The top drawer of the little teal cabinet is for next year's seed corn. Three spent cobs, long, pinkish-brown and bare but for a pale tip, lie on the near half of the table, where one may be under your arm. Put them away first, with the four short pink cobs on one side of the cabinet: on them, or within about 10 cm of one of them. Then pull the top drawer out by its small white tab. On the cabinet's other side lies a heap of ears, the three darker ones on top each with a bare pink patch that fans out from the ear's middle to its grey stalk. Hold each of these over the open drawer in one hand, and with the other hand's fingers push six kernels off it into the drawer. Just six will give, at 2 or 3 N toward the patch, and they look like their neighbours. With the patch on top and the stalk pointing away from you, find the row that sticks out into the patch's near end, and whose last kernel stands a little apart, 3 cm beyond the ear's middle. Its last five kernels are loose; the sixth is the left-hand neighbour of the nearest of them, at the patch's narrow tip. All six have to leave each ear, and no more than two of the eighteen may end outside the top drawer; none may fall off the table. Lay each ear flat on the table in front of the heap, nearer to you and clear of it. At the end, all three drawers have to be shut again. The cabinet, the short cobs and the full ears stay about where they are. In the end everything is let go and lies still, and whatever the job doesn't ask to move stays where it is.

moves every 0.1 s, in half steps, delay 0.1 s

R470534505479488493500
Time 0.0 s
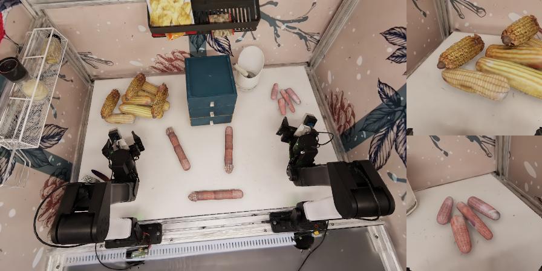C565 R590692357523519595596509475087 L414694342462525589592502539086

R440568508457474485500
R389570516444454477500
R351562518439440473500
R329546497438432469500
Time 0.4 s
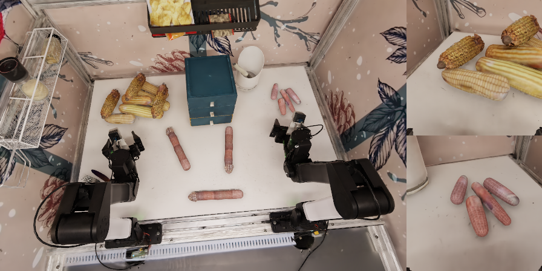C565 R583697359516531594599502483087 L414694342462525589592502539086

R327536471438428465500
R337528431439426461500
R349520403441424459500
R366512374442422457494
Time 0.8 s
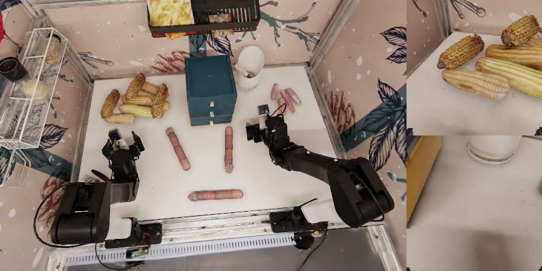C565 R550699359484556581595487528087 L414694342462525589592502539086

R378506360444420454494
R396500343446420454493
R410498332448420452500
R432498318447420450495
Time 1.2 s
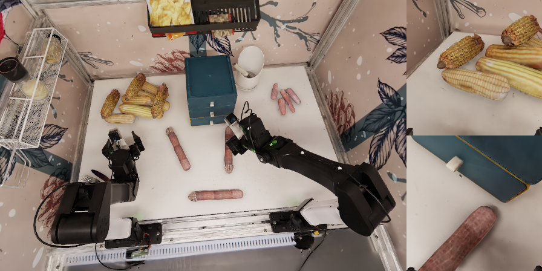C565 R526695341467576556572482567080 L414694342462525589592502539086

R449498310449422447500
R477496305451422447493
R500492301455424446494
R520480321464432451493
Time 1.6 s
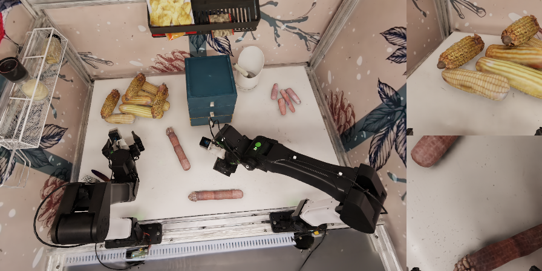C565 R512690314466590526534486593073 L414694342462525589592502539086

R525472340469438456495
R530478382476454465500
R531484414481466473500
R532496448486480478500
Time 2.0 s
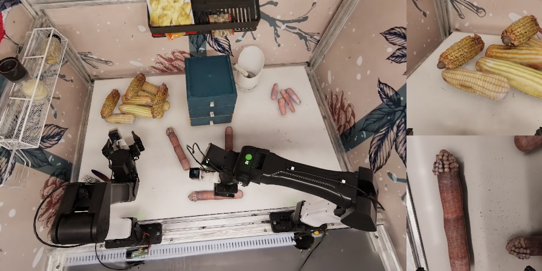C565 R510685292475597506502494600067 L414694342462525589592502539086

R526500472491488483500
R519502481492494489500
R516502485494496491500
R512500486495496493500
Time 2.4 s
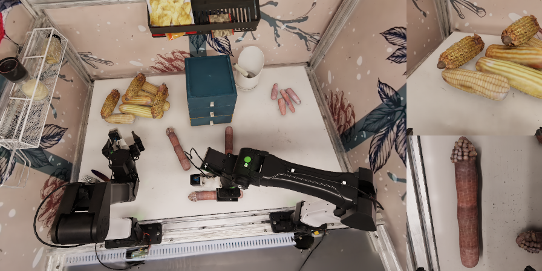C565 R512684289479598503497497600067 L414694342462525589592502539086

R512500488495496493500
R511500490495496495500
R505500493
R503502495
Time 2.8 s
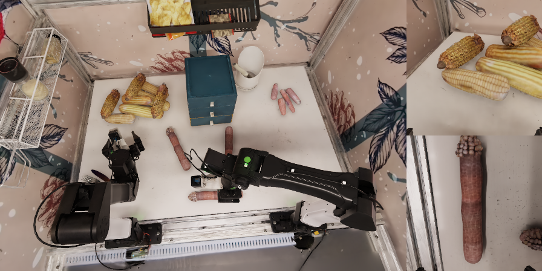C565 R513684288481598501495498600067 L414694342462525589592502539086

hold
hold
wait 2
R475522508504500510500
R452546516507500519500
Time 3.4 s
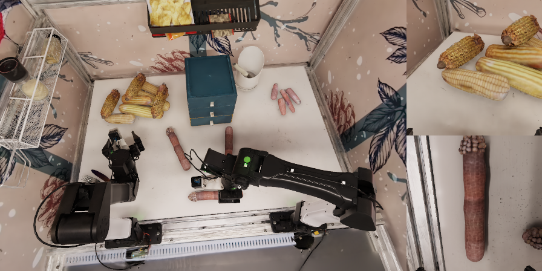C565 R513684287482598500495499600067 L414694342462525589592502539086

R455600511506500515500
R466642503503500508500
R478648500500500502494
R480634501502502502494
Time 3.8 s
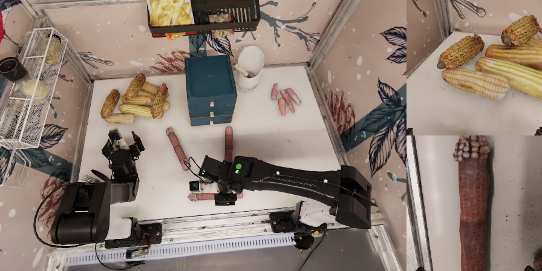C565 R511701287482598500494499600066 L414694342462525589592502539086

R478594503503502506494
R482568503503502506500
R485536506503504506494
R491520506503504506500
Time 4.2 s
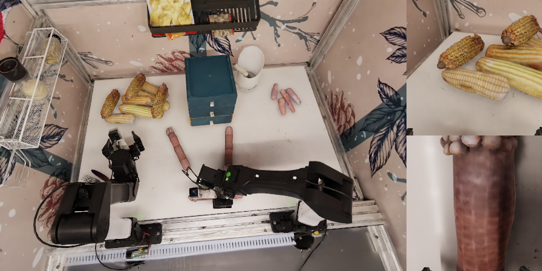C565 R510716286484599499492500600058 L414694342462525589592502539086

R497510505
R502508502
R504508501
R506508501
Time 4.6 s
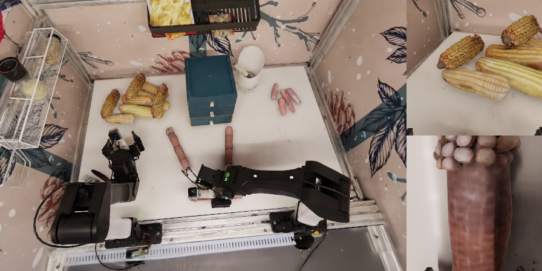C565 R509717287482598499493499600055 L414694342462525589592502539086

R506506501500504498466
R504504501500504498466
R502502502500502500482
R502502502500502500486
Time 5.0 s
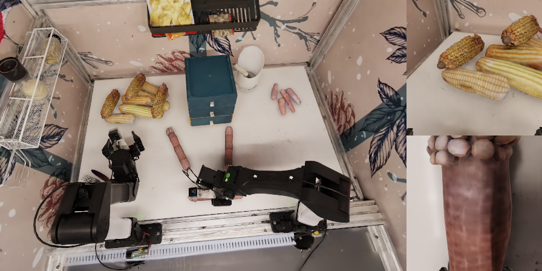C565 R509718287482598499494499600036 L414694342462525589592502539086

R502502502500500498486
R502502502500500498486
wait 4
R520476485499502492490
R540452469495504483490
R532402487498510488490
R518358509500516500490
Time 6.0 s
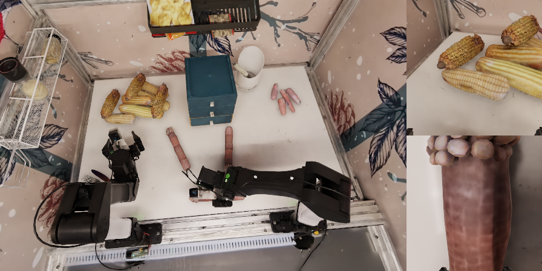C565 R511718286485599499495500600036 L414694342462525589592502539086

R520360574504534510490
R543392619503548508490
R583430641500558498490
R599446634497558496490
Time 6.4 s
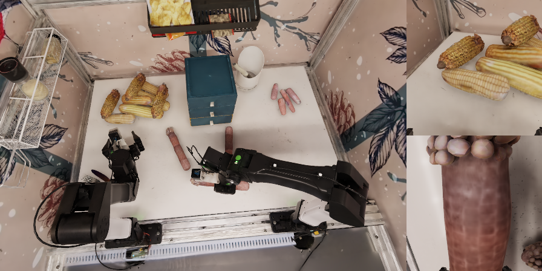C565 R514699298483599503515500599036 L414694342462525589592502539086

R607442621500554498490
R610436616502552502490
R611432614503550504490
R611432614505550503490
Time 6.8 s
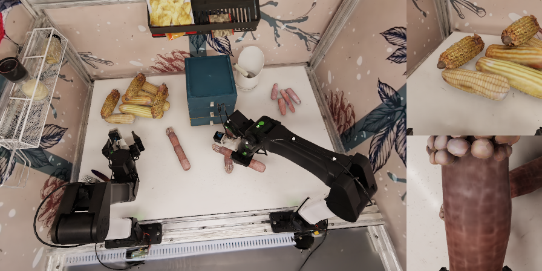C565 R532693321488599506549501587036 L414694342462525589592502539086

R606436617505550503490
R604450617500548500490
R602464619496548499490
R600470620496548499490
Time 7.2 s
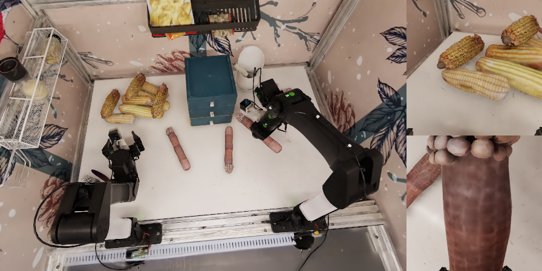C565 R550685343489599513575499567036 L414694342462525589592502539086

R597474624498546500490
R596478628500546500490
R605492623500544500490
R613506611498544500490
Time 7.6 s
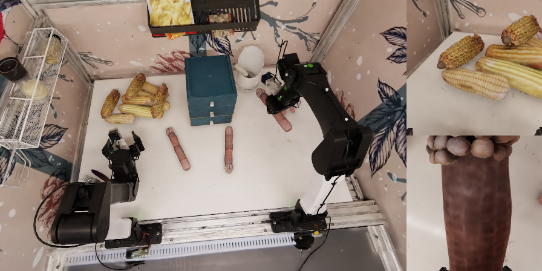C565 R567683367493599516589500545036 L414694342462525589592502539086

R628522591496546499490
R636530579496546499490
R645538568500546500490
R650542563504544499490
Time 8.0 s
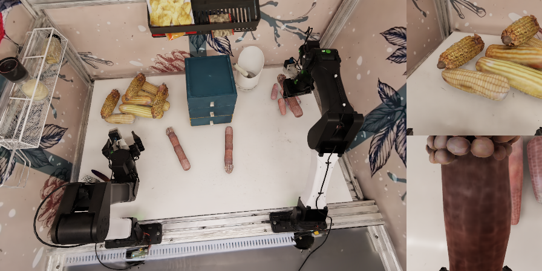C565 R588688386497598517598500521036 L414694342462525589592502539086

R648550553510542498490
R646554549514538496490
R600560529508526497490
R559560527510516496490
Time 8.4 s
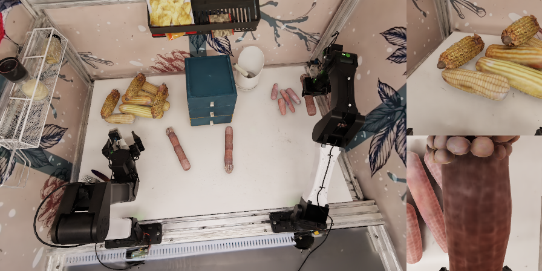C565 R613699394501598518600499497036 L414694342462525589592502539086

R522566513506506499490
R497566507504500499490
R496526513510500496490
R498494523515498495490
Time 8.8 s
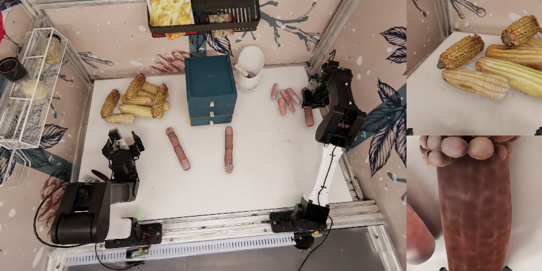C565 R618718390501599510600500492036 L414694342462525589592502539086

R498490523514498498490
R497490521512498498490
R497490521512498498514
R497488521512498498509
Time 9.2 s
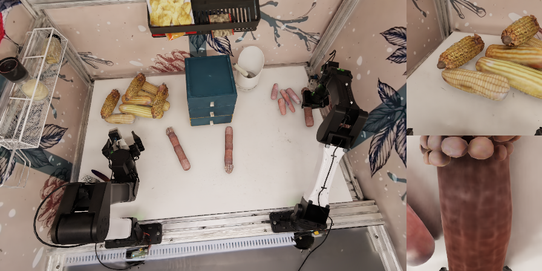C565 R618718390501599512600500492036 L414694342462525589592502539086

R497488521512498498506
R497480517510498498500
R496480511506498499500
R495482507
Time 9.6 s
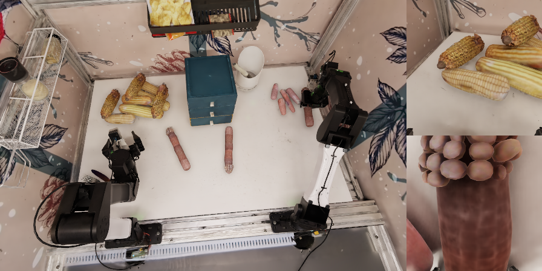C565 R618720392502599515600499492045 L414694342462525589592502539086

R496482503
R498482502
R502482502
R503484504
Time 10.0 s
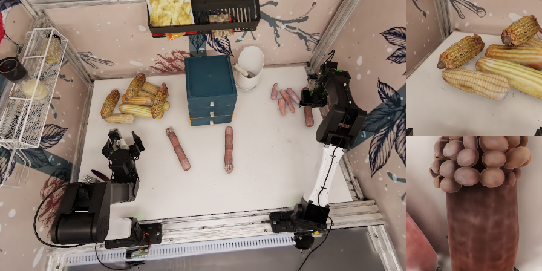C565 R618719393502599516600499493045 L414694342462525589592502539086

R503486504
R502490502
R502496498
hold
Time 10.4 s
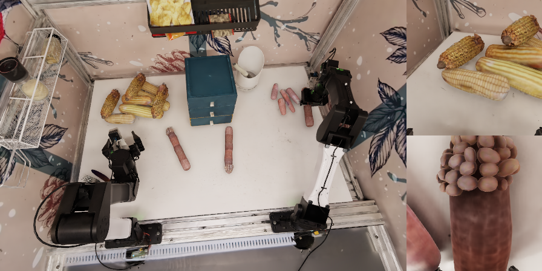C565 R618717394502598517600499493045 L414694342462525589592502539086

hold
hold
hold
hold
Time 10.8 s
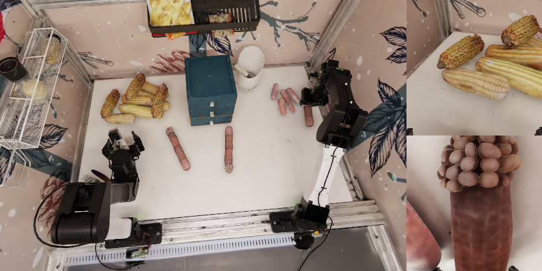C565 R618717393502599517600499493045 L414694342462525589592502539086

R494474475490502504500
R486446448479502505500
R482398466488504504500
R482366491502506500500
R453378499508508499500
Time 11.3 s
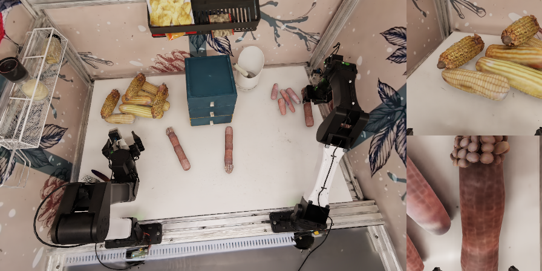C565 R617705392502599516600499492045 L414694342462525589592502539086

R421424490500508500500
R371488456481506505500
R347486446481506505500
R342470426488508502500
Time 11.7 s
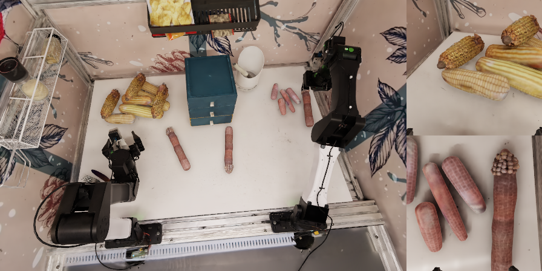C565 R603688391502598520600500492045 L414694342462525589592502539086

R352448426502510500500
R370460408504512497500
R385478399506514497500
R402506382501516496500
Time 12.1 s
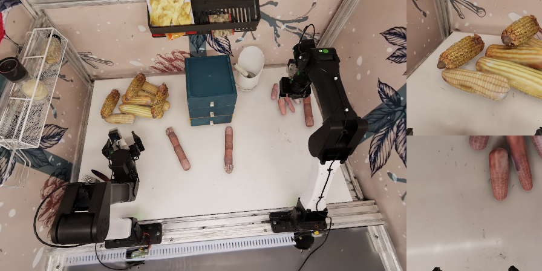C565 R576679374499599517600502495045 L414694342462525589592502539086

R412522370499518496500
R412532370499518496505
R405538376501518496505
R380536406503514495510
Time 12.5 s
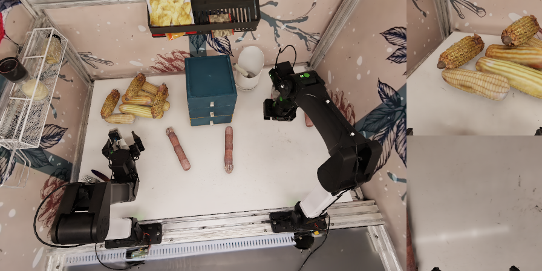C565 R559679349500599515600501494047 L414694342462525589592502539086

R360534433503512493507
R358532460503510495510
R365534469503510493507
R402536483501510492507
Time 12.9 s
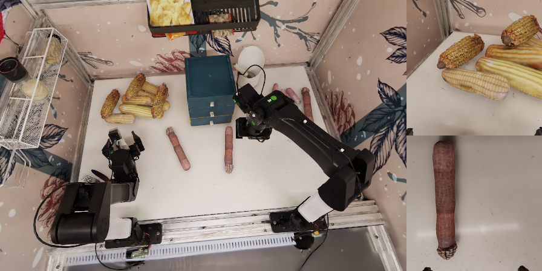C565 R534680335498599517600502498059 L414694342462525589592502539086

R432532491503510491500
R470530501501510492500
R493528507500510490500
R502528514500508490500
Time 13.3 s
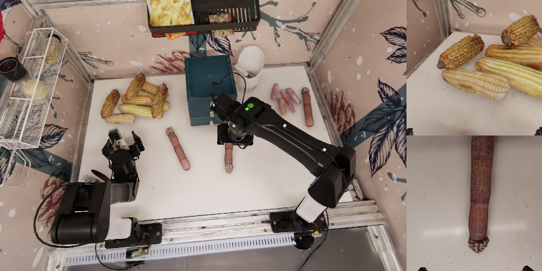C565 R522681331497598518600503498064 L414694342462525589592502539086

R504530514500506490500
R504530514500506490500
R504530514500506490500
R504526512498504490500
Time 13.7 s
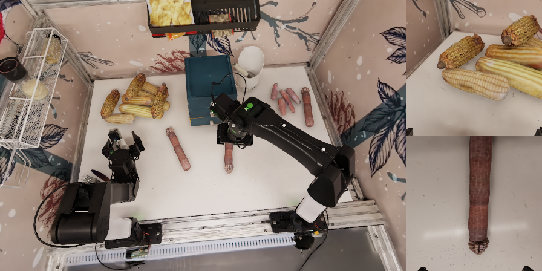C565 R523681331499598518600502496064 L414694342462525589592502539086

R503518508499502494500
R503506504
hold
hold
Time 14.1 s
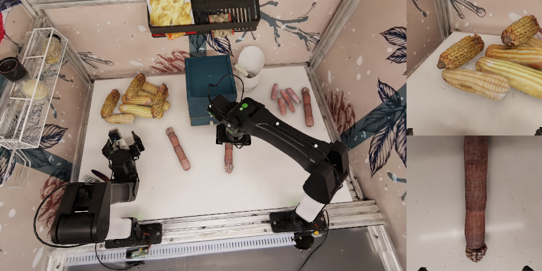C565 R523684333502598518600498495064 L414694342462525589592502539086

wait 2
R486522516507500507500
R471548533514500514500
R481600531510500511500
R493634530505500505500
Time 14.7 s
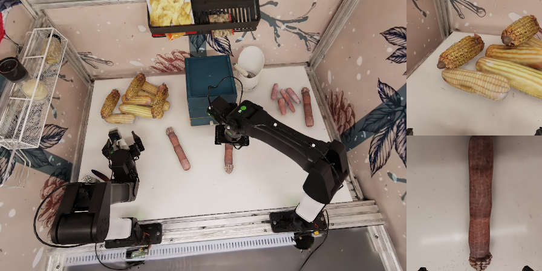C565 R521689334500598520600500495064 L414694342462525589592502539086

R500640524500500502500
R500638522498498500500
R497604517500498500494
R498576512500496502494
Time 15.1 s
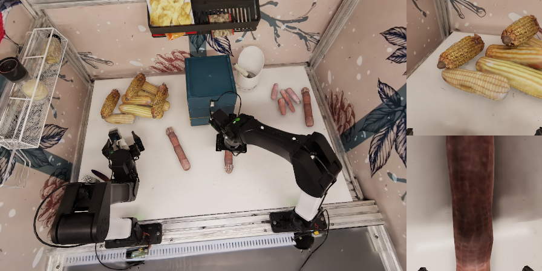C565 R524711336504598518600498493063 L414694342462525589592502539086

R495540509500496502492
R497520507
R498512502
R500512498
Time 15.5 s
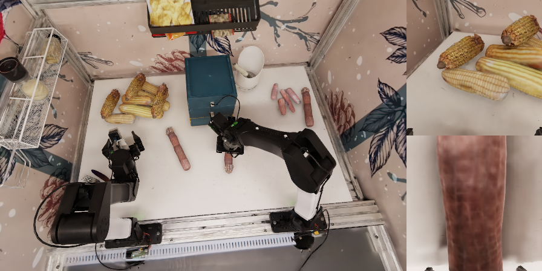C565 R523717337503598519600499492055 L414694342462525589592502539086

R502512498
R501512496
R503510495498496498466
R501506496498498500466
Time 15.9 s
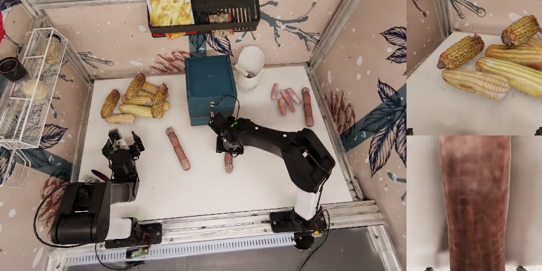C565 R523718338503598519600499493047 L414694342462525589592502539086

R501504496498498500482
R501502496498500500486
R501502496498500500486
R501502496498500500486
R501502496
R501502496
R501502496
R501502496
R501502496
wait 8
R512474476495496495490
R523448454488492490490
R543402455491482491490
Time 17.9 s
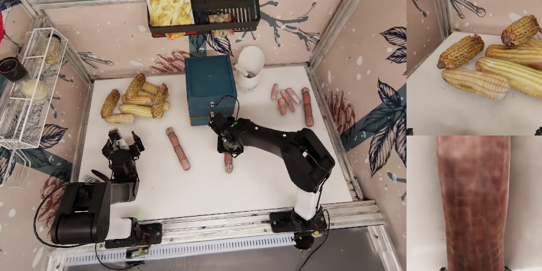C565 R524718337503598517600498495035 L414694342462525589592502539086

R557360466496472499490
R593362509501472504490
R627386544499474504490
R609420600498474500490
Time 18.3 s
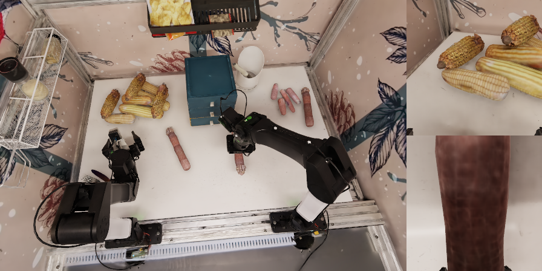C565 R534703333502599513600498504035 L414694342462525589592502539086

R566436635496468499490
R532448661500460502490
R528464664500458502490
R556482645498460500490
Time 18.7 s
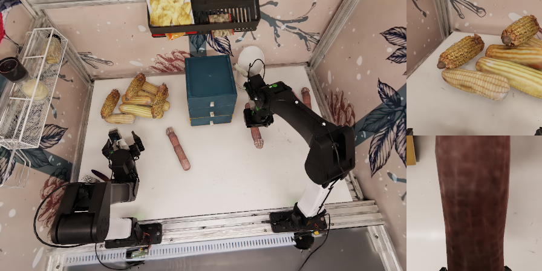C565 R547695354500599513599498511035 L414694342462525589592502539086

R579488641498462500490
R598500646509466503490
R608508653519470503490
R596536616518476501490
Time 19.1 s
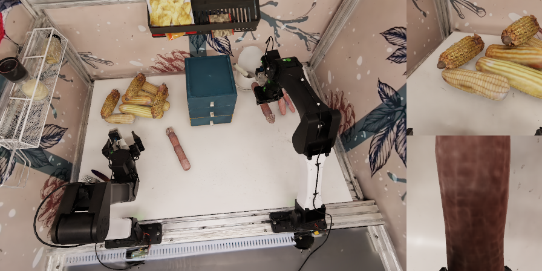C565 R562696385496599516597499526035 L414694342462525589592502539086

R578558585514482500490
R536574535504486499490
R503582516502488502490
R484570503500490502490
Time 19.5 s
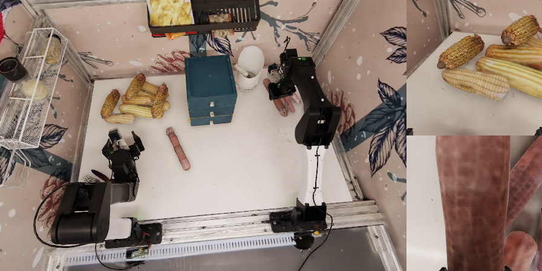C565 R577708395496599516595499530035 L414694342462525589592502538086

R485550505502494502490
R485512521510496500490
R488498524512498500490
R488494524512498500514
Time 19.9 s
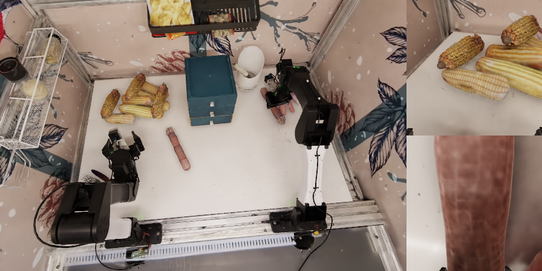C565 R577718392495599511595501533035 L414694342462525589592502538086

R488490524512498500509
R488490524512498500506
R487486518508498501500
R490486512506498501500
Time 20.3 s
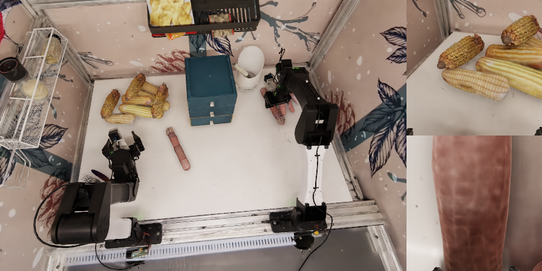C565 R576719394495599514594500533044 L414694342462525589592502538086

R493488509
R499488508
R501488506
R501492504
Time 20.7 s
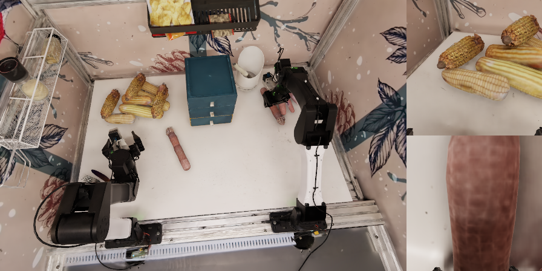C565 R575718395495599516594499534044 L414694342462525589592502538086

R500496500
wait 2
R504470473488502500500
R505442444475502498500
R497390456486504498500
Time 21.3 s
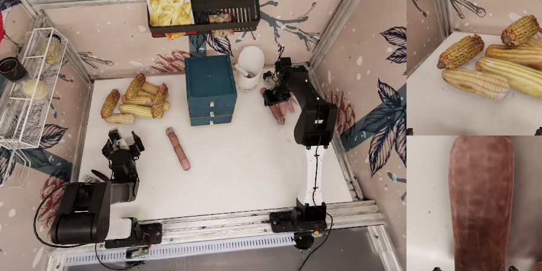C565 R575717395495599516594499534044 L414694342462525589592502538086

R487358472498506498500
R451352459504506497500
R419364440504504497500
R398398397493504495500
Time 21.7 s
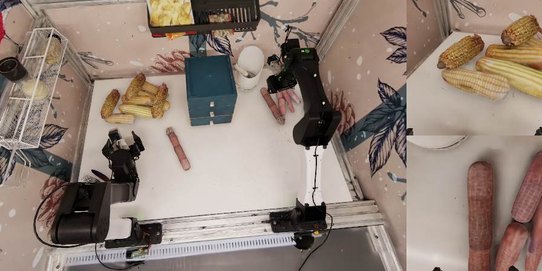C565 R571691394494597522594498533044 L414694342462525589592502538086

R396394381495504495500
R413388364501508496500
R430390357506510497500
R436412352506514497500
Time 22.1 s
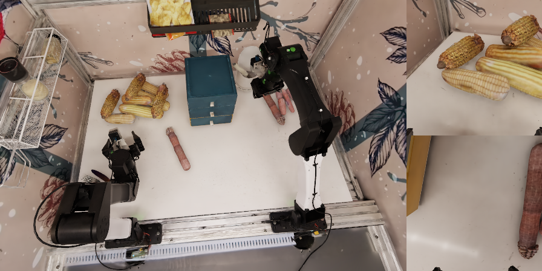C565 R551676376494598520593498538044 L414694342462525589592502538086

R431430359510514498500
R405462374510510498506
R383484389510508500506
R361510427512508502507
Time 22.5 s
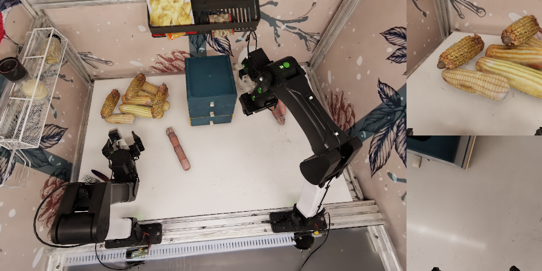C565 R536664351493597522592497540048 L414694342462525589592502538086

R348530451512510502500
R345548478513512504506
R339566495511514502500
R341576491509512505506
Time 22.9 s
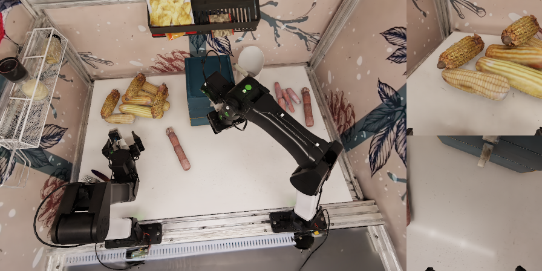C565 R509667339490596526590498544055 L414694342462525589592502538086

R343576481511510504500
R362570463509508505506
R376564459509506505500
R414552469509508503500
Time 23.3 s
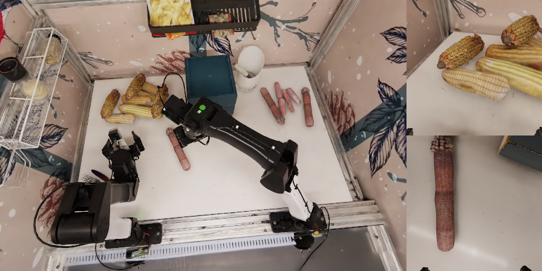C565 R483678332487595528589499546062 L414694342462525589592502538086

R441542483508508501500
R472526500508510499500
R487514510508510499500
R501512516506508499500
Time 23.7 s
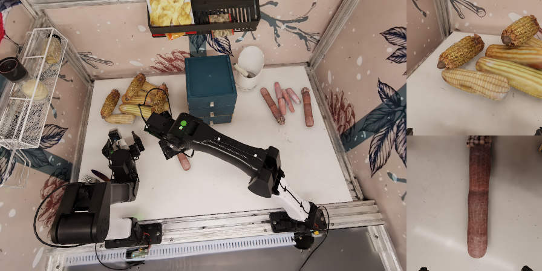C565 R473683326485595529588500547063 L414694342462525589592502538086

R503514516506508497500
R505514515506508497500
R504514512505506495500
R506514511503506495500
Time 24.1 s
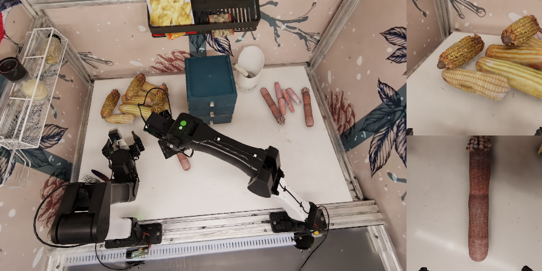C565 R472683327484594530589500545063 L414694342462525589592502538086

R505514507
R503514504
R502512502
R500508500
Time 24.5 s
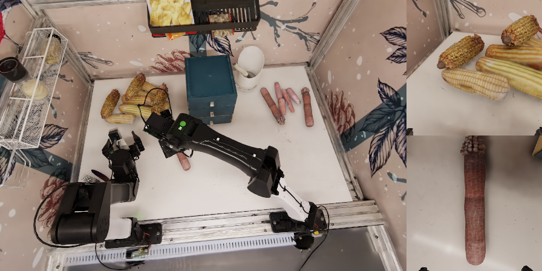C565 R473684328486594532590498544063 L414694342462525589592502538086

hold
hold
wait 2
R480518515503498508500
R460538529506496515500
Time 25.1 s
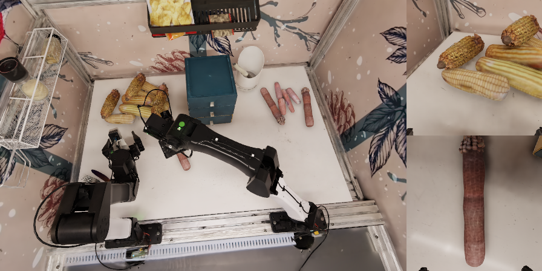C565 R473685328487594532590498543063 L414694342462525589592502538086

R464592540504496512500
R469626546503496506500
R475632545501496504500
R472626541501496504500
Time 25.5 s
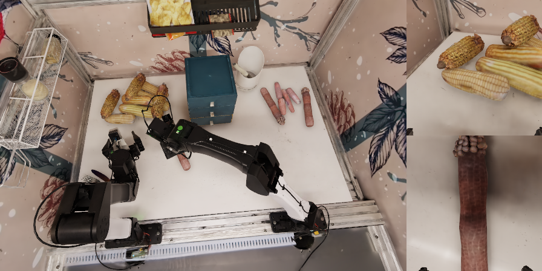C565 R471701333488594532591497542063 L414694342462525589592502538086

R474592528499494504496
R477562520499494506500
R480526511501494506493
R485506505501494506495
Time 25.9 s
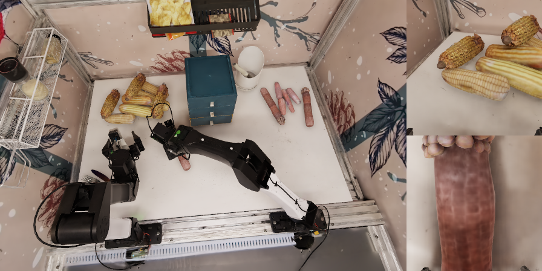C565 R470718337489594532591496542059 L414694342462525589592502538086

R488500502501494504500
R492500499498494502500
R494500499
R494500499
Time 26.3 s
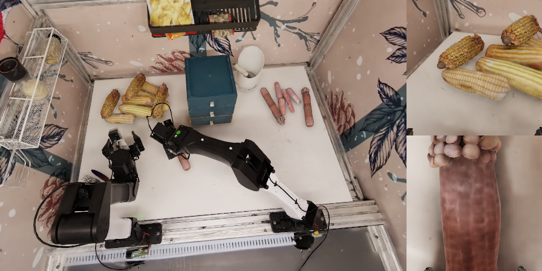C565 R469718338488594532590497543056 L414694342462525589592502538086

R496500499498496502465
R496500499498498502465
R496498501500498502482
R498498502500500502486
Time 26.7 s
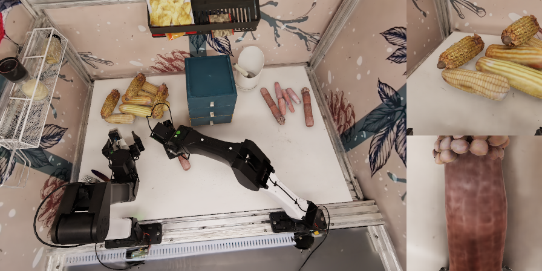C565 R468718338487594531590498544036 L414694342462525589592502538086

R498498502500500500486
R500498502500500500486
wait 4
R511480478499504496490
R521462456497506494490
R527418429497502496490
R533374404500496498490
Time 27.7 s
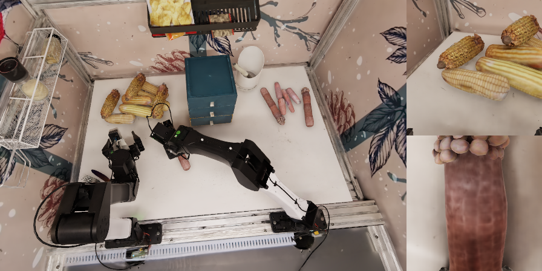C565 R469718336488594530590498544036 L414694342462525589592502538086

R562342433 L521524505487500494500
R588330478503500508490 L542546511472502488500
R631356521503506506490 L592536530467508485500
R659388545500508502490 L622516541467514485500
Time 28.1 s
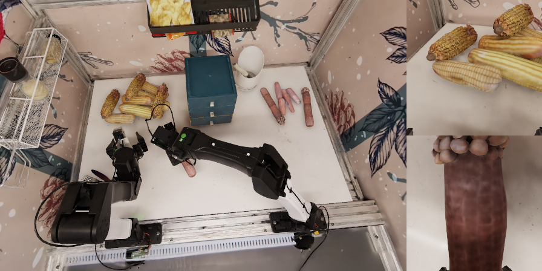C565 R477699327486595529588498547036 L419697344466532588594502535086

R676420535497506496490 L647490531469516487493
R669432515 L650480514468516491493
R665438494498496500490 L650476498467514495489
R663440480501496504490 L645474493465514499492
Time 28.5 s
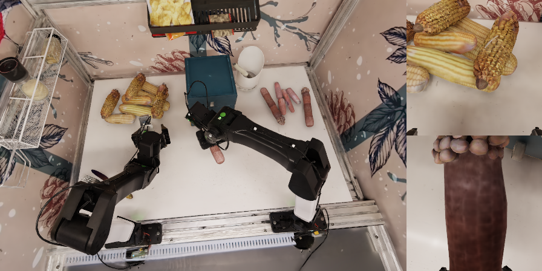C565 R506687335491595529592497540036 L447692352484543589598498519078

R660452464501494506490 L638470492466512503488
R659464456503492506490 L635470495465512508492
R654484465505494505490 L635472493465512510484
R651496480507496507490 L636468488467512511487
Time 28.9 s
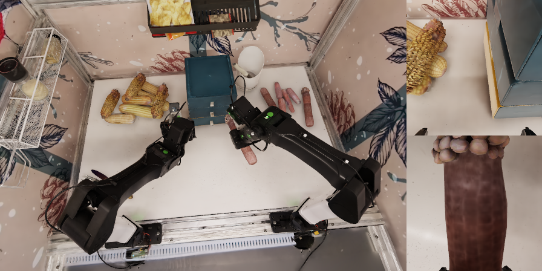C565 R533681331490595529592499538036 L476681355497552585600496505062

R622510539507500505490 L626464480473510510481
R590518593507502505490 L615462473479510509488
R545526641509498505490 L579474473483506511489
R518530663509494505490 L551484478487502510495
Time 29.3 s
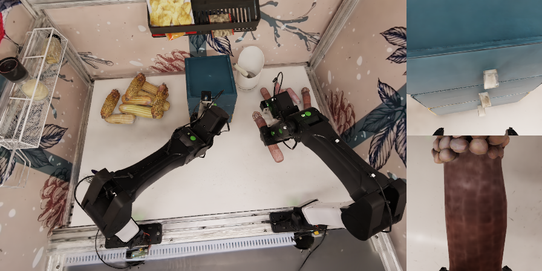C565 R557684338492595529595498530036 L502671354508559581600496494040

R512530672515494506490 L516502485489498510500
R519532671517494507490 L497512492493494509500
R529546655515498506490 L488516498495494509500
R531556643513502504490 L488512502497494507500
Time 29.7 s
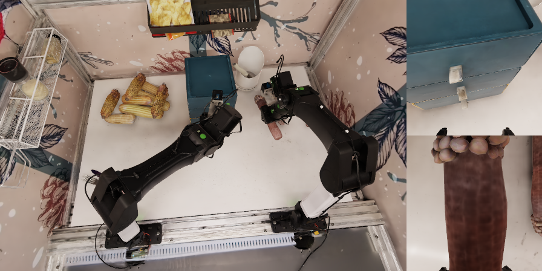C565 R562693364493595530596498529036 L508669352509562578600497491037

R507564616511500504490 L490510504499494506500
R485566598511496504490 L492508501499494506500
R473562571509494505490 L494506503499496504500
R468558556509494505490 L494500503
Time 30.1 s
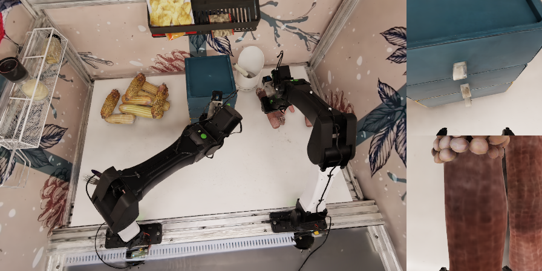C565 R566707382494595531596498527036 L507670351506563578600499493037

R477548536507494505490 L498496502
R487538522505494505490 L500494500
R498518525505496505490
R509506529507498505490
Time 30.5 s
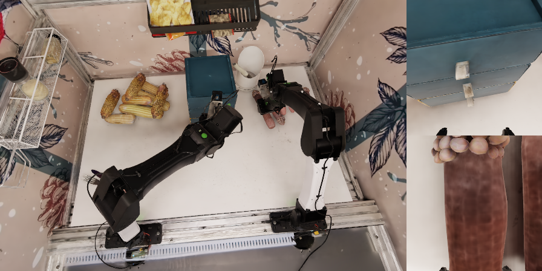C565 R565717386493595530596498528036 L506670352505563578600500493037

R506498525505500503490
R503494518505500503490
R496490511505498503514
R492494503503498504509
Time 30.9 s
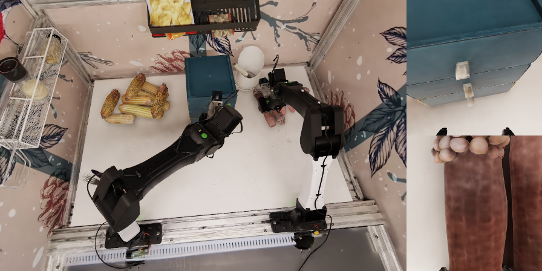C565 R567718389492595531596498528036 L506670352505563578600500493037

R492494503503498504506
R496496503
R498496502
R498496500
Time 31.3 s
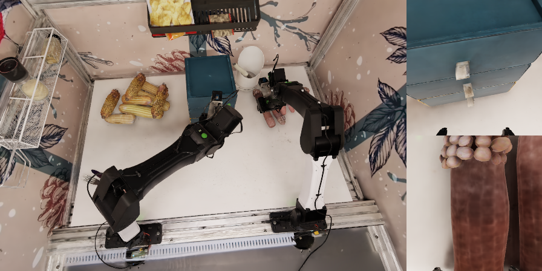C565 R566717389491594532596500529044 L506670352505563578600500493037

hold
hold
hold
hold
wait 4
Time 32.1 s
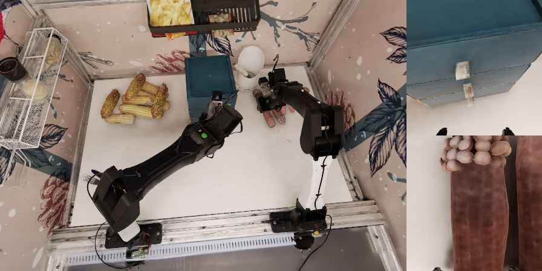C565 R566717389491594532596499529044 L506670352505563578600500493037

hold
R498496500
R498496502
R501472484494500499500
R502450465486498498500
R494390475494494503500
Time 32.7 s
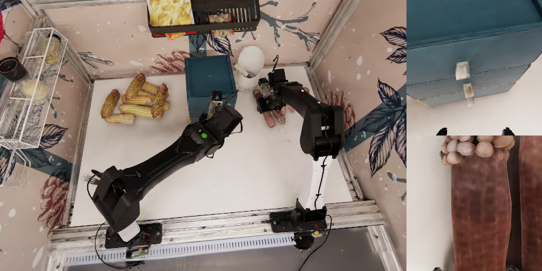C565 R566718388491595530596500529044 L506670352505563578600500493037

R486332498509490507500
R468298513525482516500
R456292515534474521500
R444308503540468524494
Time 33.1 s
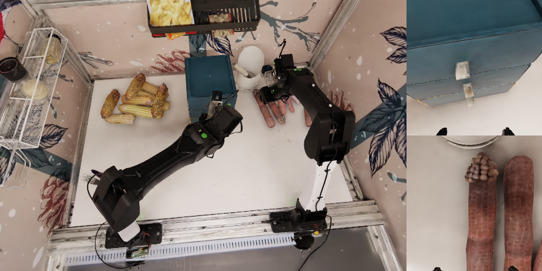C565 R565698389487593534595501532044 L506670352505563578600500493037

R433322501544464523494
R408338505549460525488 L502506522
R379338515557456525490 L501514544
R345368521559454527484 L495526568
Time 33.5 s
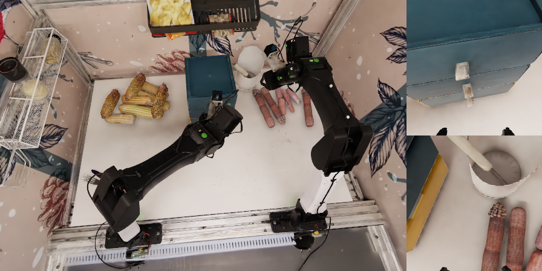C565 R555667390468579552587503549032 L506670352506562578600499493037

R328394524557454527489 L489546583498498502500
R326428512549458525483 L489548573497498505500
R330454501538460522488 L497536557
R373498502523472517488 L503520534
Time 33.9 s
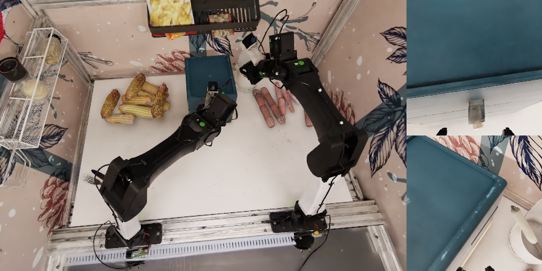C565 R530654390446560559573498568009 L504673363503562578600499497037

R409528515510482511500 L507512521
R451558524499492504500 L504516514
R475572532494498499500 L504520510
R484566527492500499500 L502524510
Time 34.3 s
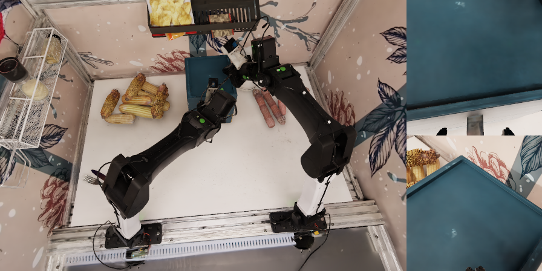C565 R516654389437554556565497576000 L504672365504561579600498496037

R487554520494500499500 L502524510
R489546518 L501522508496500503463
R489544518494500499500 L499514506498500502463
R491540518 L500504502500500500486
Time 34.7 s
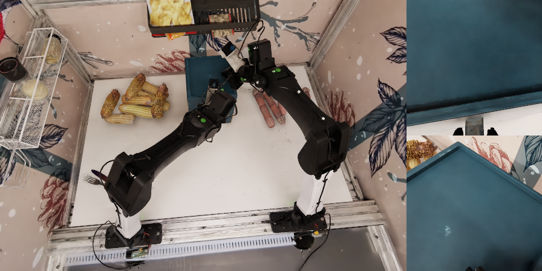C565 R515660390438556555565498576000 L504674366504563578600499495014

R490536516 L500502502500500500488
R492524513 L500502502500500500488
R492518511 L500502502500500500488
R492518511
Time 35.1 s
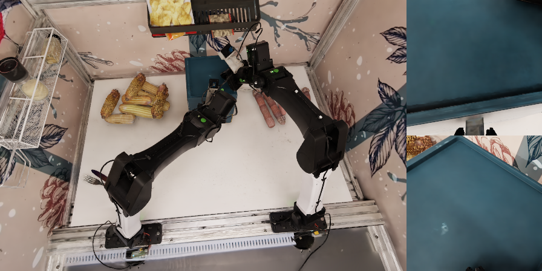C565 R515663391438558554565499576000 L504674366504563578600499495013

R492518511
R494516511
R495516509
R499516504
R500516502
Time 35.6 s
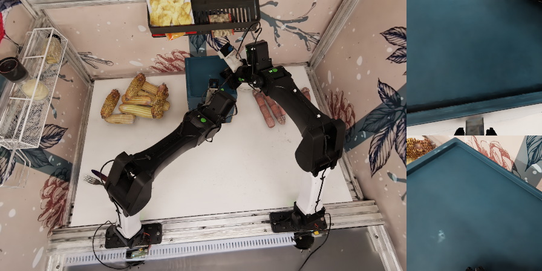C565 R514663393438556554565499576000 L504674366504563578600499495013

R504516499
R504516497
R504516497
R503516495
R504514497
R504516497
R504514497
R501514496
R501514496
R504514497 L499502484500498500490
R504514497 L497500470500494500490
R501514496 L499502441
R501512496 L497502415500494500490
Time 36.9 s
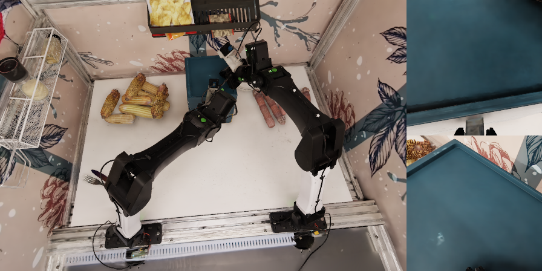C565 R514663393437556554565499576000 L504674366504562578600499496013

R502512498 L498504389498494502490
R502510498 L499504379494494503490
R500510498 L499504379494494503490
R500510498 L496504377494496503490
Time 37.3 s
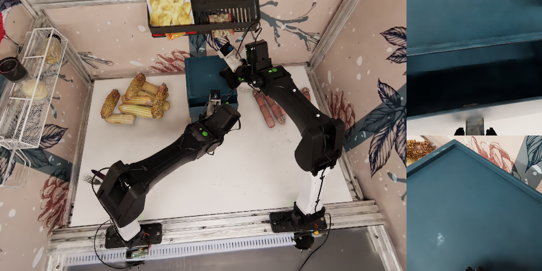C565 R514663393437556554565499576000 L506674355503561579600498497013

R502510498 L496502377494498503490
R502510498 L499502379495500505490
R502510498 L499500395494502503490
R502510498 L499500407494504503490
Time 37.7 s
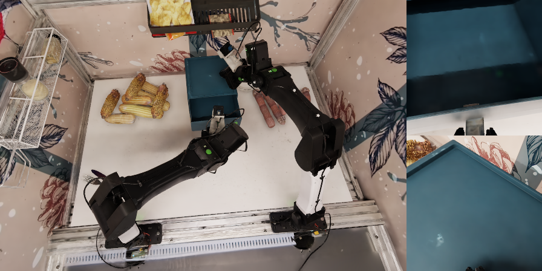C565 R514663393437556554565499576000 L508674340503561580600498498013

R502510498 L495500432494504503490
R502510498 L492500451494504503490
R502510498 L490500463495504505490
R502510498 L490500465495504505490
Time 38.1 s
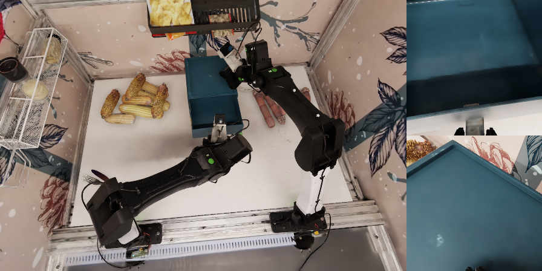C565 R514663393437556554565499576000 L509674335502561580600498498013

R502510498 L490498465495506505490
R502510498 L490500465495504505490
R502510498 L489500471497504505490
R502510498 L489498482497504505490
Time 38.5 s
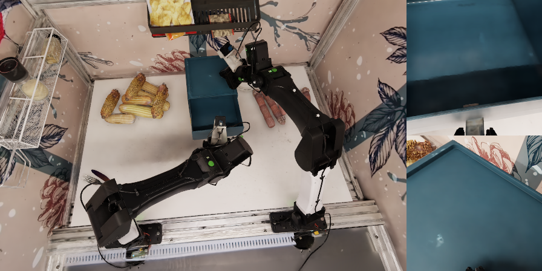C565 R514663393437556554565499576000 L509674332503561579600498498013

R504510497 L490500489
R504510497 L493500497
R504510497 L494500499
R504510497 L496498501
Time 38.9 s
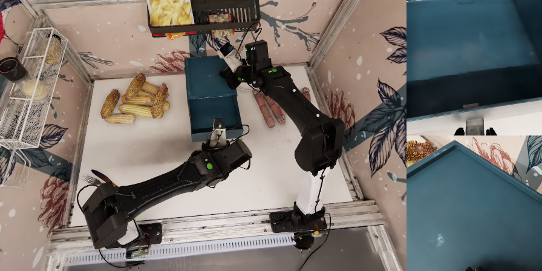C565 R513663393437555554565499576000 L508674330504562578600498497013

R504510497 L496498501
R504510497 L496498503
R504510497 L496498503
R504510497 L498498502
R504510497
R504510497
R504510497 L498498502
R504510497
R506510497
R504510497 L498498502500500502528
R504510497 L498498502500500502528
R504510497 L498498502502498498521
R504510497 L505492507504494487500
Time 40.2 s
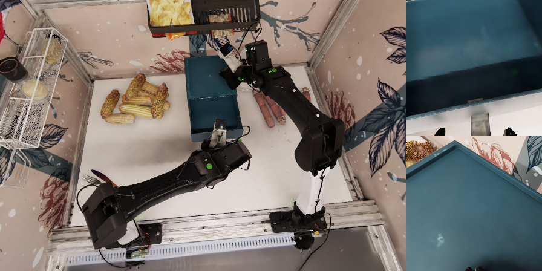C565 R513663393437555554565499576000 L507675329502564577600506493039

R504510497 L507492507504492485500
R504510497 L507492507504492485500
R504510497 L507496505502494488500
R504510497 L505496505503494491500
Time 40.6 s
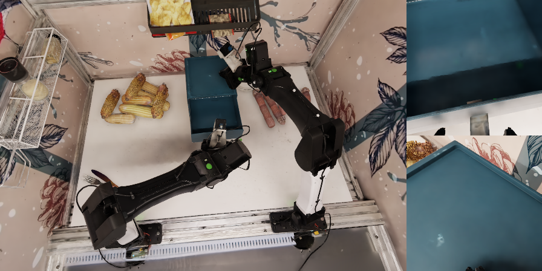C565 R513663393437555554565499576000 L507675330503563578600503494039

R504474497505502503500 L503478483498498498500
R506438497514504510500 L500460462495502505500
R498386486526506524514 L467436457494506501500
R492336475541506538510 L433420458493508497500
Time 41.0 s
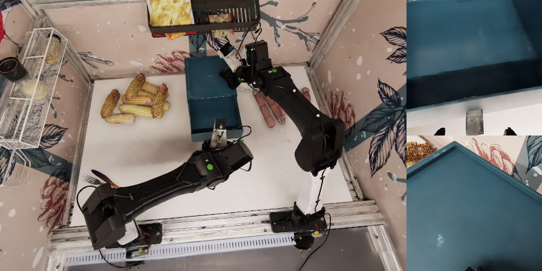C565 R514663393437554555565500576002 L508672327504563577600500494039

R482326436543504552532 L385432468494510491500
R464320404549498565524 L360462474494514489500
R466324374551494575539 L353510495500518490505
R473328360551490581526 L371528519508520485505
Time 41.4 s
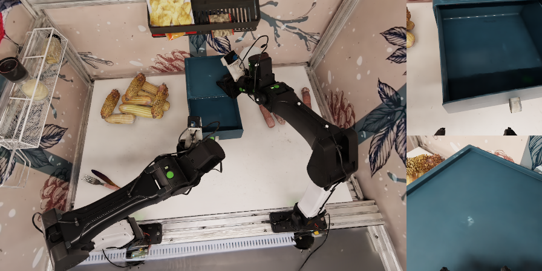C565 R513662381433545559568507573041 L489659323511561578599490494040

R486346361547488576533 L419546578516522487507
R496368363539486569520 L466550629523524492505
R496386389533486555518 L494548665530530497509
R501394417529488544508 L496548675537534502507
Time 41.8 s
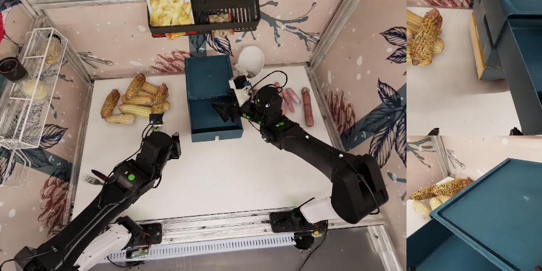C565 R512660360424523561564518574081 L467667334512556582599484496050

R496382452530490536505 L467542661542532507510
R495388468527490528500 L441520651552528508506
R492390475526490524500 L422524622549524512508
R492392477526490524500 L410538596541518516505
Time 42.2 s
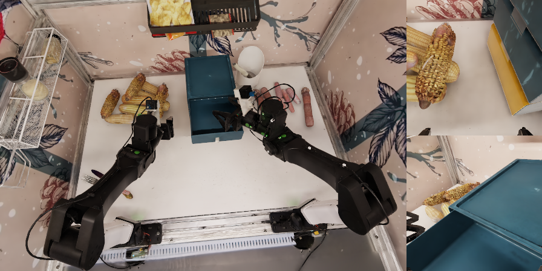C565 R513660354422516561563521575086 L455682358513549586599489491061

R492392477528490522500 L430534558529516516505
R492392477528490522500 L451522538522516513500
R493396479528492520500 L485500523519516507500
R498404486527496518500 L504494514515516506500
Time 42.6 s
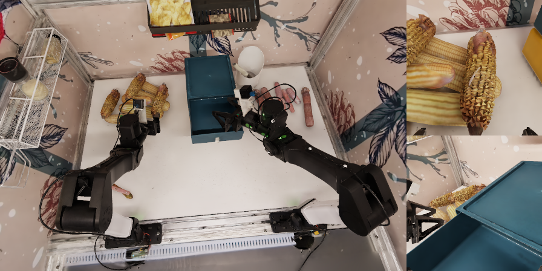C565 R512657353420514558560524577086 L440690367510542590599496491067

R499422496525498514500 L511498506509514505500
R501446504518500509500 L513504504505512503500
R501468508511502504500 L511510502500510502500
R501482508507502503500 L509512503500508502500
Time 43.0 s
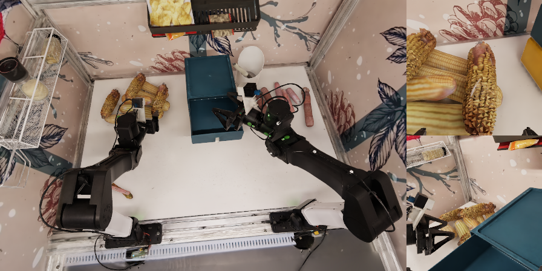C565 R512648351418503557557520580086 L441688368512537592599497488067

R503494506 L506512501498506502500
R503502506 L502510500
R503506504 L500504500
R501506504
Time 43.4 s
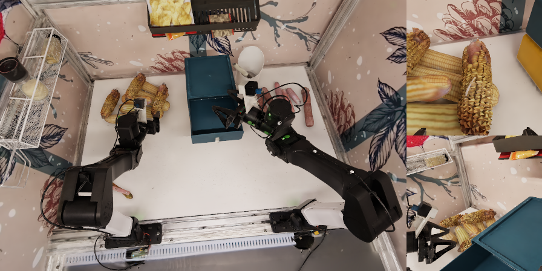C565 R512646351418500557556519580086 L442689368515537592599498484067

R500506502
R500506502
R500506502
R500506502
R500506500
R498506500
R498506500
R500506502 L505504521500500488500
R500506502 L513508542498500478500
R500506502 L517512582501502471500
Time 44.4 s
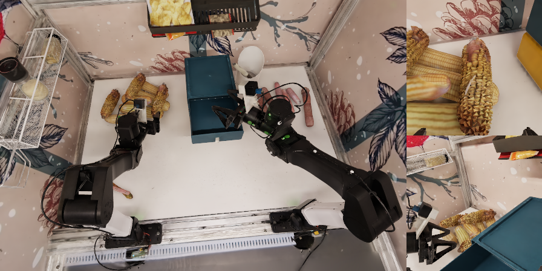C565 R512646351418500557556519580086 L442691369516539591599497484067

R498506500 L520500614509502468500
R500506500 L519506604510502474500
R500504500 L516522576509502480500
L513528541504500489500
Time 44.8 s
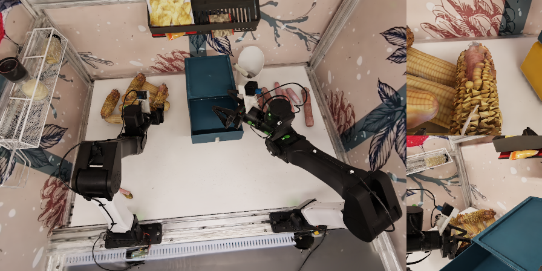C565 R512646351418501557556519580086 L444699383520538590598485485067

L510526527503500493500
L509504521505500495500
L509482521510502496500
L509472519510502496500
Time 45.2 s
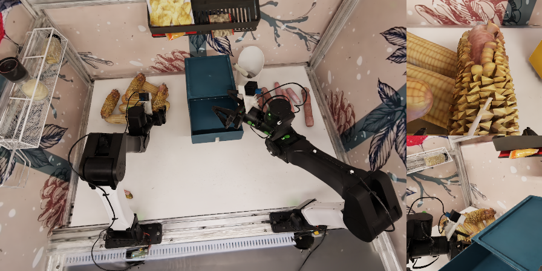C565 R512646351418501557556519580086 L444707386521540589597482485067

L509474517510502496500
L508478513508502497460
L508480513508502497460
L506484511506500497476
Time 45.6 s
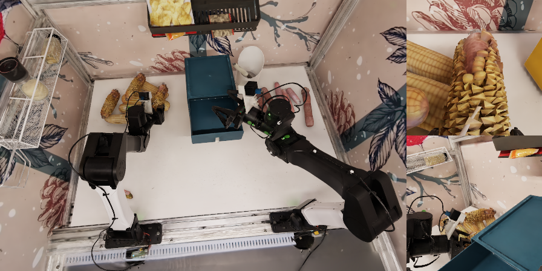C565 R512646351418501557556519580086 L445705386523538590597481484049

L502484510504498499476
L501486508504498499476
L499486506
L499486506
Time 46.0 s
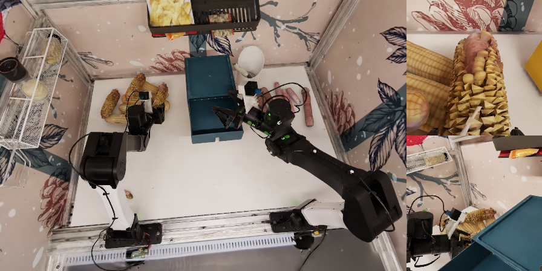C565 R512646351418501557556519580086 L445705387523538590597480484049

L499486504
L501488504
L500490502
L500490502
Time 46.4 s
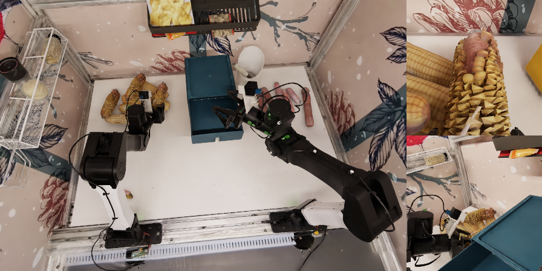C565 R512646351418501557556519580086 L445705387522537590597480485049

L500492502
L500492502
L500492502
L500490502
L500492502
L500492502
L500492502
L500492502
L500494502
L500494500
L500496500
hold
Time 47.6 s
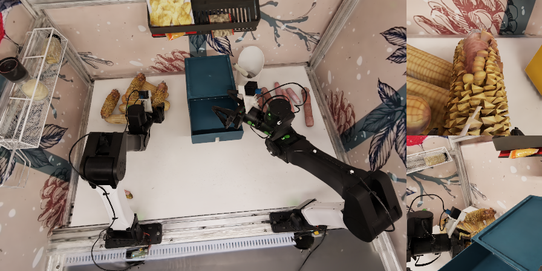C565 R512646351418501557556519580086 L445704388522537590597480484049

hold
L501484492492502503490
L504470485486504504490
L510414486494514515490
L515366492506524525490
L518346489521540543490
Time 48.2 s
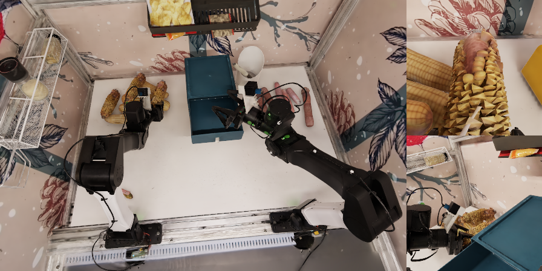C565 R512646351418501557556519580086 L445696387522539589597483483049

L519354481530552558490
L519390465531556570490
L511416456533556578490
L518430447537556579490
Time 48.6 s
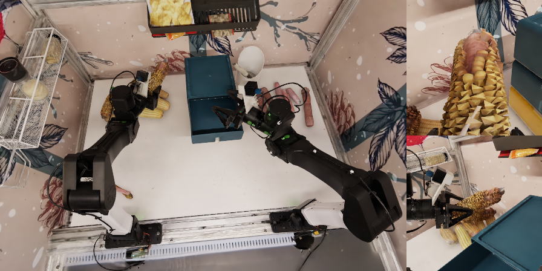C565 R512646351418501557556519580086 L448667386533526591591515462049

L525428441543556580490
L538426435551554581490
L548426432557554580490
L557442426559552580490
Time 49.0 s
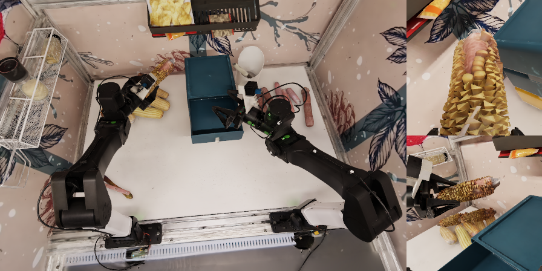C565 R512646351418501557556519580086 L451653379546519587566557452049

L564462421559550580490
L573490413559546578490
L583506410559546576490
L579516412558538570490
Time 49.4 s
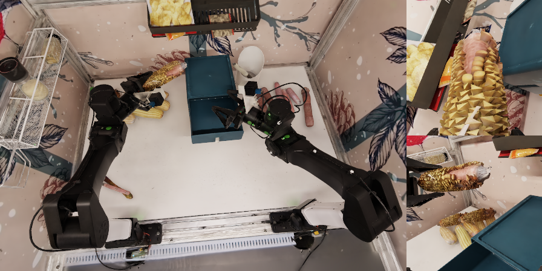C565 R512646351418501557556519580086 L460641367558510581528591468049

L568514418557530564490
L584518432546524547490
L605520449532522535490
L602526469516518522490
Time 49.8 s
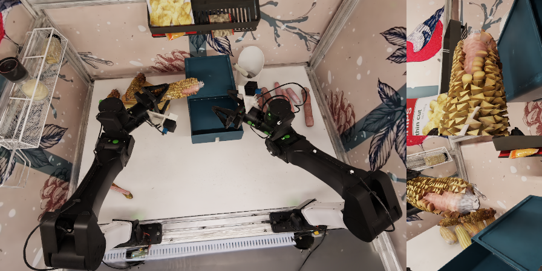C565 R512646351418501557556519580086 L474640354569506572497600495049

L579532487504510514490
L537536502495500509490
L508538513493494505490
L498538514490494504490
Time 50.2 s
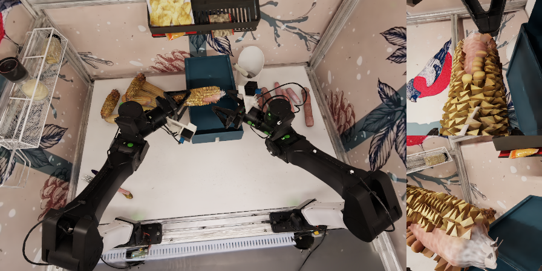C565 R512646351418501557556519580086 L488639349576504565491599505049

L498536512490496504490
L498538511488498504490
L500540510488498502490
L499536508488498502490
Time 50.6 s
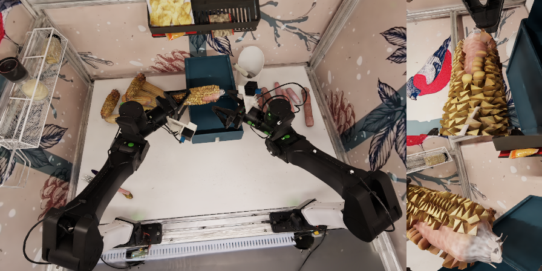C565 R512646351418501557556519580086 L488640350575504567490599505049

L499528504490500502490
L500518500492500501490
L500514498494500501490
L500512498
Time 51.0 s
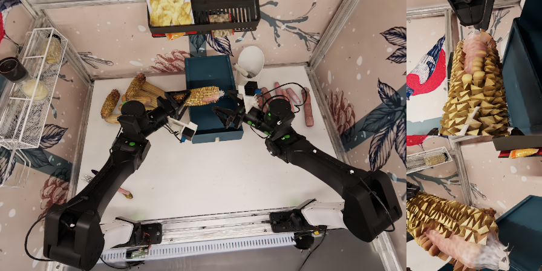C565 R512646351418501557556519580086 L487642351574507567489599502049

L500508498
hold
hold
hold
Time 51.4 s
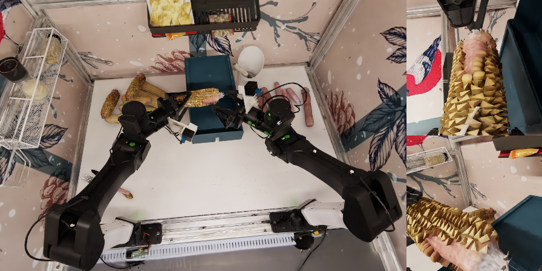C565 R512646351418501557556519580086 L487644351574508567489599500049

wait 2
R480502499500496498500
R459502498500492498500
R450502502500490498500
R446498503500490500500
R457494507500492500500
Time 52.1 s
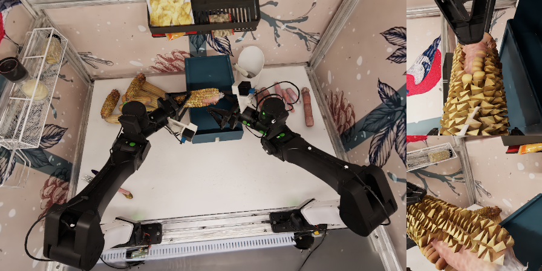C565 R507648351416503554553519582086 L487644351574508567489599500049

R463490508
R473488506
R479490505502498502500
R486494504
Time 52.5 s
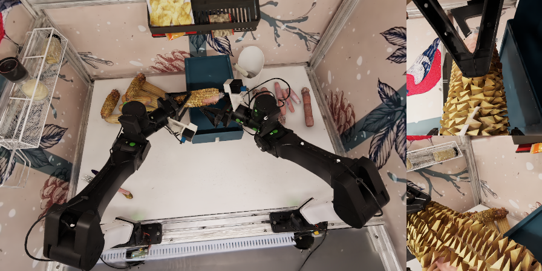C565 R502648352414503552551520584086 L487644351574508567489599500049

R488494504
R492492501
R492488501
R494488501
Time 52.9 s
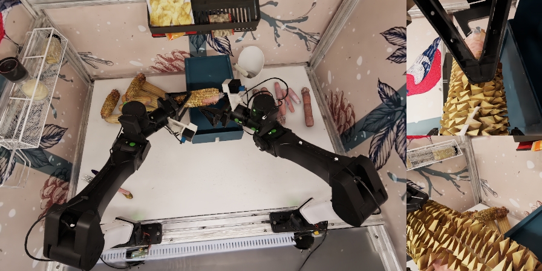C565 R501648352414503551551520584086 L487644351574508567489599500049

R494488501
R494490501
R496494501
R498496500
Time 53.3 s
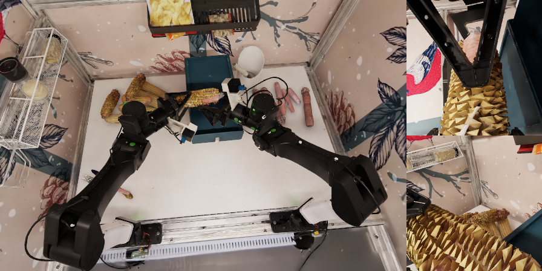C565 R500647353414503551551519584086 L487644351574508567489599500049

hold
hold
R502496500
R504496499
R502496500
R502496500
R504496499
R504496499
R502496500
R504496499
R504496501
R502496502
R502496500
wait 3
R502498500500500500482
R502498498500500500482
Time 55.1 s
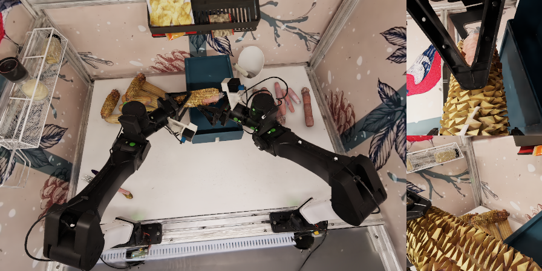C565 R500647353414502551551519584084 L487644351574508567489599500049

R500498498500498500488
R500498498500500500492
R500498498500500500492
R500498498500500500492
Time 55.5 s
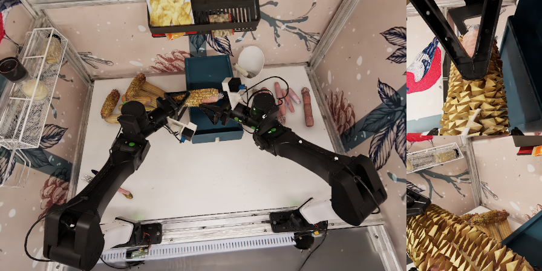C565 R500647353414502551551519584077 L487644352573508568489599500049

R497496492500492502487
R495494485502484502490
R497494484503480504490
R497494484503476506490
R497496484503474506484
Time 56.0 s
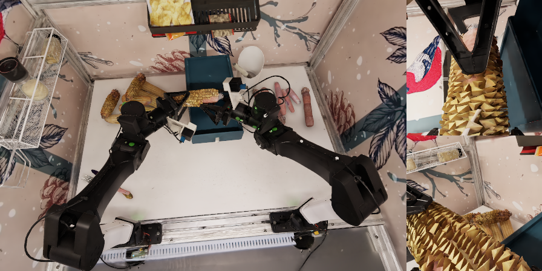C565 R501647352412502548548519586073 L487643351573508567489599500049

R497496484503472506485
R496498488503474506484 L500504502
R495500493501476506487 L500506502
R493502495501482506488 L502506502
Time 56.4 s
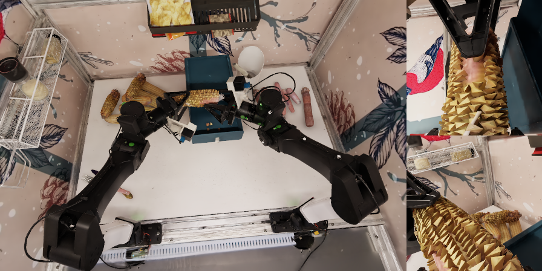C565 R503646352408500540539519590065 L487643351574507567489599501049

R493504497501486504489 L502506502
R495504509501490504511 L502506502
R496504525501494504512 L502506502
R506508525499498504509 L500506502
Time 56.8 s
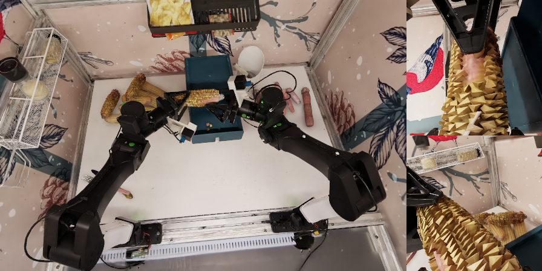C565 R503646352407499536535519592064 L487643351573507567489599501049

R518518521496504501500 L498506502
R529528518492506499500 L496504503
R532532513491506497500 L496504503
R536534508491506497500 L496502503
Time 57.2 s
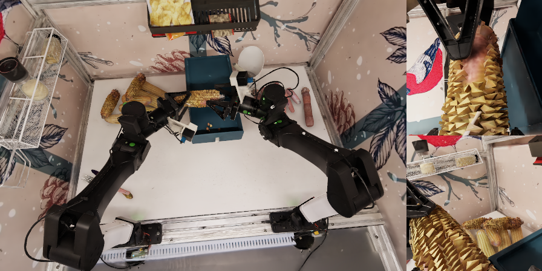C565 R505644355407497536535517592073 L487643351573508567489599500049

R537530506491508497500
R547526515491518497500
R553524526491528497500
R538518500493534497514
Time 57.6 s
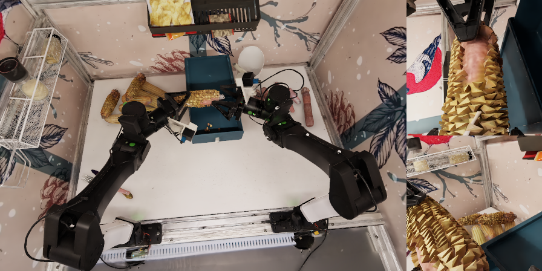C565 R510646356409498540539518590073 L487643351573508568489599500049

R524514476495536497514
R512512464495530497508
R500508464497522496500
R504520487495516497500
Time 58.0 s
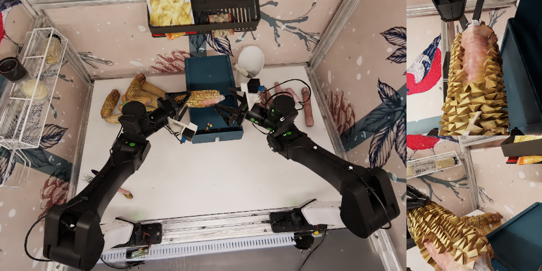C565 R512645352414498551550518585086 L487644351573508567489599500049

R507534503493512495500
R508540509491508493500
R505536507491506495500
R505536505493504495500
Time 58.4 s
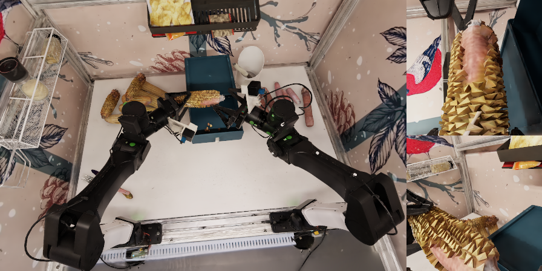C565 R512643350417497556555517582086 L487644351574508567489599500049

R503534504493502495500
R502528502493502495500
R500518502
R500512502
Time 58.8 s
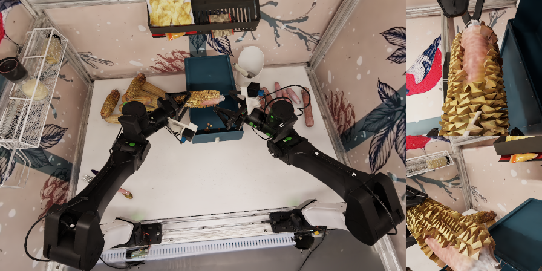C565 R513645350418499557556518581086 L487644351574508567489599500049

R500510502
R498506500
R498504500
R498504500
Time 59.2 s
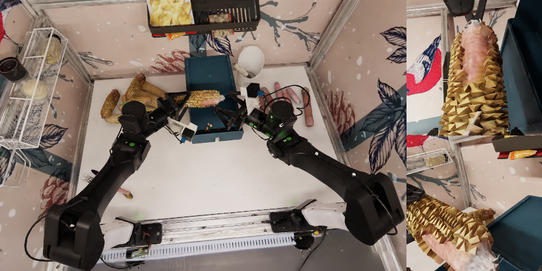C565 R513647350418500558557519580086 L487644351574508567489599500049

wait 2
L473510494489502496490
L447518488481504493490
L408526480460490480490
L389530467444476468490
L403532449430468457490
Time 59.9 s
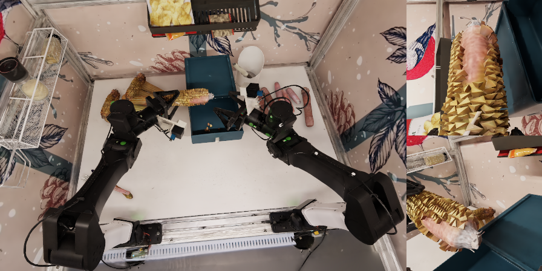C565 R513647350418501558557519580086 L476645353570511570494599490049

L422536442423466450490
L436548441420462442490
L434564444419454438490
L435580448419446436490
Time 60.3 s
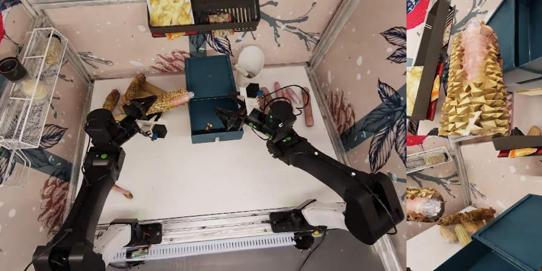C565 R513647350418501558557519580086 L461645346560518578521591464049

L440586453423440435490
L449594462427436435490
L454600467431432434490
L465608473437428433490
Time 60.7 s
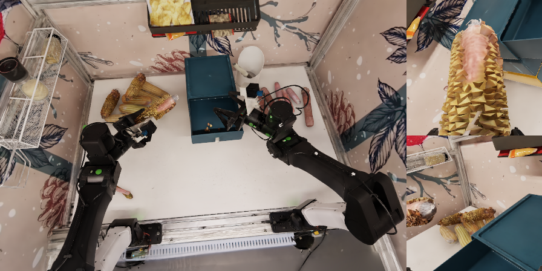C565 R513647350418501558557519580086 L452654340544529585557564449049

L476612476441426435490
L484618476449420435490
L484618478455414436490
L494606475470420442490
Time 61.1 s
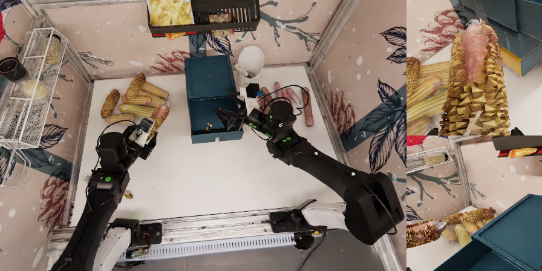C565 R513647350418501558557519580086 L450671337526545585587527459049

L504586477486426448490
L503588481496442460490
L498596486502454473490
L485590492504468485490
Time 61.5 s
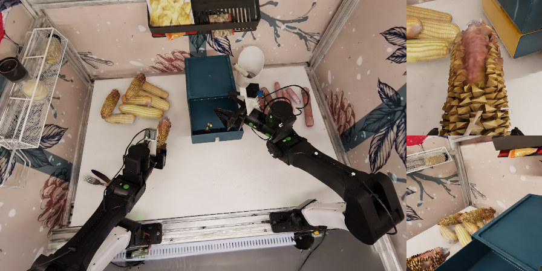C565 R513647350418501558557519580086 L454689331514554583598502483049

L482576499507478493490
L489542506512486496490
L494524511515490495490
L495516509514492498490
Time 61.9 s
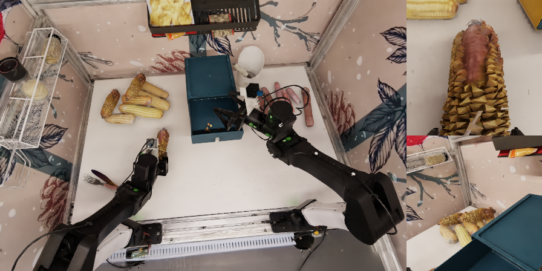C565 R513647350418501558557519580086 L452705329507559581600498493049

L495520505512494500490
L494520499509496503490
L493520497507496503490
L493514497507496503490
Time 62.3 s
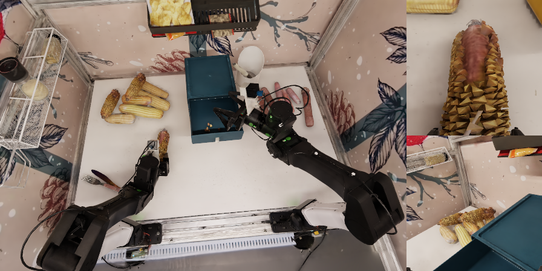C565 R513647350418501558557519580086 L451710330507558582600497494049

L493512497507496503490
L493514493505498503490
L492518489
L492514489
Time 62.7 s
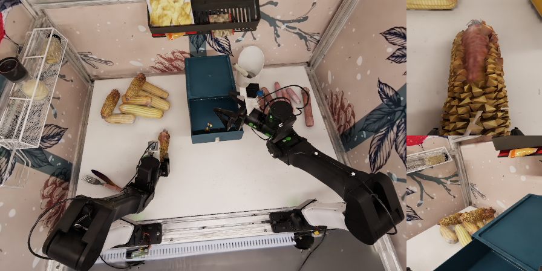C565 R513647350418501558557519580086 L452712330507557582600497494049

L492508489
L493500493503498504514
L495500493503498504513
L494502491501498504512
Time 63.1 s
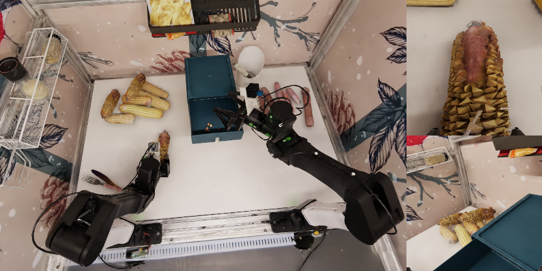C565 R513647350418501558557519580086 L452713330507556582600496494055

L492508487499498506500
L489512483495498507500
L491516483495498507500
L495516485495500505500
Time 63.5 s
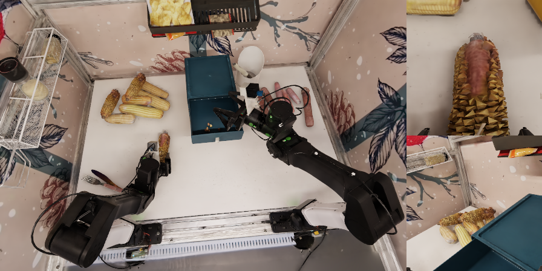C565 R513647350418501558557519580086 L451712330506554584600497495062

L496516488493500505500
L497512492494500503500
L499508496
L500506498
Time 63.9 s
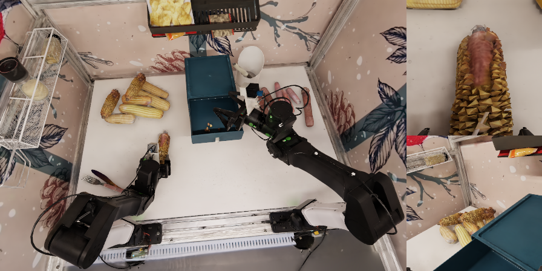C565 R513647350418501558557519580086 L450713329505555583600498496062

hold
hold
hold
L495508485486500504500
L489512469475500510500
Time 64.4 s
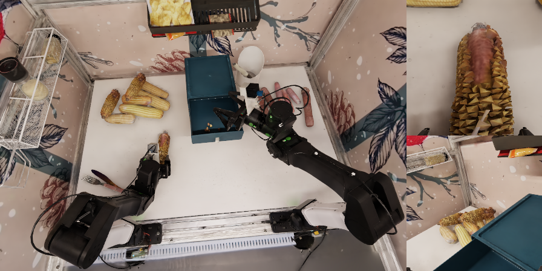C565 R513647350418501558557519580086 L450714328504556582600499496062

L498470476481504505500
L509428492491506497500
L523380529502510486500
L531356556504512475500
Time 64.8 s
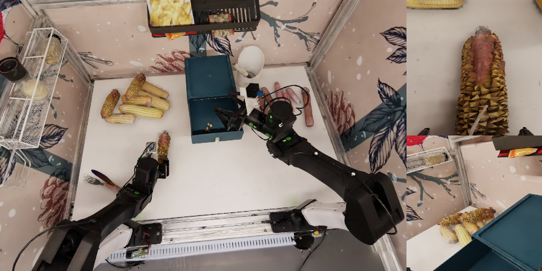C565 R513647350418501558557519580086 L450708327504560580600500495062

L514372597499510470500
L496392626496508464500
L470426643496508462500
L459440648500512460500
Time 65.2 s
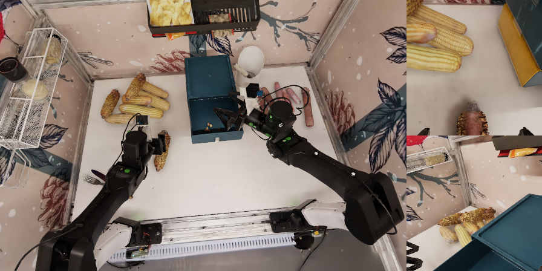C565 R513647350418501558557519580086 L449684346512554583599486495062

L442448645507514458500
L431448651516514459500
L413474638518514463500
L399492628519512465500
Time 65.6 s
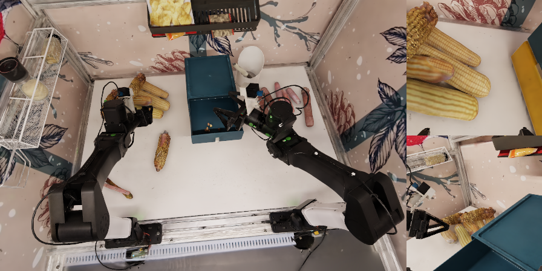C565 R513647350418501558557519580086 L435682370520553582595469497062

L391508603519510469505
L390512585518508475505
L418504558517508481500
L440494542518508485500
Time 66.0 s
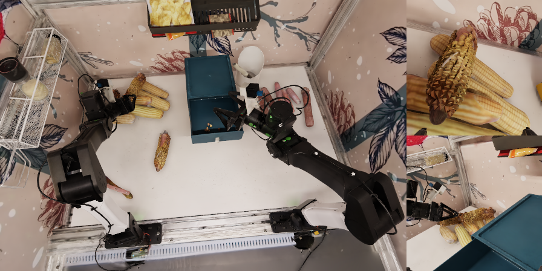C565 R513647350418501558557519580086 L414690385525548584590456499066

L476478526517508491500
L493472517515508494500
L500470514514508496500
L500472512512506496500
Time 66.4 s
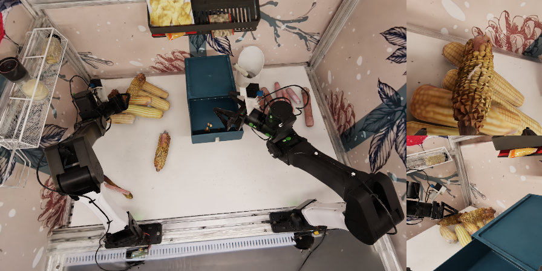C565 R513647350418501558557519580086 L409692388528545585588452497066

L498474512510504496500
L498476512510504496500
L496480511508504499500
L497490505
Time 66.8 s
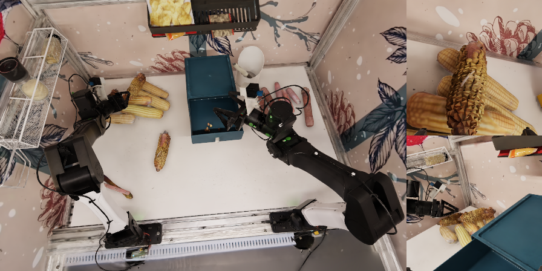C565 R513647350418501558557519580086 L410689389530542586587452493066

hold
hold
hold
hold
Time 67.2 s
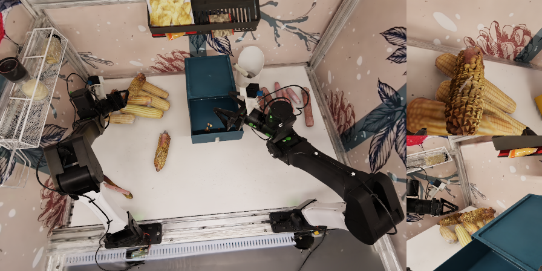C565 R513647350418501558557519580086 L409688390531540586587452492066

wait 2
L510526523491506509500
L521548545483512519500
L532562576484518525500
L547570588484520527500
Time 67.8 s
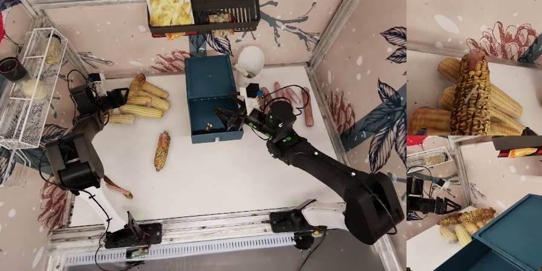C565 R513647350418501558557519580086 L409690395531542585589455490066

L542574562485516521500
L527574532484510515500
L511554502487504510500
L499530496491500508500
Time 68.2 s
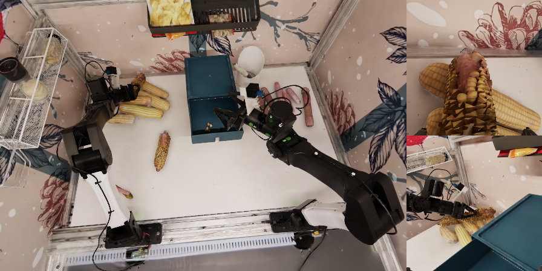C565 R513647350418501558557519580086 L416700406536549580591462483066

L499510496495500507500
L500504498497500505500
L500504498497500505460
L500504498497500505460
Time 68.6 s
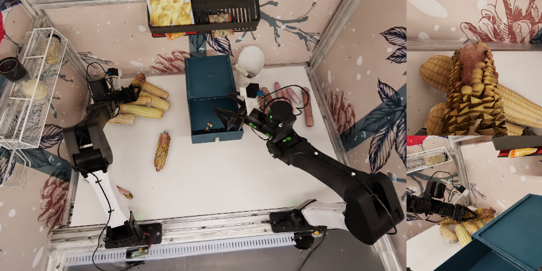C565 R513647350418501558557519580086 L416702406535551579591463483058

L500504498496500503476
L500504498496498503476
L502504498498498500476
L500504498
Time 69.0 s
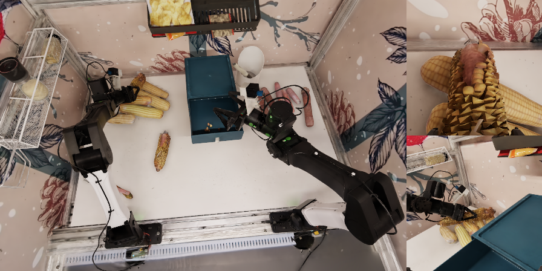C565 R513647350418501558557519580086 L416702406535552578592464483050

L500504498
L500504498
L502504498
L500504498
L500504498
L500504498
L500504498
L500504498
L498504498
L498504498
L500504498
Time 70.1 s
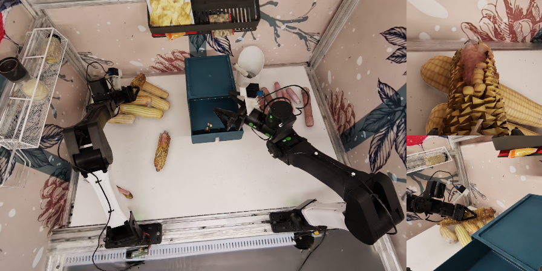C565 R513647350418501558557519580086 L416702406535551578592464483050

L500504498
L502484489492500499490
L503464483488502500490
L508410485497510509490
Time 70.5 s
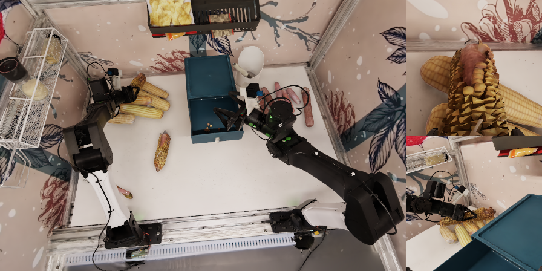C565 R513647350418501558557519580086 L416702406535552578592464483050

L514358486511520517490
L525316470532538533490
L538276457556554546490
L549258439576568557490
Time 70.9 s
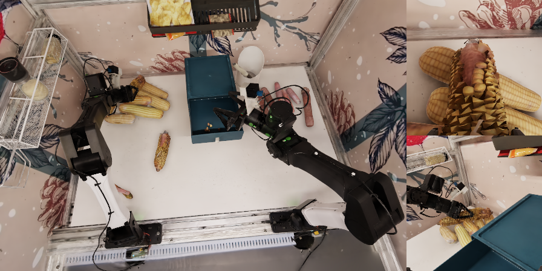C565 R513647350418501558557519580086 L417695401534560573593470481050

L556268422585574563490
L565306411585574565490
L566340406584572568490
L573360413586570569490
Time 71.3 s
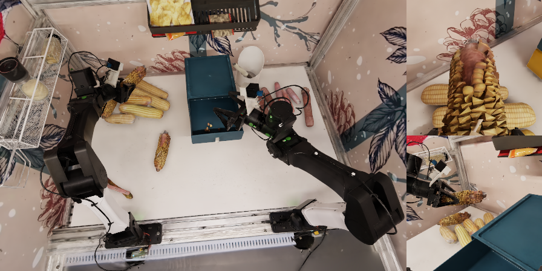C565 R513647350418501558557519580086 L424670388541549577587505450050

L582362418590570571490
L596364428597570572490
L609364432599568571490
L628374437603568571490
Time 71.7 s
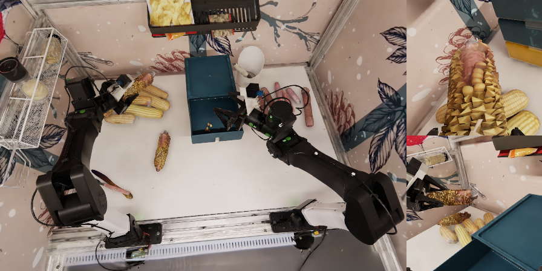C565 R513647350418501558557519580086 L433661375548542577563545436050

L634382438602566569490
L636390438606564566490
L636394438607562564490
L629404433604552556490
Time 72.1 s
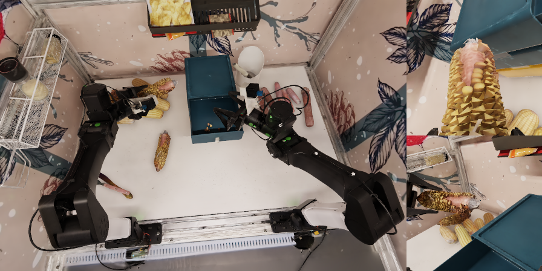C565 R513647350418501558557519580086 L454655364559533573524580445050

L620410430599544551490
L624416442583536535490
L631418457569530523490
L612422478553522512490
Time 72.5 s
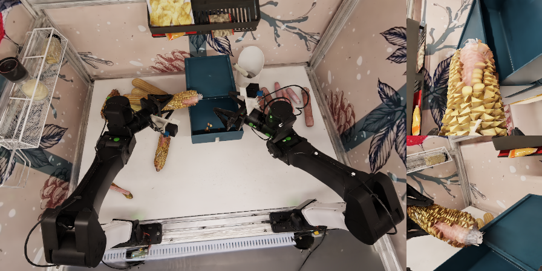C565 R513647350418501558557519580086 L475653353570526567493595471050

L585430488541516504490
L542434499532508499490
L517438507528504496490
L509436505526504496490
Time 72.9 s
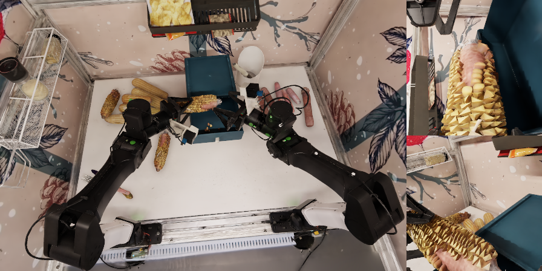C565 R513647350418501558557519580086 L488652350573524564486597480050

L509434503525506494490
L508434501525508494490
L510434500525508494490
L512436498523508494490
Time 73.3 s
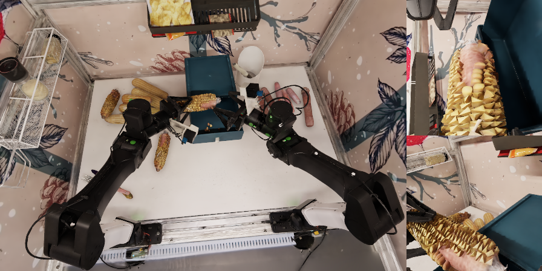C565 R513647350418501558557519580086 L488652351572523565486597482050

L512444498521508495490
L508456497515506495490
L504476497508504497490
L501490496
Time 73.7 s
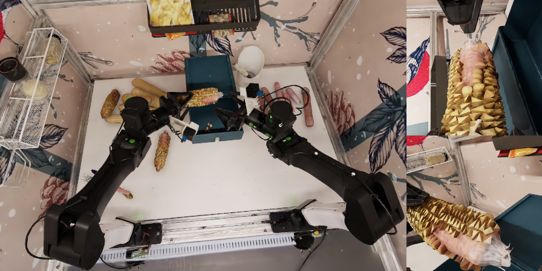C565 R513647350418501558557519580086 L489645351575515565488599491050

hold
hold
hold
R478498503500498500500
R455498507500496500500
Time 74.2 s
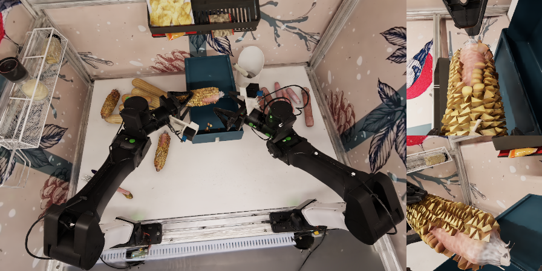C565 R513647350418501558557519580086 L489644351576514564488599492050

R443496509500494500500
R445496513500494500500
R462494514502496502500
R468494515502496502500 L498506502
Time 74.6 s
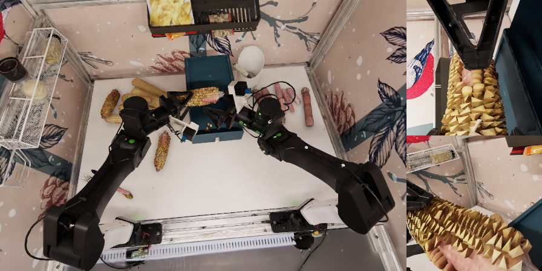C565 R505647351416502554553519582086 L489644350576514564488599492050

R475496510 L498506502
R479494507 L498504502
R488492502
R494492501
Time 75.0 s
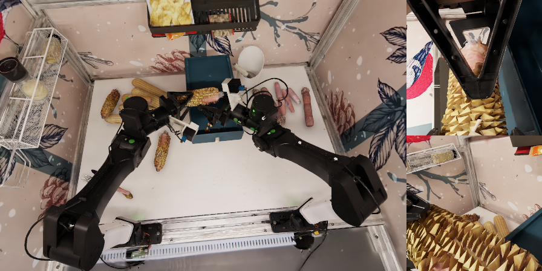C565 R500647353415502553552519583086 L489644350576514564488599492050

R496494501
R496494499
R496494499
R496494499
R498496500
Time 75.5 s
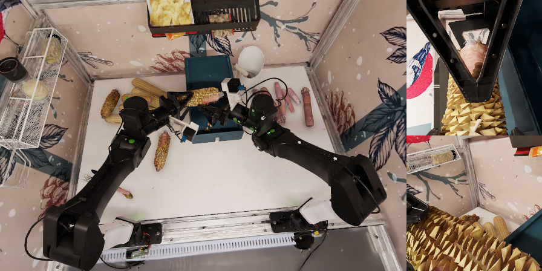C565 R500647353415501553553519583086 L489644350576515564488599491050

R498496500
R498496500
R498496500
R500496500
R500496500
R500496500
R504492499
R508490497
R508490497
R508492497
R508492497
R508492497
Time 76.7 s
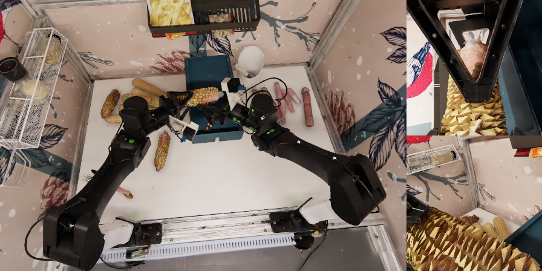C565 R500647353415501553552519583087 L489644351575514564488599491050

R508494497
R508496497
R508496497
R506496497
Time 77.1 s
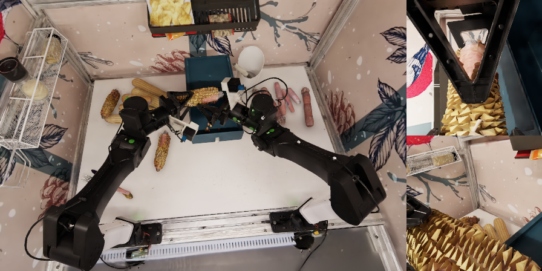C565 R500646353415500553552519583087 L489644351575514564488599491050

R503498495
R503498495
R504498497
hold
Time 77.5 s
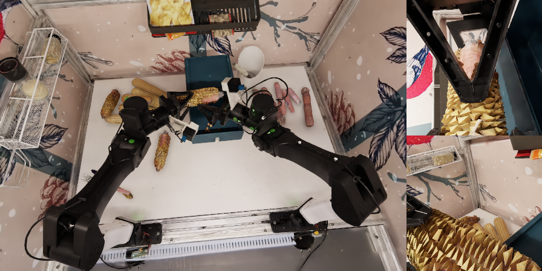C565 R500646353415501553552519583087 L489644350576514564488599491050

hold
hold
hold
R500502498500500500482
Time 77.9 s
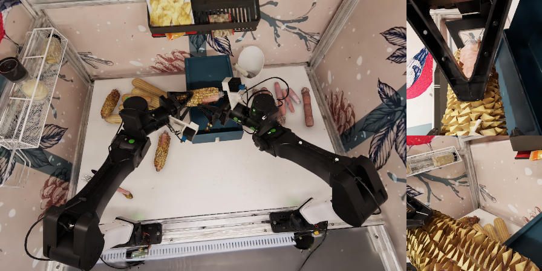C565 R500646353415501553552519583087 L489644350576514564488599492050

R500502498500500500482
R498502498500500500488
R498502498500502500492
R498502498500502500492
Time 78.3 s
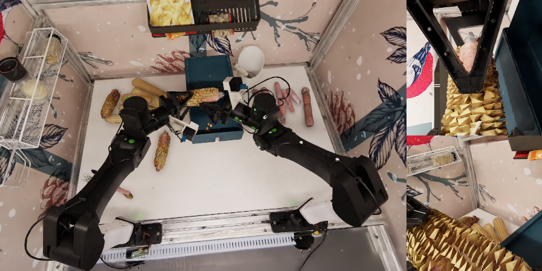C565 R501646353415501553552519583077 L489644351575514564488599492050

R498500498500500500492
R494498491502492502486
R492496485503484504490
R495496485503480504490
R495496483503474506490
R497496482503470506490
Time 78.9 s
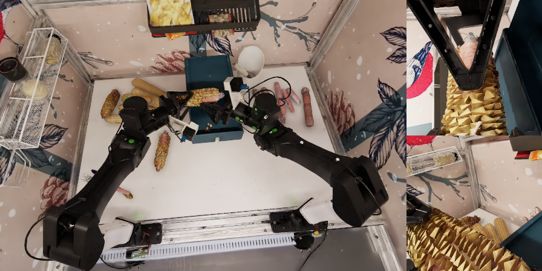C565 R502646353414500551551519584075 L489644350576514564488599492050

R497496482505468505483
R495498485503470506482 L500504502
R492502489503474506485 L498504502
R491504493503480506489 L502506500
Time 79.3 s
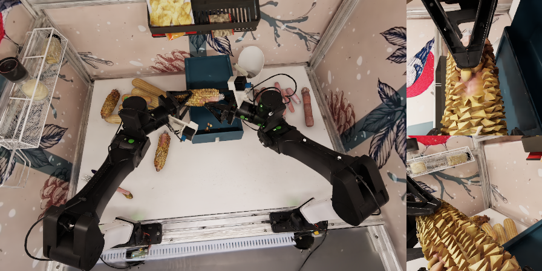C565 R503645352410499544543519588064 L489643351575514565489599492050

R491504495501484504491 L504506497
R491506509500488502512 L504506497
R490510526498492502513 L504504497
R500510528498494500509 L504504497
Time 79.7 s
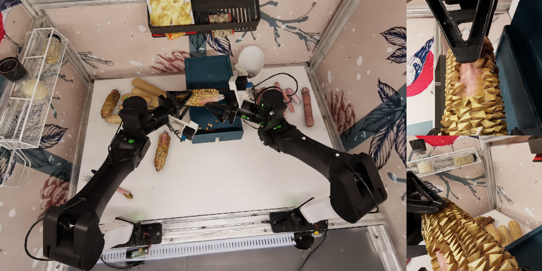C565 R503645352408496538537518591068 L489644351575515565488599491050

R515516530494502499500 L500494498
R528522526492506499500 L498486498506500499490
R534524525491508497500 L498486498506500499490
R538528520489508498500 L500486498506500499490
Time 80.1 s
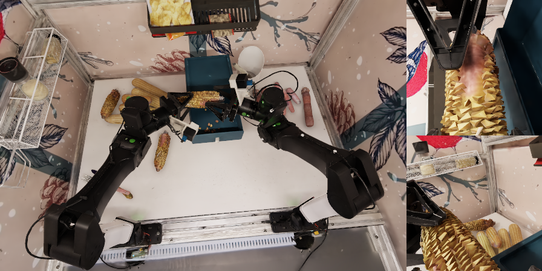C565 R504645354408495538537517592073 L489646351575517564488599489050

R539526516489508498500 L498486498506500499490
R546522521491518497500 L498486498506500499490
R553520530491526495500 L500486498506500499490
R539510506493532495514 L500488498
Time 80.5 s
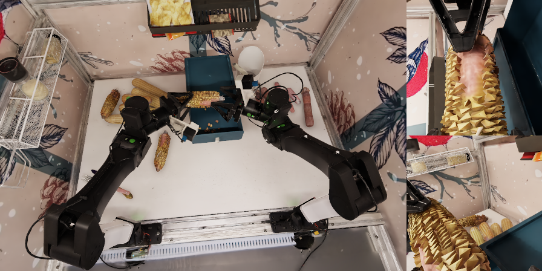C565 R509647355409497542541518589073 L489646351575516564488599489050

R525502482495534493514 L500490498
R514502471495528493508 L498492498
R504502475495522495500 L500494498
R508520501493518493500
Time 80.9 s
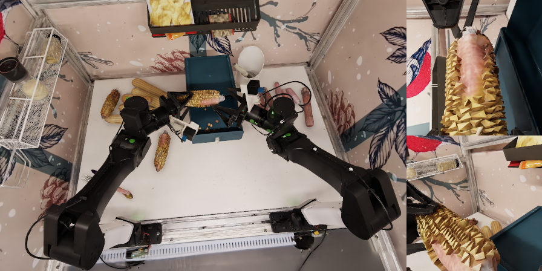C565 R512642349415495552551516585086 L489644351575515564488599491050

R508536515489514492500
R509540519489510492500
R506536515489508492500
R504534514491506493500
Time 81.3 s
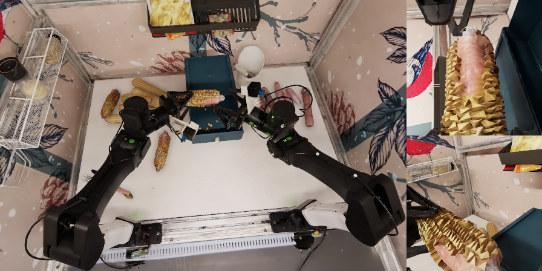C565 R512642349417495556555516582086 L489644351575515564488599492050

R504530514491504493500
R504526510493504495500
R502522510493502495500
R501518508
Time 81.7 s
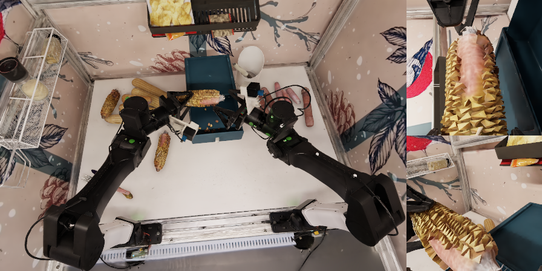C565 R512644349418498558557517581086 L489644351575515564488599492050

R501512506
R499506504
hold
R500496500
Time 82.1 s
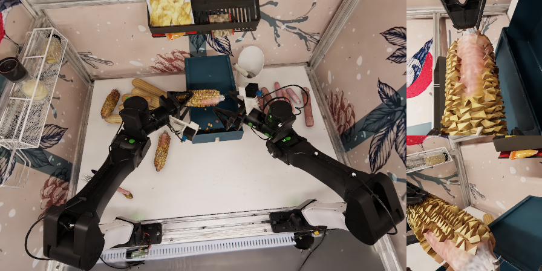C565 R512646350418501558557518580086 L489644351575515564488599492050

R500494500
R500494500
R500494500
R500494500
R500494500
R500494500
R500494500
R500494500 L473510494491502497490
R500494500 L447516488483502493490
R500494500 L405524487465486483490
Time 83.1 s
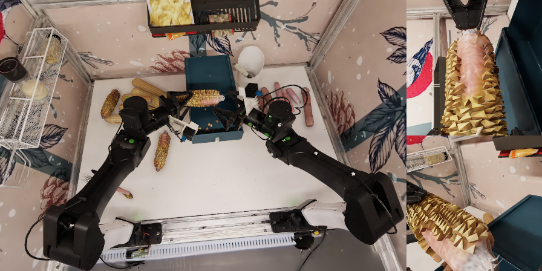C565 R512647350418501558557518580086 L489644351575515564488599492050

R500494500 L376534485449472472490
R500494500 L385544480435462462490
R500494500 L403552477426456453490
R500494500 L417560475422452446490
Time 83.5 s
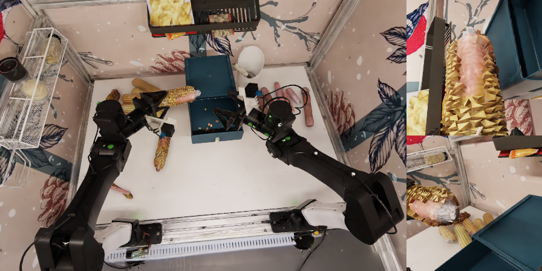C565 R512647350418501558557518580086 L468644350565517574503597474050

R500494500 L415564473424446441490
R500496500 L411574474425438439490
R500496500 L413582474429434436490
L421590472433432436490
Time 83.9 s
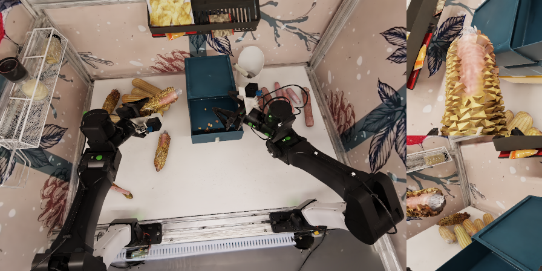C565 R512646350418501558557518580086 L455648347550526583537580453050

L423594474437430435490
L427600473441426435490
L431602473447424434490
L435610472453420435490
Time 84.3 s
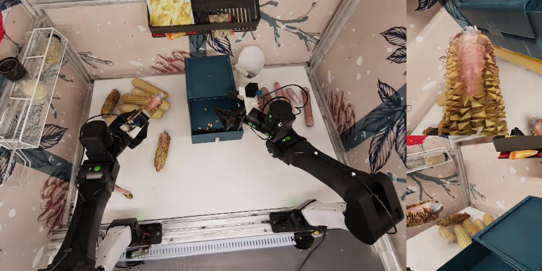C565 R512646350418501558557518580086 L444659343531538587573550453049

L437612472457416436490
L440608469466416439490
L446598468477418443490
L459594470488430453490
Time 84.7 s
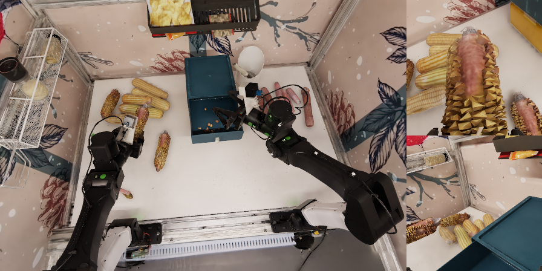C565 R512646350418501558557518580086 L434676338509551586596518479049

L466590475498442462490
L475588486502460475490
L481586495502474486490
L488572504503484493490
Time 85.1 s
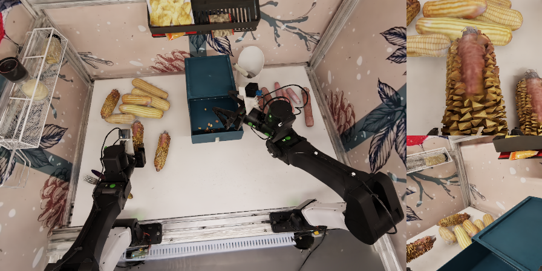C565 R512646350418501558557518580086 L430693332497557582600500504049

L493560507504492497490
L495542509508494499490
L497532509508496501490
L497528507506496501490
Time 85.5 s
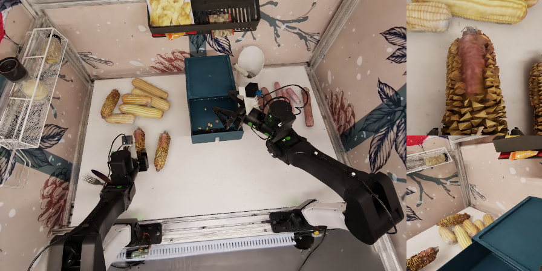C565 R512646350418501558557518580086 L430704331495560580600498508049

L496528503
L496524501
L498524498
L497522496500498500490
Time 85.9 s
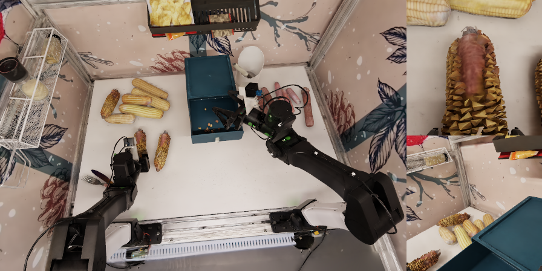C565 R512646350418501558557518580086 L430709331495558581600498508049

L497524494
L497520494
L497518492
L497514492496498501514
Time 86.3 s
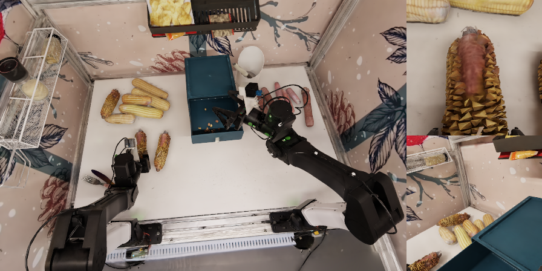C565 R512646350418501558557518580086 L430711332495558581600498508049

L499512494498498500513
L499512492496498501511
L498520488494498501500
L497526484490498502500
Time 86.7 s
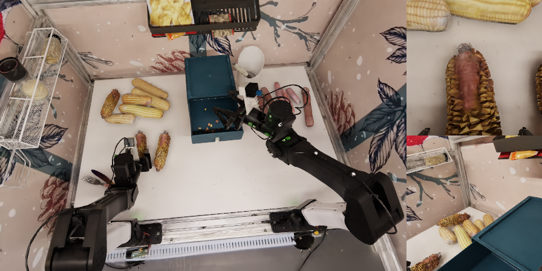C565 R512646350418501558557518580086 L430709333494555583600498508061

L497526484490498500500
L500522486490498500500
L500516490492500499500
L500512490494500501500
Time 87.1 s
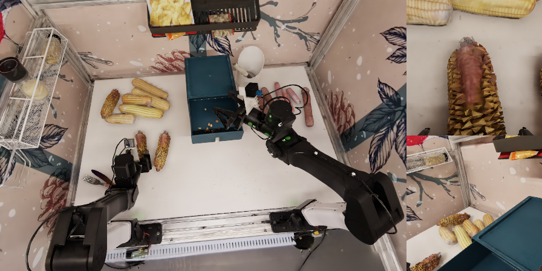C565 R512646350418501558557518580086 L429711332494557582600498509061

L501510492
L501508494
hold
hold
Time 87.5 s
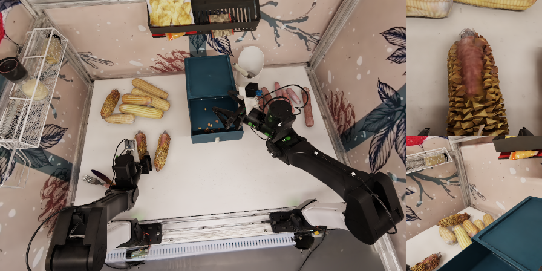C565 R512646350418501558557518580086 L429712331493559581600498510061

hold
L499504484488500500500
L501508467476500500500
L508452485487504496500
L514396514505508493500
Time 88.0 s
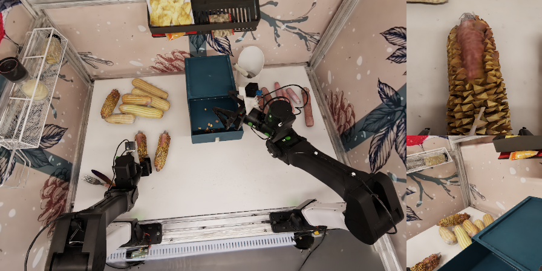C565 R512646350418501558557517580086 L429713328493564577600499510061

L509348565524510484500
L499338597531512477500
L467386623523510468500
L443426637523510464500
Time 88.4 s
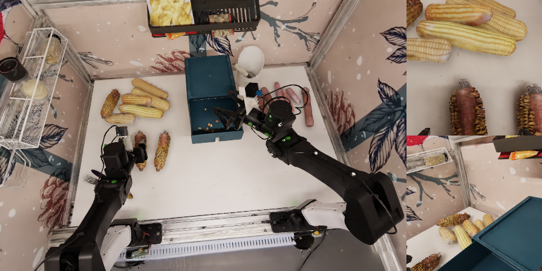C565 R512646350418501558557517580086 L429693336497554584600494507061

L417466637522512462500
L406466635531514465500
L388464623540514469505
L376472613545516475505
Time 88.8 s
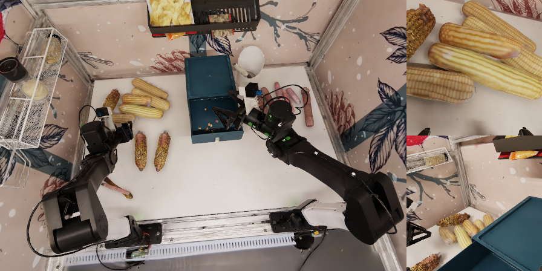C565 R512646350418501558557517580086 L412694358506552585596473510062

L376490583539514480500
L380504560534512484500
L411498539529510491500
L435490527526510496500
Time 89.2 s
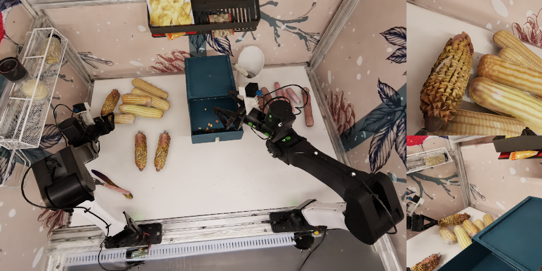C565 R512646350418501558557517580086 L390701369511542590591460508066

L469476519520510499500
L486466516516510501500
L494464513515508504500
L494468511513506504500
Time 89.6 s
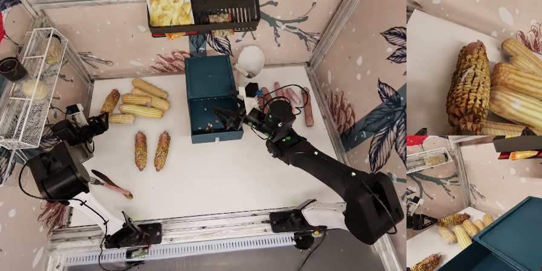C565 R512646350418501558557517580086 L384702371513537592590457504066

L493472509511506502500
L493474509511506502500
L493478507509504503500
L492486503506502501500
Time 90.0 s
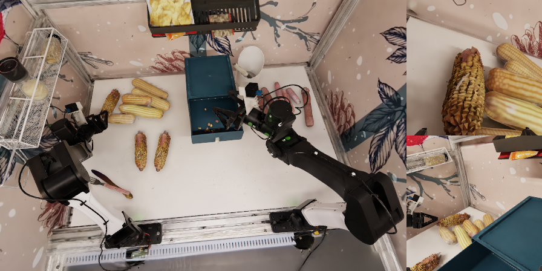C565 R512646350418501558557517580086 L384700372515534593591458501066

L496496501
hold
hold
L500504500
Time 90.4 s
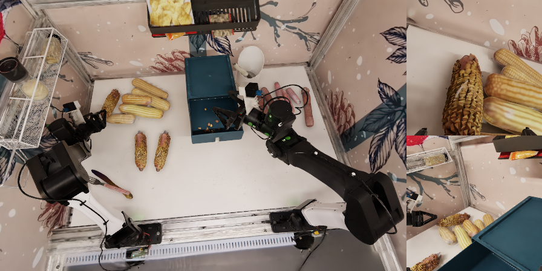C565 R512646350418501558557517580086 L384698372516532594591458499066

L500504500
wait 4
L505528505484502499500
L511552508467504497500
L512552537462508502500
L517550558461512506500
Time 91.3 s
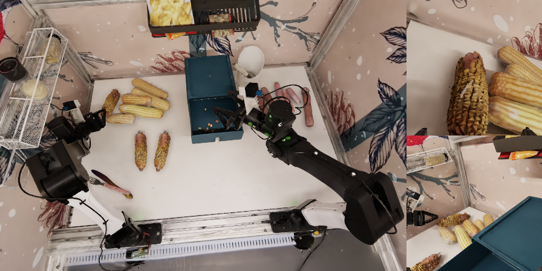C565 R512646350418501558557517580086 L383699373516535592590457500066

L523554565465514508500
L523564557467514507500
L519574527470510503500
L515576508474506500500
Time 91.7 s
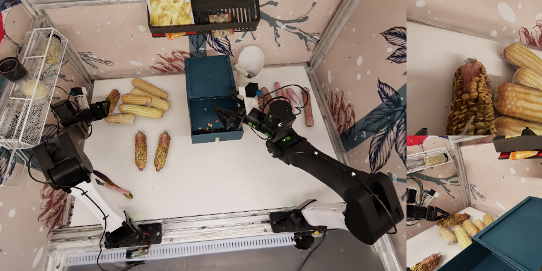C565 R512646350418501558557517580086 L384704387521547586592462499066

L513556494480504499500
L511532494488502500500
L510512496492502503500
L508506499494502503500
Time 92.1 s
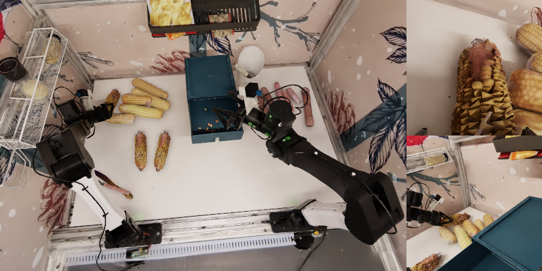C565 R512646350418501558557517580086 L385711388523553582592460501066

L508506499496502503460
L508504499496502503460
L506508497494500503477
L503508495494498503477
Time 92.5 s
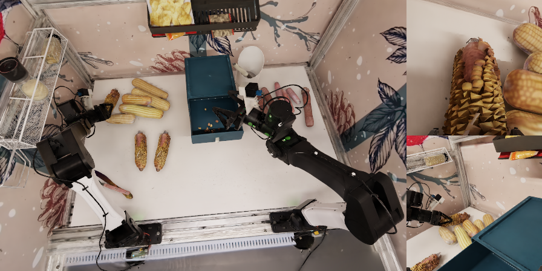C565 R512646350418501558557517580086 L385711388524553581592461499049

L503508495496498501477
L503508495
L503508495
L503508495
L503508495
L503508495
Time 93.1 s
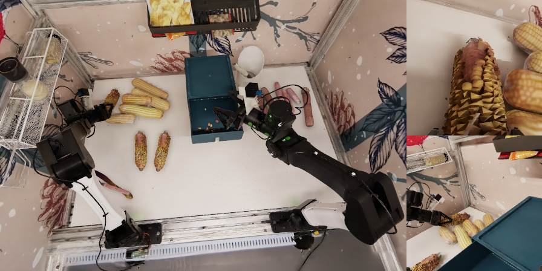C565 R512646350418501558557517580086 L385711388523553581592462499049

L503508495
L503508495
L501508496
L501508496
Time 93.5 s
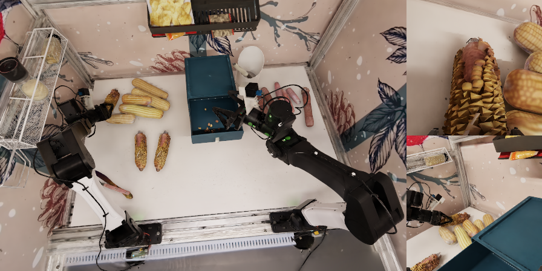C565 R512646350418501558557517580086 L386711388522554581593463500049

L501508496
L501508496
L501508496
L501506496
L501458506519502493490
L501408516541502489490
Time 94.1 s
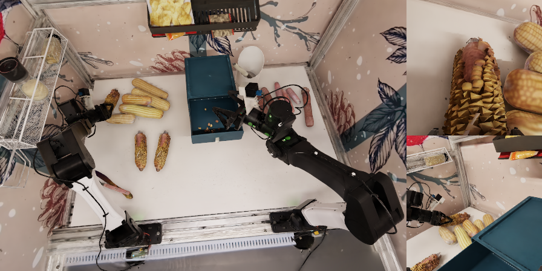C565 R512646350418501558557517580086 L386711388522554581593462500049

L502370512558502493490
L506336509569506499490
L554314506573518515490
L592290507578526532490
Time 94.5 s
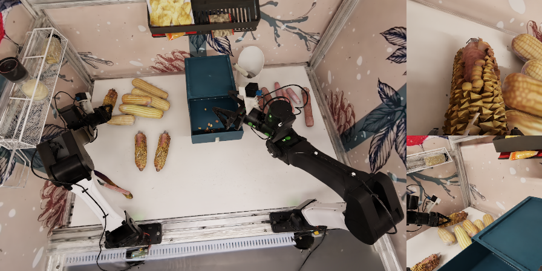C565 R512646350418501558557517580086 L386709385519545587590457503049

L638284500579538552490
L671290495577546565490
L664296490578552581490
L645304485579554591490
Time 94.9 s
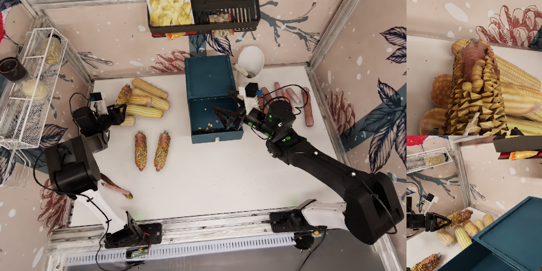C565 R512646350418501558557517580086 L405699381526535590593465486049

L614300490584552596490
L596302491587552599490
L591312483587552597490
L593324473587554597490
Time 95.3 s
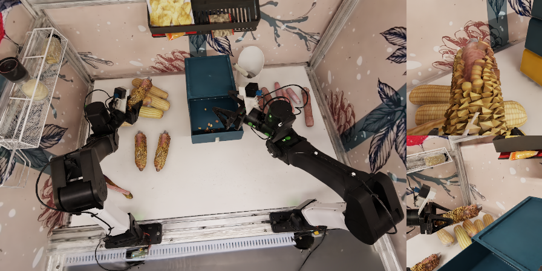C565 R512646350418501558557517580086 L430680378540527588589513456049

L601332463588556595490
L606334455590558593490
L607340446594558590490
L608348438597558588490
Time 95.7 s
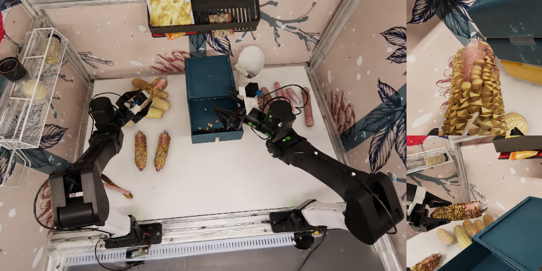C565 R512646350418501558557517580086 L445667372551524583561558446049

L608358430600556583490
L607370424600556581490
L598382419597548572490
L587388421594542566490
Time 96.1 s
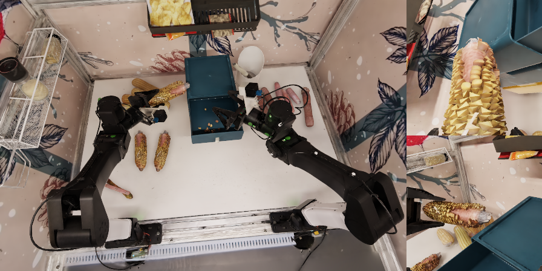C565 R512646350418501558557517580086 L462657362563521575518590460049

L605402433581538548490
L621410446568534534490
L606418469553526518490
L580420483544518507490
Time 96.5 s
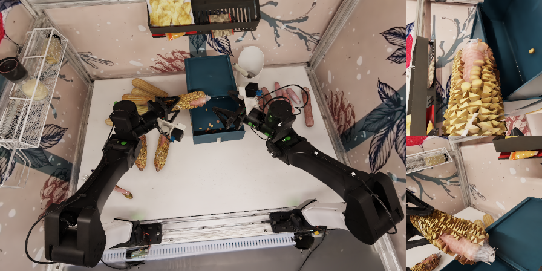C565 R512646350418501558557517580086 L481654352573520565489598482049

L538418498536508500490
L511416508534504497490
L502412510533504493490
L503408506535506492490
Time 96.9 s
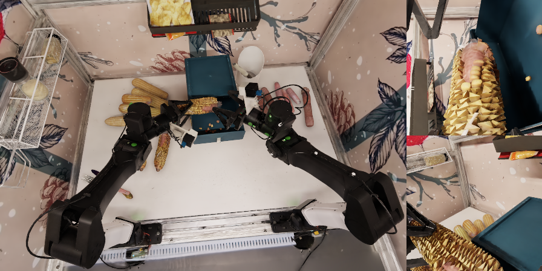C565 R512646350418501558557517580086 L488655349575522563484597484049

L503406506535506492490
L505404505535506492490
L505408503533506491490
L502420502531506491490
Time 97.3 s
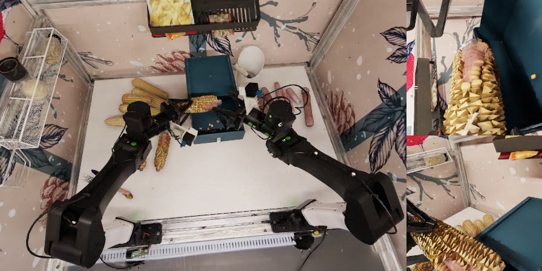C565 R512646350418501558557517580086 L488653350575520564484598488049

L502444498523506494490
L499462496515504495490
L499474496510502498490
L499482496506500499490
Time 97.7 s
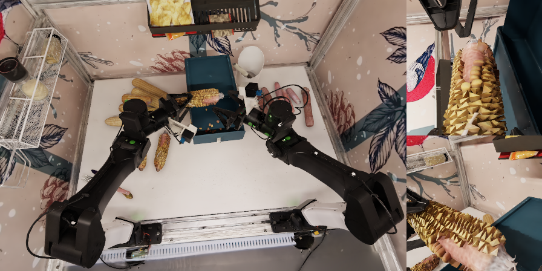C565 R512646350418501558557517580086 L488646351577512563487599497049

L500490498
hold
L498504502
L498506502
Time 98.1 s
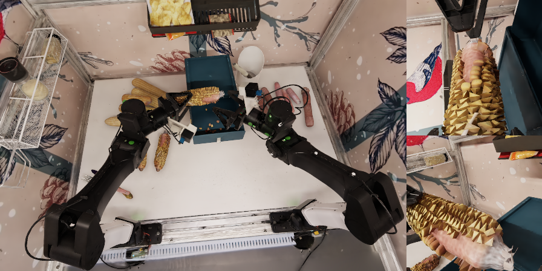C565 R512646350418501558557517580086 L488643350577510563487599500049

L498506502
L498506502
L498506502
L498506502
L498506502
L500504502
L500504502
R480498503500496500500 L500504500
R461496506500492500500
R449496512500490500500
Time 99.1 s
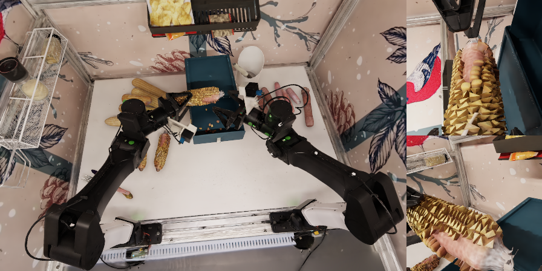C565 R512645350418500558557517581086 L488644350577510563487599500049

R443508513498490498500
R451516512496492499500
R457514511498494498500
R467510509
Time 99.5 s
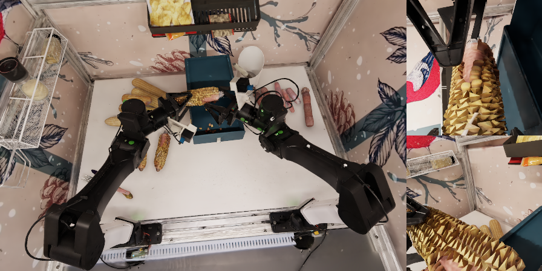C565 R505644352416499554553517583086 L488644350577510563487599499049

R473510508498496498500
R479510505
R484512503
R486516500
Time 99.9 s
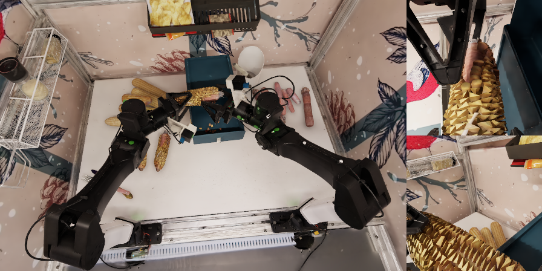C565 R503643354416499554553517583086 L488644350576510564487599499049

R486518500
R486518500
R486518500
R488516500
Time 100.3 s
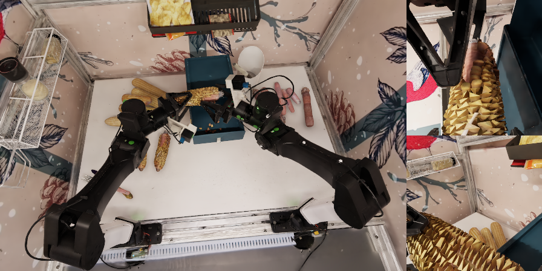C565 R502643354416499554553517583086 L488644350576511564487599499049

R491512497
R495506497
R497502496
R497502496
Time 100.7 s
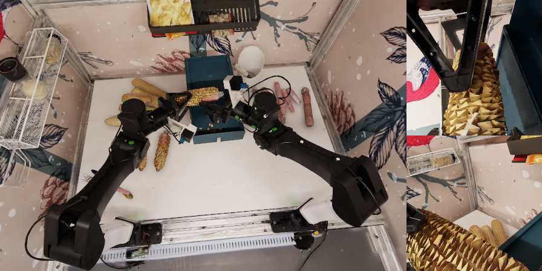C565 R501645354415500553553517583086 L488644350576511564487599499049

R497502496
R497502496
R497502496
R497502496
hold
R498502498
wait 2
R498508498
R496512499
R496512499
R496510499
R498506498
R500506498
R500506498
R500506498
R500506498
R500506498
R500506498
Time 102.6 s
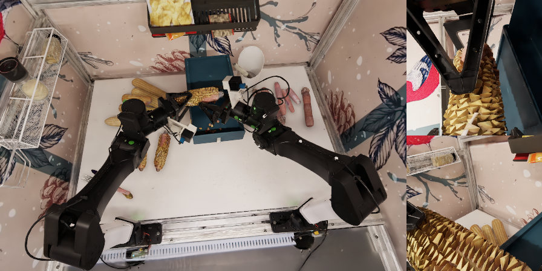C565 R501645354415500553552517584087 L488644350576511564487599499049

R500506498
R500506498
R500506498
R500506500
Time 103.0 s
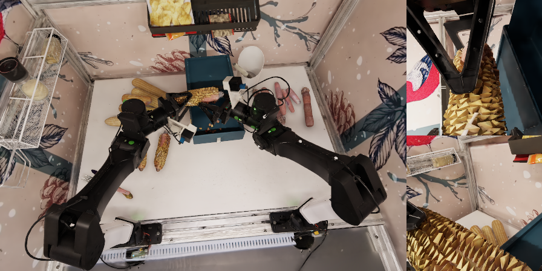C565 R501645354415499553552517584087 L488644350577511563487599499049

R500506500
R500506500
R500506500496498499482
R500506500496498499482
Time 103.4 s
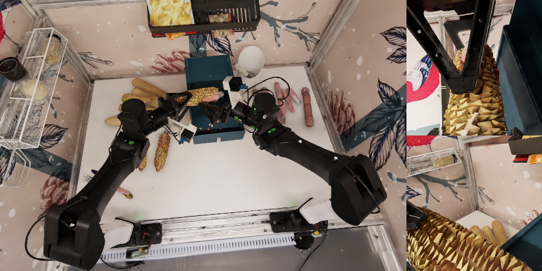C565 R501645354415499553553517583084 L488644350577511563487599499049

R497504496496498499489
R498504498496498499493 L504500499
R498504498496498499494 L504500499
R498504498496498499494 L506500499
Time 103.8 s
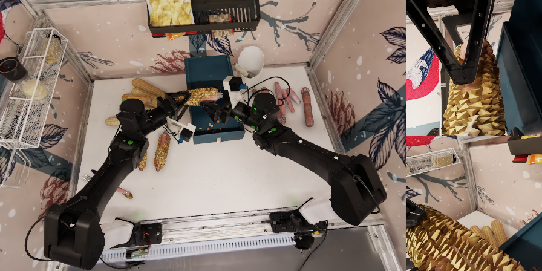C565 R501645354415499553552517584075 L487644351576511564487599499049

R496502490498492500488 L506500497
R494500485498484500490 L506500497
R495498485500478502487 L506498497
R497498482500474502488 L506498497
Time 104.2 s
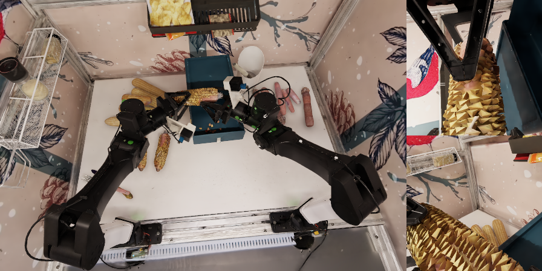C565 R501646354414500552551517584072 L487644351575511565487599499049

R495498481501472504486 L504498497
R495498481501470504487
R495498485501472504486
R496500486501474504488
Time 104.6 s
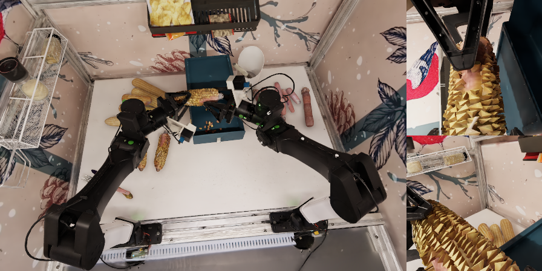C565 R503646354410499544543518588066 L487644351576511564487599499049

R494500487501478504488
R494500489500482502489
R501508506498490500511
R509518521496496499512
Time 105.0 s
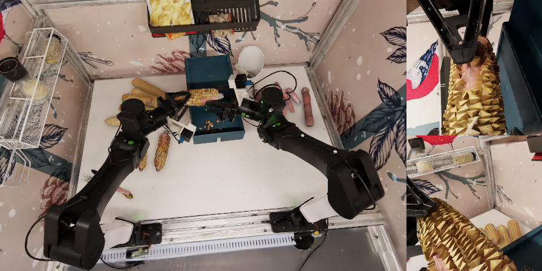C565 R503646354408498538537518591063 L487644351576511564487599499049

R520520523496502499509
R538500532502512502500 L491514506494496501490
R549480531509518505500 L487520510490494502490
R556480534511520504500 L487520508490494502490
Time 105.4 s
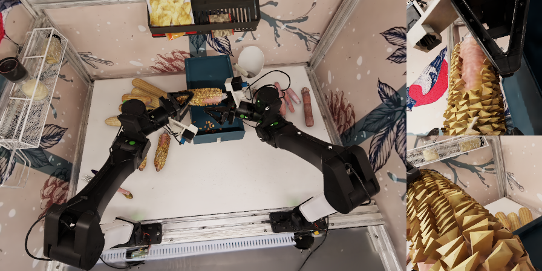C565 R503652353405503532532524592073 L490641349578507562488599504049

R565480538511530502500 L489520508490494502490
R570472545512538502500 L489518508492494501490
R560454519514544502514 L491516508492494501490
R545438493518546501514 L493512505494496501490
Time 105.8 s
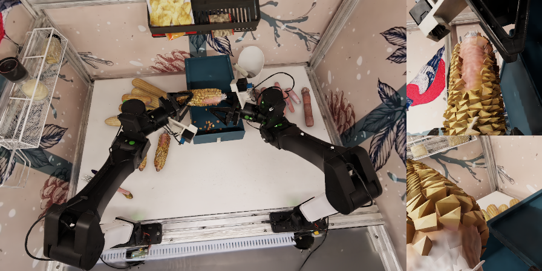C565 R508656355408506538538527589076 L489642349578508562488599502049

R536432482521540503508 L496510503
R528434487521534503500 L498506502
R530452511517530503500
R532470525512528502500
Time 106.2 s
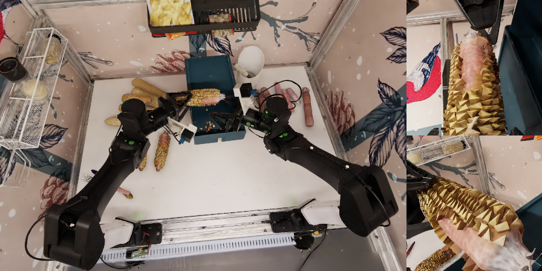C565 R508650348411505546546524586086 L488644350577510563487599500049

R533474527512524502500
R530470525515520504500
R528466524517518503500
R528464522517518503500
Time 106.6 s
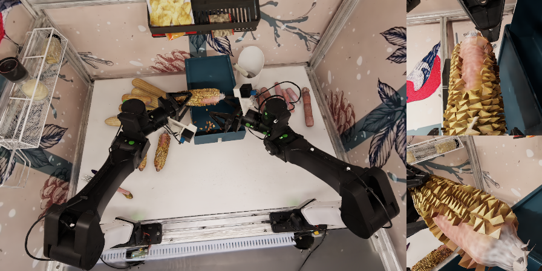C565 R509651349413506549549525583086 L488644350577510564487599499049

R525464518517514503500
R518466513515510504500
R514478510511506502500
R505492505504504501500
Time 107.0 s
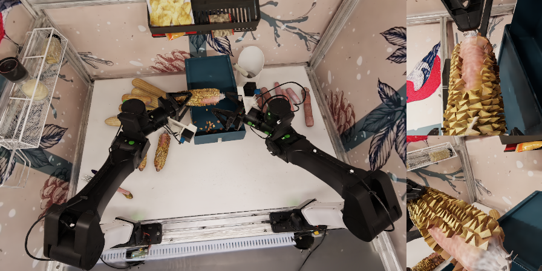C565 R511647350416502554554520582086 L488644350577510564487599499049

R502498502
hold
hold
hold
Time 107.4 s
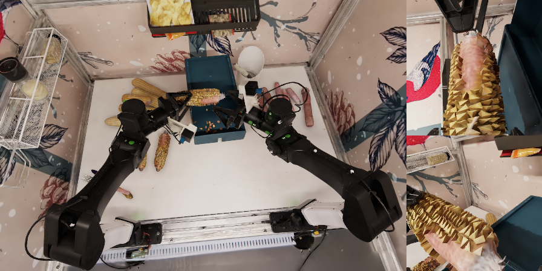C565 R512646351417501556555519581086 L488644350577510564487599499049

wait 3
L474504492493502497490
L449510486487506494490
L397518488471490484490
L366520487457474474490
L363518479448462464490
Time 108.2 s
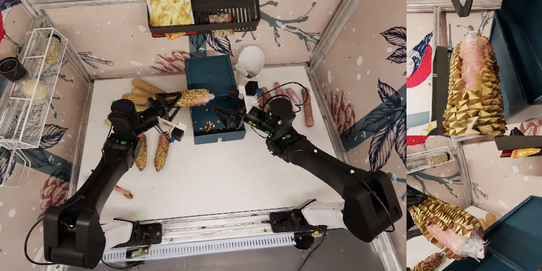C565 R512646351417501556555519581086 L476647352573513567492599490049

L375522476442458455490
L389534467439456447490
L393546465436452441490
L396554458437448437490
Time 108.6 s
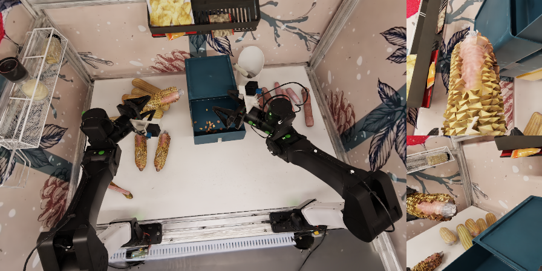C565 R512646351417501556555519581086 L453651350557518580518593467049

L398556458441444437490
L401562453445440436490
L405566452449438433490
L411572450453436433490
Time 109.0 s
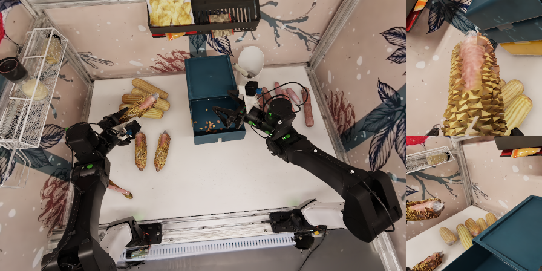C565 R512647351417501556555519581086 L435659345538527588555570455049

L415574449457434432490
L420578444461434431490
L424580441465432433490
L428576441473432435490
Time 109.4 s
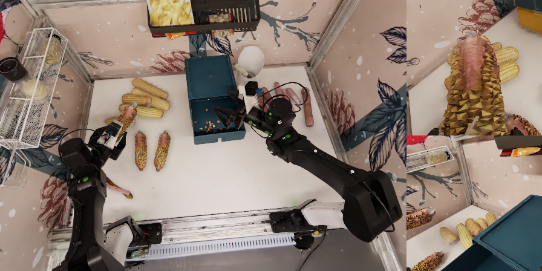C565 R512647351417502556555519581086 L420672337517538591587538468049

L434570442480432440490
L443570448490440453490
L450570455496450464490
L469574471500468478490
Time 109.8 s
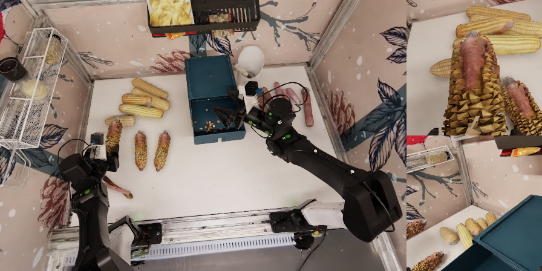C565 R512647351417502556555519581086 L410686327498547588600508498049

L482568487502482489490
L490554502506492497490
L493538507507496503490
L490516512511498508490
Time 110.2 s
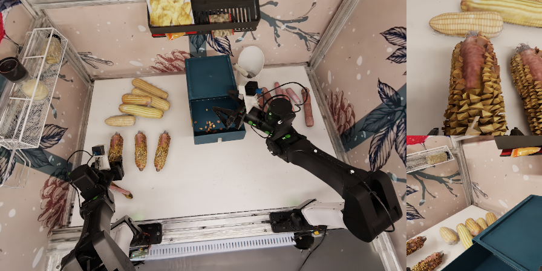C565 R512647351417502556555519581086 L408701323494553585600497509049

L490506514514500510490
L492504513512502510490
L494506511509502509490
L495504509507502507490
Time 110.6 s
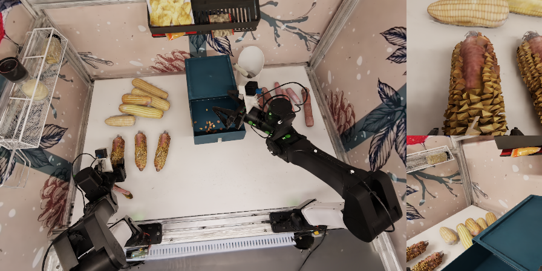C565 R512647351417502556555519581086 L408709323494553585599496510049

L495502507507502507490
L497500507507502507490
L497500505507502507490
L499502504505502505490
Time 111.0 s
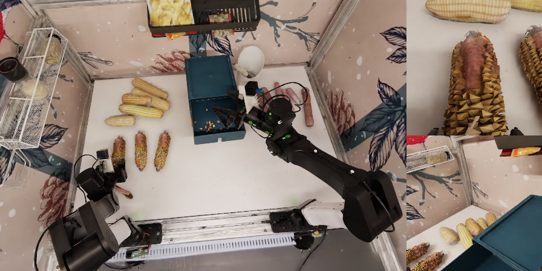C565 R512647351417502556555519581086 L408711323494553585599496510049

L498504502503502504490
hold
hold
L500494502503502504514
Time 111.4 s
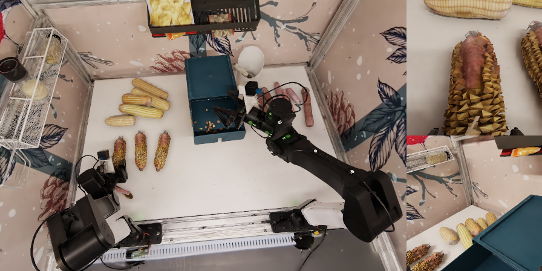C565 R512647351417502556555519581086 L407713323494553585599496510049

L500496500503502504514
L500496500503502504512
L503506495
L507512493
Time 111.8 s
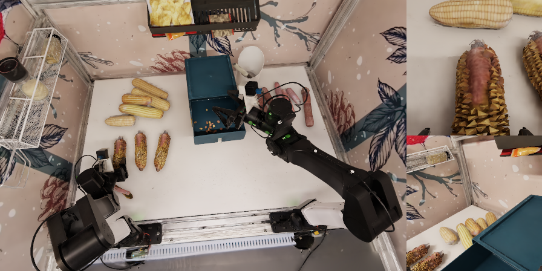C565 R512647351417502556555519581086 L406710324492549587599498510061

L507514493493502497500
L507512495495502497500
L505510495495500497500
L503510495
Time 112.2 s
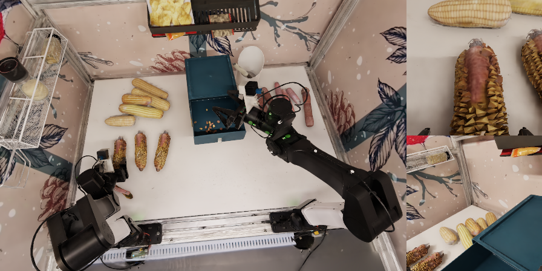C565 R512647351417502556555519581086 L407711324493549587600499509061

L503508495
L504506497
L502504498
hold
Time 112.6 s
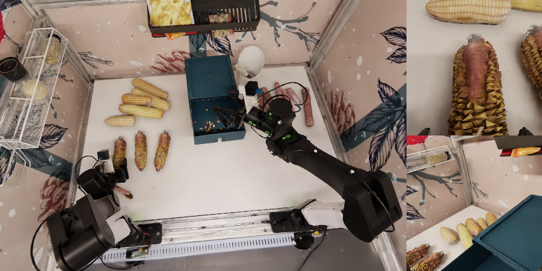C565 R512647351417502556555519581086 L407712323493551586600498509061

hold
hold
R498526525493502483490 L508506489491500493500
R498552549484506464490 L517512477480500487500
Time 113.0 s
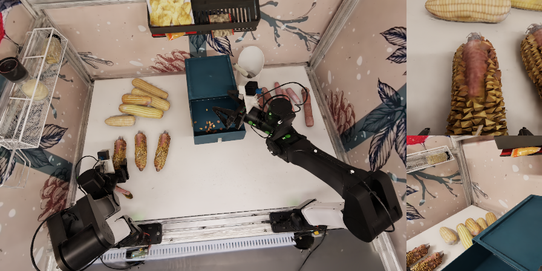C565 R512647351417502556555519581084 L408712323493552585600497509061

R497548596484508448469 L513482480482498487500
R499542630484510440475 L504454487486496490500
R510548638481508434462 L494426499488484490500
R520558626479506431474 L492418499486476486500
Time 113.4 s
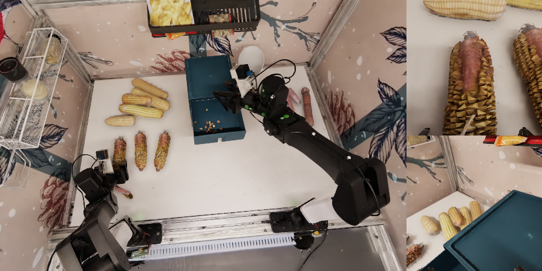C565 R511646366422520559562512578047 L408707321494555583599495510061

R528556611480502438468 L544446507472478476500
R533550602483500446481 L591478514458482468500
R526576573481498456483 L632506501451484469500
R514602548478498465493 L631510485448478480500
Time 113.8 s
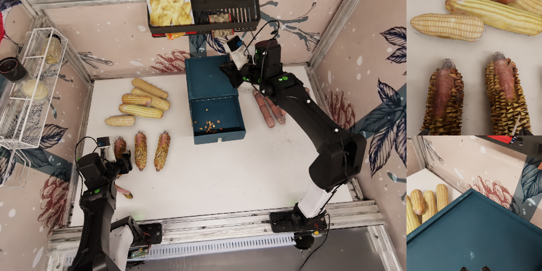C565 R513646385431538561566500575008 L416696325497560580599489512061

R503612522476496476500 L620498463457472495500
R498600514479496481500 L606480457469468507500
R496572513486496488500 L599456450486472516500
R494548511493496493500 L595438450501476520500
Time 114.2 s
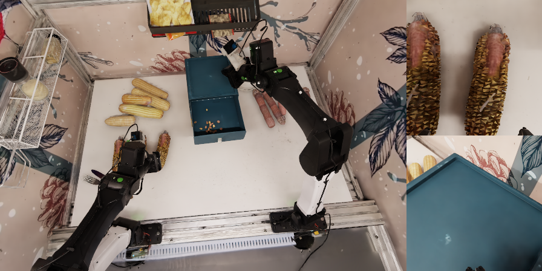C565 R515659391437554556566500575000 L448696322506578562599485509061

R494536513497496494500 L604420465515484520500
R492536513497496494500 L612410480523488519500
R492534511497496494500 L621410507527490516496
R492530511 L625412524531490513500
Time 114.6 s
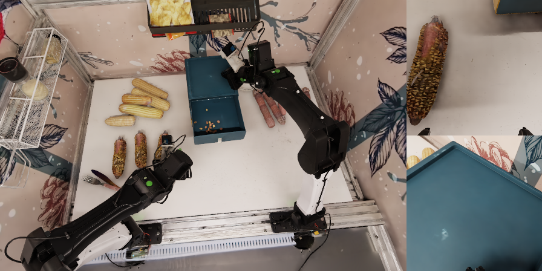C565 R515662391437556555566500575000 L470687315504577563600493503061

R494524511 L629428534532492509494
R496520511 L633442535532494509500
R496520511 L630460528527500506500
R493520509 L623470523523502504500
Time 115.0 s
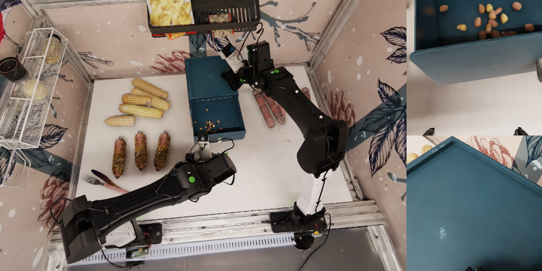C565 R515663391438557554566500575000 L499678318503569572600498498055

R495518507 L568474534519498503500
R496518503 L524474547516492501500
R500518502 L494474539514490502500
R500518500 L489474532512490502500
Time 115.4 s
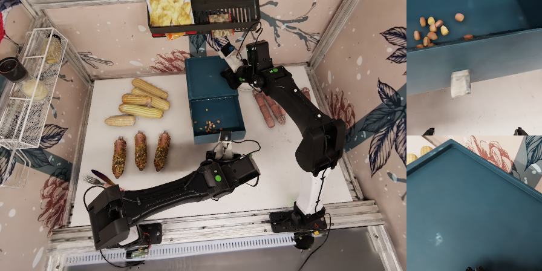C565 R515663393437556554565499576000 L512678321504566575600499495055

R502518498 L495476521511494502500
R502518498 L499478516511496502500
R502518498 L497480517511496502500
R502516498 L497480517510494500500
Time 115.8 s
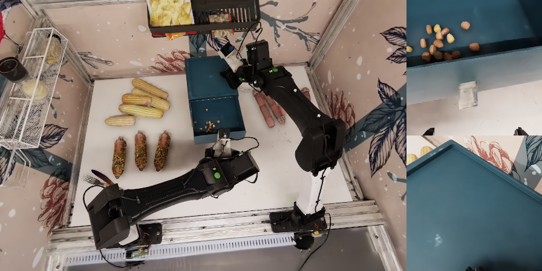C565 R514663393437556554565499576000 L511677322503565576600499496055

R501516496 L498482514508496501500
R501516496 L498488511506496501500
R501516496 L497494507
R501516496
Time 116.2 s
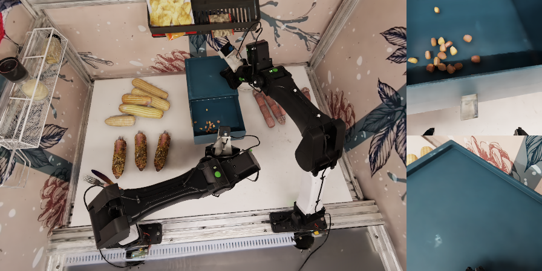C565 R514663393437556554565499576000 L511674324502562578600500498055

R501516496
R501516496
R502516498
R502516498
R501514496
R501514496
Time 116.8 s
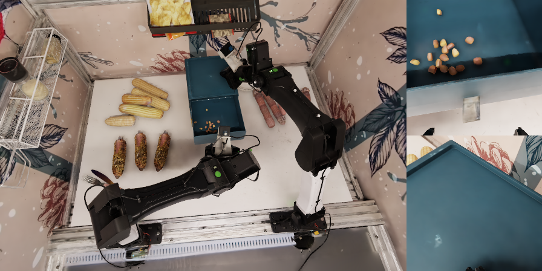C565 R514663393437556554565499576000 L511674324501562579600500498055

R502512498
R502512498
R504512497
R504512497
R502512498
R502512498
R502512498
R502512498
R502512498
R504512497
R504512497 L503500518498504500500
R502512498 L506500538498508498500
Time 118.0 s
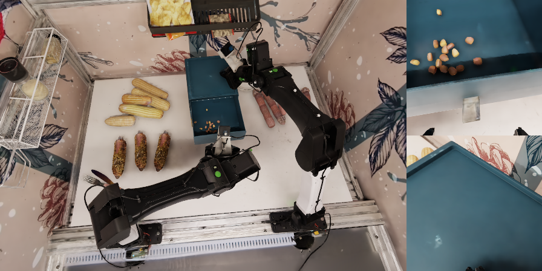C565 R514663393437555554564499577000 L511674324501562579600500498055

R502512498 L504500562498508498500
R502512498 L506500574500508498500
R504512497 L507500584500508498500
R504512497 L505500592501506496500
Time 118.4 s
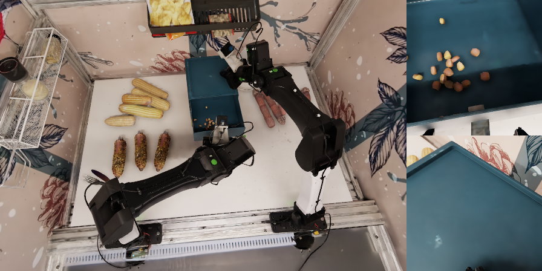C565 R514663393437555554564499577000 L509674334500563578600502498055

R504512497 L503500597501506496500
R502512498 L502498599501506496500
R502512498 L502498599501506496500
R502512498 L500496599501506496500
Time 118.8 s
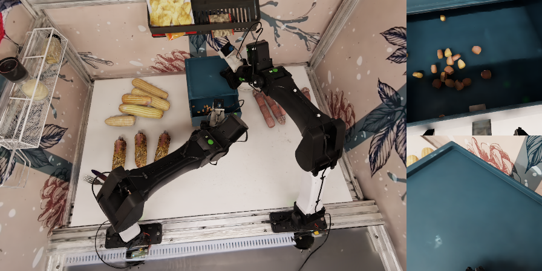C565 R514663393437555554564499577000 L507675349499564577600502499055

R504512497 L501498585503504495500
R504512497 L502498573503504495500
R504512497 L505498554503504495500
R502512498 L507494545503504495500
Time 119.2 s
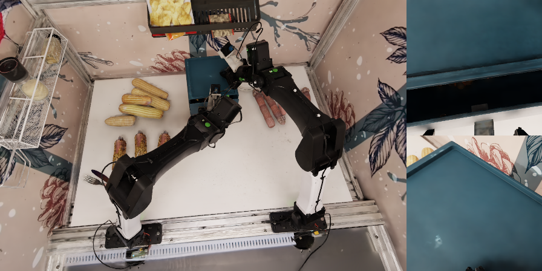C565 R514663393437555554564499577000 L504676362499564577600502500054

R502512498 L509494531503504495500
R502512498 L511494518503504495500
R504512497 L512494510503504495500
R502512498 L511494508503504495500
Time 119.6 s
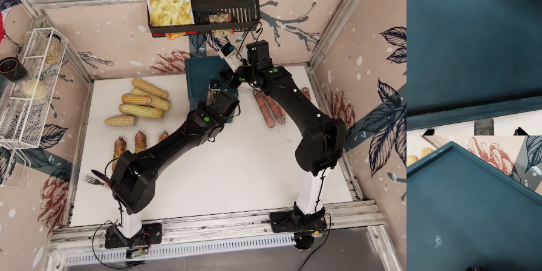C565 R514663393437555554564499577000 L504676366499564577600502500054

R502510498 L511494508503504493500
R502512498 L511494508503502493500
R504512497 L511494506503502493500
R504512497 L509494507503502495500
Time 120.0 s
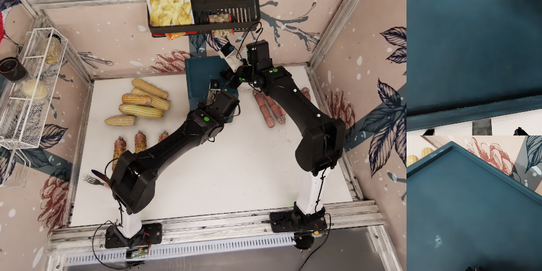C565 R514663393437555554564499577000 L504676366500564577600502499054

R504512497 L507494507503500495500
R504512497 L505494507
R501512496 L505494505
R501512496 L503494506
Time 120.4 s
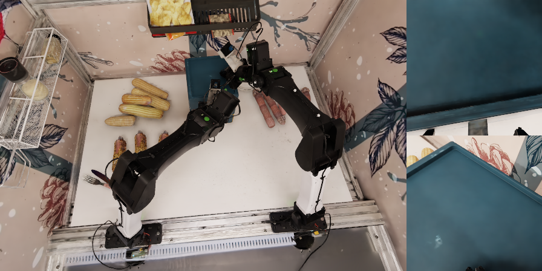C565 R514663393436555554564499577000 L505676366501564577600501498054

R503512495 L503494506
R504510497 L503496504
R503512495 L503496504
R503510495 L500496502
R503510495 L500496502
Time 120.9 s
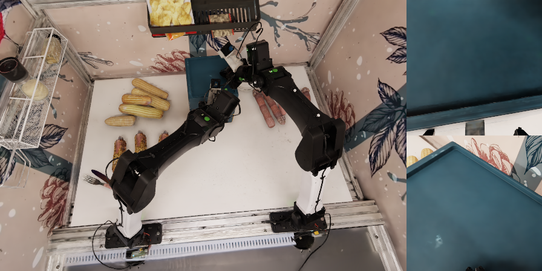C565 R514663393436555554564499577000 L505676367501564577600500498054

R503510495
R506486487498500500514 L496490474500496500500
R509460478502500502506 L494484448500494502500
R524432462507500503510 L501468417
R537402443509498505500 L502456386499498504500
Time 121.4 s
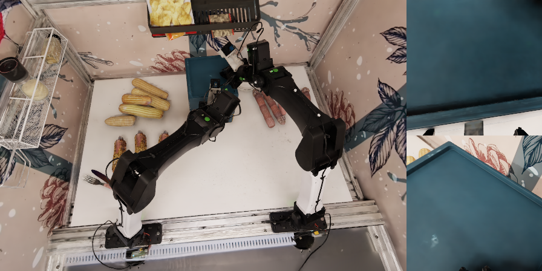C565 R515663394437555555565498576008 L506675366501563578600498500054

R545392442511500504513 L502454386497502505500
R543380451517500507508 L490468402495502507500
R528382473522500511505 L473494435492498511500
R518386487526500512500 L464520455489496518500
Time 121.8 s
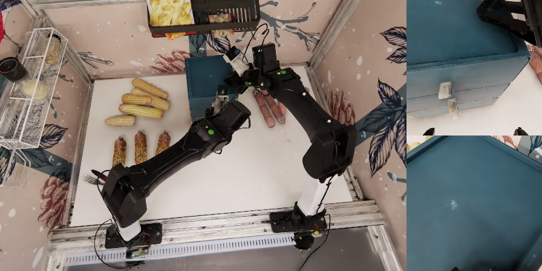C565 R520662385439561551565502576020 L513665354508558581600492496054

R510388498528498512500 L464528463487496518500
R508390501530498511500 L466526465487496518500
R508390501530500511500 L468526465489498518500
R508388501530500511500 L470524464488498516500
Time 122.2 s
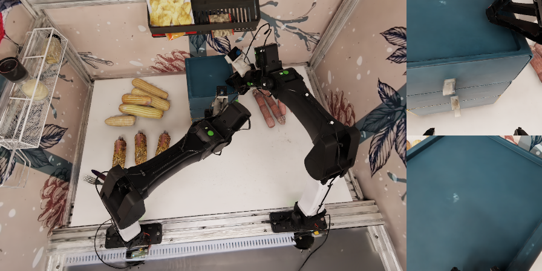C565 R521662384439561550565502576020 L511665353506559581600493497054

R506392501530500511500 L471520470490498514500
R500398502528498512500 L480506475494500511500
R492416503524498510500 L487500484495500507500
R489442508520498509500 L492504489497500505500
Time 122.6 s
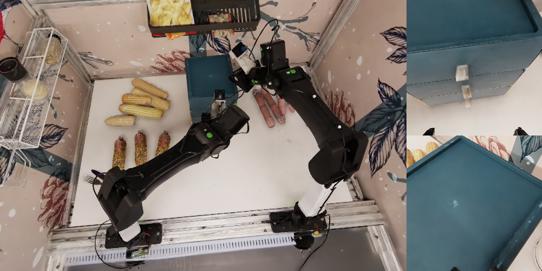C565 R523654384438557555566499575020 L508667350502561579600498499054

R489472508511498506500 L495508497
R492494503 L498506498
R494502501
R496506499
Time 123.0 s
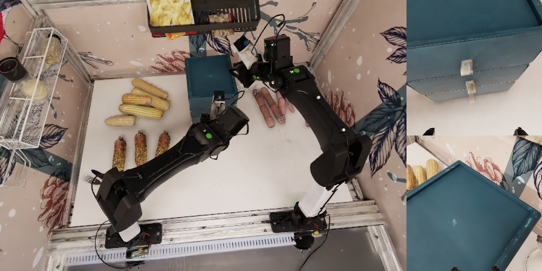C565 R523648385437551558566495575020 L507667349501563578600500499054

R498508498
R498508498
R500508500
R500508500
R500508500
R500508500
R500508500
R500508500
R500508500
R500508500
R500508500
R500508500
R500508500
R500506500
R500506500
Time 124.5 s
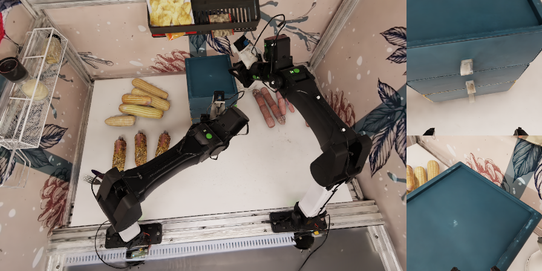C565 R522648385436550558566496575020 L507667349501562578600500499054

R500504500
R500504500
hold
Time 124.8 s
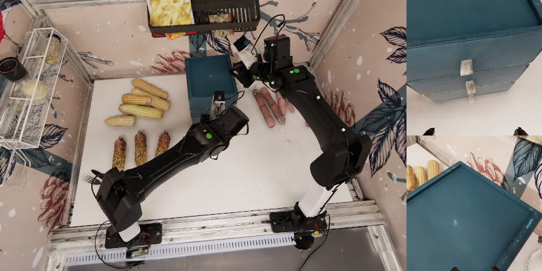C565 R522648385436550558566496575020 L507667349501562578600500499054

done
